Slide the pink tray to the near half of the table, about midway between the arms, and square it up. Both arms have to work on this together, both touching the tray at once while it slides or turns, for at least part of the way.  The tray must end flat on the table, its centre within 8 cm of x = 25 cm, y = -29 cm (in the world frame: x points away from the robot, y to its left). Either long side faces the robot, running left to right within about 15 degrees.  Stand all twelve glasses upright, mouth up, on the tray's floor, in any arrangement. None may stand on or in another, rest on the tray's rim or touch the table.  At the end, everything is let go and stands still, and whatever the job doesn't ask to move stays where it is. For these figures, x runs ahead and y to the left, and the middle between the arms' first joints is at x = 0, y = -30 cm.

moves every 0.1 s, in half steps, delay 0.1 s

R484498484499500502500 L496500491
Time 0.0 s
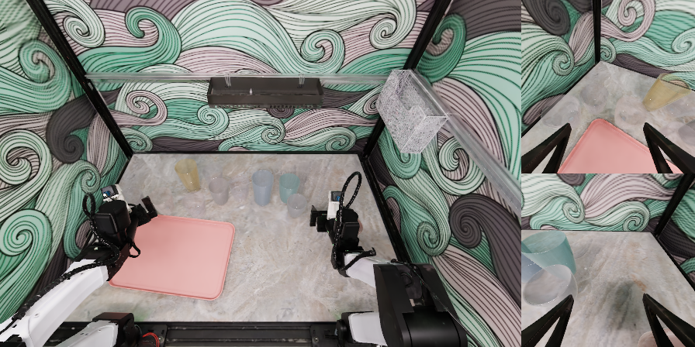C550 R558674360501539592600497500097 L394657352468541586591490539096

R467498468497500505500 L489502483499500502500
R447498452493502505500 L481508469493504501500
R438492447491504504500 L475512459487510499500
R443496450487508502500 L479516456482514499500
R447506452480514503495 L490528460477520496500
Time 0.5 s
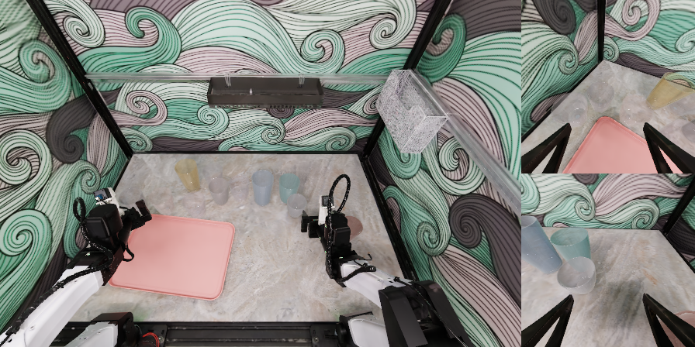C550 R547673354496541591600499505097 L390657348468542585591490540096

R448516453474516502495 L500538463471526495500
R445510458473518499491 L502540467469528494500
R442498468475518500491 L503532470471528495500
R442494472475520500491 L506518476472530496500
R444502473473522499491 L506508481477530496500
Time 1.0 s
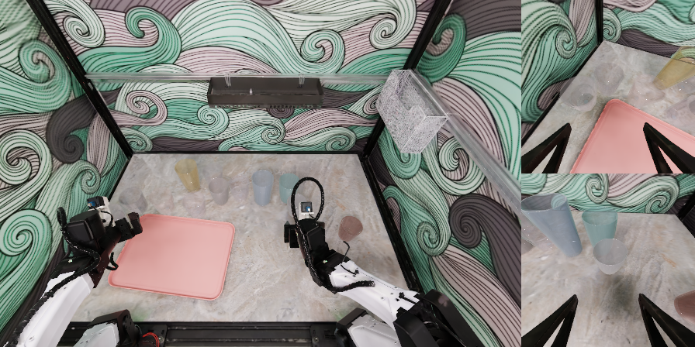C550 R531675345497554584600499505084 L386664341477558579594493533096

R443512471469522499491 L505508482476530498495
R442516468469520499491 L506516481474530497495
R444512469469520499491 L506516481474530497491
R442510468470518497491 L504514480474530497491
R441510467470518497491 L503512479473530499491
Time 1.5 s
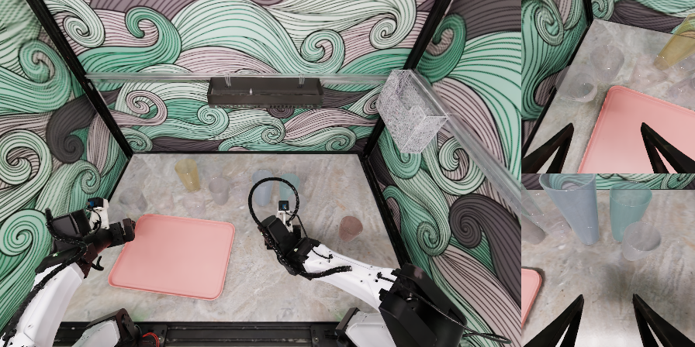C550 R514677340500569573600500500067 L384668337489570570598495521087

R440510464470516497491 L501512478475528500491
R440510460470516497491 L502514476475528500491
R439510457470516497491 L501516473475528500491
R438512454469514499491 L501516473475528500491
R438514452471512498491 L498518471475528500491
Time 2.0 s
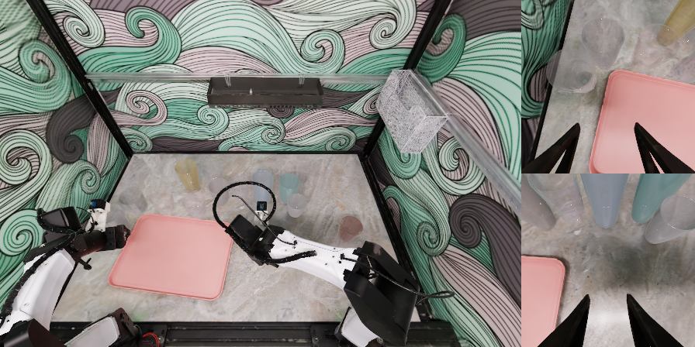C550 R498678335503580560600500495051 L382672333498581558600497508070

R439516450471512498491 L497520469474530502491
R439514450472510496493 L497522469474528502491
R443514455477510496500 L497524469479526500491
R453514460481508497500 L496526470486520501491
R465514464484508496500 L494524474490516501491
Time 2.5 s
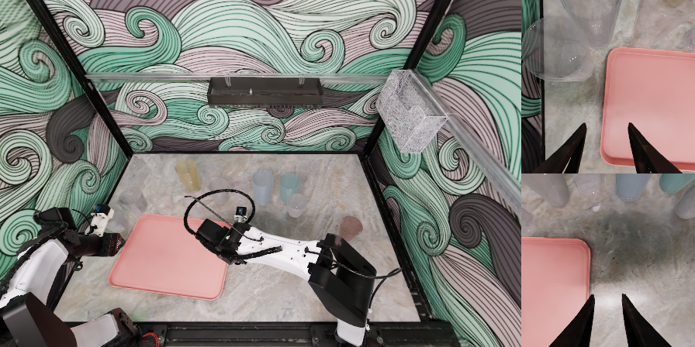C550 R483681329503588548600501491039 L380677328504589546600498496055

R473512471487506495500 L498522478491514500491
R482508479490506494500 L504522480492510498491
R486506483494504494500 L508522482493508496493
R488506484497504494500 L509518484496506495500
R489506487497502494500 L505516487497504496500
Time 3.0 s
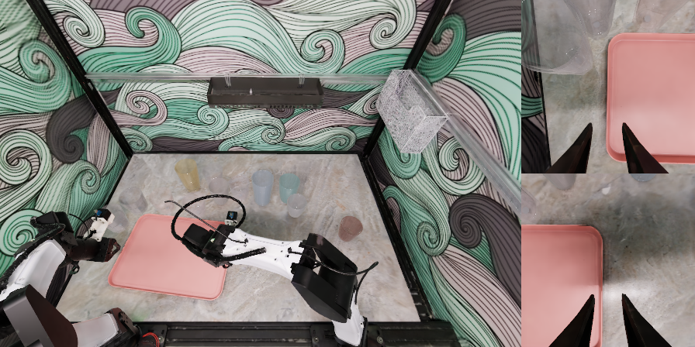C550 R475683324503590542599501489039 L378681325504591542599500489039

R488506489497502494500 L506514490
R490504490498502495500 L507514492
R490504490498502495500 L506512494
R490504490498502495500 L504512493
R495502493499502493500 L506510494
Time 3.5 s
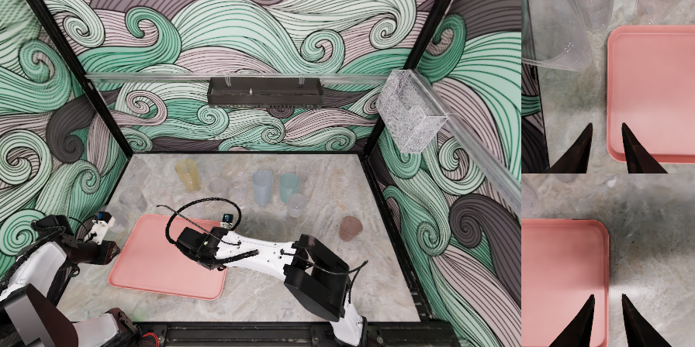C550 R472684323504591542599501489039 L378683324504591541599501489038

R500500496499502493500 L507508495
R505500496499502493500 L508506498
R506500497499502493500 L508504498
R506500497499500493500 L508504498
R506500497499500493500 L508504498
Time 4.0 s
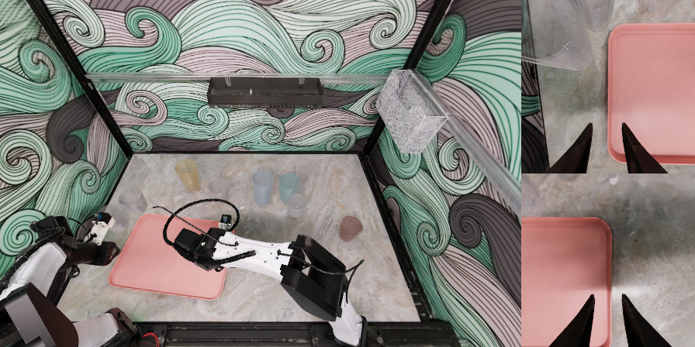C550 R471685323504591542599501488039 L377683323504591541599501489038

R506500497 L508504498
R505500498 L506502497
R504498500 L504502497
hold
R501498503
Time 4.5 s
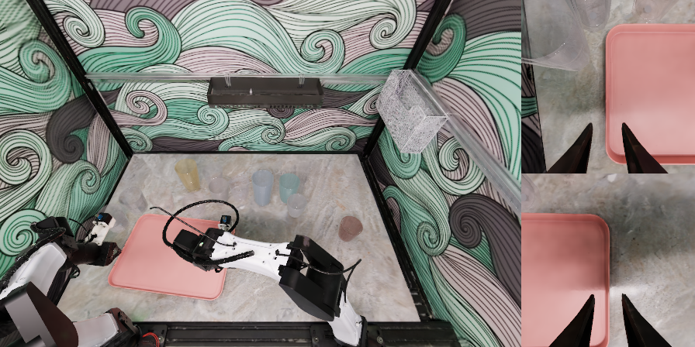C550 R472685322506591541599498488039 L378684323506591542599499488038

hold
hold
hold
R500524500 L499528497
R498548499 L497554496499502502500
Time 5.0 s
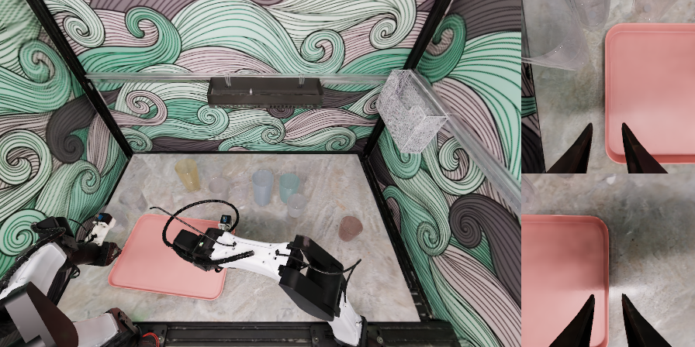C550 R472685322507591541599498488039 L378684323506591541599498488038

R501564498 L496564500
R504570497 L490550510504502505500
R503550499 L481522522509500509500
R500530500 L480506523510500510500
R498514499500502504495 L482498520510500508495
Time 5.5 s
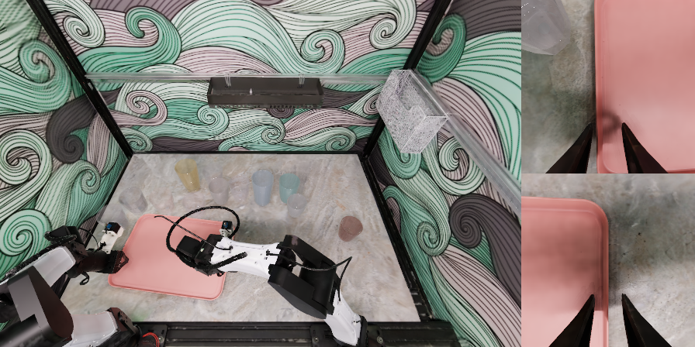C550 R472694322508591541599496488039 L380695321509592537599495487038

R501512498501502503495 L488496514508500507495
R506512497500502500491 L490496510504500505491
R506512497498500499491 L491496509504500505491
R509512496498500499491 L491496509504500505491
R509512496498500499491 L493496508504500505491
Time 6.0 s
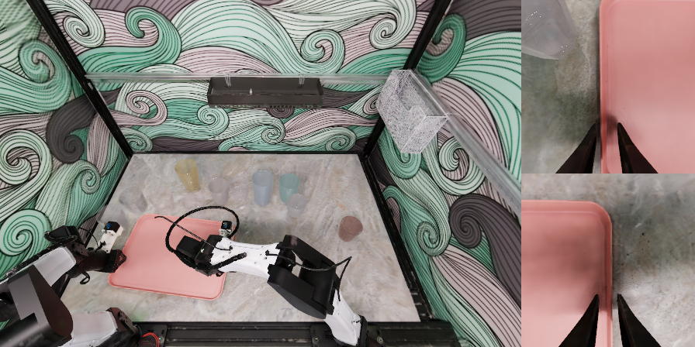C550 R471694322506591542599499488026 L379695322508592539599497487025

R520512493498498499491 L507498499503498504491
R529506493498498499491 L521500491502498501491
R541498493499496502492 L538498480500496500492
R554496489497494501494 L554496477500494500494
R570496486497492498495 L570498473498492499495
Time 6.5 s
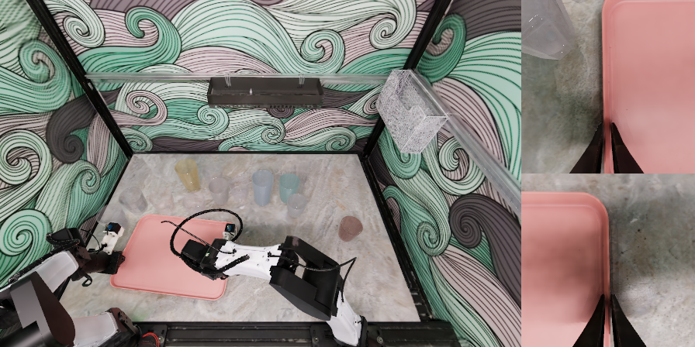C550 R475696321506590543599499488010 L381695321506591542599500487009

R575496489496492500495 L576502467497490498495
R580496492496490500495 L582504463495488497495
R585496495496490500495 L587504463495488497495
R589496497496490500506 L590504465495488497495
R588496498496490500500 L590504465493488496506
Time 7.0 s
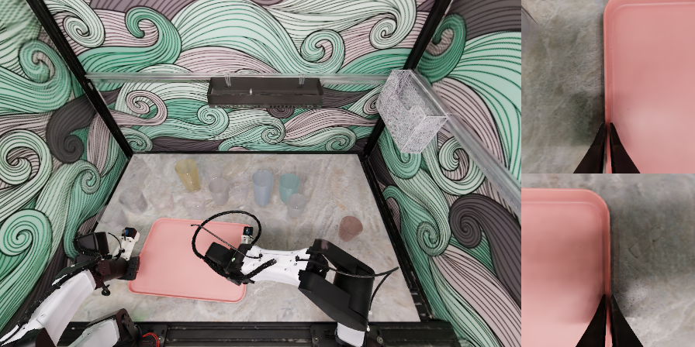C550 R490696318505590543600499491007 L397695317503590543600501490006

R560496499497490501500 L561504472495490497500
R558494503497490501500 L558504473495488497500
R563494503497490501500 L563504473494488499500
R555496501497490501500 L551504478496490500500
R556496502499490502500 L554504477496488500500
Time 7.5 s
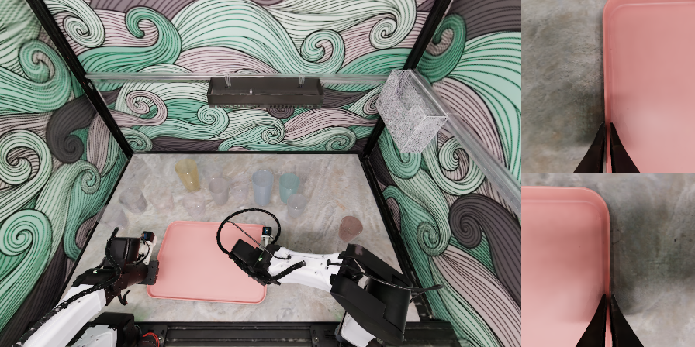C550 R506696318505591542600498493008 L412695313503590543600500492006

R557494504501490503500 L557502479496486500500
R549494502499492502500 L545502481497488501500
R546494503499492502500 L546500487497488501500
R541496504499492502500 L541498488497488501500
R544496504499492502500 L543498489497490501500
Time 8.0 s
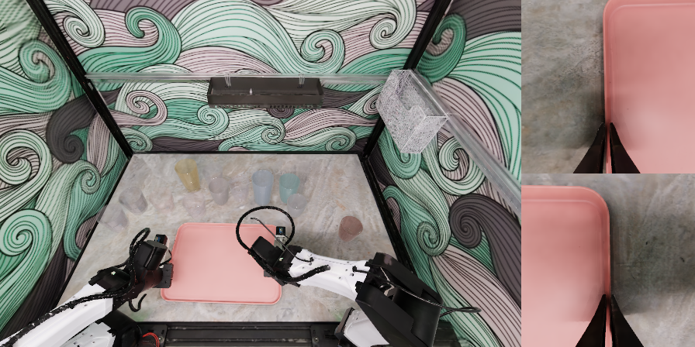C550 R516696318504591541600497496008 L423695311502590543600500495006

R539496503499492502500 L538498489498492499500
R532496504501492503500 L533498491498492499500
R529496502501494503500 L529498493497494501500
R527496501501494503500 L526498494
R518496501 L517498494
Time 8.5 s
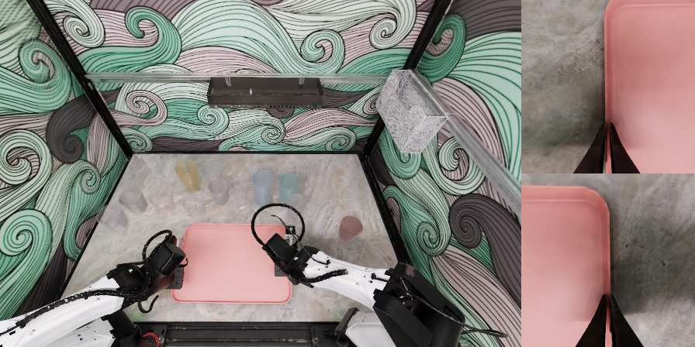C550 R523696318503591541600498498008 L430695310500590543600501498006

R516496500 L516498493
R516496500 L515502490
R519496499 L517502489
R521496500 L519500490
R516496500 L514500492
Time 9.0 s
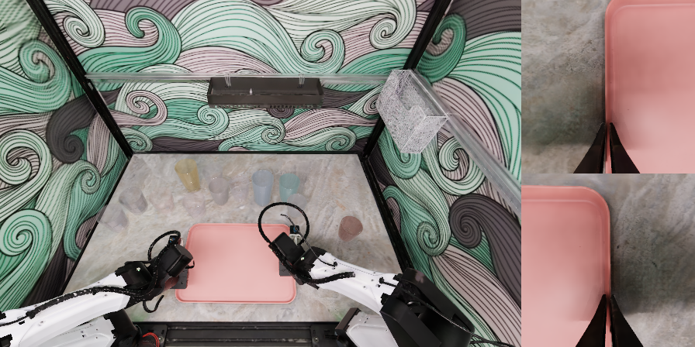C550 R526696319502591541600498498008 L433695310500590543600501499005

R510496499 L509502491
R505494498 L505502491
R505496498 L503502490
R505496498 L502502492
R505496498 L503502490
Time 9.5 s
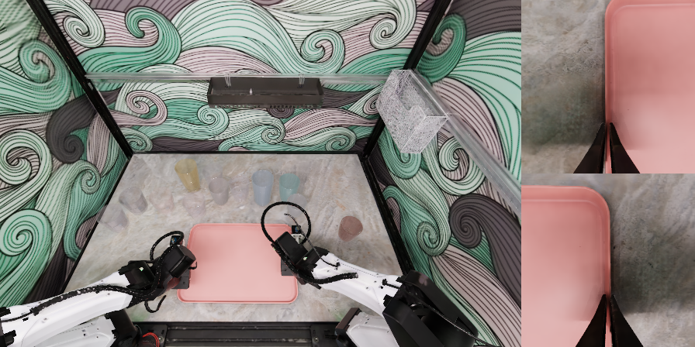C550 R527696319502591541600499499008 L434695310499590543600501499005

R503496499 L502502492
R500496500 L499502493
R497496501 L500500496
R497496501 L497500496
R497496501 L497500496
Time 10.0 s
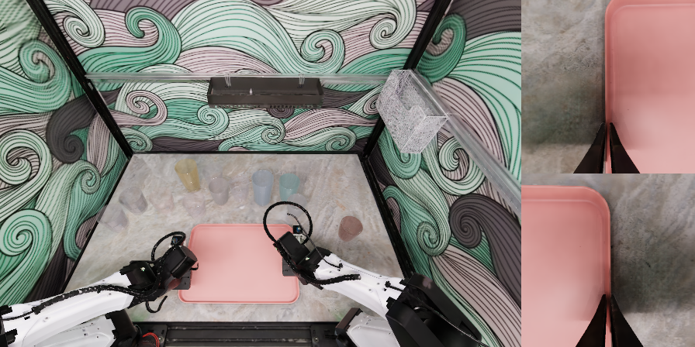C550 R528696319502591541600499499008 L435695310500590543600501499005

R497498501 L497500496
R497498501 L497502498
R495498502
R495498502
R496498503
R496498503
R497498501
R497498501500498500524 L498498499500498500525
R499496502500498500524 L498498499500498500525
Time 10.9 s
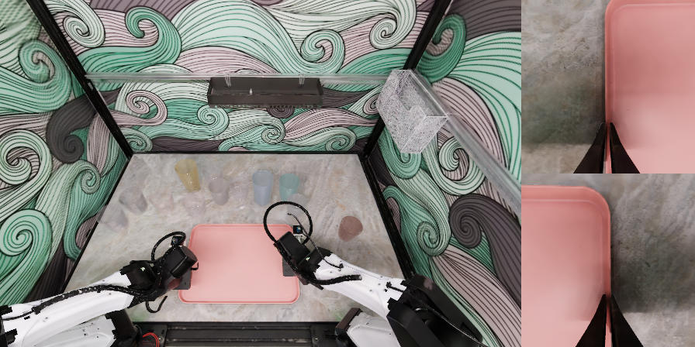C550 R528696318501591541600498500012 L435695309500591541600500499010

R499494502499500502514 L500492504503498499515
R499492502 L504484514508498498500
R499470502 L508474518511498497500
R498450503 L508464518511498497500
R494424510503498502500 L510452519512498495500
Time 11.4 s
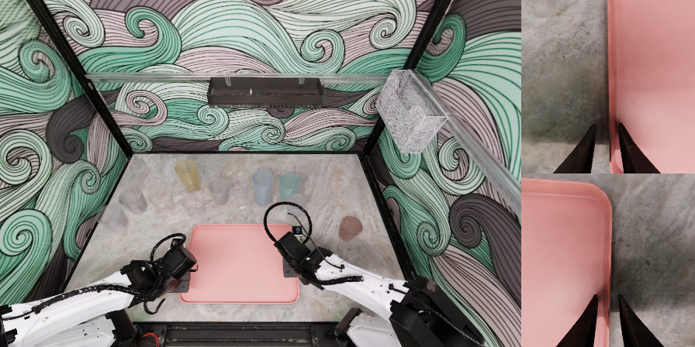C550 R529694318501592540600498503030 L434696307498593536600503498029

R491414516503492502500 L512444520515498494500
R496422511500488500500 L510446519515498494500
R493426533499476497536 L506438522514500496500
R487426552499466497536 L504426525514502496500
R478434568501458498540 L505416549515508497519
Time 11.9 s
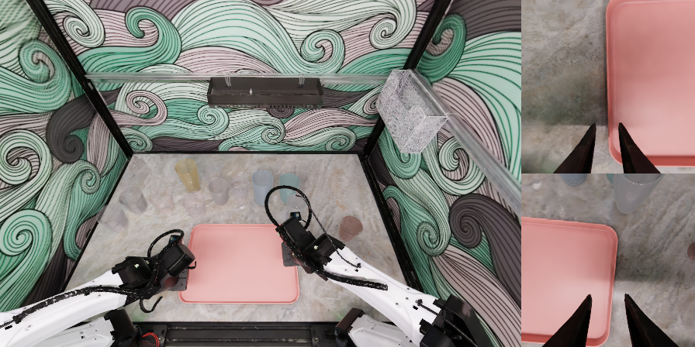C550 R526678323495590543599500511056 L435689307499593537600502497029

R472452571501454498532 L503416568515514497519
R475474553498460499521 L500432571514516499510
R475480553498460499506 L502448579516522500540
R471476560500458500500 L503460589516528500540
R472476558501464503500 L506464588517524498529
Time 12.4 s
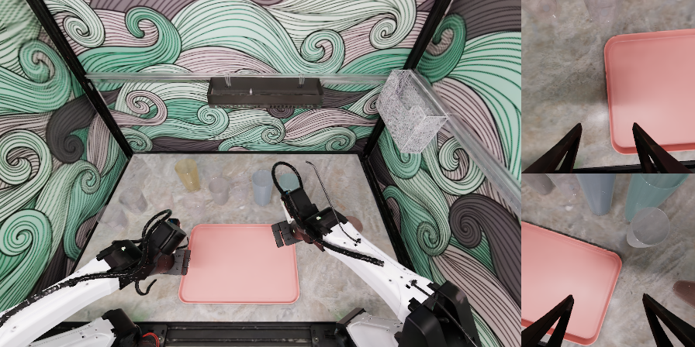C550 R522669336486590542594499535096 L434678315503593538600500491077

R470476561503462504500 L512458603523528496509
R470478563502460505500 L516454612526530494505
R471480560502464505500 L516456607526526494500
R470478563502462505500 L513454612527526492500
R467478564502460505500 L514452615529528493500
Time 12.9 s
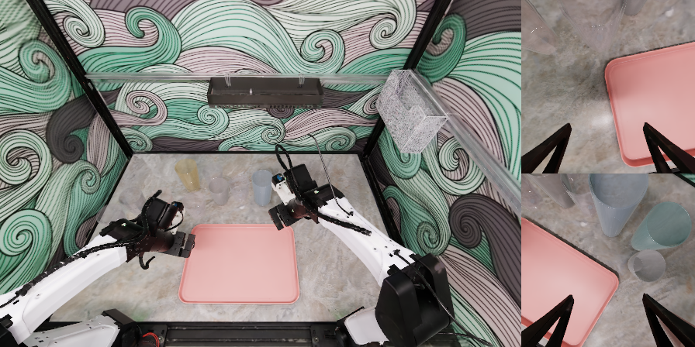C550 R518663348476589539584498555096 L433676328509593536598499478095

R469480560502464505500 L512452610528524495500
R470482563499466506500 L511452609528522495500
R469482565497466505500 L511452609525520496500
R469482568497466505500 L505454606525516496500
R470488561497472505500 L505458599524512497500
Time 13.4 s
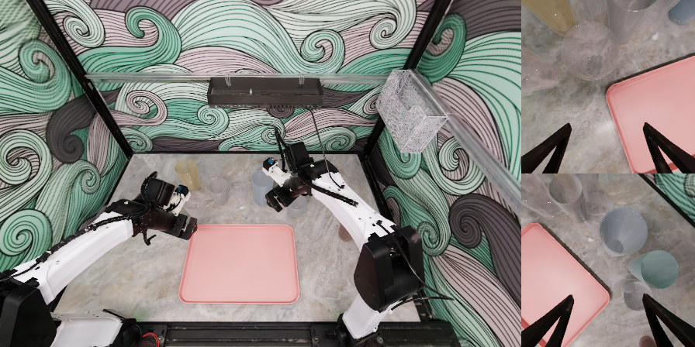C550 R513657363466587535570498572096 L434672343516591537594497466095

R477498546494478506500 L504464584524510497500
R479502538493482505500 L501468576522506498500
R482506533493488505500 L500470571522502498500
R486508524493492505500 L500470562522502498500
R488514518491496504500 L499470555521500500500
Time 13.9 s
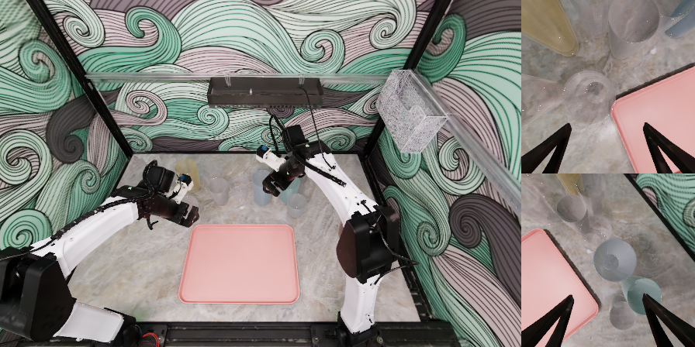C550 R509654373461586532559497580096 L435671352519591538592497461095

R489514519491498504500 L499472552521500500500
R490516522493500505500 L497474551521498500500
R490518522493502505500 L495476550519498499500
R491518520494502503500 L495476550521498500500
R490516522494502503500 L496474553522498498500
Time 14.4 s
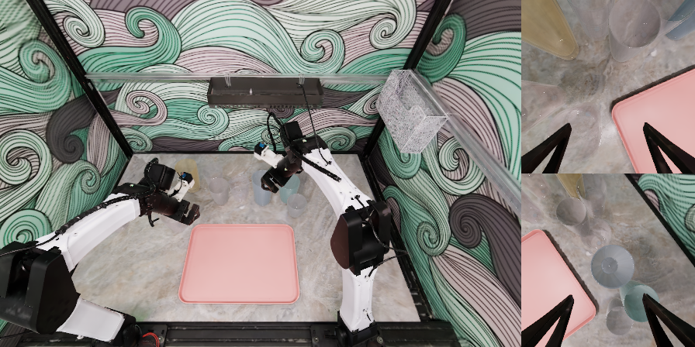C550 R508654376460587530557498582096 L435672354520591537592497460095

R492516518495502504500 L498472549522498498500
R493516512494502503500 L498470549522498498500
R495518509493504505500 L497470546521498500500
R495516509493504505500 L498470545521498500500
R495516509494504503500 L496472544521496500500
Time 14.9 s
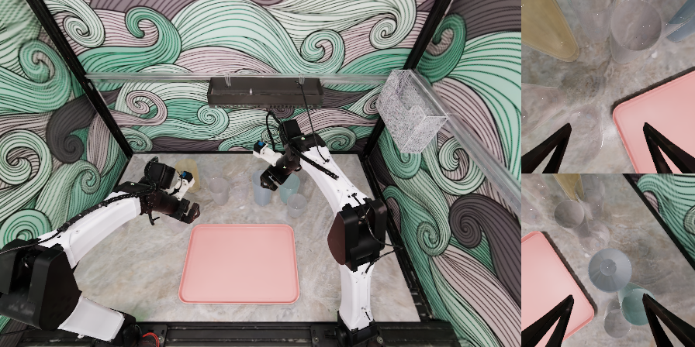C550 R507654377460587530557498582096 L435672355520590538591496460095

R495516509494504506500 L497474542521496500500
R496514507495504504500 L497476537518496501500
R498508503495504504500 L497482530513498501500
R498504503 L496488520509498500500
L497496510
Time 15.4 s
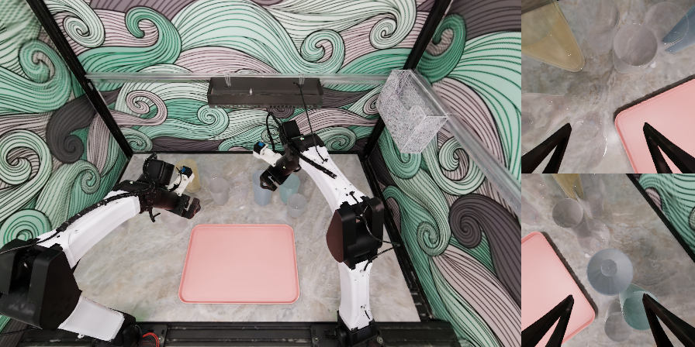C550 R507656378460587528558501582096 L435669359521587544592498460095

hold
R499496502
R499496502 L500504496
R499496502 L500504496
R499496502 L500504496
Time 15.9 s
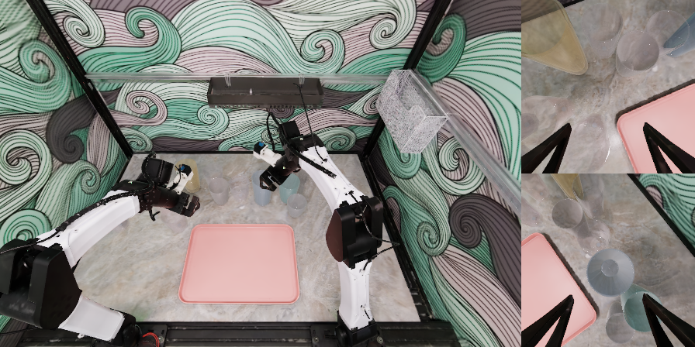C550 R506657378459587527559502581096 L434668361520586546592499461095

L500502496
L500504496
L500504496
L500504496
L500504496
R489522512 L498502495
R475548525 L497502494
R474554527 L495502493
R472572526 L493502492
R466576520 L491502488
R470558513 L489502487
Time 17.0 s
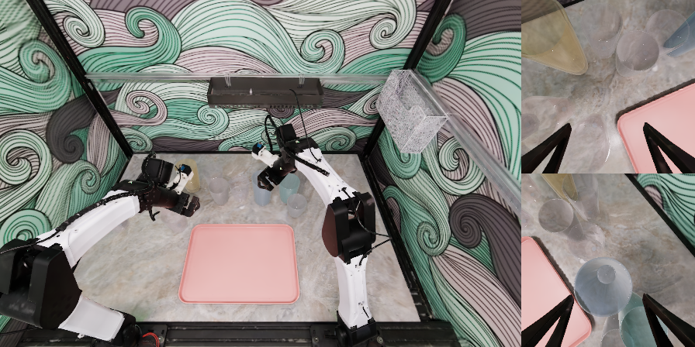C550 R505662383459586529559502581096 L434668361520586546592500461095

R478550506 L488500484
R491538500 L488496484
R497530496 L486492483
R499528493497500494500 L487488482
R499530490497500494500 L487486482
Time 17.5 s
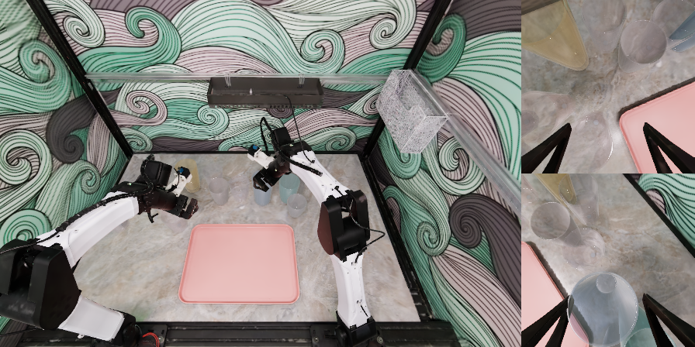C550 R501666386457585530559501581096 L432670359519587545592500461095

R500532488494500494495 L487486479
R501526489496500495495 L487488479
R500512496497500496491 L486490476
R501508498499500497491 L488490477502498497500
R499504497500500500491 L487490474502496497500
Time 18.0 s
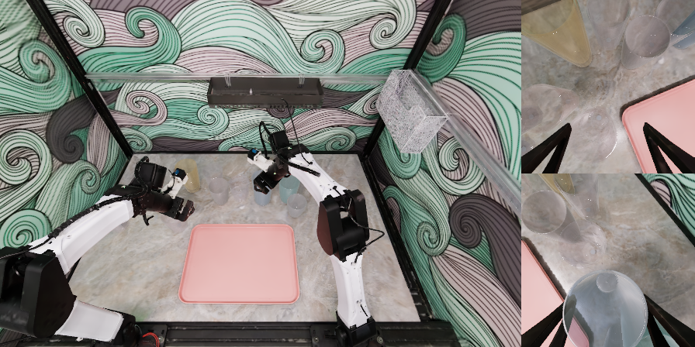C550 R501670385459587529559501581087 L429669357518587545592501462095

R501504498500500500491 L486488476502494497500
R501482498500500500491 L485486478502492497500
R501458498500500500491 L484486480502490497500
R500430491500500500495 L485490478501490498500
R496404486502500501495 L484492480501490498500
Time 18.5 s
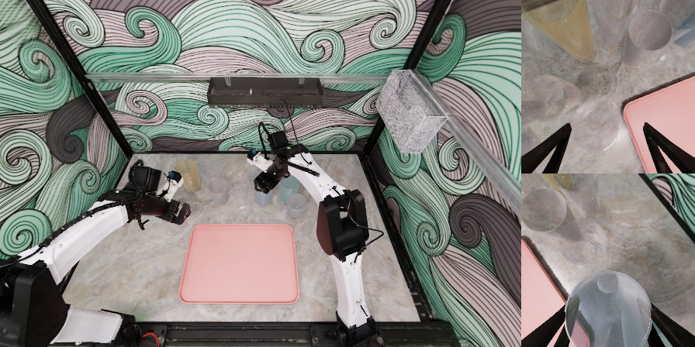C550 R501669384460587528559501581080 L427669354518587546593501463095

R495400481501500503495 L486492481499490497500
R490416453499500502506 L483492481499488497500
R488436427 L483492481501488498500
R489446412497502501500 L482492479501488498500
R489434405504504505500 L482492479501488498500
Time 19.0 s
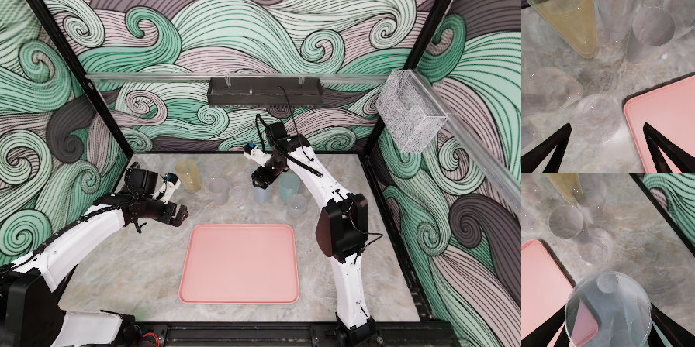C550 R499661379462589526559502581080 L425669352517587547594500466095

R488422411512506507500 L481492480501488498500
R487426424516508509500 L483494481501488498500
R481438432517508510500 L483496481499490497500
R478452433517508510500 L483496481499492497500
R481458439517508510500 L485494482501494498500
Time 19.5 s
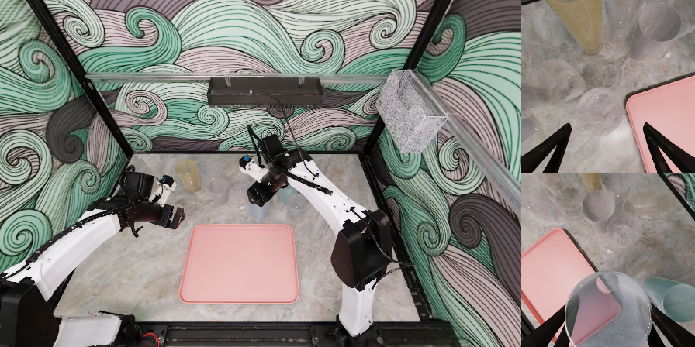C550 R496657359463590525560503580081 L423668350515587547595500470095

R482470442518506512500 L487494482
R479478447520504513500 L489494483
R481484455520504513500 L488496484
R482492474518504512500 L490496485
R487496495516504513500 L492496486
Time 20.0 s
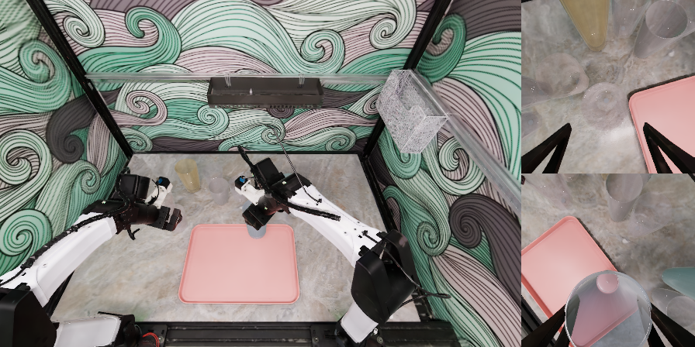C550 R494662344464589526561501579081 L421668348514587548596500472095

R491496509516504513500 L495496488
R491494511515502510500 L496494486
R491478511517502511500 L498494487
R491474511515500510500 L497494489
R491472509513500510500 L497494489
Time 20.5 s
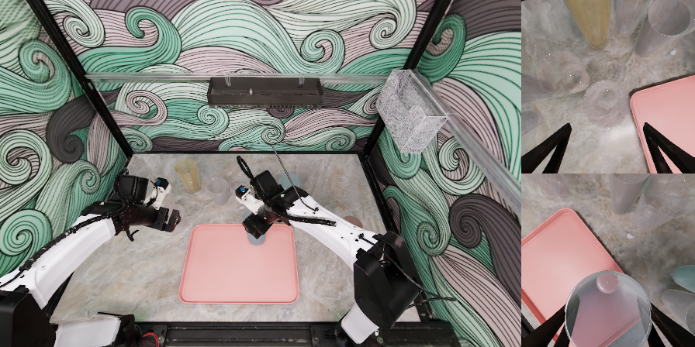C550 R494669342464589528562501578081 L420669347513587548596500473095

R492474507511500509500 L497496489
R494478503510500508500 L499496490
R496484503508500507500 L501498494
R498490499504500505500 L500500496
R499492497
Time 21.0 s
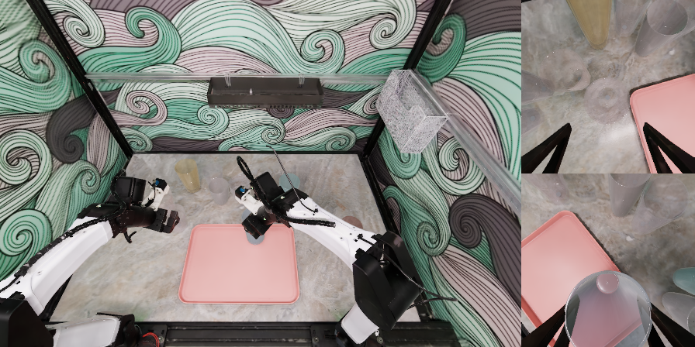C550 R493670343462588529562500578081 L419668346514586549596500473095

R500492496
R500492496
R501492494
R501492494
R501490494
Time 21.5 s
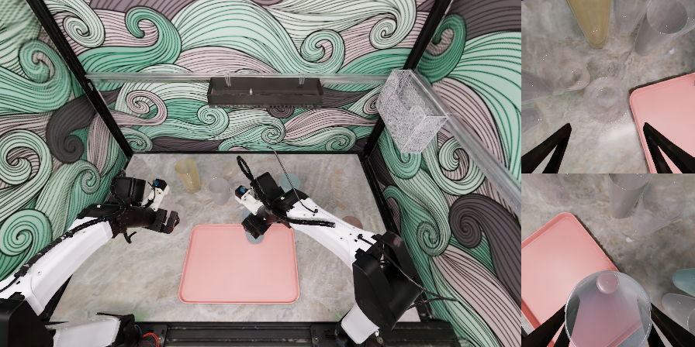C550 R493670343462587530562500578081 L419668346514586548596500473095

R501492494
R501490494
R500492496
R501492498
R501492498
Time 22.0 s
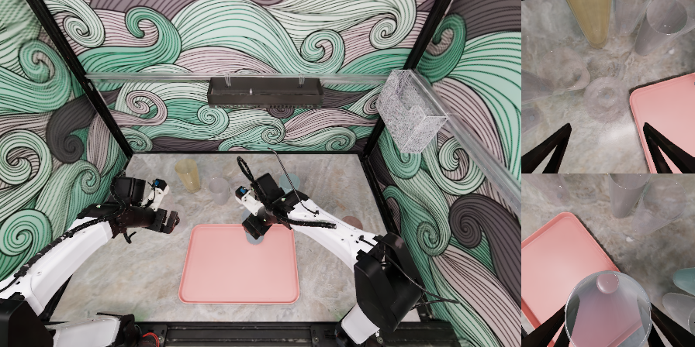C550 R493670343462587530562500578081 L419668346514586548596500473095

R500492500
R499492502
R498492503
R495492504
R495492504
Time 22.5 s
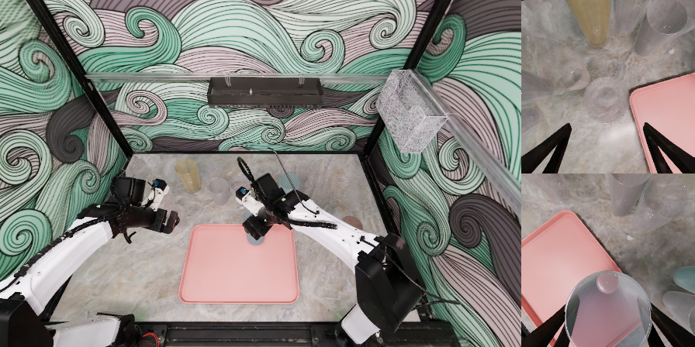C550 R493670342462588530562500578081 L419668346514586548596500473095

R494492506 L503526515
R491490509 L507550533
R490490510 L509560542
R490490510 L511568550
R490490510 L513564555
R491494509 L510544549507498499500
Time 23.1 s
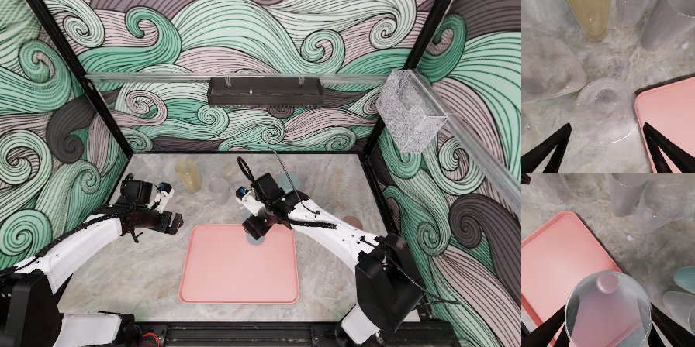C550 R493669342462588530562501578081 L420678349514588545596499473095

R491498509 L508526539507498499500
R492500507 L508508527507498499500
R492502507 L506502522
R493502508 L506506515502498501495
R493502508 L505508512500498500495
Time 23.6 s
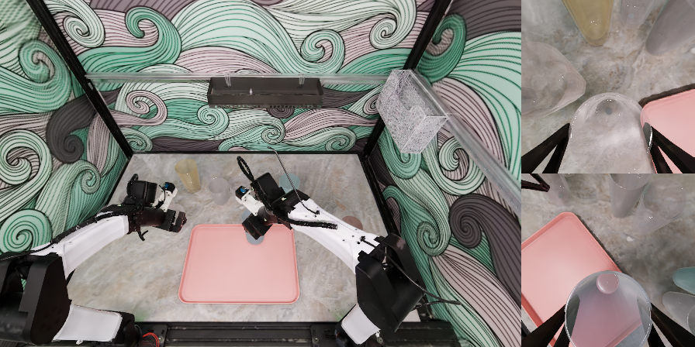C550 R493669342462587530562500578081 L420682353514587548596500472095

R493502508 L506510510500498500491
R493502508 L506510510500498500491
R493502508502498501517 L504506509502498501491
R494502506502498501517 L502502508502498501491
R495506504503500499511 L502478505502498501491
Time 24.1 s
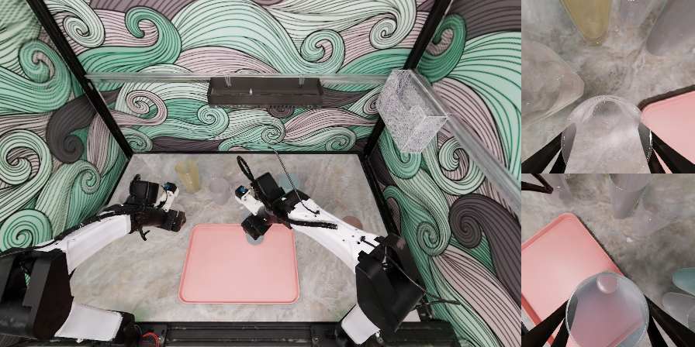C550 R492668343461587531562500578091 L421683354514587547596499473082

R500510500 L500458504502500501495
R507494495 L513420505500500500495
R515474490 L527386506503500499495
R520448484 L549390495503502499506
R527426476497504496500 L561410477
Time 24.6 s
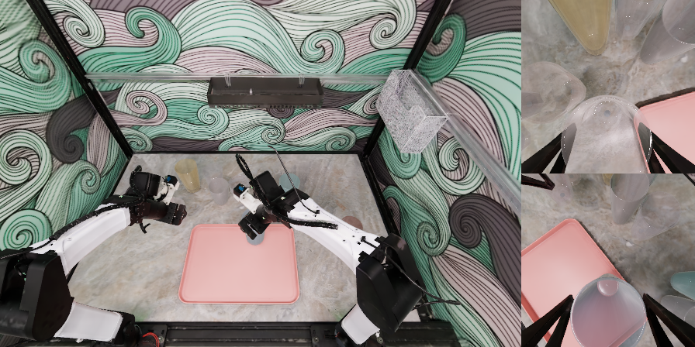C550 R491666343460586532562500579096 L424674356514587548596500472082

R533420470 L562442463
R555424483500510500495 L562460459495496502500
R572434501500514500495 L563462464497492501500
R581450511498514499493 L559460471502490501500
R587470525500516500500 L561458477504488500500
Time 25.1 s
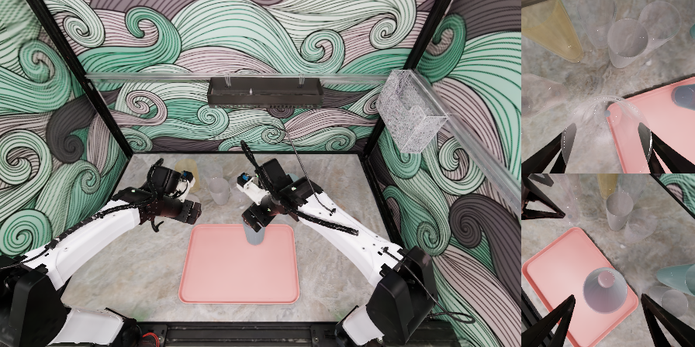C550 R496652344459585535565500576091 L440666351515588546595500469082

R585486529502514501500 L563462482505488498500
R578494528503512504500 L562466484505488498500
R578508525503510504500 L566478489504490497500
R575522521505510503500 L568488492504490497500
R574532518505510503500 L572494494506492497500
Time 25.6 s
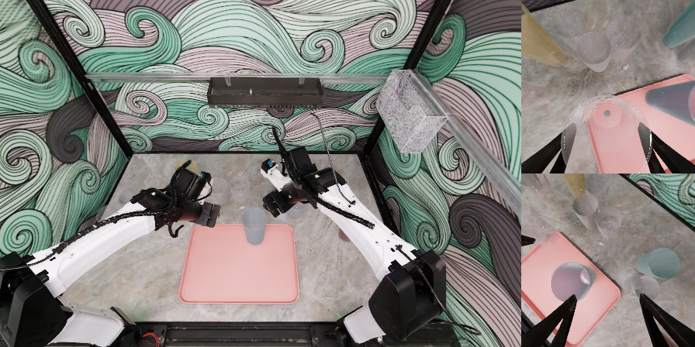C550 R511651353463584540574501567088 L456661347516586548595499470082

R573538517507510504500 L564514492506494497500
R569540520509508505500 L558530494506496497500
R564540517510508506500 L549540498508496498500
R557538518511504504500 L530550499505496498500
R546532516511502504500 L516550500
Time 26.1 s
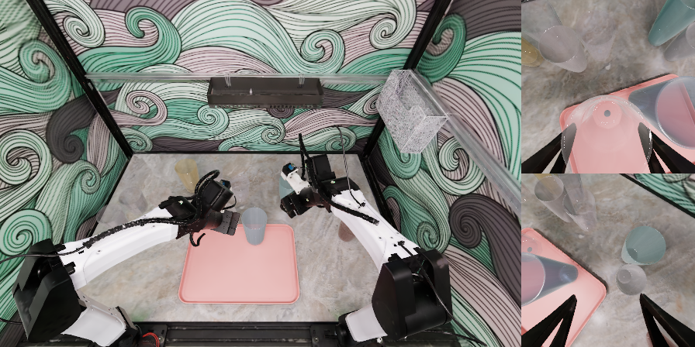C550 R526661357465583544580502560088 L470668343518586548595498468082

R538524514510500503500 L506540506504496500500
R531522510508500502500 L507530508507496499500
R522520505 L505520507507498499500
R520526502 L502518505503498502500
R519526499 L497516505
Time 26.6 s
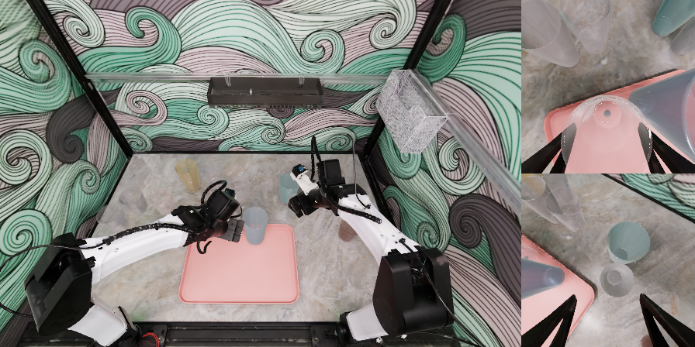C550 R532664361465579549582500558088 L472676342517586548595498469082

R520532497 L493516505
R519534495 L492518502501498503500
R519534495 L490518501
R517534494 L489520503500498504500
R517532494 L489516503
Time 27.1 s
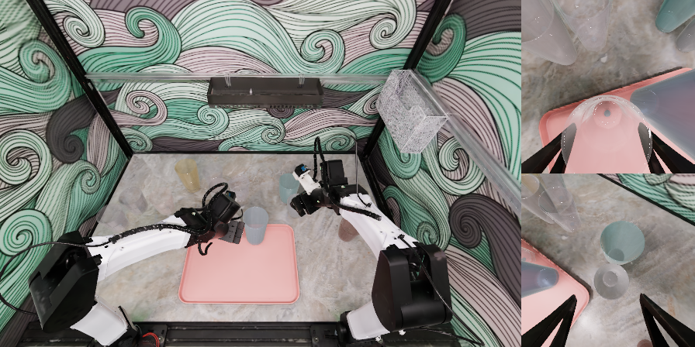C550 R534666363464579550582500558088 L472679342516586548595499469082

R512528491 L491512504
R510524487 L491506504
R508522486 L491504504
R508522486 L491504504
R508522486 L491504504
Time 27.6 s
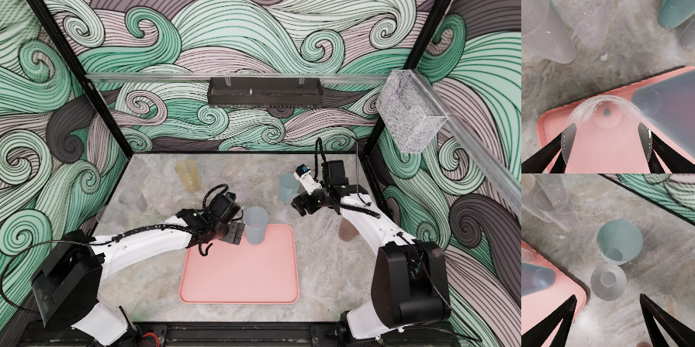C550 R535668364464579550581500558088 L472680342516587547595499469082

R507518488 L492502502
R503512490 L495502502
R501506494 L495500502
hold
hold
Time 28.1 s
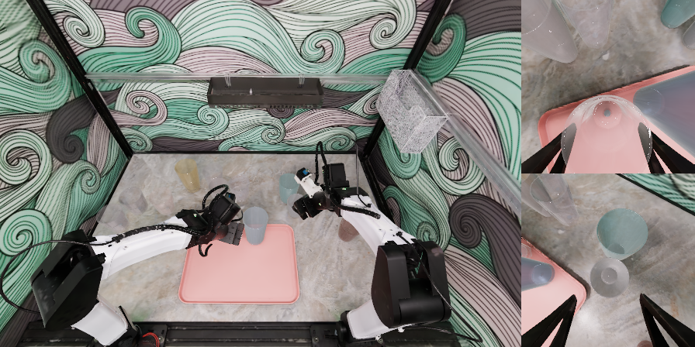C550 R536670362464580548581501559088 L471681342515587548595500470082

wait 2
R493526512 L500504500
R486552524 L499508497499500502500
R485560531 L499510497
R481564535 L500508500497500501515
R475556541506502501500 L500506500497500501515
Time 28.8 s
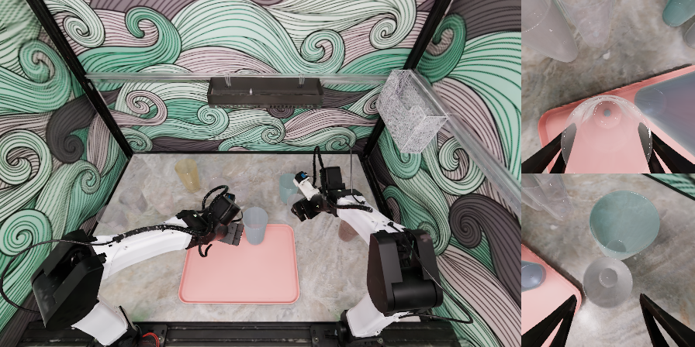C550 R536678364464581546581502559088 L471682342514587548595501470084

R475536537509502500500 L500504500497500501509
R483520527507504499500 L501504498
R491502520507504499500 L499484493
R496494516505504498500 L498464487
R494498510503504499495 L492438473
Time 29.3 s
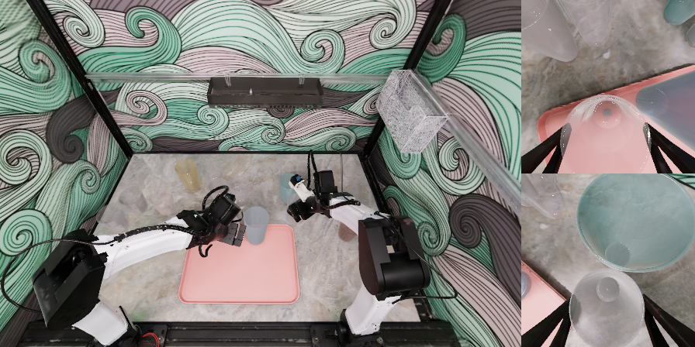C550 R533685368463580547580501560088 L470682342514587547595501470095

R496500507501504498495 L486414463
R496500507501504498491 L484404455
R496500507501504498491 L464410457
R497500505500502500491 L442426461
R500498504502502501491 L428442465497496501500
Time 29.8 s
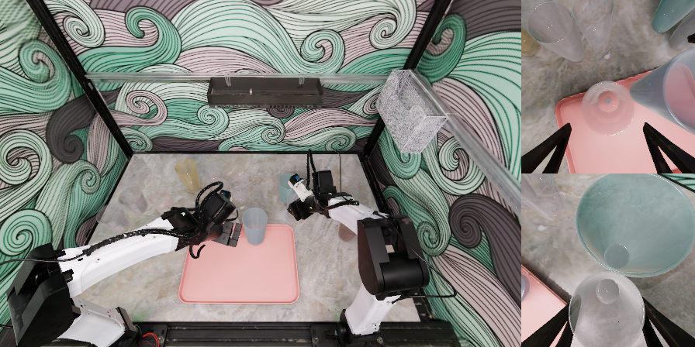C550 R533685368465580548581501559075 L468669337515586548595500469095

R500496504502500501491 L413462475496496503500
R500496504502500501491 L402482482495498504500
R500496504502500501495 L405494486493500505500
R500486504502500501495 L410498489493504505500
R501476503502500501495 L417498493495506502500
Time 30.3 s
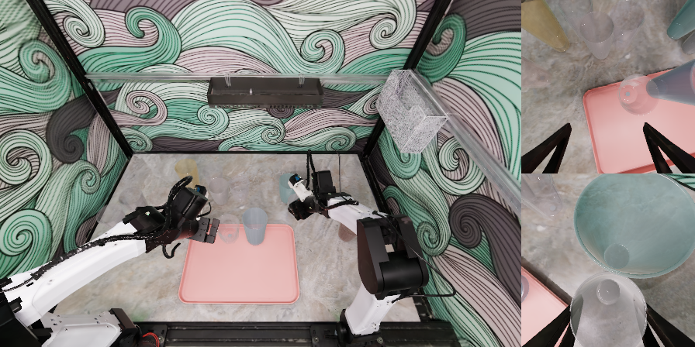C550 R533685368465580548581501558071 L451662336512586550597501476095

R501466503502500501506 L421500495496506500500
R499448497 L422502496496508500500
R500432488 L425502499497508498500
R498422483 L429504500497510498500
R492408473 L431504501497510498500
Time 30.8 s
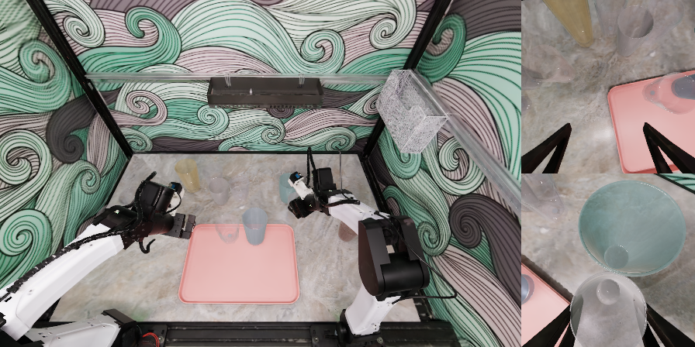C550 R533682368465581547582502558071 L432663339508587549598502480095

R486404463504498500500 L432502503499510497500
R483412456 L436500504500510496500
R476434448 L435498505503510495500
R469454444 L436494508503512495500
R466470442 L439494507505512496500
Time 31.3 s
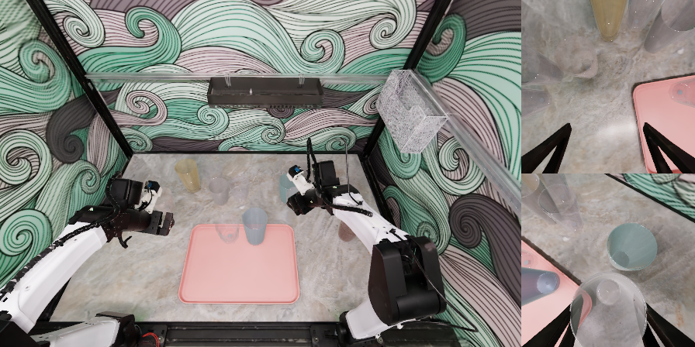C550 R529668363464579550581500559071 L414665341506588547599502484095

R466488433 L440496510505512496500
R472504427496502500500 L439496512503512495500
R477510430 L439496514503512495500
R477506442503502502500 L437488518506512494500
R477502451510502503500 L436480520507512495500
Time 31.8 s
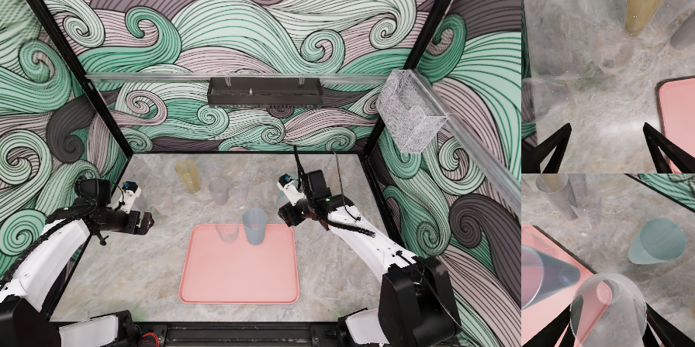C550 R521667352463580548580501560071 L397667342505589546599501486095

R476498457515502506500 L439480519509512496500
R480512470513502505500 L437482515507512495500
R485526482510502503500 L436486512507512495500
R488536489506500501500 L438486513506512494500
R493538492502500501500 L446488511506512494500
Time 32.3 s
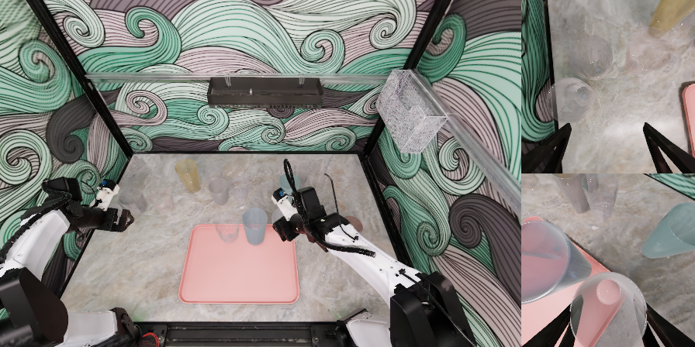C550 R516673343462578549579500561071 L379667345505588547599501488095

R497536496 L458488509506512494500
R500534500500502500500 L468488505506512494500
R501528498 L476488505506510494500
R499520497501500498500 L488486505504510493500
R500516496 L493488505504510493500
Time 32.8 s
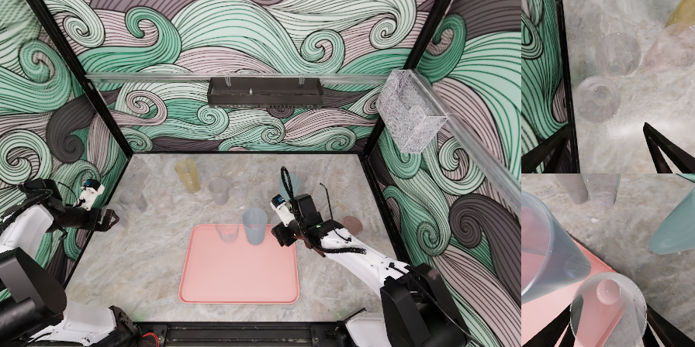C550 R516679343463579549579500561071 L368668345505588548599502487095

R500514496 L497490505504508493500
R503516495498500499500 L495492504505508491500
R504516493 L498492503505506491500
R502516492 L495490504507506492500
R503514490497500498500 L497490505506506494500
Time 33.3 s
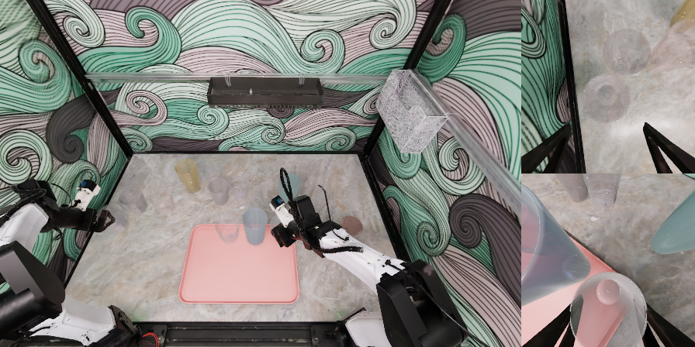C550 R515681343463579549579500561071 L364669345506588547599501485095

R502514492 L498488508506506494500
R502512492 L502486508506506494500
R502508492 L507484508507506492500
R504506493 L510484508507506492500
R504506493 L510484506507506492500
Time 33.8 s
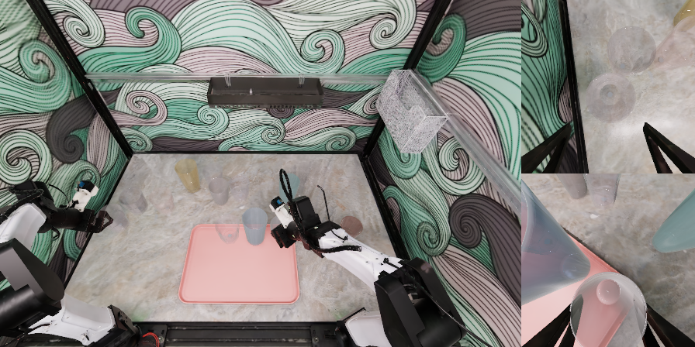C550 R515682343463580548579500561071 L362670345506588547599501485095

R502506492 L510486506506504494500
R504506493 L511488504504504493500
R503502495 L510492503503502495500
L506494501
R500496500
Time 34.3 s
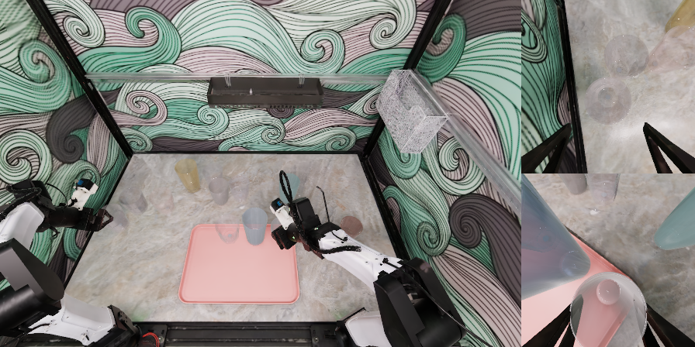C550 R516683342464580547579500561071 L364668346509586549599499483095

R500496500
R500496500
R500496500
R500496500
R499496502
R499496502
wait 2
R498502499 L501526514
R499506497499498497500 L503550531
R499508497 L503562536
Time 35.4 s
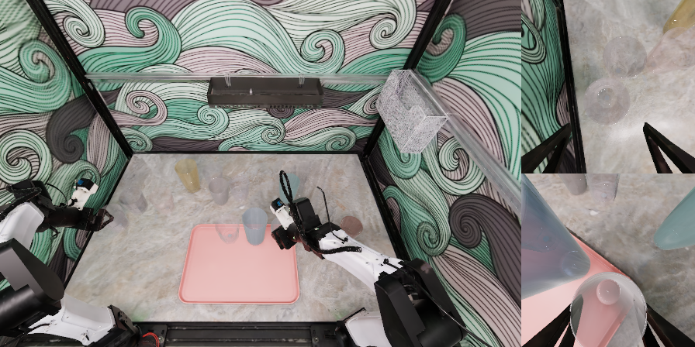C550 R516683342463580547579500561071 L364668347510586550599499483095

R499508497498500499518 L508580539
R501508498498500499518 L507582541
R501508498498500499511 L504562534
R502508497 L500542525
R503502495 L499522513
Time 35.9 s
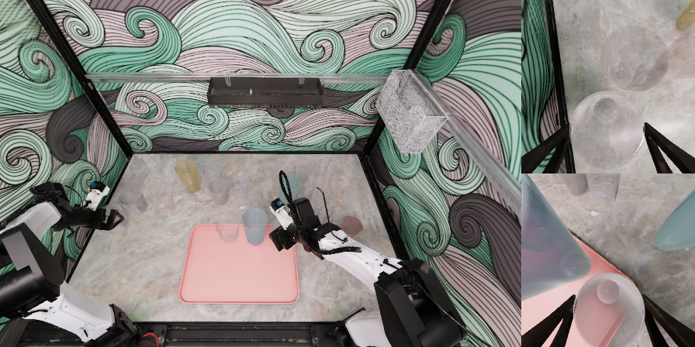C550 R516683342463580548579500561088 L365680353511586549598497482095

R503496495 L501516507
R504486493 L504518505496498503495
R507476492 L506520501495500502495
R509464489 L507522499496500500491
R509456489 L504520497496498500491
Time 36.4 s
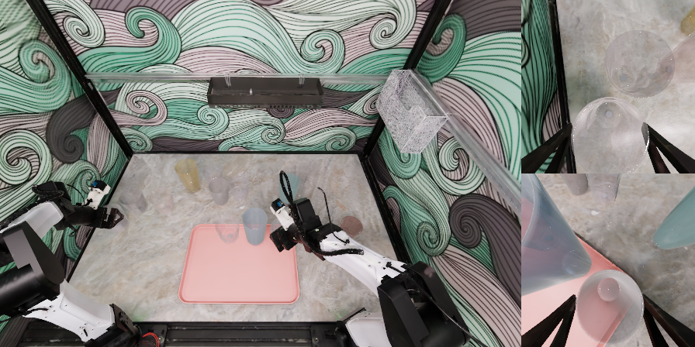C550 R516682340464580547579500561088 L364680355509586550598499483090

R509444491 L502514497497498501491
R511438492498498499500 L500508500499500502491
R512434491498496499500 L500482500500500500491
R512436486497492498500 L500460500500500500495
R512442486497490498509 L510432494500500500495
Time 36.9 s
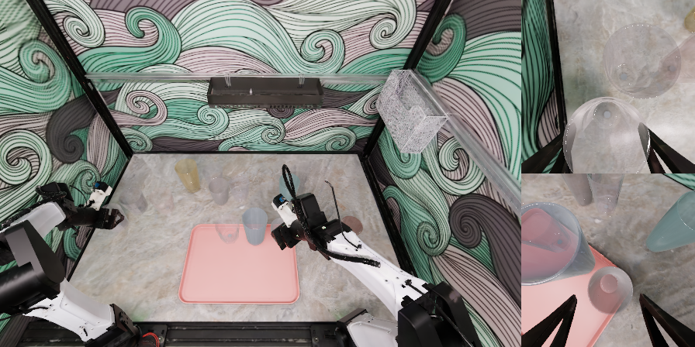C550 R517672339463579548579499562088 L365682354509587549599499483082

R511448488494490499509 L519406490500500500495
R509454489494490499505 L524390490503502502506
R505450496494488499500 L545392481506502501500
R500440500496486500500 L562408470
R498436503497484501500 L574428461
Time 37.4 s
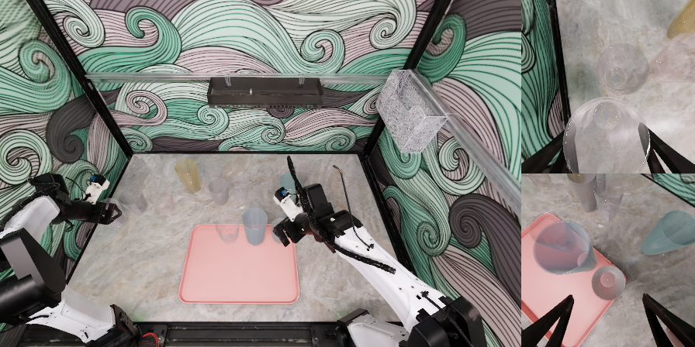C550 R518662338461580546576499565096 L369671353509587548599499483082

R493444512496484500500 L582450456
R488460518492484498500 L584466453
R485470524489484499500 L583472454
R480478528489482499500 L582474456
R478482531491482500500 L580474460503494499500
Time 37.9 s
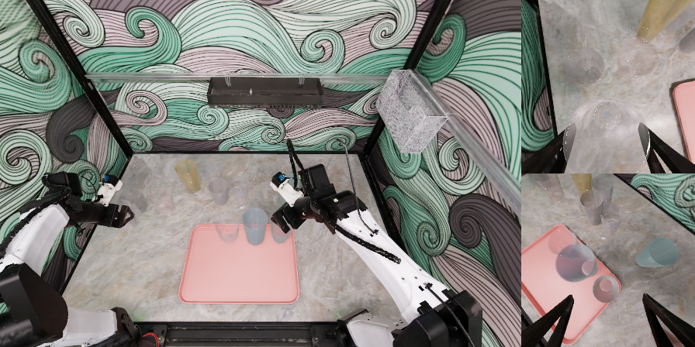C550 R515651343457579544570498571096 L386664346511587548598499480082

R476486535493482501500 L577476460503494499500
R475494537493482501500 L576478462503492499500
R473498540495482502500 L575480464503492499500
R470500541496482500500 L573484463503492499500
R470502541496482500500 L572484465503490499500
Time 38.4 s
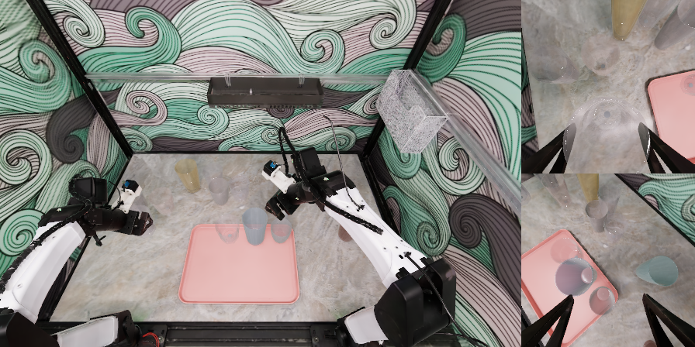C550 R510648352454580539563499578096 L404663340511587548598499479082

R470504543495482502500 L571484466503490499500
R469506540495482502500 L569482467503488499500
R465512538495482502500 L569482467504486500500
R465516538495480502500 L566484468504482500500
R466516536495482502500 L559484471504480500500
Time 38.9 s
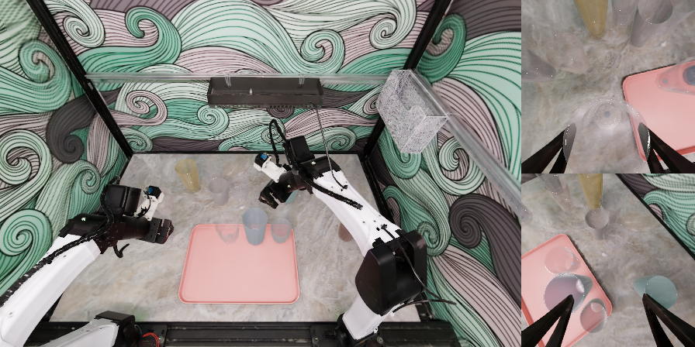C550 R504649361451580535556498583096 L422662333512587547597500477082

R466518536495482502500 L557484475504480500500
R465522533495482502500 L557482476504482500500
R464524532495482502500 L562480479504486500500
R461530529495482502500 L566480484504486500500
R461532529493482501500 L570474489508486498500
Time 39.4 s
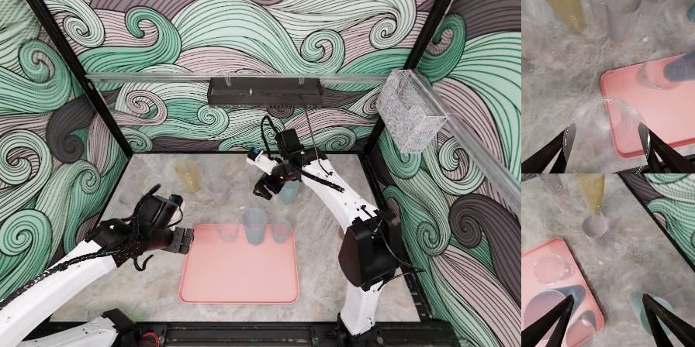C550 R499652370448580532550498587096 L439663327510588546597501478082

R459534528492482502500 L571472491509486496500
R461534529494484503500 L570476493509486496500
R465538526492484502500 L569482495509486496500
R466540524493484501500 L572486494509488496500
R466538524495486502500 L570498498510488494500
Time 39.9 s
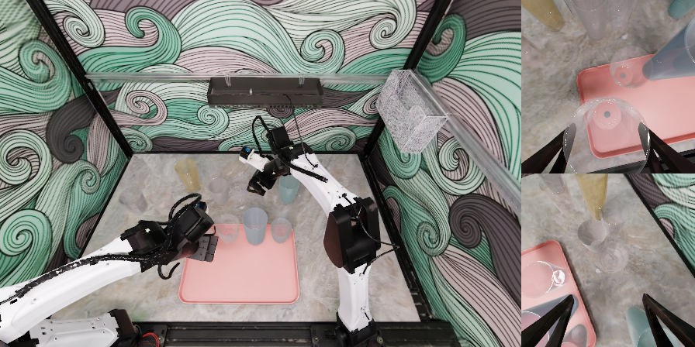C550 R493657377446580528543498590096 L456665322509589546597501478082

R469540519493488501500 L571506503513488493500
R471540516492488502500 L570514507514490492500
R478530511492490502500 L551500512512490491500
R482530508492492502500 L538502519513492489500
R483528506492494502500 L527504522513492489500
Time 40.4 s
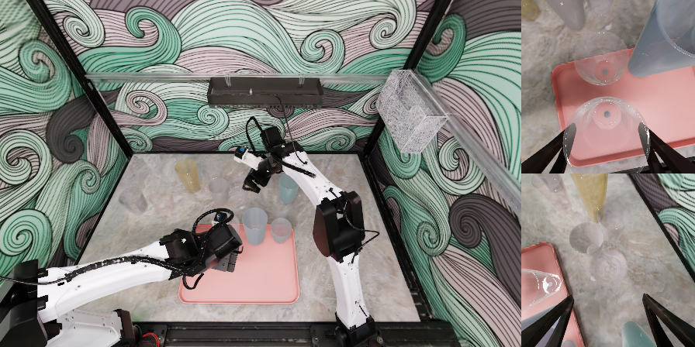C550 R488662382445580526539498592096 L468672318508588546598502479082

R482528508492494502500 L525514521512494491500
R483528506492494502500 L519522515509496496500
R486526501492496502500 L511512513508498498500
R488524498493496501500 L504504514508498498500
R488520498493496501500 L498502512507496499500
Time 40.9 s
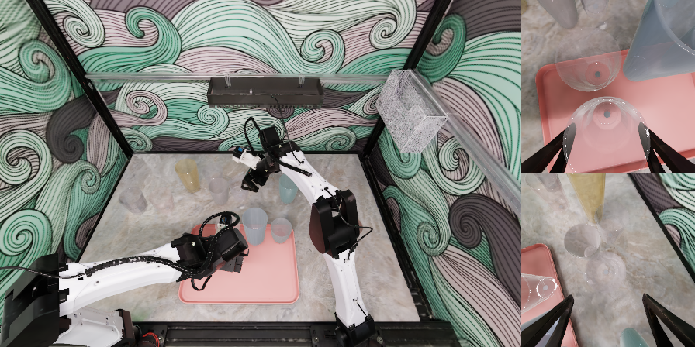C550 R487664385445579525539498592096 L472677320511587548598499480082

R489522499493496501500 L492506510506496501500
R490524501492496502500 L490506510505496503500
R492524502492496502500 L488508509504498505500
R492524502493496501500 L490506510504498505500
R493520501493496501500 L490506510504498505500
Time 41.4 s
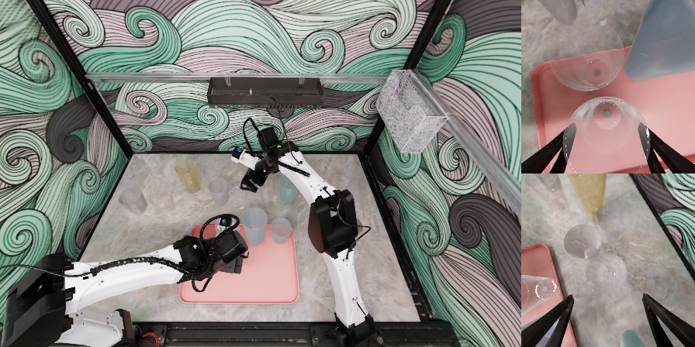C550 R486665385445580525538498592096 L472680319510587548598499481082

R494518499493496501500 L490500510504496505500
R495518497493496501500 L490496510505498503500
R495520497490496501500 L490496510504498505500
R496522495490496501500 L490496510504498505500
R497520494493498501500 L488496509504498505500
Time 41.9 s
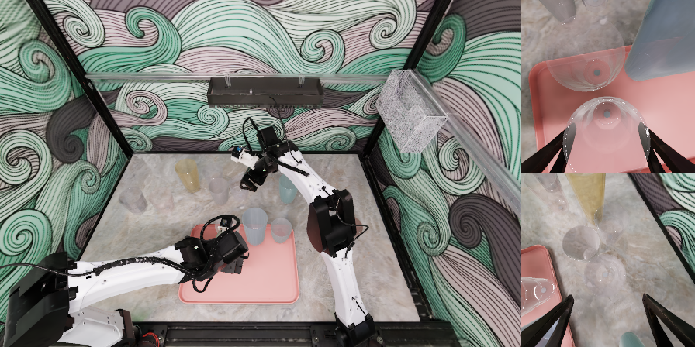C550 R485666386444579525538498592096 L472681320510587548598499481082

R499514493493498501500 L488496509504498505500
R500506496 L491496509504498505500
R500506496 L493496505
L494498503
L496498500
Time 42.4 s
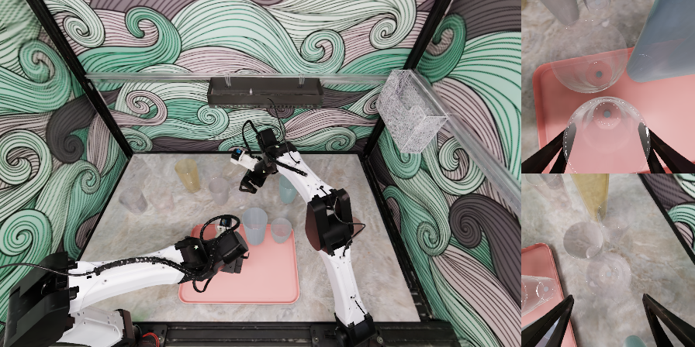C550 R485668385444580521537502593096 L471681320509587549598501481082

R501498503
R501498503
R501498503
hold
hold
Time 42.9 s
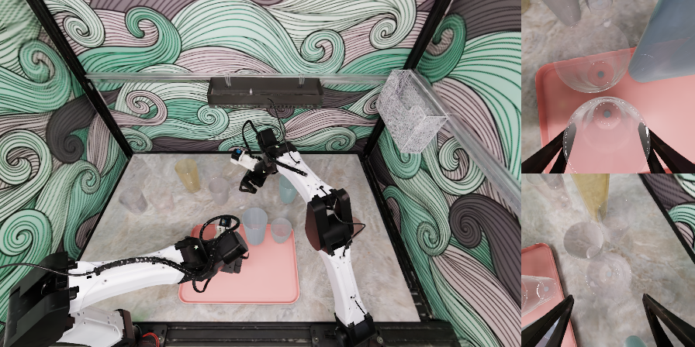C550 R485668385444580520537502593096 L471681320508587550598502482082

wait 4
R483522509 L502500501
R468546517 L504502500
R464556519 L504502500
R457568515 L504502500499500497514
R456564517 L502504501499500497514
R468542517504504500500 L503504502499500497509
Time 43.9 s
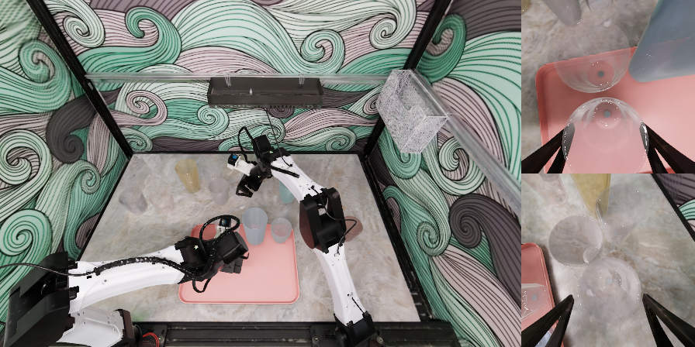C550 R480678386443580519535503594096 L470681320508587550598502482091

R480526516504506500500 L504504500
R492508514504506500500 L504496497
R499502511503506499500 L501488494
R501504507501506498500 L500474491
R502506505499506497500 L500460488
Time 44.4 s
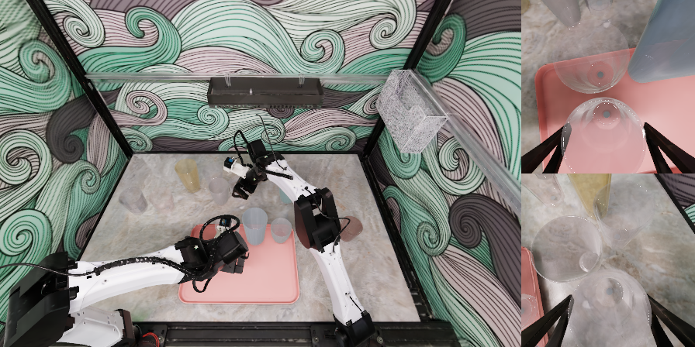C550 R476681388443579520535501594096 L471681320508586550598502482095

R500506504499506497495 L501438489
R501506503501506498495 L503422490
R501506503501504498491 L495416493
R499506502501502498491 L483418493498502499500
R500508496498500499491 L464428498
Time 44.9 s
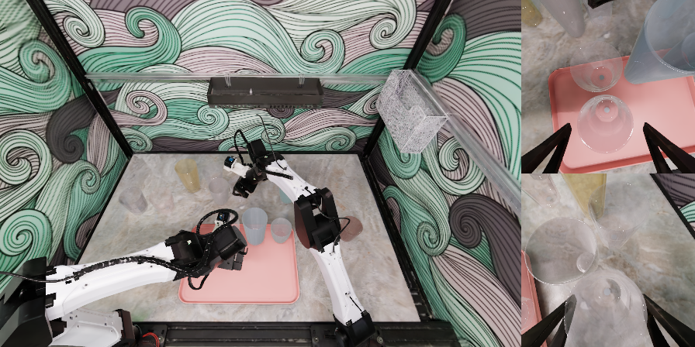C550 R476681389443579522537500593087 L471670320509586550598501481095

R500508496498500499491 L453436506496504503500
R502486497498500499491 L442450514496506503500
R503466495498500499495 L441460515496508503500
R507440483498500499495 L448472515496510500500
R510414474500502500495 L455482511496512500500
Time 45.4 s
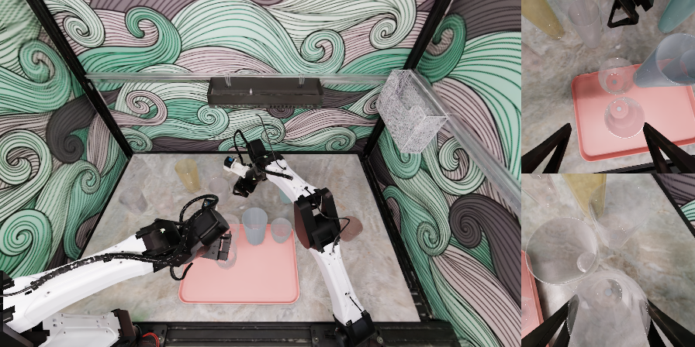C550 R477681388444580522537501593082 L461660324508586551598502482095

R511402467502502501506 L464490507496512500500
R512376458505504503500 L465498506496512500500
R512352454509504505500 L467502507494512499500
R512346449508506507500 L466502508495510497500
R511380460506504506500 L481498505497510496500
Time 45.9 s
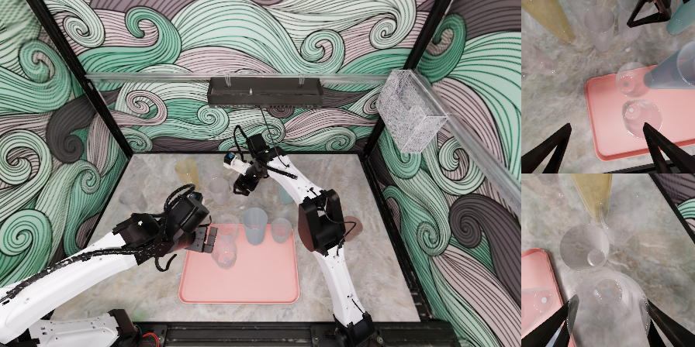C550 R478671383447582521540502592082 L451658327508586550598502480095

R511396456504506505500 L485498506497512496500
R512404449502506501500 L483498511498512495500
R513394439502508501500 L473498515498510495500
R509400450505506503500 L483496509501508494500
R510394446506506506500 L487496511501510494500
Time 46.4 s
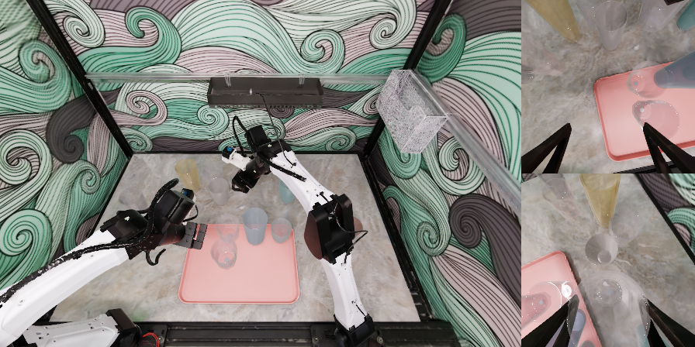C550 R479657376448582523543502590082 L444659330508587548597503478095

R511398440506508506500 L485496515501512494500
R512400429503510504500 L475498520501510494500
R509402418503512502500 L466500524502512492500
R508402411505512503500 L460500526502514492500
R512414413505512503500 L459498528502516492500
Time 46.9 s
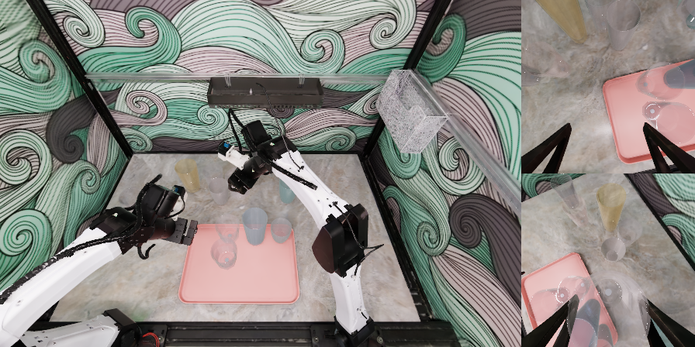C550 R479645366449582526548501588082 L436660334509588547597503476095

R515426412504514505500 L462498531504518493500
R519436412504514505500 L462498531504520493500
R520444415506514506500 L464502532504520493500
R519448417508514507500 L464504532502520492500
R522450419510516508500 L464506535502522492500
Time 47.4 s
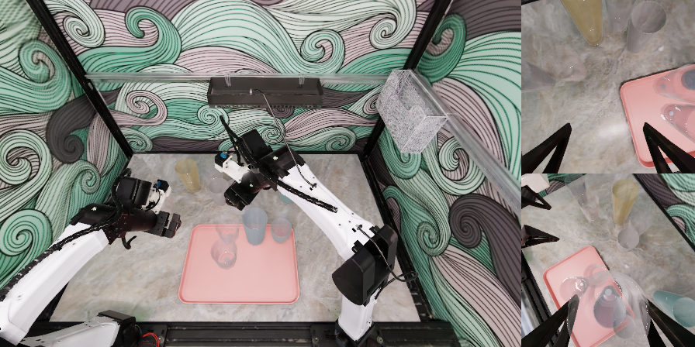C550 R480638348452583528553502585082 L423661339510588547596503474095

R522454423511516509500 L466504536504520493500
R526460425513518510500 L463496541507520492500
R529466427513518510500 L460490547508522493500
R528472438512518511500 L464484549509520491500
R528482442514520512500 L460482551511520492500
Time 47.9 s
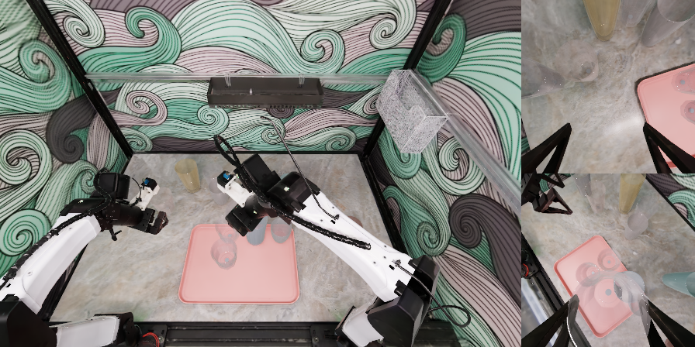C550 R485638329455584532559501581082 L410665344513589543595501469095

R527494444515520515500 L457482552511520492500
R523496454513518514500 L462484548509518491500
R516508468514516517500 L459484548509518491500
R510520483516516520500 L456486546508518493500
R507522488515512518500 L462488540507516492500
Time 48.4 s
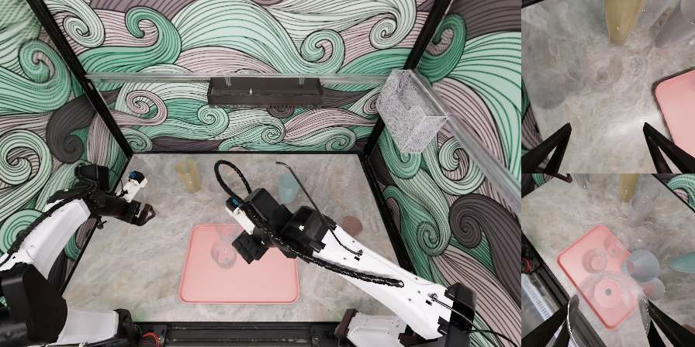C550 R490645317457582537565500576082 L398665351516588544593501464095

R502526501515510518500 L461490538507516492500
R493524517517508519500 L463492534505516491500
R492530523517508519500 L462492536505514491500
R492536527515506515500 L460494535505514491500
R490534535515506515500 L463498534505514491500
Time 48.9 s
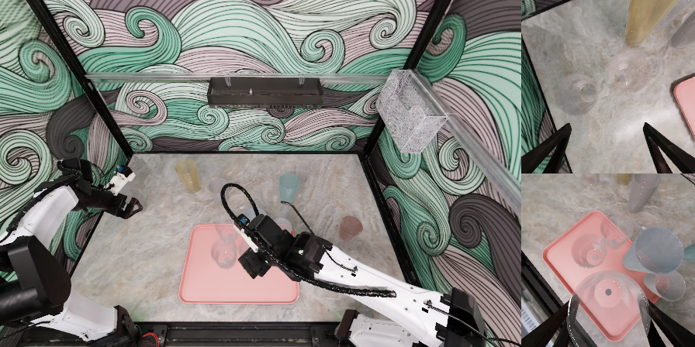C550 R492661314458582539568500573082 L386665358517588544592502461095

R488534542515506515500 L463498534503512490500
R487536543511506513500 L467500530503510490500
R487532543512506511500 L476500526503510490500
R485520540512502511500 L487502520504508489500
R483508534512500511500 L492500518504508489500
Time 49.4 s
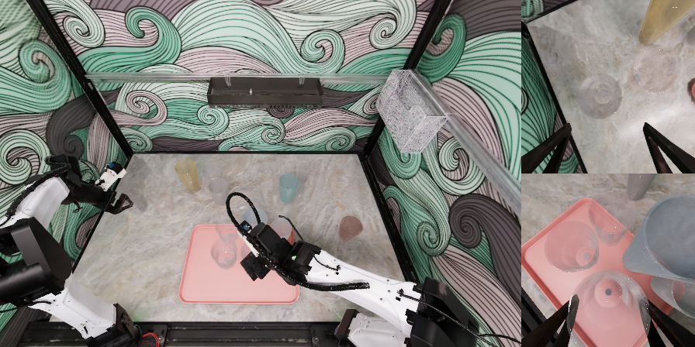C550 R493675317459582541570500571082 L376667363518588543591502458095

R487500527510500510500 L496500516504506489500
R491498520510500508500 L501496514506506490500
R495498513506498506500 L504496514505504491500
R496498511505498503500 L507496513505504491500
R499500511505498503500 L504496514505504491500
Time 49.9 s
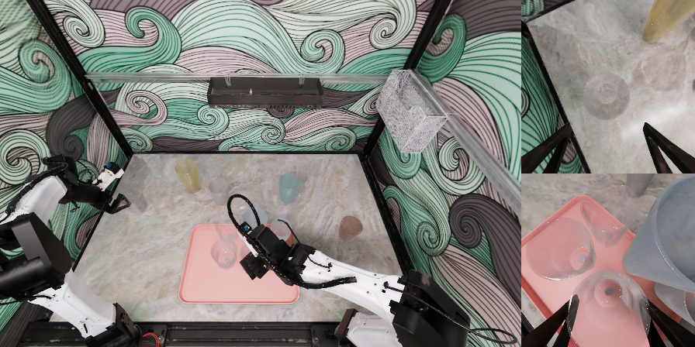C550 R492679319459581542571500570082 L374668364519588543590501457095

R499502511505498503500 L503496515505504491500
R500502509 L503496515506504490500
R500498509 L503496515506504490500
R502498508 L506494515506504490500
R503498506 L508492514505504491500
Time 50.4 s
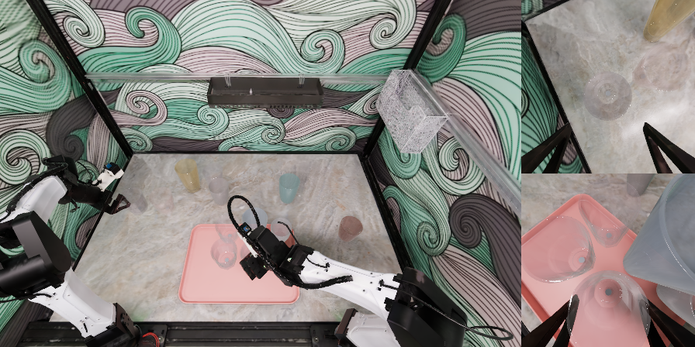C550 R492681320458580542571500570082 L373669364520588543590501457095

R503498506 L508490514505502491500
R503498506 L508490514506502490500
R505496507 L509492512506502490500
R504498505 L509494509505502491500
R503498502 L507498504501502494500
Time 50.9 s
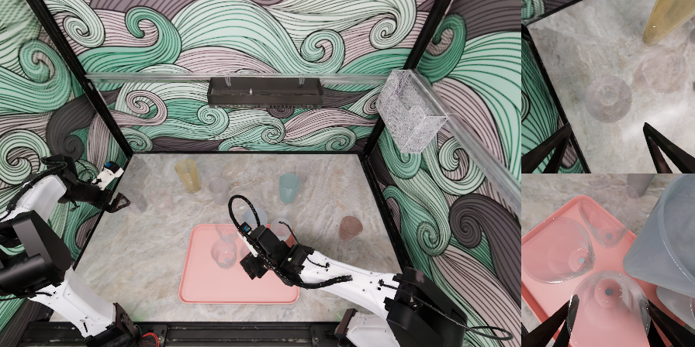C550 R492681320457580543571500571082 L373669365522587544590500456095

L503498504
hold
hold
L500502496
hold
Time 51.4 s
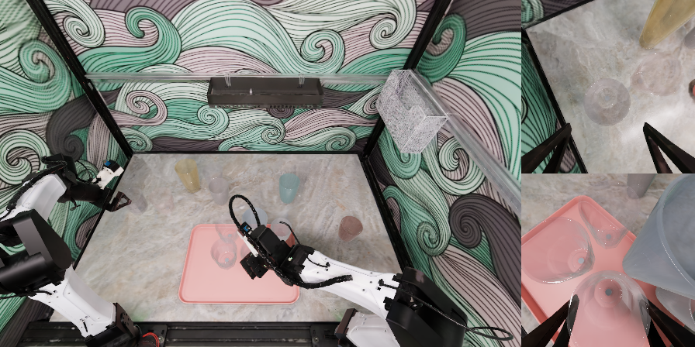C550 R492681320457580543570500571082 L374668366524586544589498455095

hold
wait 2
R502498501499500497515 L507526513
R502500501499500497515 L514552528
R499498502498502499510 L515562531
R495496504 L519576536
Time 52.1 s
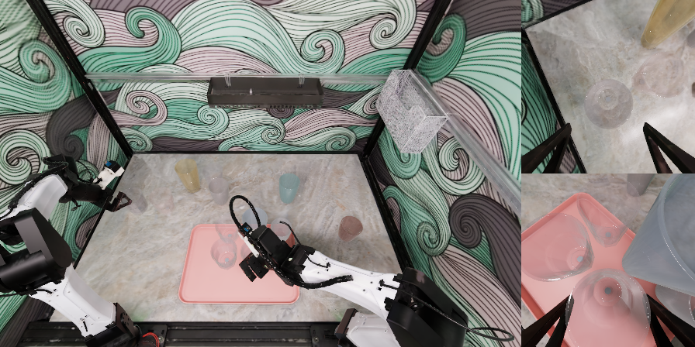C550 R492681320458580542570499571096 L373669367524586545589498455095

R495496504 L520574538
R495488504 L513552535503496504500
R496482503 L507536524503496504500
R497472501 L503516515503494504500
R497462501 L501510510503496504500
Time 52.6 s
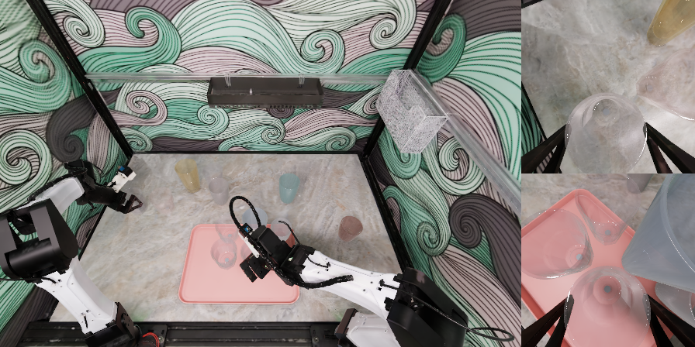C550 R493681320459581542570499571096 L377681372526586544589497454095

R500452500 L503512506501496503495
R504448497 L505514503499496502495
R510444494 L504514500499498502491
R516444493 L504514500498498503491
R518440492 L503510502498498503491
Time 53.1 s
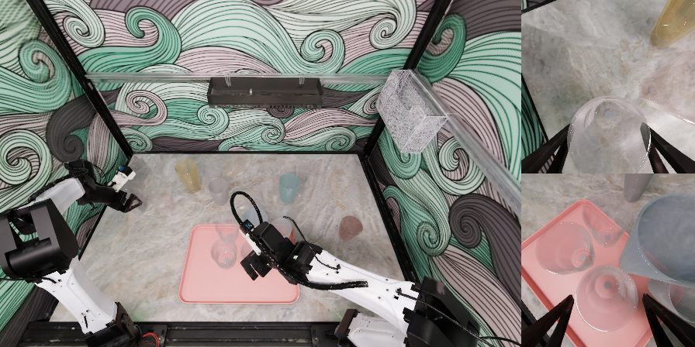C550 R494674319458580543570499571096 L377682373525586545589498455086

R521440491 L501506503499498502491
R520438493500498500496 L499480502499498502491
R519440495 L498458499500500500495
R515446497 L498432487500500500495
R512450500 L496406477502500501495
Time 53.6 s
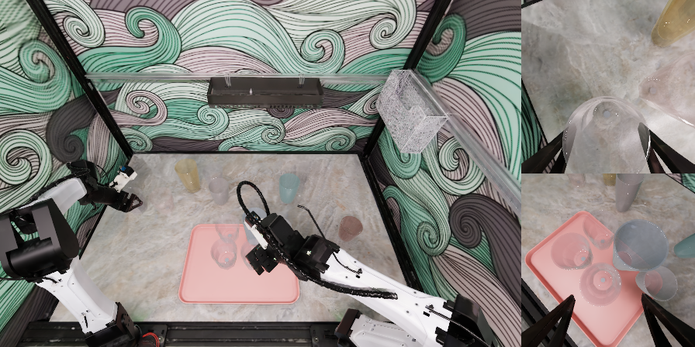C550 R498662319459579545572498569093 L377682373524587544590498456082

R508458498497494501500 L496394470503502502506
R501456507497494501500 L510392453506502501500
R496452516497494501500 L527400439508504502500
R491448525499494502500 L536414426506504501500
R484464532497494501500 L549436420
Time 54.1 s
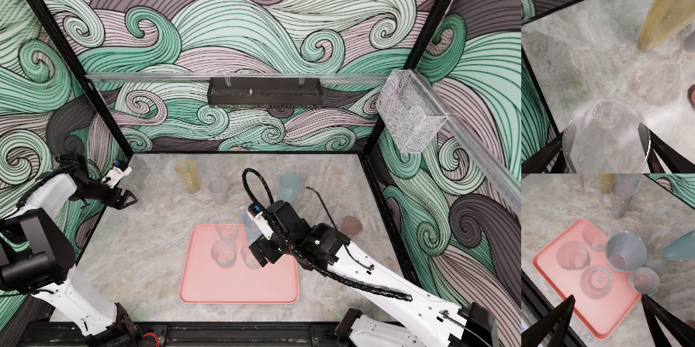C550 R500653322459579545572498569093 L380669367523587544590498456082

R480480532496492500500 L554452423
R475488537496492500500 L559460423
R470490538496492500500 L563462428
R466490541497492501500 L564462430504502500500
R463492541499494502500 L563464432
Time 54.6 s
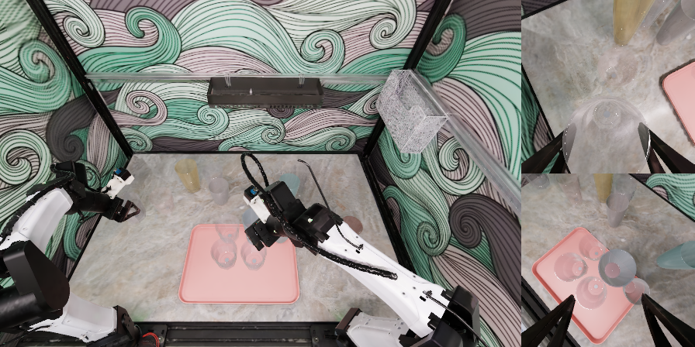C550 R497649330459580544571498570093 L390663352524587543589498454082

R465496542498494503500 L566470431503502499500
R464500544498494503500 L564474430
R460498547500494504500 L563476432
R458500547502494505500 L565480433502500501500
R455498548502494505500 L565482433
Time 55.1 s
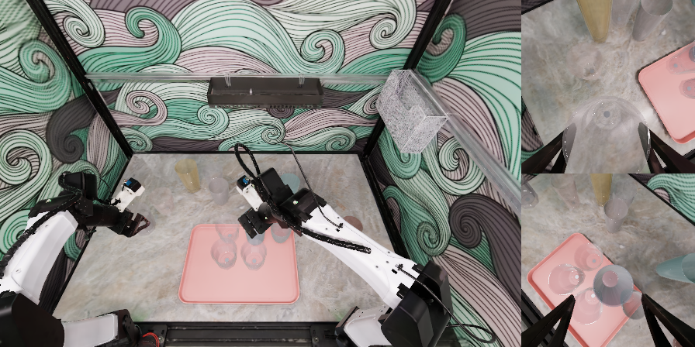C550 R493650339460582542571498571093 L404660339525587543588499452082

R457498549503494506500 L564484435
R456498551503494506500 L561486435501496498500
R456500551503494506500 L562486438
R456502551503494506500 L562488438
R453504552503494506500 L562490438500494500500
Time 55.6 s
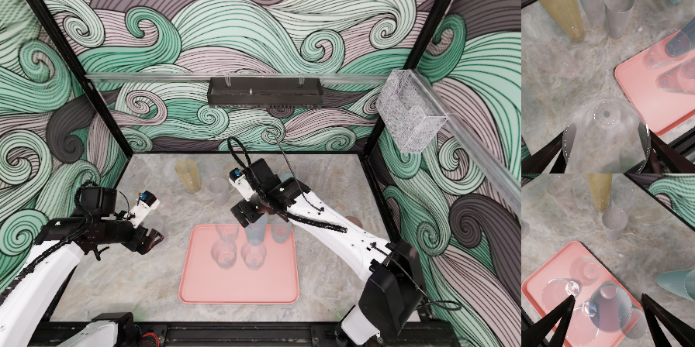C550 R487652347460582541570498571093 L419659327526587543586500448082

R454506550502494505500 L558492441500492500500
R454504550502494505500 L556494444500490500500
R455506548502496505500 L554496448500488500500
R458510547502496505500 L554496452501486498500
R458512547502496505500 L553496454503484499500
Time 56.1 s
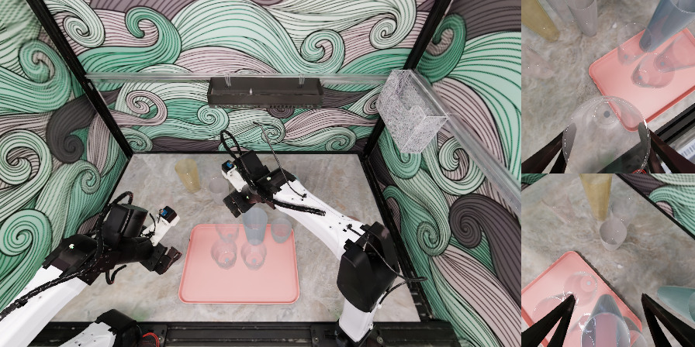C550 R481654356459581541570498572093 L435659315528587540583499444082

R458516547502496505500 L553498458503484499500
R457516549502494505500 L553498463505482498500
R456516546502494505500 L552500467505480498500
R456518546502494505500 L556506474505480498500
R457520545500496504500 L561508481506480497500
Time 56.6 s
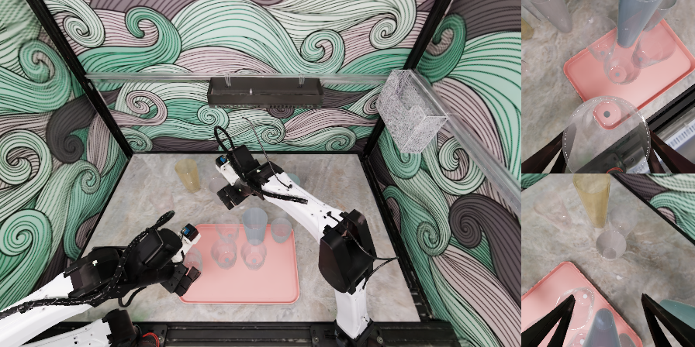C550 R475657364459581541569498572093 L450661303527588538581500442082

R458524543500496504500 L565506486508482493500
R462526540 L570510493509484491500
R467530534 L574514498511486488500
R468528533 L576518503511486488500
R477522521 L552506509511488488500
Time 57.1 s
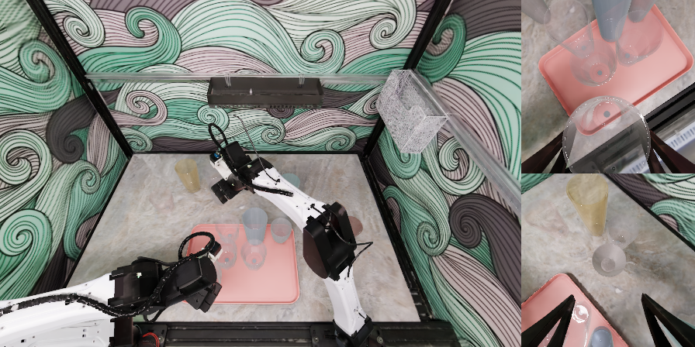C550 R469660372458580542569498572093 L463668296524589538583502444082

R479522518 L542512519512490486500
R481524514496496503500 L534514526510492485500
R479524518 L534522526511494488500
R480526516497496501500 L533520523511496488500
R482524513 L523512520510496490500
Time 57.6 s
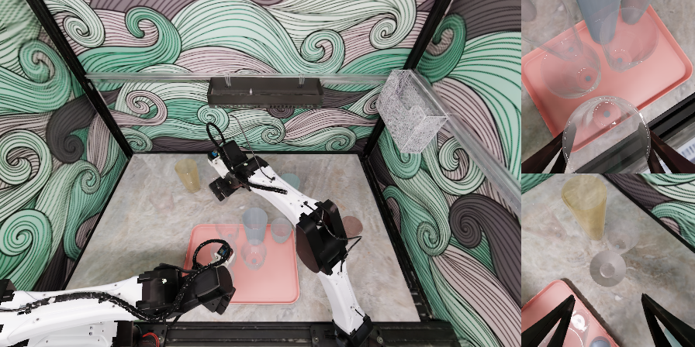C550 R466662376457580543569498572093 L471676297526588540584500446082

R483520509 L512506516508496493500
R487518507 L506502515506496497500
R488518505 L499504513507496499500
R488520505496496500500 L496504511507498499500
R487520507 L493506512506498501500
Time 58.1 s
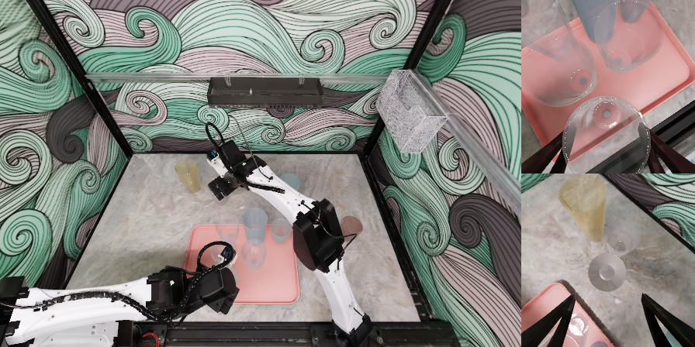C550 R465663377457580543569498572093 L472680298527587541585499447082

R487520507 L493506512506498501500
R489520503 L498500512506498501500
R490520501 L498496512507498499500
R490518501 L498494512506498501500
R490518501 L496494511506498501500
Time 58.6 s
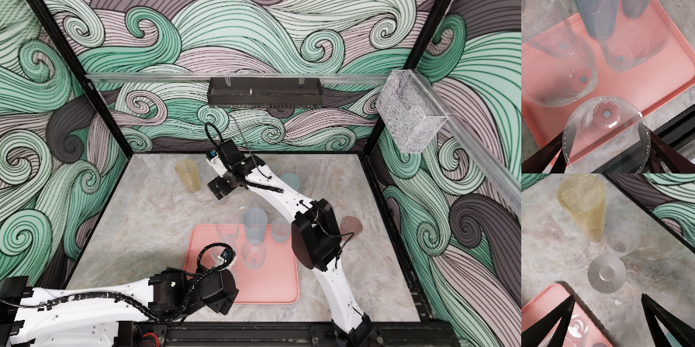C550 R465664378458580542569498573093 L472681298526587541585499447082

R490518501 L494494510506498501500
R493516501 L494494510506498501500
R494510499 L494494510
R496500500 L497494510
R497496501 L499496506
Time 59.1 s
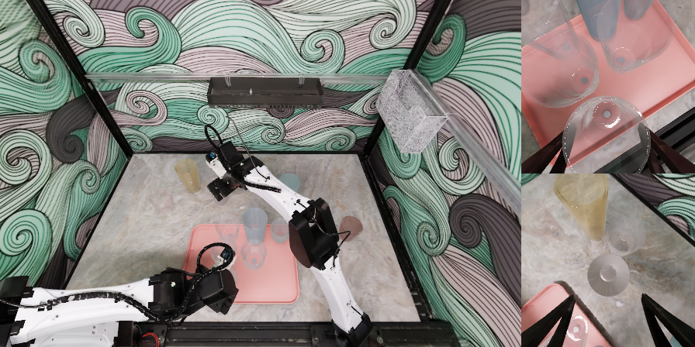C550 R464666378457581540568499573093 L471681298526587542585500448082

R497496501 L499496502
hold
hold
hold
R490524513 L501500498
R479550525 L501502498
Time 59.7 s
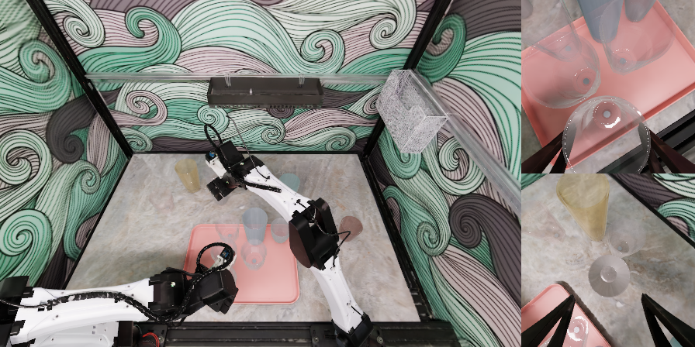C550 R463666378457581540568500574093 L471681299525586543585501448082

R476558530 L501502498
R472568530 L503502499498500499514
R470562529 L501502498498500499514
R473534524506500506500 L501502498498500499510
R479514518506500506500 L502502497
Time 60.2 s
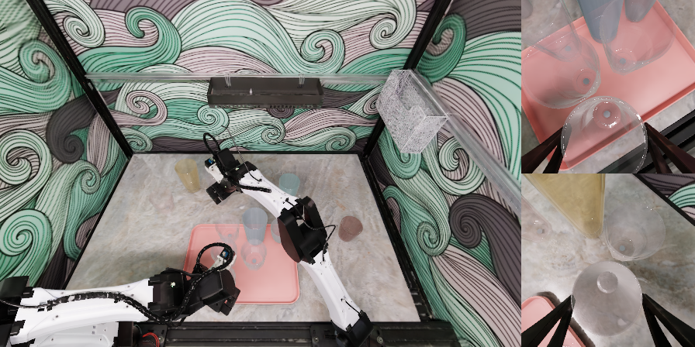C550 R460680382458583538568500574093 L471681299526586544585501448095

R485496510506500506500 L498482492
R488494505504500505500 L495462488
R489496503 L490432494
R492498502 L491410500
R493498501 L489406503
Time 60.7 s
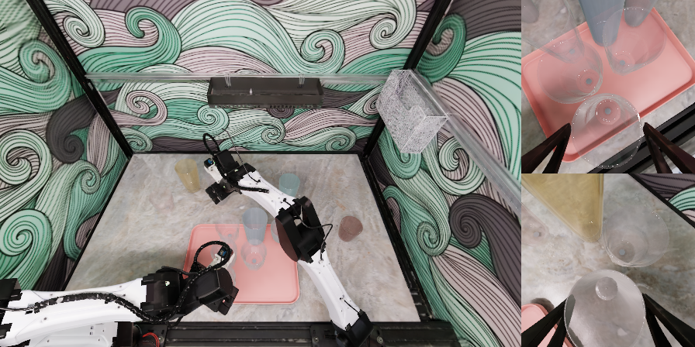C550 R459681384457581540568500574093 L471675298527586544585500448095

R493500501501500503495 L467424518497502505500
R493500501501500503495 L447440530495504509500
R496502500502500501491 L438450537494506510500
R497502501500500500491 L440464538493510508500
R500504500500500500491 L444476540493514505500
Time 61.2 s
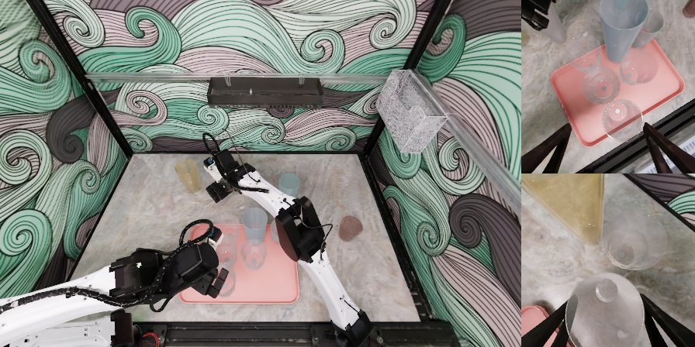C550 R458680385456580541567500574083 L464661306526585546587500450095

R503506499498502499491 L444490540493516505500
R501504498498500499491 L447498542494518503500
R501504498498500499491 L450506541495520502500
R503504499498502499495 L453512540493522501500
R501490498498500499495 L456516542495524497500
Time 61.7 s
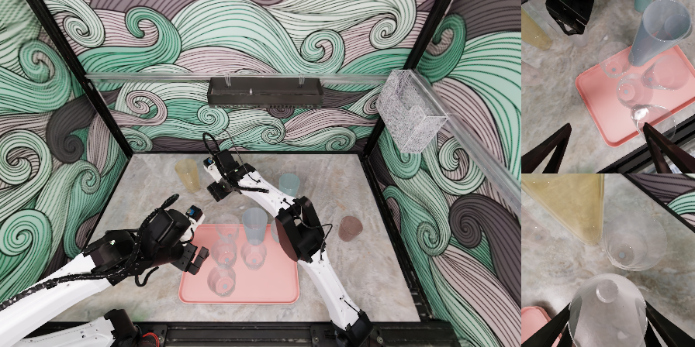C550 R458680385456580541567500574074 L449659318523586545587502451095

R501472498498500499495 L463514546497524496500
R504460497498502499506 L467514548498524495500
R506434485 L469514551498524495500
R510418474 L467514555498524495500
R515404465 L468512558499524493500
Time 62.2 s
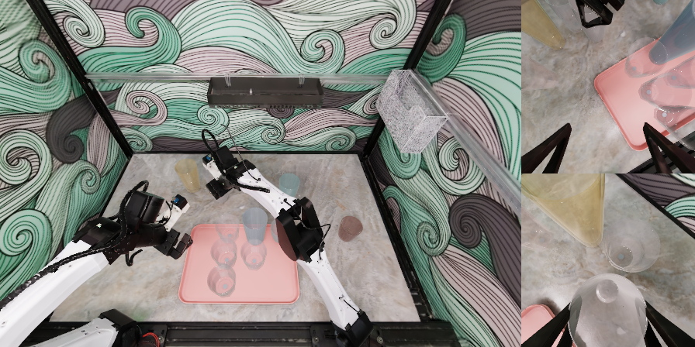C550 R458677385456581540568500574074 L436662328524588542585502448095

R515384456 L470502559502524492500
R515358449507500504500 L471492564505522491500
R515342444510502506500 L472484567508522490500
R512362458510502506500 L491482550508518490500
R512394470509502505500 L502484533506516490500
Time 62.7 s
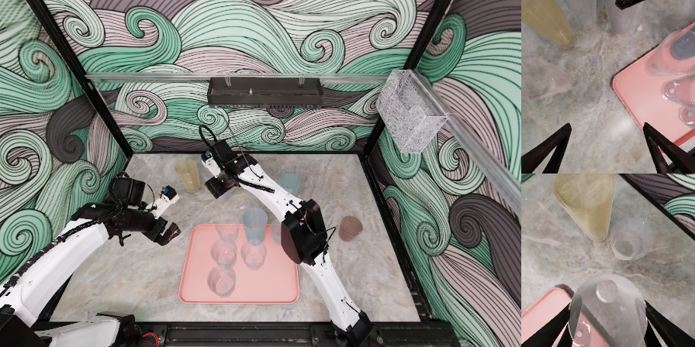C550 R460665378458583538568501574074 L424666339525589539582501443095

R518410464505502503500 L496486537506516490500
R525410447 L480486553504514489500
R529388431505502503500 L463490566503512490500
R524390440507502504500 L476490551503512490500
R525396434507502504500 L477490549503514490500
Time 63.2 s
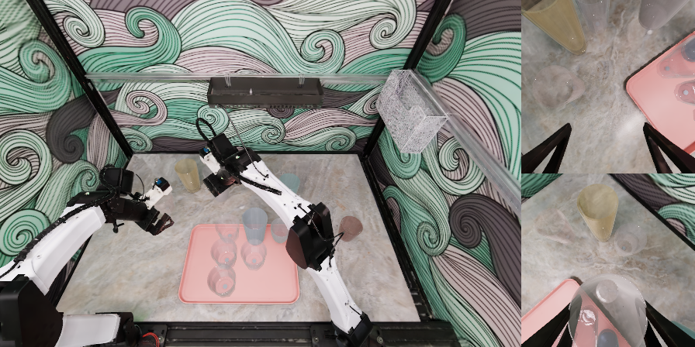C550 R462655372458582538568501574074 L417666347527588539580502441095

R531414428505504503500 L474490552501514489500
R537426417 L463492562501512489500
R539428409 L460498560499510490500
R539426409507504504500 L465502551499512490500
R542432409507504504500 L468502549500512488500
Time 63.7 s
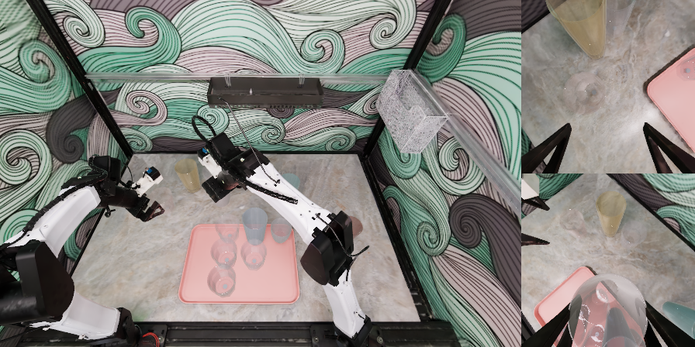C550 R465645359458583538568501574074 L407666358528588539579503438095

R542440411509506505500 L475508541500510488500
R540444415508506507500 L483510534500508488500
R540452415508506507500 L491514529498508487500
R539458417508506507500 L500506521498508487500
R542462416510506508500 L507502513500506488500
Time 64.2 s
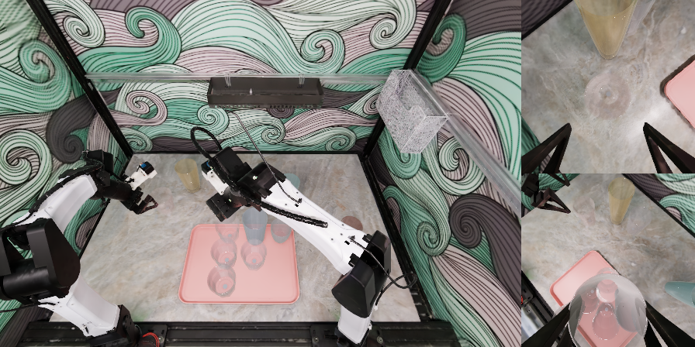C550 R472640341459583537568501573074 L399668366529588538577503437095

R542466416510506508500 L513498505500506488500
R545468420510508508500 L515496502500504488500
R545472422510508508500 L515496502498504487500
R546478425510510508500 L515496502498504487500
R547486423508512507500 L512498502499504490500
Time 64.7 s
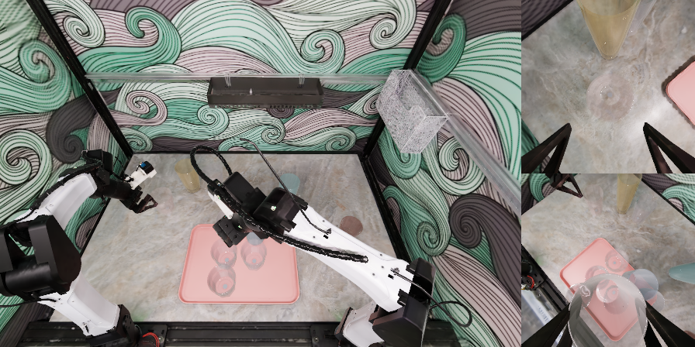C550 R479638323459583538568500573074 L399668366530587538576502436095

R548492426510512508500 L508500502499502493500
R547496432509512509500 L504502500
R543508435509512509500
R537516438508512514500
R529518448510510515500
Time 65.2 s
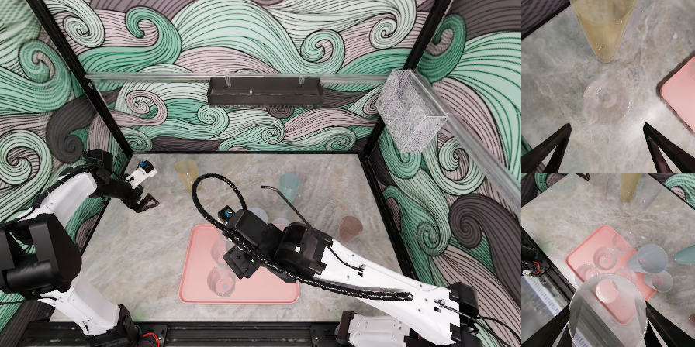C550 R486642306458582540569500572074 L400668366534586537576498435095

R524530461508508514500
R516540475510508515500
R512550479508506514500
R508558490509504512500
R502556505508504514500
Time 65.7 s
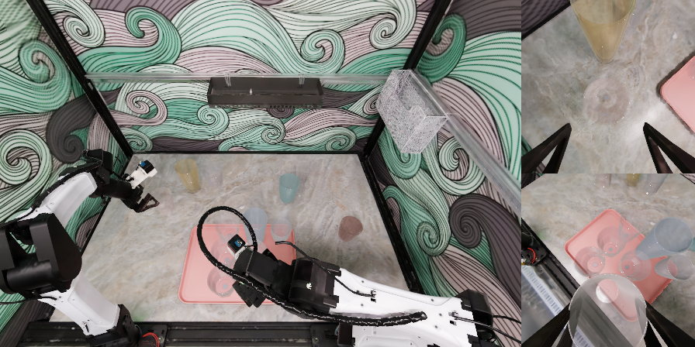C550 R490655296458581540569500573074 L400668366534586537576498434095

R497558514508506514500
R494552519508506514500
R491542520510504515500
R490532522509504512500
R490526522509504509500
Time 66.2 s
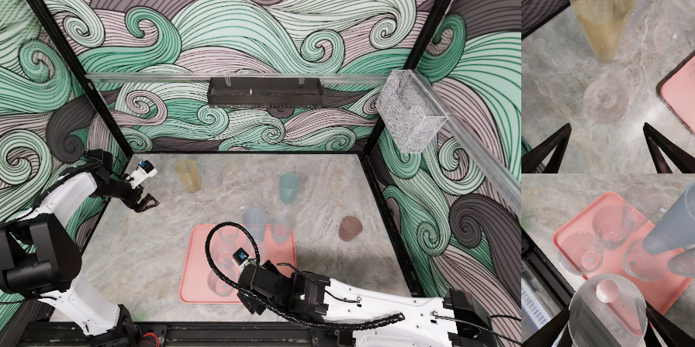C550 R491670296457581540569501572074 L400668366534586537576498434095

R497520519508504507500
R501516514507504504500
R508512511505502503500
R509512509506502501500
R511512509
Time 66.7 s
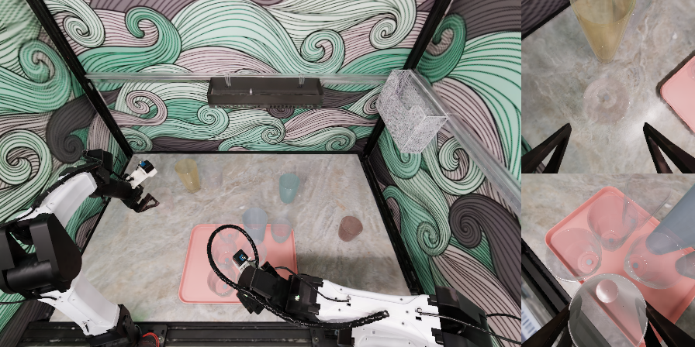C550 R490675297456580541570501572074 L400668366534586537576498434095

R512514507505502498500
R512514507
R510510508
R510504508
R507500508
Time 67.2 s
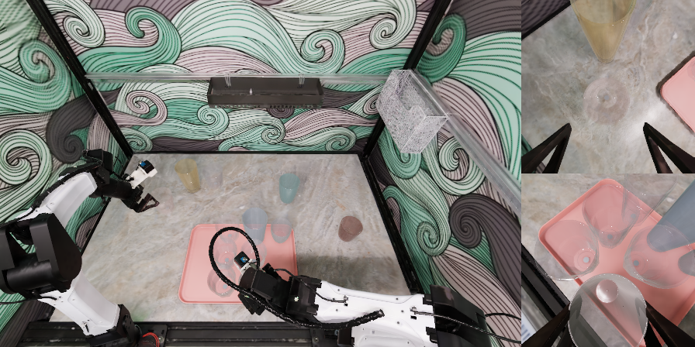C550 R491678297458581541570501571074 L400668366534586537576498435095

R507498508
R510498508
R510498508
R510496508
R505492507
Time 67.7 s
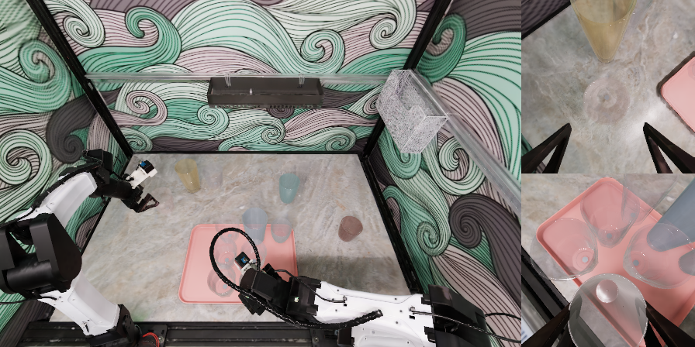C550 R491679298458581542570500571074 L400668366534586537576498435095

R504492505
R501494503
R502496501
hold
hold
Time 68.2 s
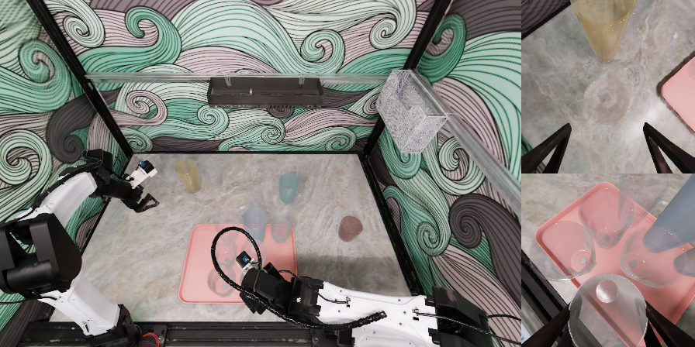C550 R492678298457579544570499571074 L400668366534586537576498435095

hold
hold
R500504500497500498500 L511526513
R500508500 L520550525
R501508498 L523562529
R497508496497498496518 L532574525
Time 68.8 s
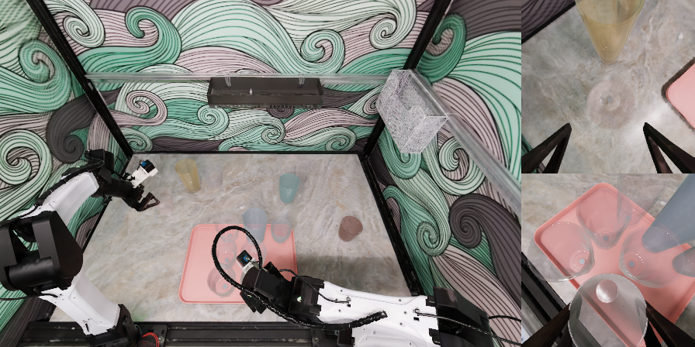C550 R492678299458579544571499570074 L400671369533586539576500435095

R498510495496498495518 L535578524
R498510495495498497511 L529558518
R498510495 L519540511
R502494492 L512520502
R503478490 L511512497
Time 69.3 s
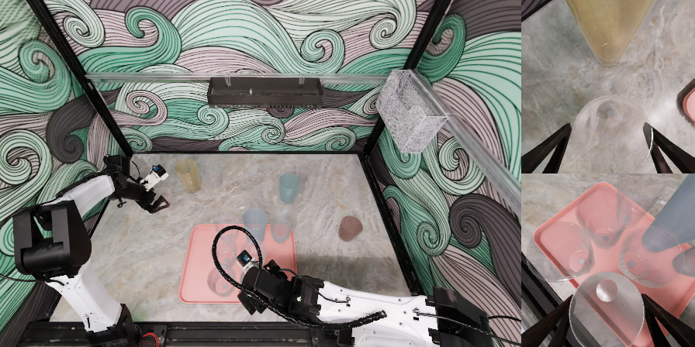C550 R492678299458580544571499570091 L404681374534586538576500435095

R507448483 L511514492497498498495
R508418477 L512516491495500497495
R507426479 L511516488494500499491
R529434484498504499500 L510514490494500499491
R555446492497506494500 L507510492496500500491
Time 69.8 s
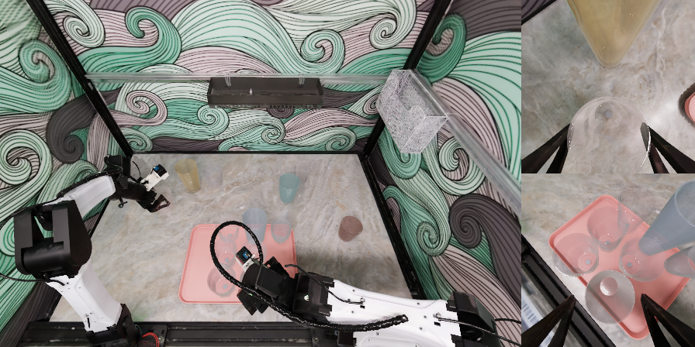C550 R493669297456579543570500571091 L404682374533586539576500435086

R557452497497508494500 L503506495498500499491
R566452509497508496500 L502506497498500499491
R576464519496508495500 L503506495498500499495
R569478516495504493500 L501506494498500499495
R567484515494500494500 L501488494498500499495
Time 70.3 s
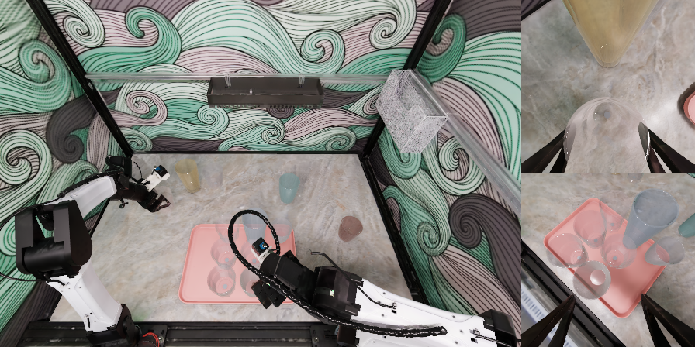C550 R504661300461580545575499566091 L405682374534586538576499435082

R566488516494498494500 L501470494497500501506
R558490514495498497500 L501464494
R555492512495494497500 L511436492
R551500510493492496500 L523410492
R555504512493494496500 L529392493504502500500
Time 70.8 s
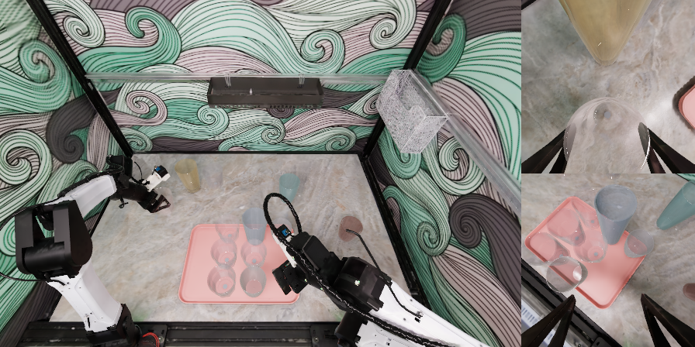C550 R518659307465581547579499561091 L406682372534588535576496435082

R557504513495494497500 L539378487509504500500
R551506510494492499500 L546376480512502500500
R551508512494490499500 L550386468511502501500
R554512514492490498500 L555410459509502500500
R558514516492490498500 L555432455509500500500
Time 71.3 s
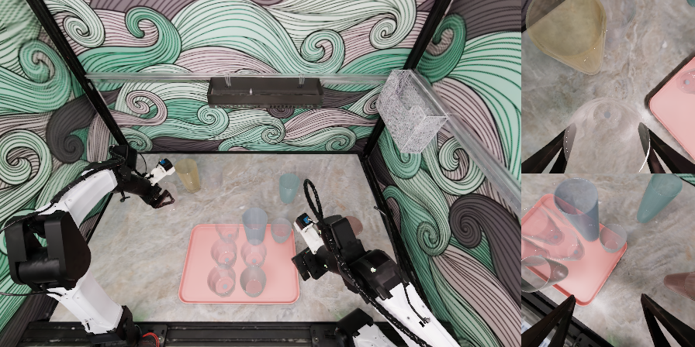C550 R532659314470582548583498555091 L415668368535588533574496433082

R558512519491490500500 L556452449507498499500
R556512522493490501500 L556468444507498499500
R555506524495490502500 L555472450510496499500
R553498527498490503500 L554472457513496501500
R553494532500490504500 L557466468517494498500
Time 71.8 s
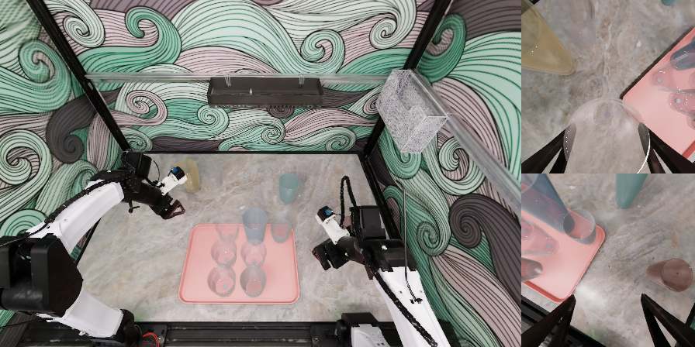C550 R549664320475586544587499550091 L428666355535589530572495431082

R554492535503490504500 L559462476520494497500
R555492537503490504500 L559462480523494496500
R557494538503490504500 L558476482523496496500
R559494542504492505500 L557490484522498494500
R561496543505492503500 L556498485520500493500
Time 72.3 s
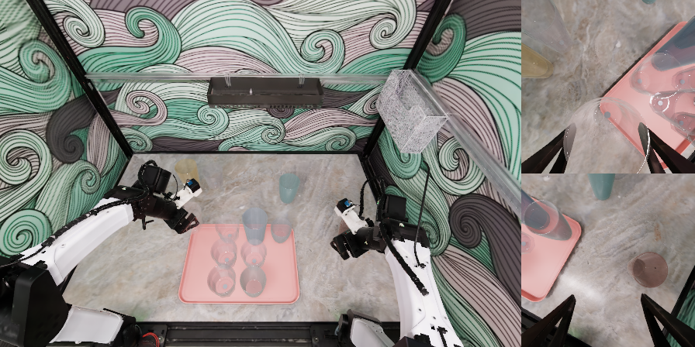C550 R564666327477588541588501548091 L442668345535588531571497430082

R533492532507492504500 L537486503520498493500
R527494529507490504500 L523488517520498493500
R524494527506492506500 L511490529520496493500
R530496528505494507500 L510500526519496495500
R529498525505496507500 L511502522516498495500
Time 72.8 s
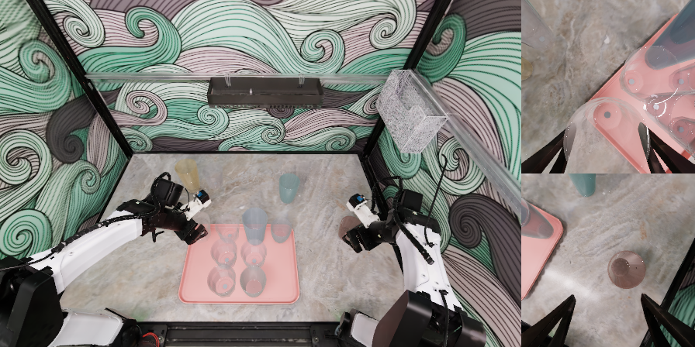C550 R575669332477588541588500548091 L447675341536588532570497429082

R514494519506494506500 L512494523516500495500
R505492516506494506500 L510494524514500496500
R500492516505494507500 L506494522511500497500
R501494514505496507500 L506496517508500498500
R502494513502496508500 L506496515508500498500
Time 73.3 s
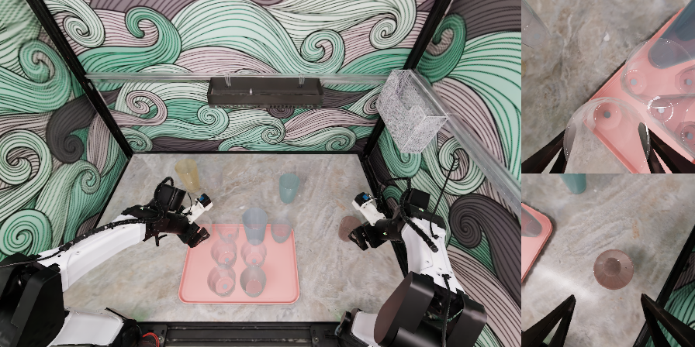C550 R580671334478588542588499548091 L448679341536587533570498429082

R500494512503496506500 L506496515508500498500
R499494513502496508500 L504496514505500498500
R499494511502496508500 L504496514505500498500
R495492509504498509500 L505496512
R492490507505498507500 L501496510
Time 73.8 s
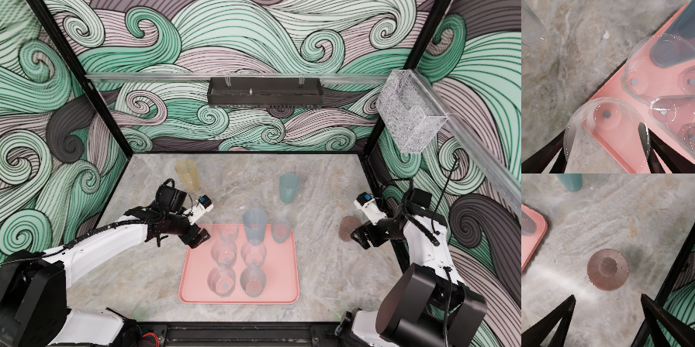C550 R582672335478588542587499549091 L448681341536587533570498429082

R489488508504498509500 L501496507
R488490505502496508500 L501494507
R486490504502496508500 L501494507
R489490503501498507500 L501494507
R491494500499498506500 L501496507
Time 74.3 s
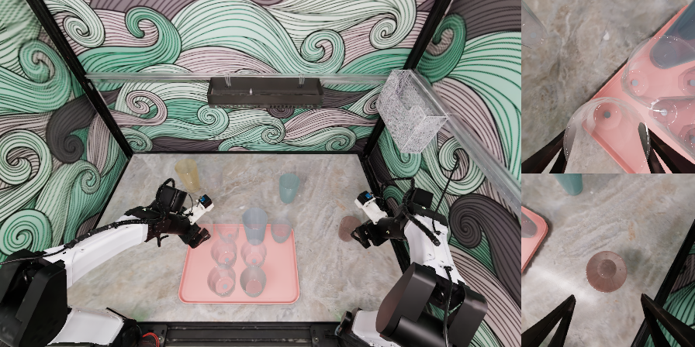C550 R582671336476587543587499549091 L448681342536587533570498429082

R492498498 L501496507
R495502497 L500496504
R497502498 L500496504
L500496504
L500496504
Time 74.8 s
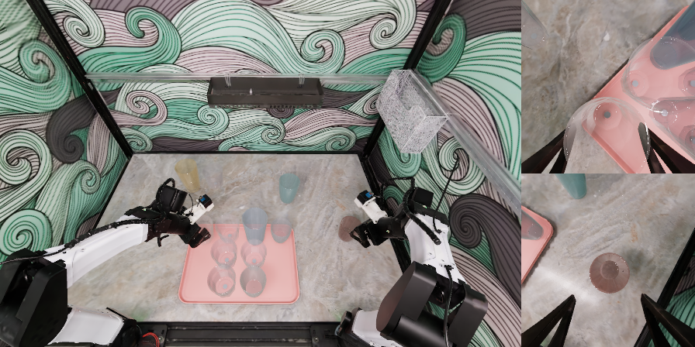C550 R581670336474587543587502550091 L448681342536587534570498429082

L500496504
L500496504
L501496503
L501496503
R495526513 L501498503503500499514
R490552526 L501500503502500501514
R488568534 L503500504502500501509
R482582533
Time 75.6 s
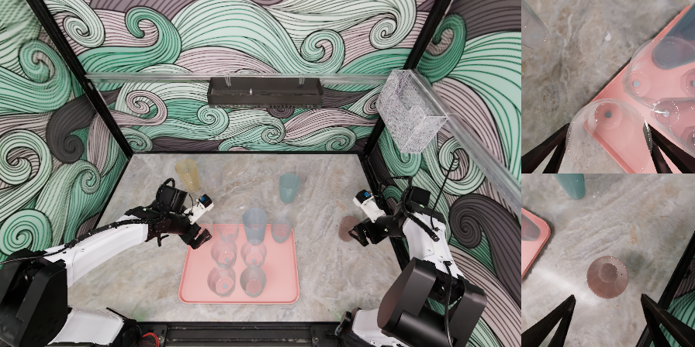C550 R580673339473586543586502551091 L448681342535587534570499429095

R485580535 L504500500
R493558528502506497500 L503490499
R500536521503508495500 L502484497
R505518512505508496500 L500474496
R503514504502506497500 L497464494
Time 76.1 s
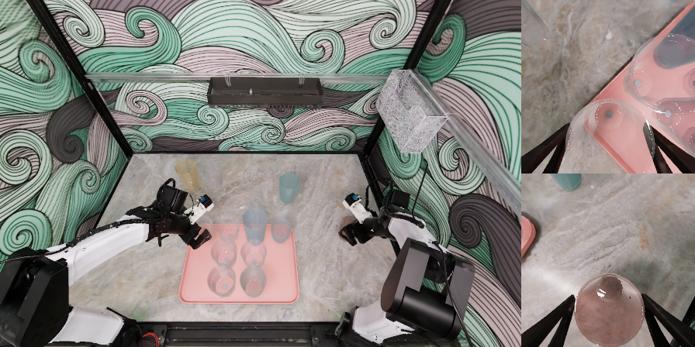C550 R577684344472586542586502551091 L448682342535587534571500429095

R500516496499504497495 L496450491
R498516492497504498495 L496440486
R498516492497504498491 L494432485501498498500
R496516491497502498491 L493430484
R498514492497502498491 L490430490498494499500
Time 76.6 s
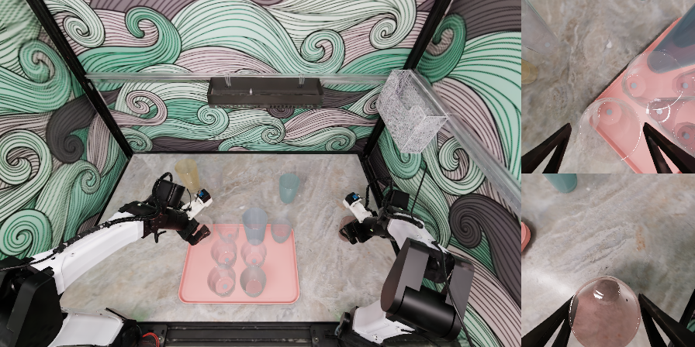C550 R577685345474586544587501550082 L448673343535586536571501429095

R500506496498502499491 L485432494497492498500
R503478499500502500491 L481438505496488500500
R502454501500500500491 L474444513496486500500
R491428495500498500491 L471458518496486500500
R483402493503496499495 L470476520493486501500
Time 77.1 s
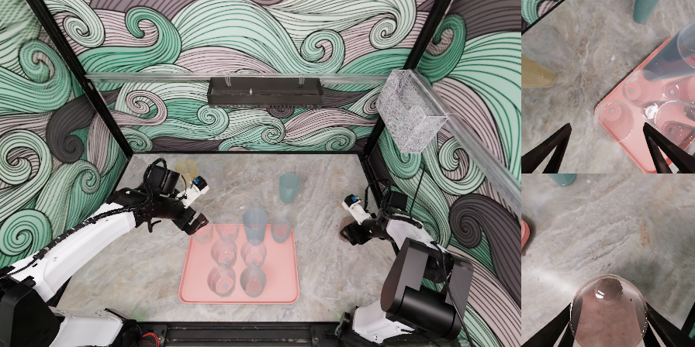C550 R577685343474587541587503549072 L447660346535585539573502432095

R475390491505496498495 L474492518490488501500
R456406476503494499495 L475496525490486501500
R441428463499492502506 L473492536493484501500
R429444454496492503500 L470490541496482500500
R426456452496492503500 L469492544496482500500
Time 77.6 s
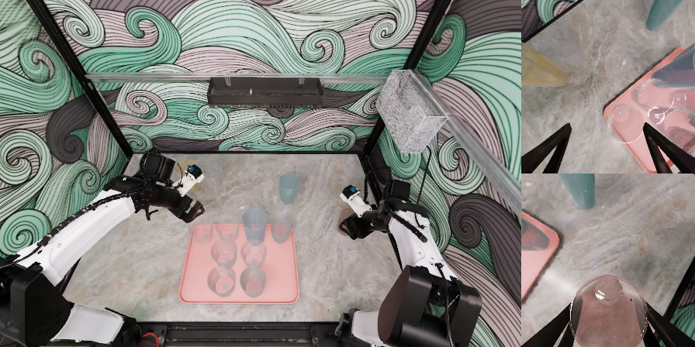C550 R570669341474586543585500553072 L443657353531586540578501437095

R424468451496494503500 L469496544497482498500
R423480448496496503500 L470496545497482498500
R423488448494498503500 L470498545497482498500
R425488454495498502500 L468496549497482498500
R428486460497498501500 L469496547497482498500
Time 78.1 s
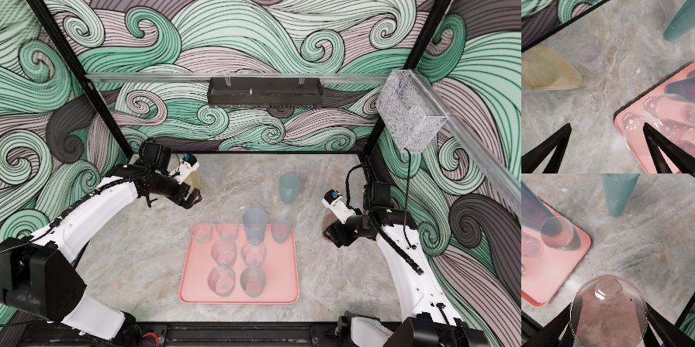C550 R553664333470587540580500559072 L439657364528586543584501445095

R427486466499498502500 L468496546496482500500
R426484468500498500500 L467496543496482500500
R426484473502496501500 L467496543496482500500
R426490477502498501500 L463498541496484500500
R426498482503500502500 L463498541496484500500
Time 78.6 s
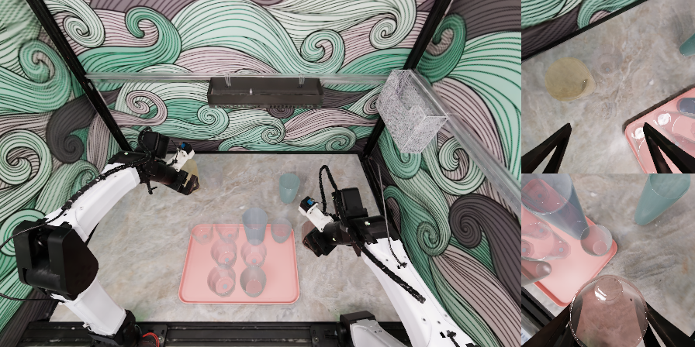C550 R536662326467587537575500566072 L434656375523586546588501453095

R423502490505500503500 L463498541496486500500
R429518500509502505500 L465498538494486499500
R436530508512504507500 L466500536494488499500
R442540514514504508500 L469502531494490499500
R455542519512504507500 L472504526494492499500
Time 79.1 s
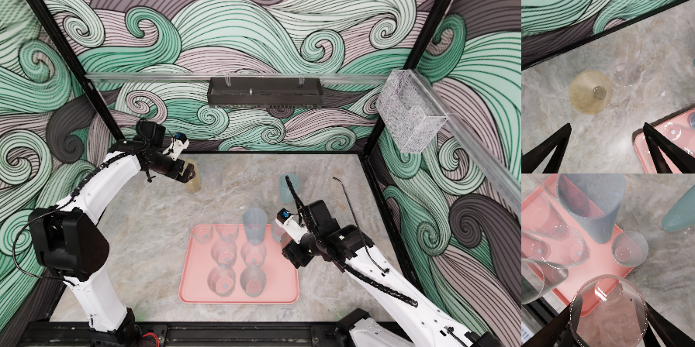C550 R521668320465587533570501571072 L429654385520585548591501460095

R466536524514504508500 L475506520494494499500
R476530528512504507500 L478506515494496499500
R479522525512504507500 L481506510494498499500
R483516523511502504500 L484506505
R488510518510502503500 L487506502
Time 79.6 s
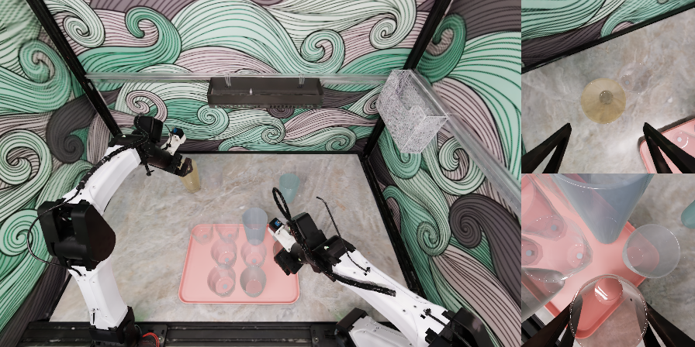C550 R516679319465587534571501570072 L425655391519586548593501462095

R492508514506500501500 L491506500
R496506511 L492504498
R497508510503500502500 L492506498
R498510508502500501500 L491504500
R496510507 L491506500
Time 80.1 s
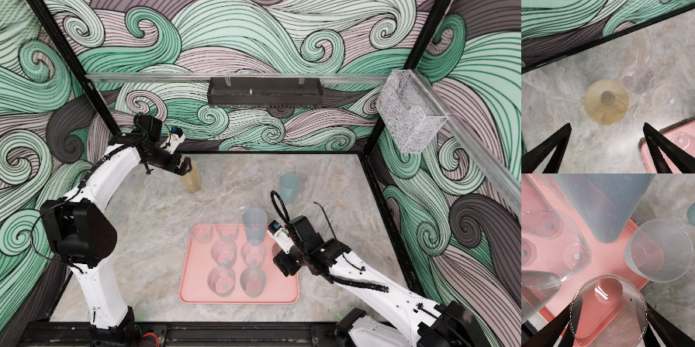C550 R516682319465587535571500570072 L424655392518586548593501463095

R495506509 L492506498
R495500509 L493506496
R494494510 L496504495
R494492510 L496504495
R494494510 L496504495
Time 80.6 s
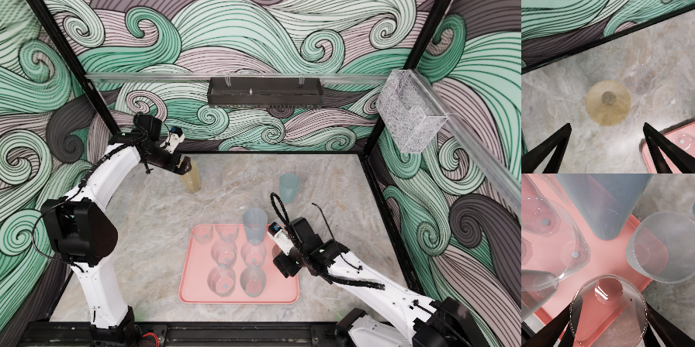C550 R516684319466588534571501570072 L424655392518586548593501463095

R494494510 L496504495
R495494509 L497504496
R499496506
R500496504
hold
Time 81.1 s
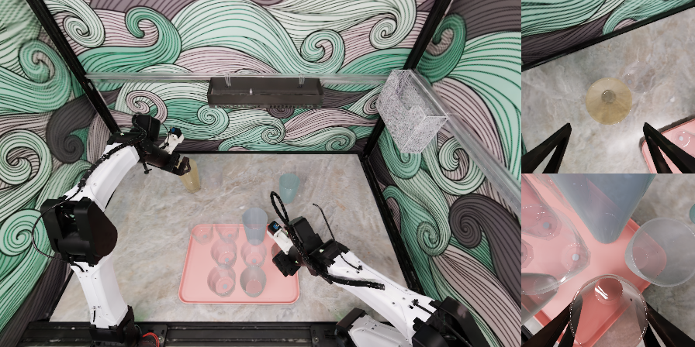C550 R516684320465587535571500570072 L423656392519587546593500462095

hold
hold
R500502500499500497500 L507524516
R500508500497500496500 L514550528
R501510498 L517560535
R500506500499500497517 L516566541
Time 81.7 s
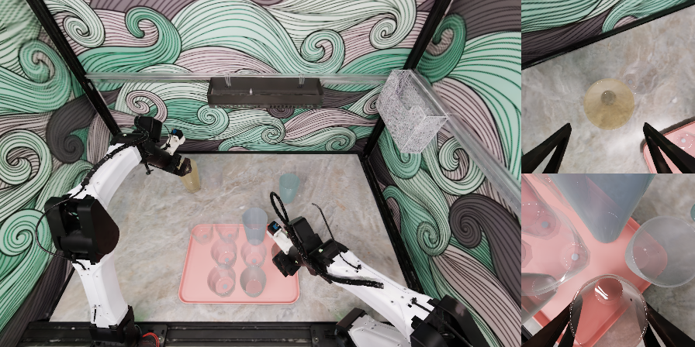C550 R516684320465587535571500570072 L423658393519587545593499462095

R499500502501500498517 L521566541
R500500500501500498511 L519550531
L516538520
R502498497 L510520510
R502492497 L506508506
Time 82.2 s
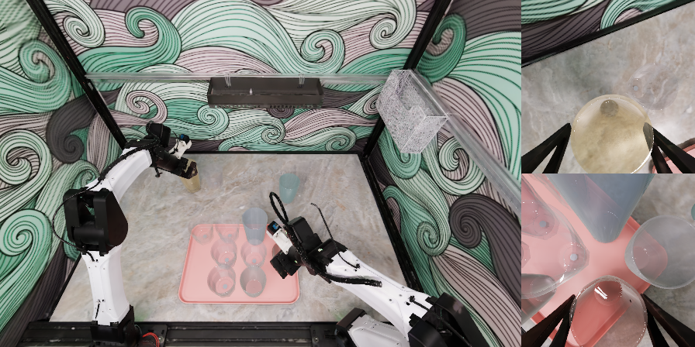C550 R516685320466587535571500570088 L425669399520587545592499461095

R505484496 L507510504
R506476494 L506510501
R506464494 L504510500500498500495
R505452496 L503506499500498500495
R504446493 L500504500500498500491
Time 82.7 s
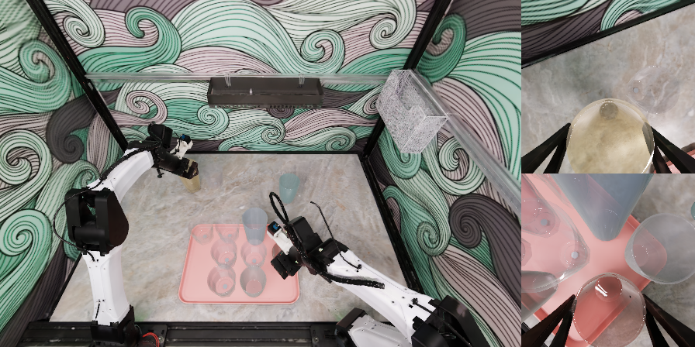C550 R516683320467588534571500570088 L426670400520587546593499462092

R505446491 L500500500500498500491
R507444492 L500498500500500500491
R507442492 L500500500500500500491
R509440496 L498478499500500500491
R512442500 L498458499500500500495
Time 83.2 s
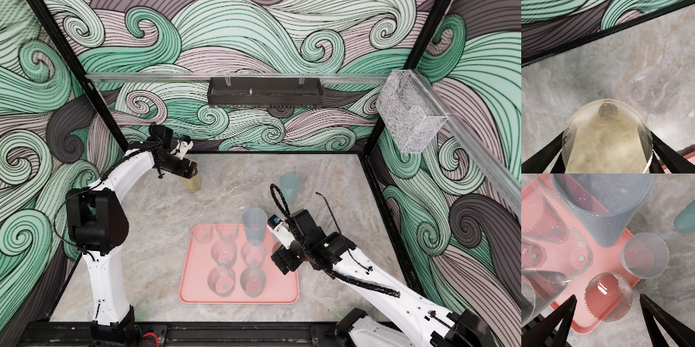C550 R516674320466587535571500570088 L426671400519587546593499463081

R513448505497500498506 L498432487500500500495
R513456510497500498507 L500408479502500501495
R513468510 L500406470502500501506
R512478511495498497500 L501398453
R511482513494496499500 L503388440
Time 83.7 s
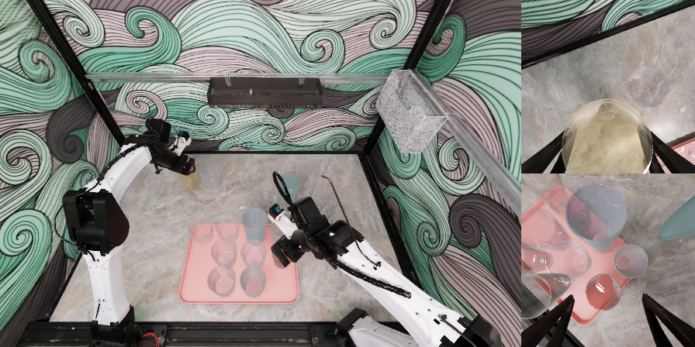C550 R516665323466587537572499569095 L426665398518588544593499463081

R508480518 L504372431508502498500
R508480527 L506376423511502497500
R508480534 L506392414508502498500
R509482537 L506418412
R508486539499496502500 L508436408
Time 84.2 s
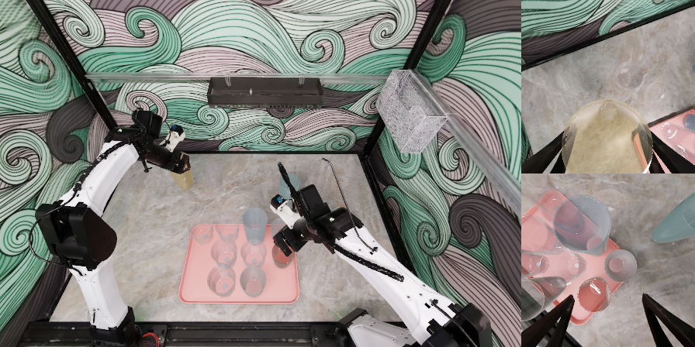C550 R518662330467588535573499569095 L427648386519587545593500463081

R508488539 L507446405
R508490539 L506450407
R508488543 L509448406505502498500
R507488545 L509448406508502498500
R505490544 L507456410507502499500
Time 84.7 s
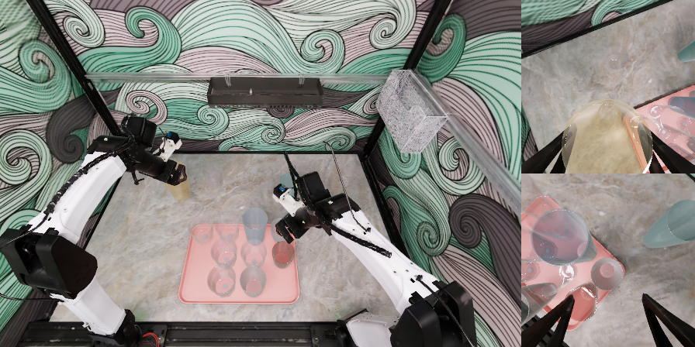C550 R521662338468588535573500568095 L429643369519588544592499462081

R507490545 L508458408505500498500
R506490547 L508462408505500498500
R508490548503496504500 L507468410
R508490548 L506470407
R508490548 L506472407
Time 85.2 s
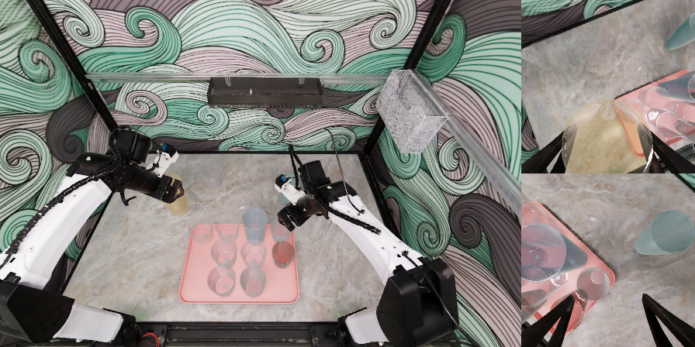C550 R523662347468588534573500568095 L431639352520587544592499460081

R508488548503496504500 L505474409
R509488551 L505478404503494499500
R510490551 L505482404503492499500
R511492545 L503488412503490499500
R513492546 L512496417506490497500
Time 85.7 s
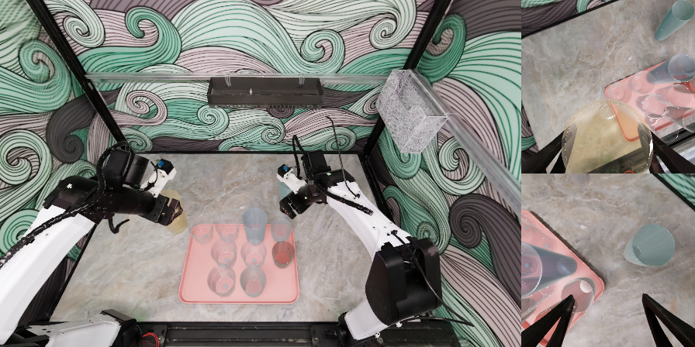C550 R525662358468588536573499568095 L435637335520587545592500460081

R514492549500496504500 L519504421509490496500
R512492541 L518506439509490496500
R511496534 L522516460511492492500
R510496531 L528530479511494492500
R511496534 L537540484511498492500
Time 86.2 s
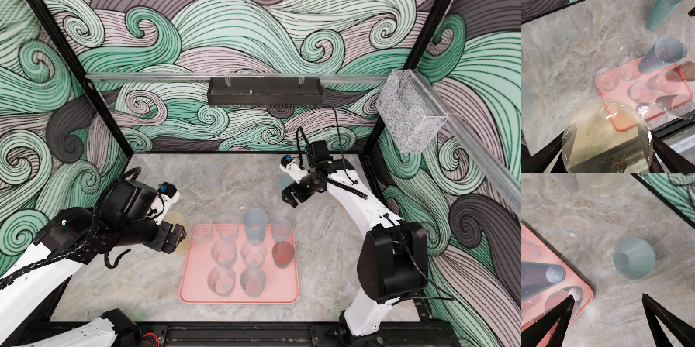C550 R527661367467587537573499568095 L440642320521586546592500460081

R514498533 L538544498511498492500
R515500527 L535546515514498492500
R512500523 L530546524514496492500
R509500521 L527540529513498493500
R507500516 L525528530511498492500
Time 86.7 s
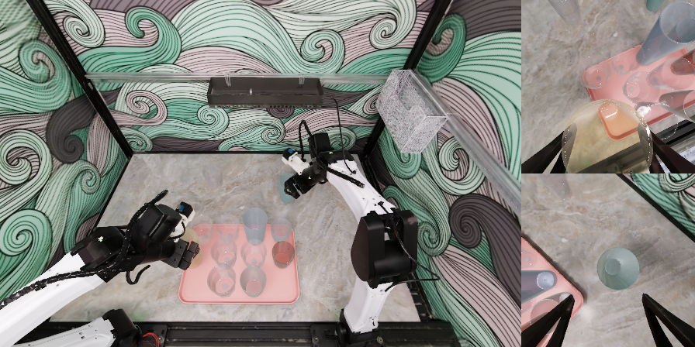C550 R529661375467587538573498568095 L446657317521587544591500458081

R507502513495498502500 L522522530511498492500
R507502508495498502500 L518516526511498492500
R507502504495498502500 L512504520510498494500
R506502501 L507500516509498496500
R507502499 L505500512506498497500
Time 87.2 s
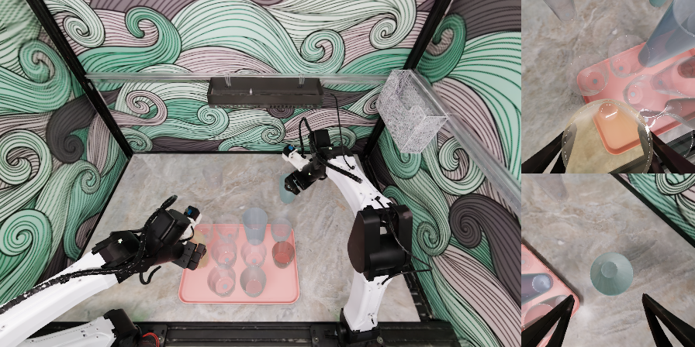C550 R530661379467587537573498568095 L448665320521587545591499458081

R506502501 L500504509
R506504501 L499506506504498500500
R506504501 L497506505
R506504501 L497506505504498500500
R506502501 L497504505
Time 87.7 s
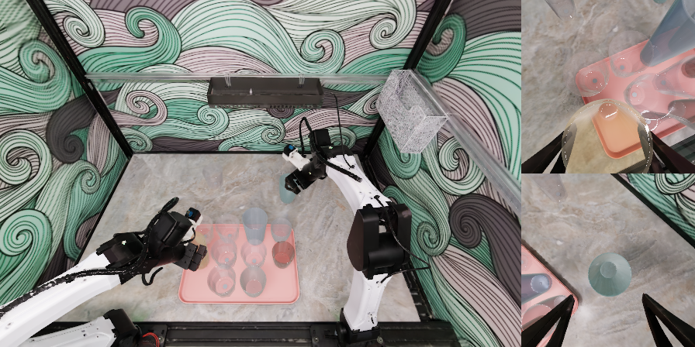C550 R530661379467587537573499568095 L448668320521587545591500458081

R505500498 L501496507
R504500497 L501492510
R505500496 L501490510
R504500497 L501490507
R504502497 L501490507
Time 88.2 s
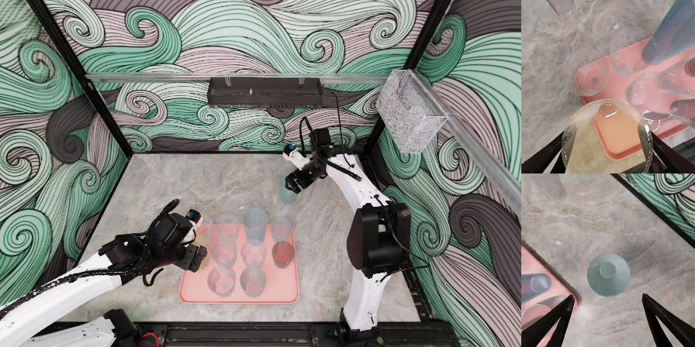C550 R531661380467587537573499568095 L448669320521587545591500459081

R500504496 L499490506
R497502496 L499490506
R499500497 L500492504
L501492503
L501492503
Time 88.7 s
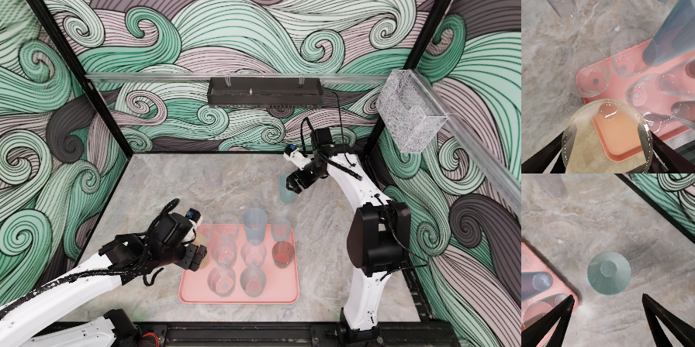C550 R531662379466587535572501569095 L448669320520587546591501459081

L500494500
L500494500
hold
hold
hold
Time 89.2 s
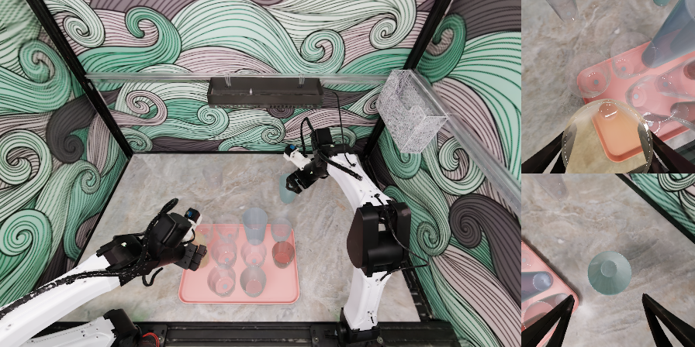C550 R531662379466587535572501569095 L448668320521586547591500459081

hold
R490526513 L502504501496500503500
R481552526 L501508503495500502500
R478562531 L503510504494500503500
R476574530 L503510504495500502516
R469576526 L503506502496502500516
R471558518 L503502502497502501510
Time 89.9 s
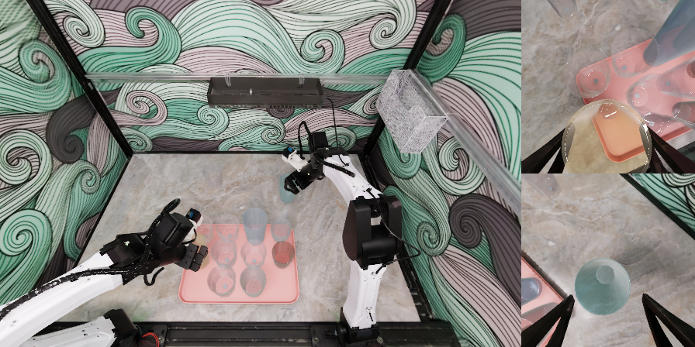C550 R530670384466587535572501569095 L448669320520587546591501459090

R478542511 L504502500
R488524505 L502496497
R495516502 L501490498
R495516497 L498482495
R496518495 L495478488
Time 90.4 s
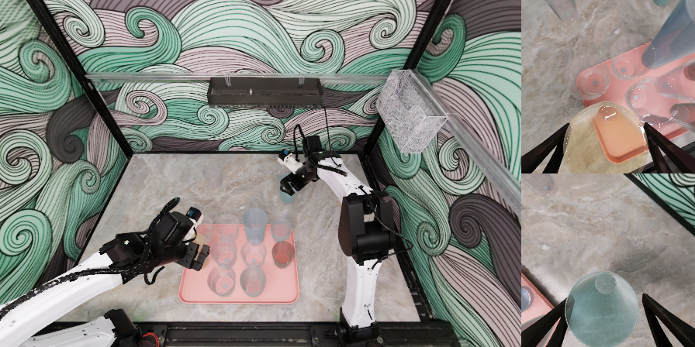C550 R527674387465586536572500570095 L449668321521586547591500459095

R495520493498504499495 L492472482494502503500
R495520493498504499495 L491466479494500503500
R495516493498502499491 L489454478495502502500
R497502498500502500491 L492450477494502503500
R499496502502502501491 L491452488494504503500
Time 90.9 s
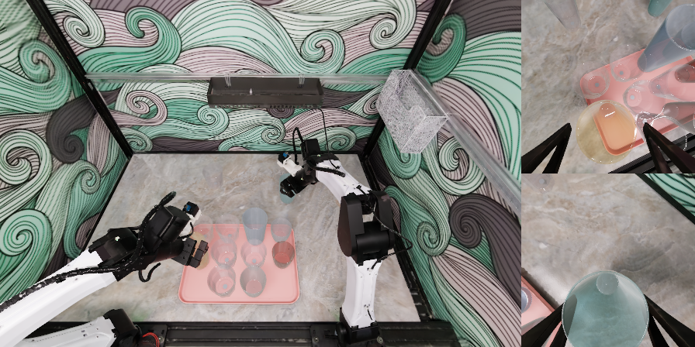C550 R527677386466587535573501569086 L449660321521585547591500459095

R500498500500500500491 L491456500494506503500
R501476498500500500491 L489472517493506505500
R501456498500500500491 L489486528492508507500
R501428487500500500495 L491502532492510507500
R499404477502500501495 L495506529493512505500
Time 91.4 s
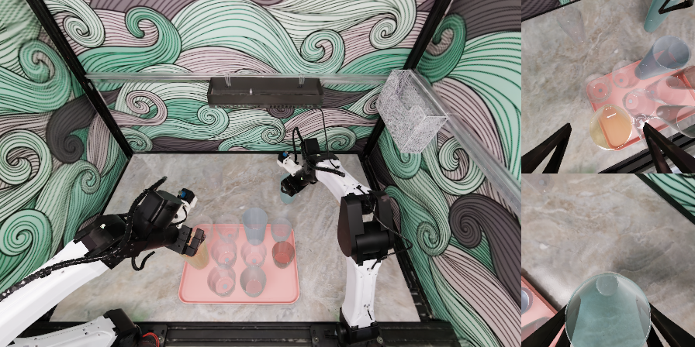C550 R527676385466587535573501568078 L448650325522584549591500459095

R500394468503498502495 L500506525494514503500
R499384452506498501506 L504502530497514501500
R501376441508498502500 L505502532498514499500
R500376434508498502500 L506502535499512497500
R500408450 L509502525499510497500
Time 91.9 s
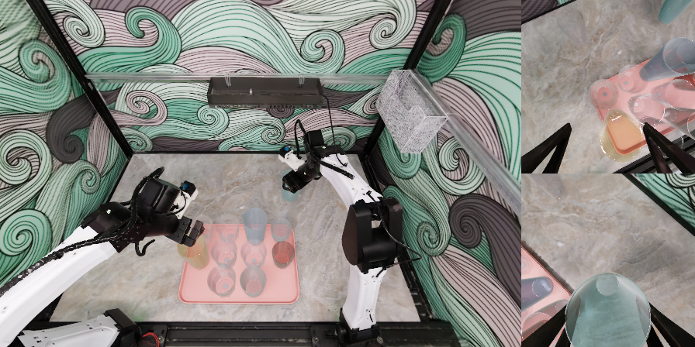C550 R527663379466588534573502568078 L446651332522586546590501456095

R503428440 L509502533501512498500
R505440429 L508504543501514498500
R504440418 L507504554502514497500
R504436406 L506508558502516497500
R503440403 L509508558503518495500
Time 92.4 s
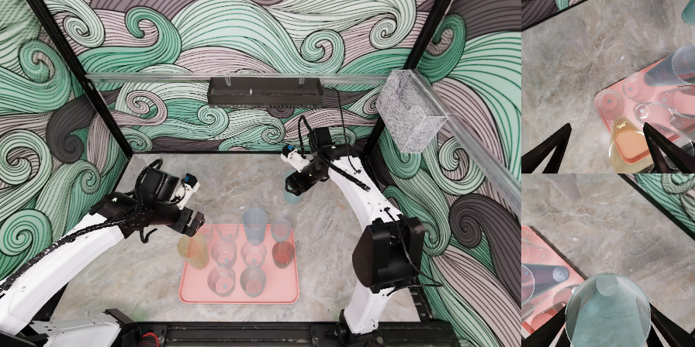C550 R528652368466587535573501568078 L445653340524586546588501453095

R505452404 L512506557503518495500
R505462404 L511506559503518495500
R505468404 L511506559503518495500
R505472404 L509508558505518496500
R503472403502498501500 L510510556503518495500
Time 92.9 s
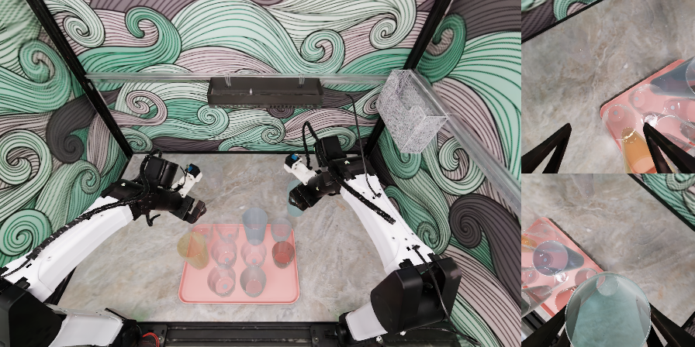C550 R528646351466587535573501569078 L445655351527585545585501447095

R503472403 L512510557503518495500
R503476403 L511510559503518495500
R503480403 L509510558503516495500
R504484402497502501500 L507512557503516495500
R506488403 L508512555503516495500
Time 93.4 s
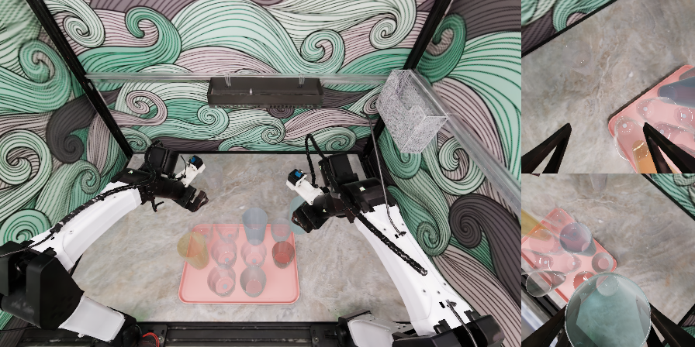C550 R528642333465586536572500570078 L445657362531584545581501442095

R506492403496506500500 L506514558501518494500
R504498402498510499500 L508514559501518494500
R505500409498512499500 L508514555501516494500
R497506414501514503500 L507518557501516494500
R492512420504516505500 L508520559501516494500
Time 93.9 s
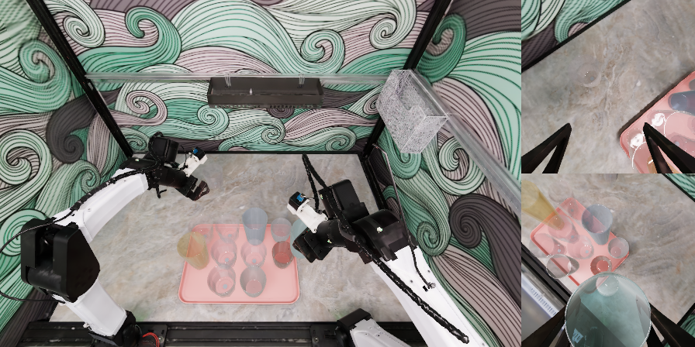C550 R527642315466587537572500569078 L445659374535582545578501437095

R491514438504514505500 L508518552501514494500
R482524454505510507500 L506520547499514493500
R472534468505506507500 L507520545498514495500
R461546471507502508500 L507520550498514495500
R458550486509500509500 L504528546496512495500
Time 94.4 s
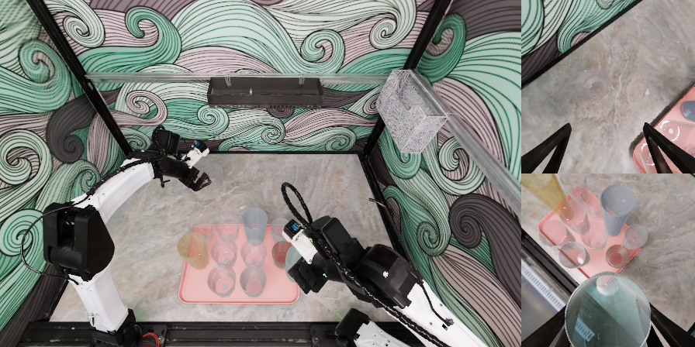C550 R522649300465587536571500570078 L445660386539580546575502434095

R460552505509504509500 L503532536494512494500
R461554517509506509500 L503534531493510496500
R469528519510504510500 L503530515491510495500
R472522521510504510500 L504530514491508495500
R476518526510504510500 L504530509490508497500
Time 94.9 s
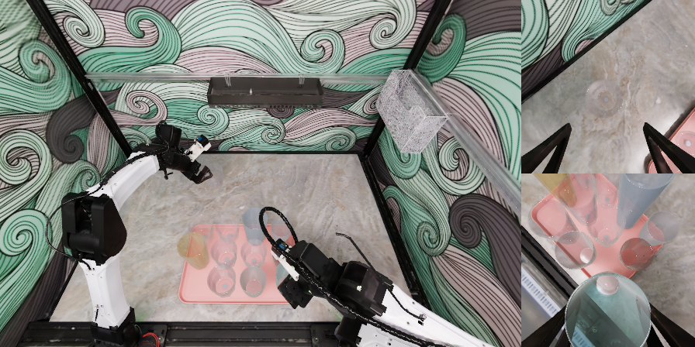C550 R517663297464587534570501572078 L445663394541579546573503431095

R477528524508502507500 L502530513490506497500
R480526519506502506500 L501532510490506497500
R483508518508502507500 L502530501490504497500
R488502514508502507500 L501528498490504497500
R491500511509500505500 L502526497490506497500
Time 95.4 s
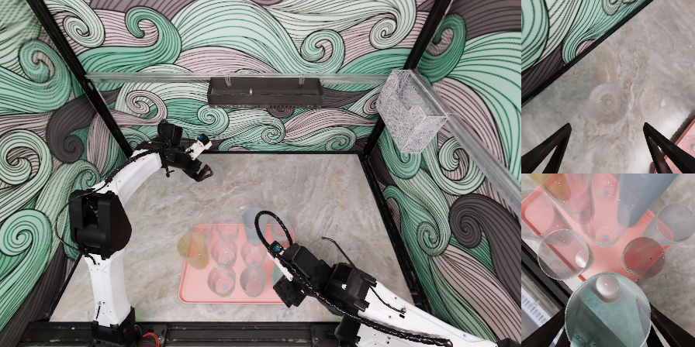C550 R515671299465587534571501571078 L444664398541579546572503431095

R496504507505500503500 L504528497490506497500
R499506506 L502530497490504497500
R499506506 L502530497490504497500
R500506504503500502500 L502528497491504495500
R500504504 L501528498491504495500
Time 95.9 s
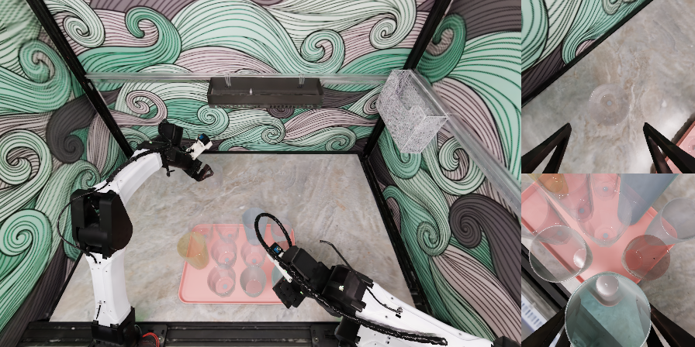C550 R515674299466588534571500571078 L445665398541579546572503431095

R499498506 L501526498491504495500
R496494507505500503500 L502524497491504495500
R495490509505500503500 L504522497493504496500
R495488509505500503500 L505522496493504496500
R495488509505500503500 L505522496493504496500
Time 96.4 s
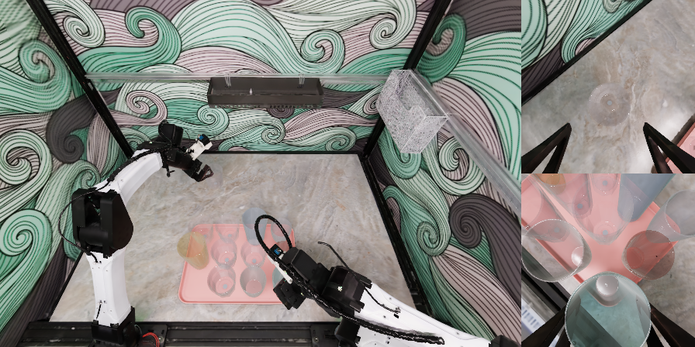C550 R516676298466588534571500571078 L444666399541579545572502431095

R495488509505500503500 L502518497493504496500
R495488509505500503500 L502512497495504497500
R496490507 L500504496
R497490505 L500500496
R498492503
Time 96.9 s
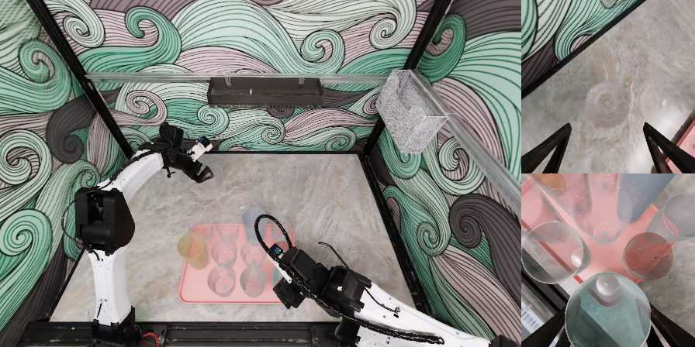C550 R515676299466588535571500570078 L445668398543580542571498430095

R498492503
R498492503
R497494501
R497494501
R497494501
R499496502
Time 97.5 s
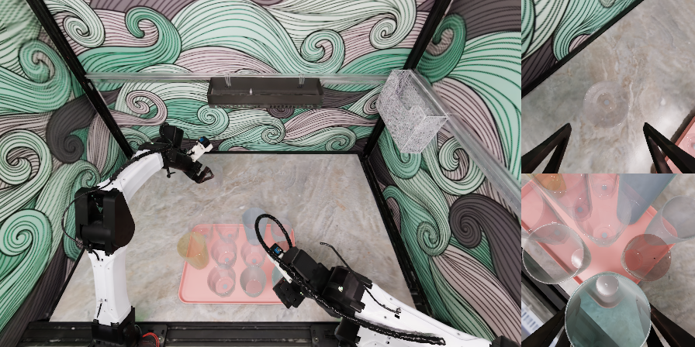C550 R515675299466587535571499570078 L445669398544580541571498429095

hold
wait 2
R500506500498500499500 L511524513
R501512498495500497500 L522548526
R501514498494500494500 L526558531
R501514498496500495518 L527572533
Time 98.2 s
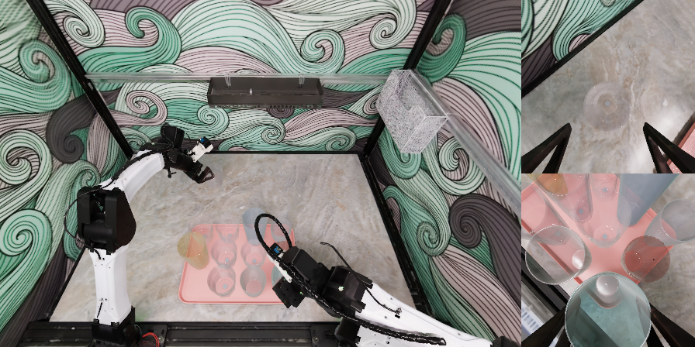C550 R515675299466587535571499571078 L445671400544580541571498429095

R501510498495500497518 L534570533
R501506498497500498511 L531546531506498501500
R502508497 L525528525506496501500
R503508495 L514508519506496501500
R503504495 L509500517506496501500
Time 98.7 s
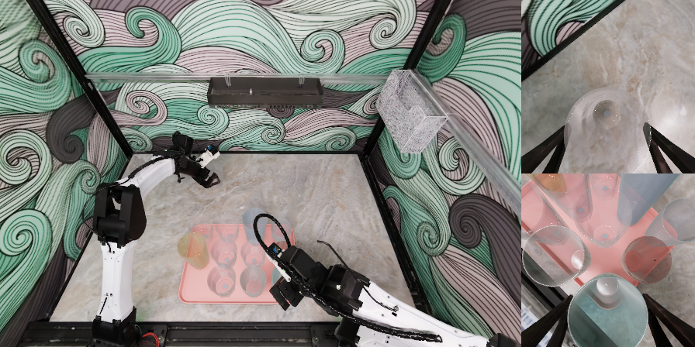C550 R515675300466587535571499571095 L449683403544581539570497428095

R503500495 L508500514504496500500
R506496494 L508506511
R507494492 L509506509502496501495
R509494491 L509506509502496501495
R510492490 L508508507502496501491
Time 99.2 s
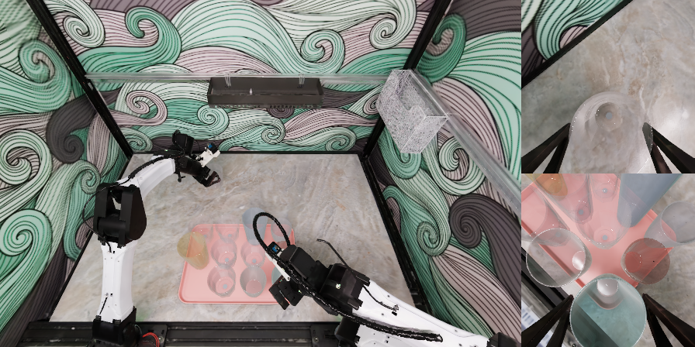C550 R514674300466587535571499571095 L449682404543580541570499429093

R511490488 L505508503500498500491
R511488488 L502506501500498500491
R512486486 L497506501500500500491
R510484485 L497480498500500500491
R512484482 L497452496500500500495
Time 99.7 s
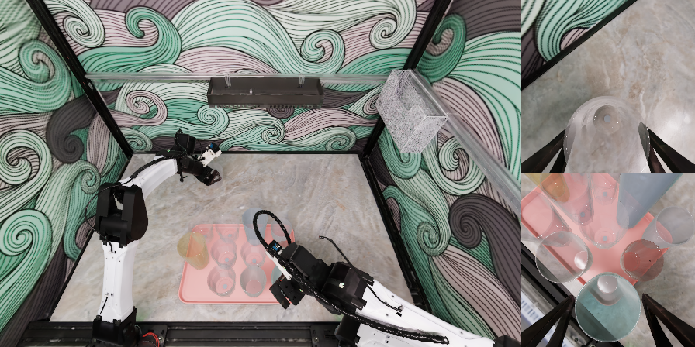C550 R515671300466587535571499571095 L450682405543580542571499430083

R512486482 L496428482500500500495
R512488482 L497406469500500500495
R512492482 L495396451498500499506
R510496485 L496396457
R512494486 L499382449506502497500
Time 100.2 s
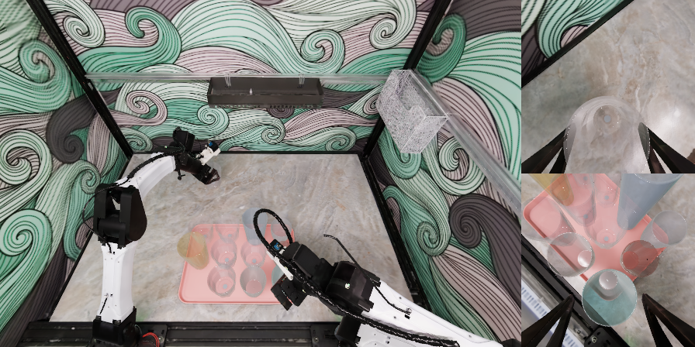C550 R515667298466587534570499571095 L449677402541582540572498431082

R512492486 L497384439508502498500
R512488486 L494390424
R511490488 L496412434
R513492489498506499500 L495420431
R515492490499506497500 L491430422
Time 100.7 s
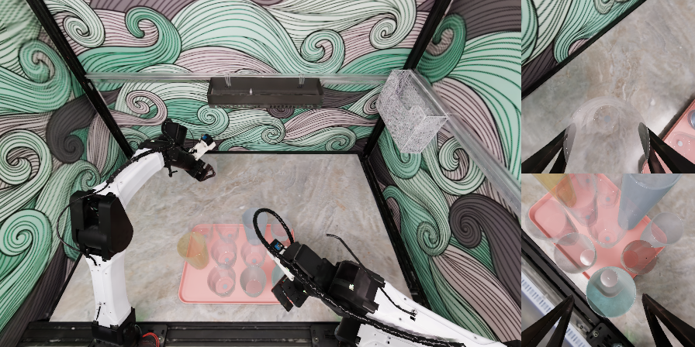C550 R515664297465587534570500571095 L448662394542580543572500430082

R516488488499506497500 L488432406
R514490492497506496500 L492434424
R520486493497506496500 L493430425
R526484494497506496500 L493436418
R531478494499508497500 L489442400
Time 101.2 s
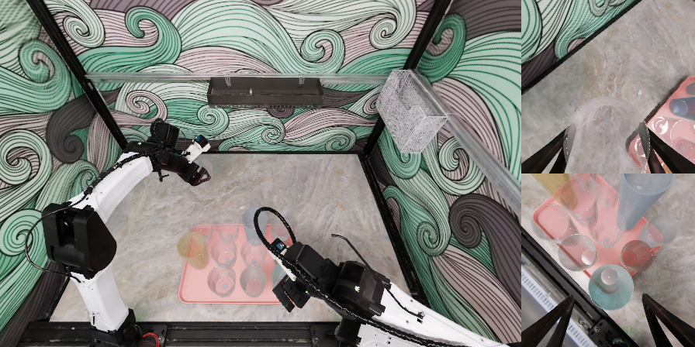C550 R516661296465587535571500571095 L447654382542581542572499430082

R528484495499506497500 L492446420
R530490499497506496500 L492446420
R537496504496506495500 L492452415
R538496505497504496500 L490458398
R528496499 L493458418
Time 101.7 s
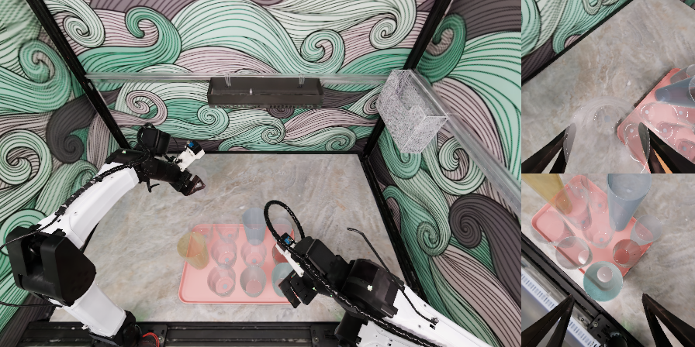C550 R521657298467586538575500567095 L445648368542581542572499430082

R526498498497498496500 L491456417
R527500501497498498500 L489462412
R531502506497502498500 L488468395
R523502499 L492468415
R520504497 L492466415
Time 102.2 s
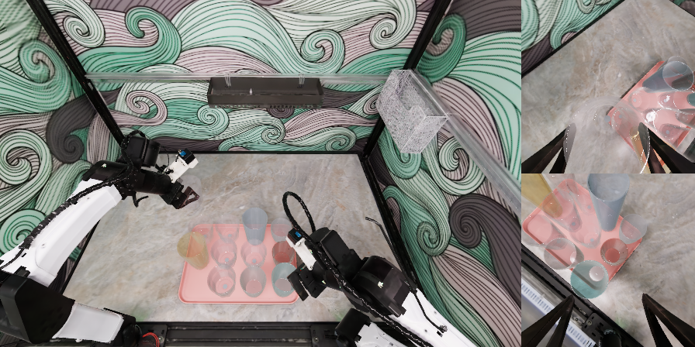C550 R526656301468586540578499563095 L444642354542580543572500430082

R522504501498496499500 L492472411
R528502507497500501500 L490476394
R521504500 L491476413
R517504498497496501500 L489476414
R520504497 L489482409
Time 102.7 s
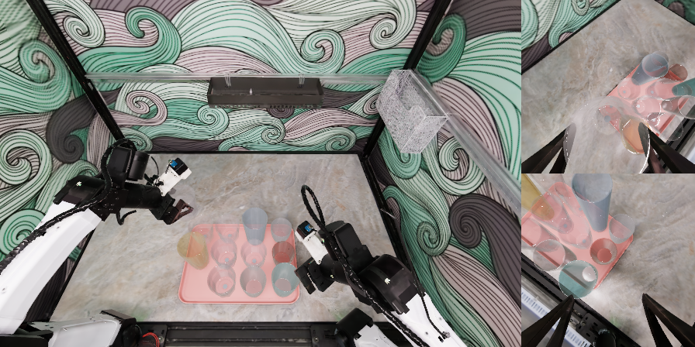C550 R531655304469585542579499561095 L443636340543579544571501430082

R524504502497498501500 L490486394
R519506499 L491486413
R514504496497494501500 L487488413
R518502496496494503500 L486496410495496502500
R525500500496498503500 L485500395492496502500
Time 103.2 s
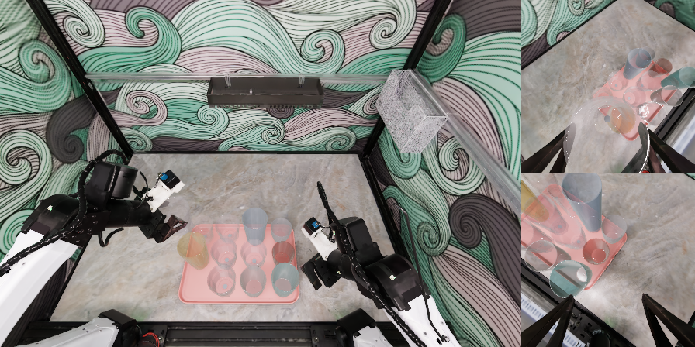C550 R536655307470585544581498559095 L443632326543579544571501429082

R514500496496496503500 L485498416495496502500
R512498495496494503500 L482506417496492500500
R515500497495494502500 L484518413497490501500
R523500499495496502500 L488522406497488501500
R522500498495496502500 L493532414499490497500
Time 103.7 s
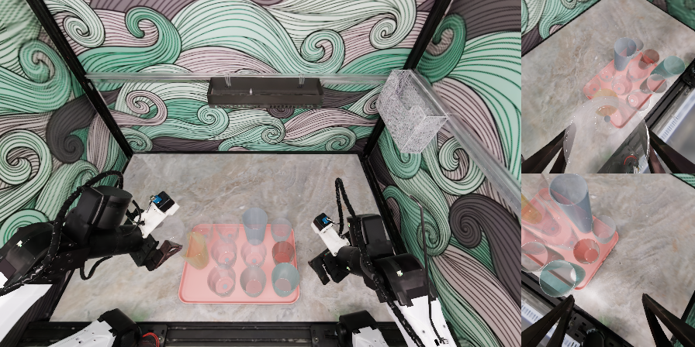C550 R542653310471584546583497556095 L444632310543579543570500429082

R516500495494494503500 L498548430502490497500
R515500494495492504500 L500562443502490497500
R515500494495492504500 L505566466504492493500
R511502492493492505500 L509566491508490490500
R509500491493492505500 L514572503509492489500
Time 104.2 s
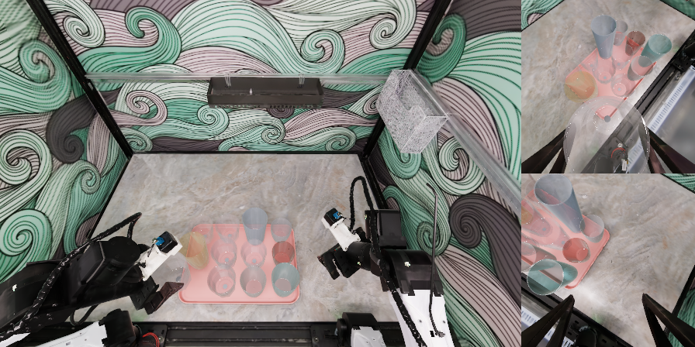C550 R548652312473584547584497554095 L446644294545580540567500426082

R501502489494492506500 L514544508509494489500
R501504489494492506500 L519540515510496487500
R500506488494492506500 L520544525510496485500
R505506491494492506500 L521566528511498488500
R499506490494492506500 L516544520510500490500
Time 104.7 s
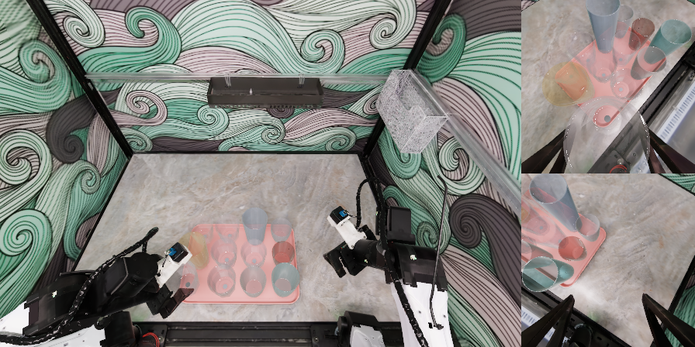C550 R552651313473584547584497555095 L448659295545579541569499427082

R496506491494492506500 L517536523510500490500
R492504489494494506500 L516532525511500488500
R494504490494496506500 L509544525509500491500
R494506490493496508500 L507544520506500494500
R492506489493496508500 L510518515507502492500
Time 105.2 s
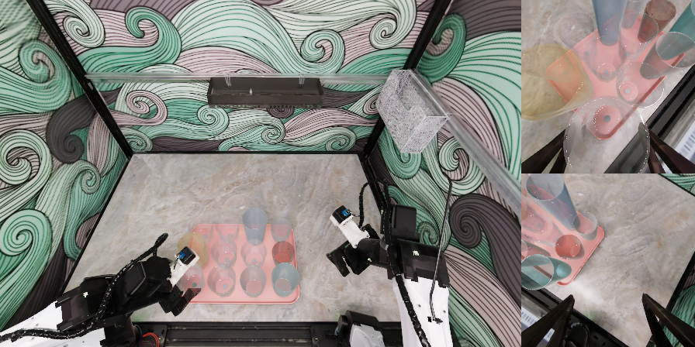C550 R554651313473584547583496556095 L449671298543579543571499430082

R492506489493496508500 L509512509506504494500
R490504490493496508500 L504514505505504496500
R490504490493496508500 L499520502
R488506489493496508500 L497522498503504499500
R489506487493498508500 L497518498503504499500
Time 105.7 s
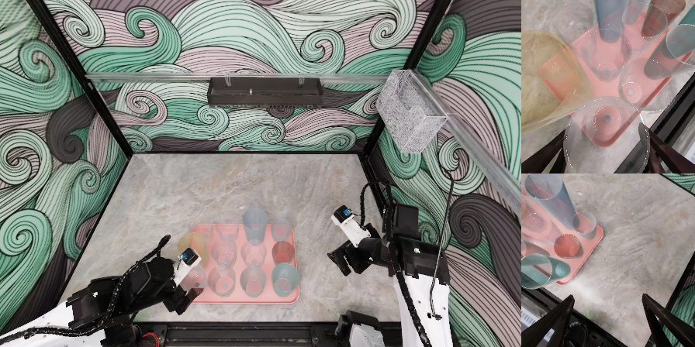C550 R554652314472584546583496556095 L450676299544579543571499430083

R489506487493498508500 L497514501503504499500
R489506487493498508500 L497514501
R492506489494498506500 L497514501503502499500
R493506492495498504500 L498512499
R496504495 L499504502
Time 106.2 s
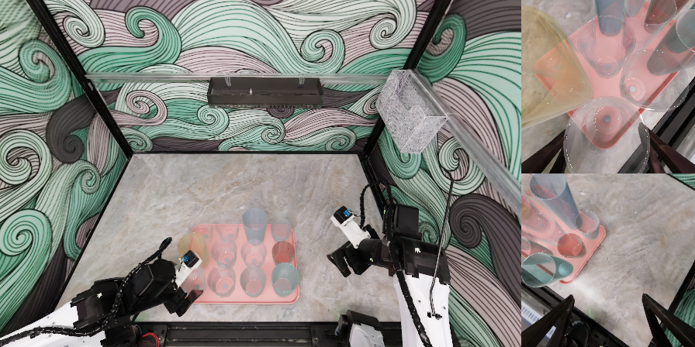C550 R554652313470584545582499557095 L449679298543580542571499429083

R497504498
hold
hold
hold
hold
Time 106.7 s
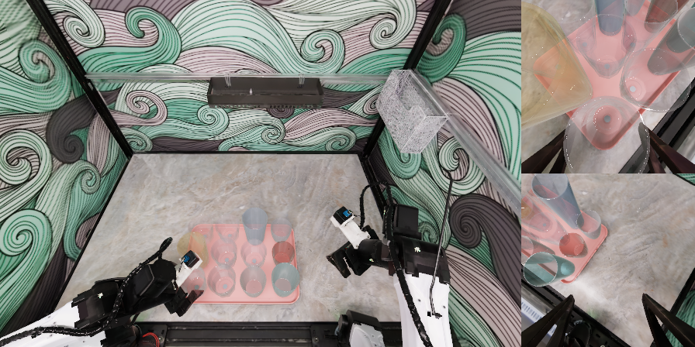C550 R553652312469584544582500557095 L449680298543580542571499429083

hold
hold
hold
hold
hold
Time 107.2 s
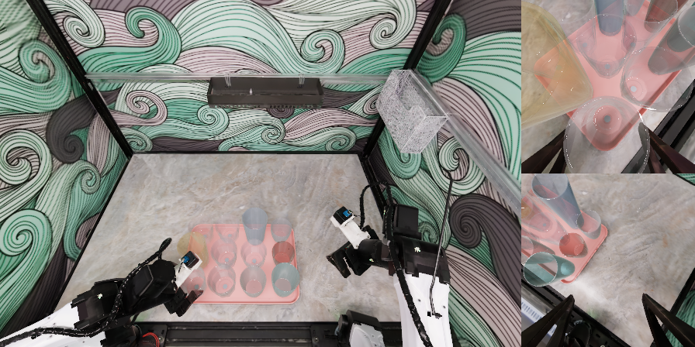C550 R553652312469584544582500557095 L449680299544579543570500429083

hold
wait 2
L499504497498500503500
L499508497
L499508497498500503514
L498506499498500503514
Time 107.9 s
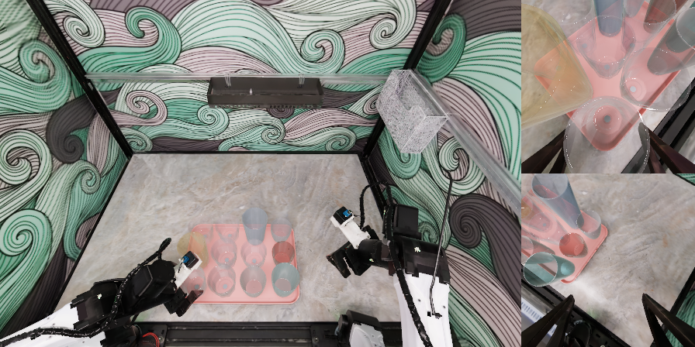C550 R553652312469584544582500557095 L449680299544579543570500429085

L498504499498500503509
L498506499
L494490494
L493472492
L487440486
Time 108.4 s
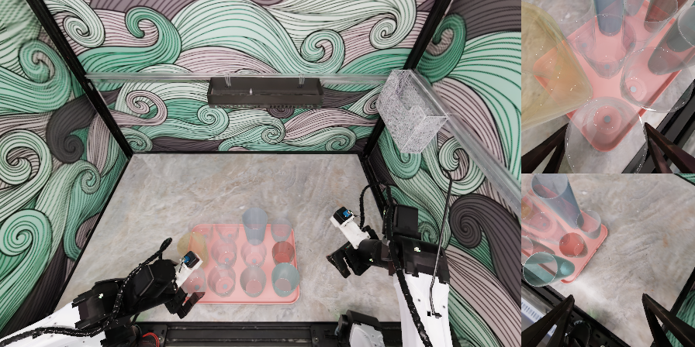C550 R553652312469584544582500557095 L449680299543580542570500429095

L483412481
L475396475
L466398467497498505500
L468414475495496509500
L476434486493494512500
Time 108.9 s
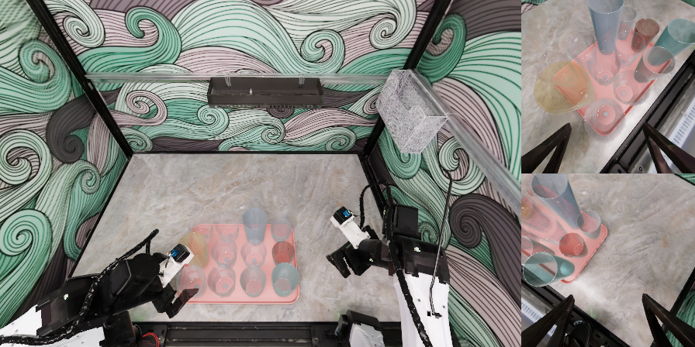C550 R553652312469584544582500557095 L449660297548576544569499427095

L483468497492494514500
L492492502492496514500
L494504506494496510500
L499500506496496507500
L504492509
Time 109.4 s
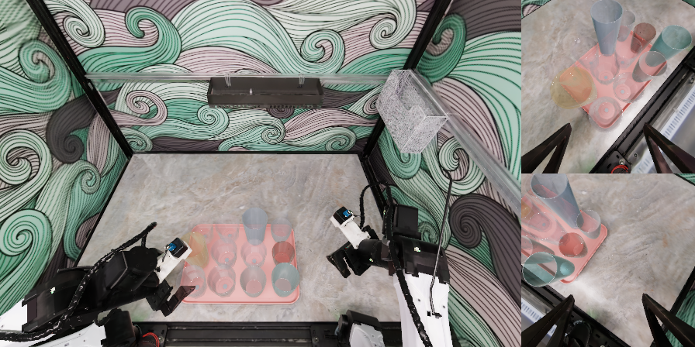C550 R553652312469584544582500557095 L448654297544579542569500428095

L504488509
L502486508
L502486505
L503486504
L503486504
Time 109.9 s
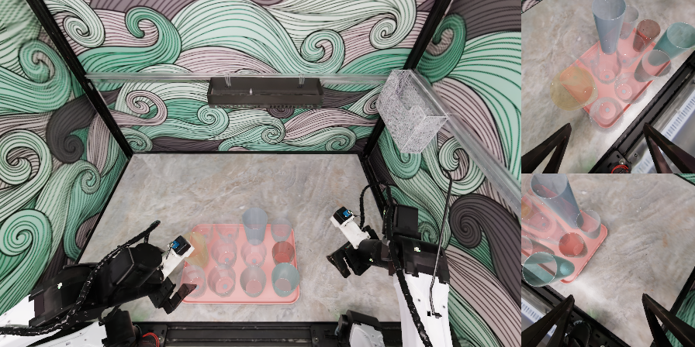C550 R553652312469584544582500557095 L449655297542581542570501429095

L501488503
L499494502
hold
L497502498
L497504498
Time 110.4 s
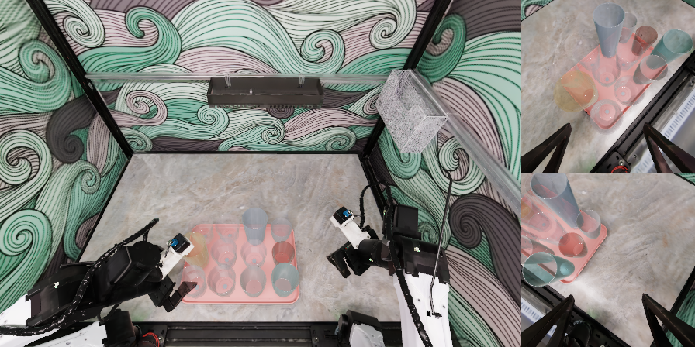C550 R553652312469584544582500557095 L449653298543580543570500429095

L497502498
L497504498
L497502498
hold
hold
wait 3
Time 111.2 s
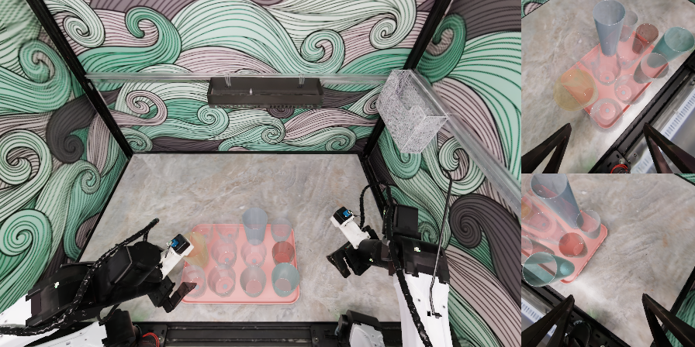C550 R553652312469584544582500557095 L449653298542580542570500429095

hold
hold
hold
hold
hold
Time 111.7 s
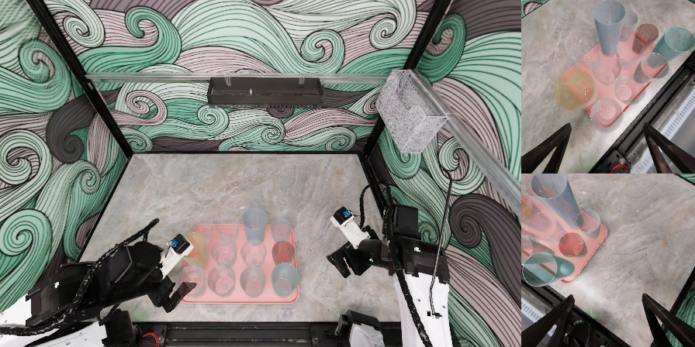C550 R553652312469584544582500557095 L449653298542580542570501429095

hold
hold
hold
hold
hold
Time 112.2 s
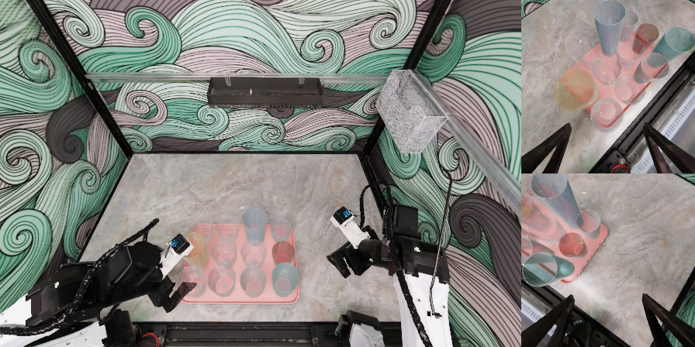C550 R553652312469584544582500557095 L449653298542580542570501429095

done
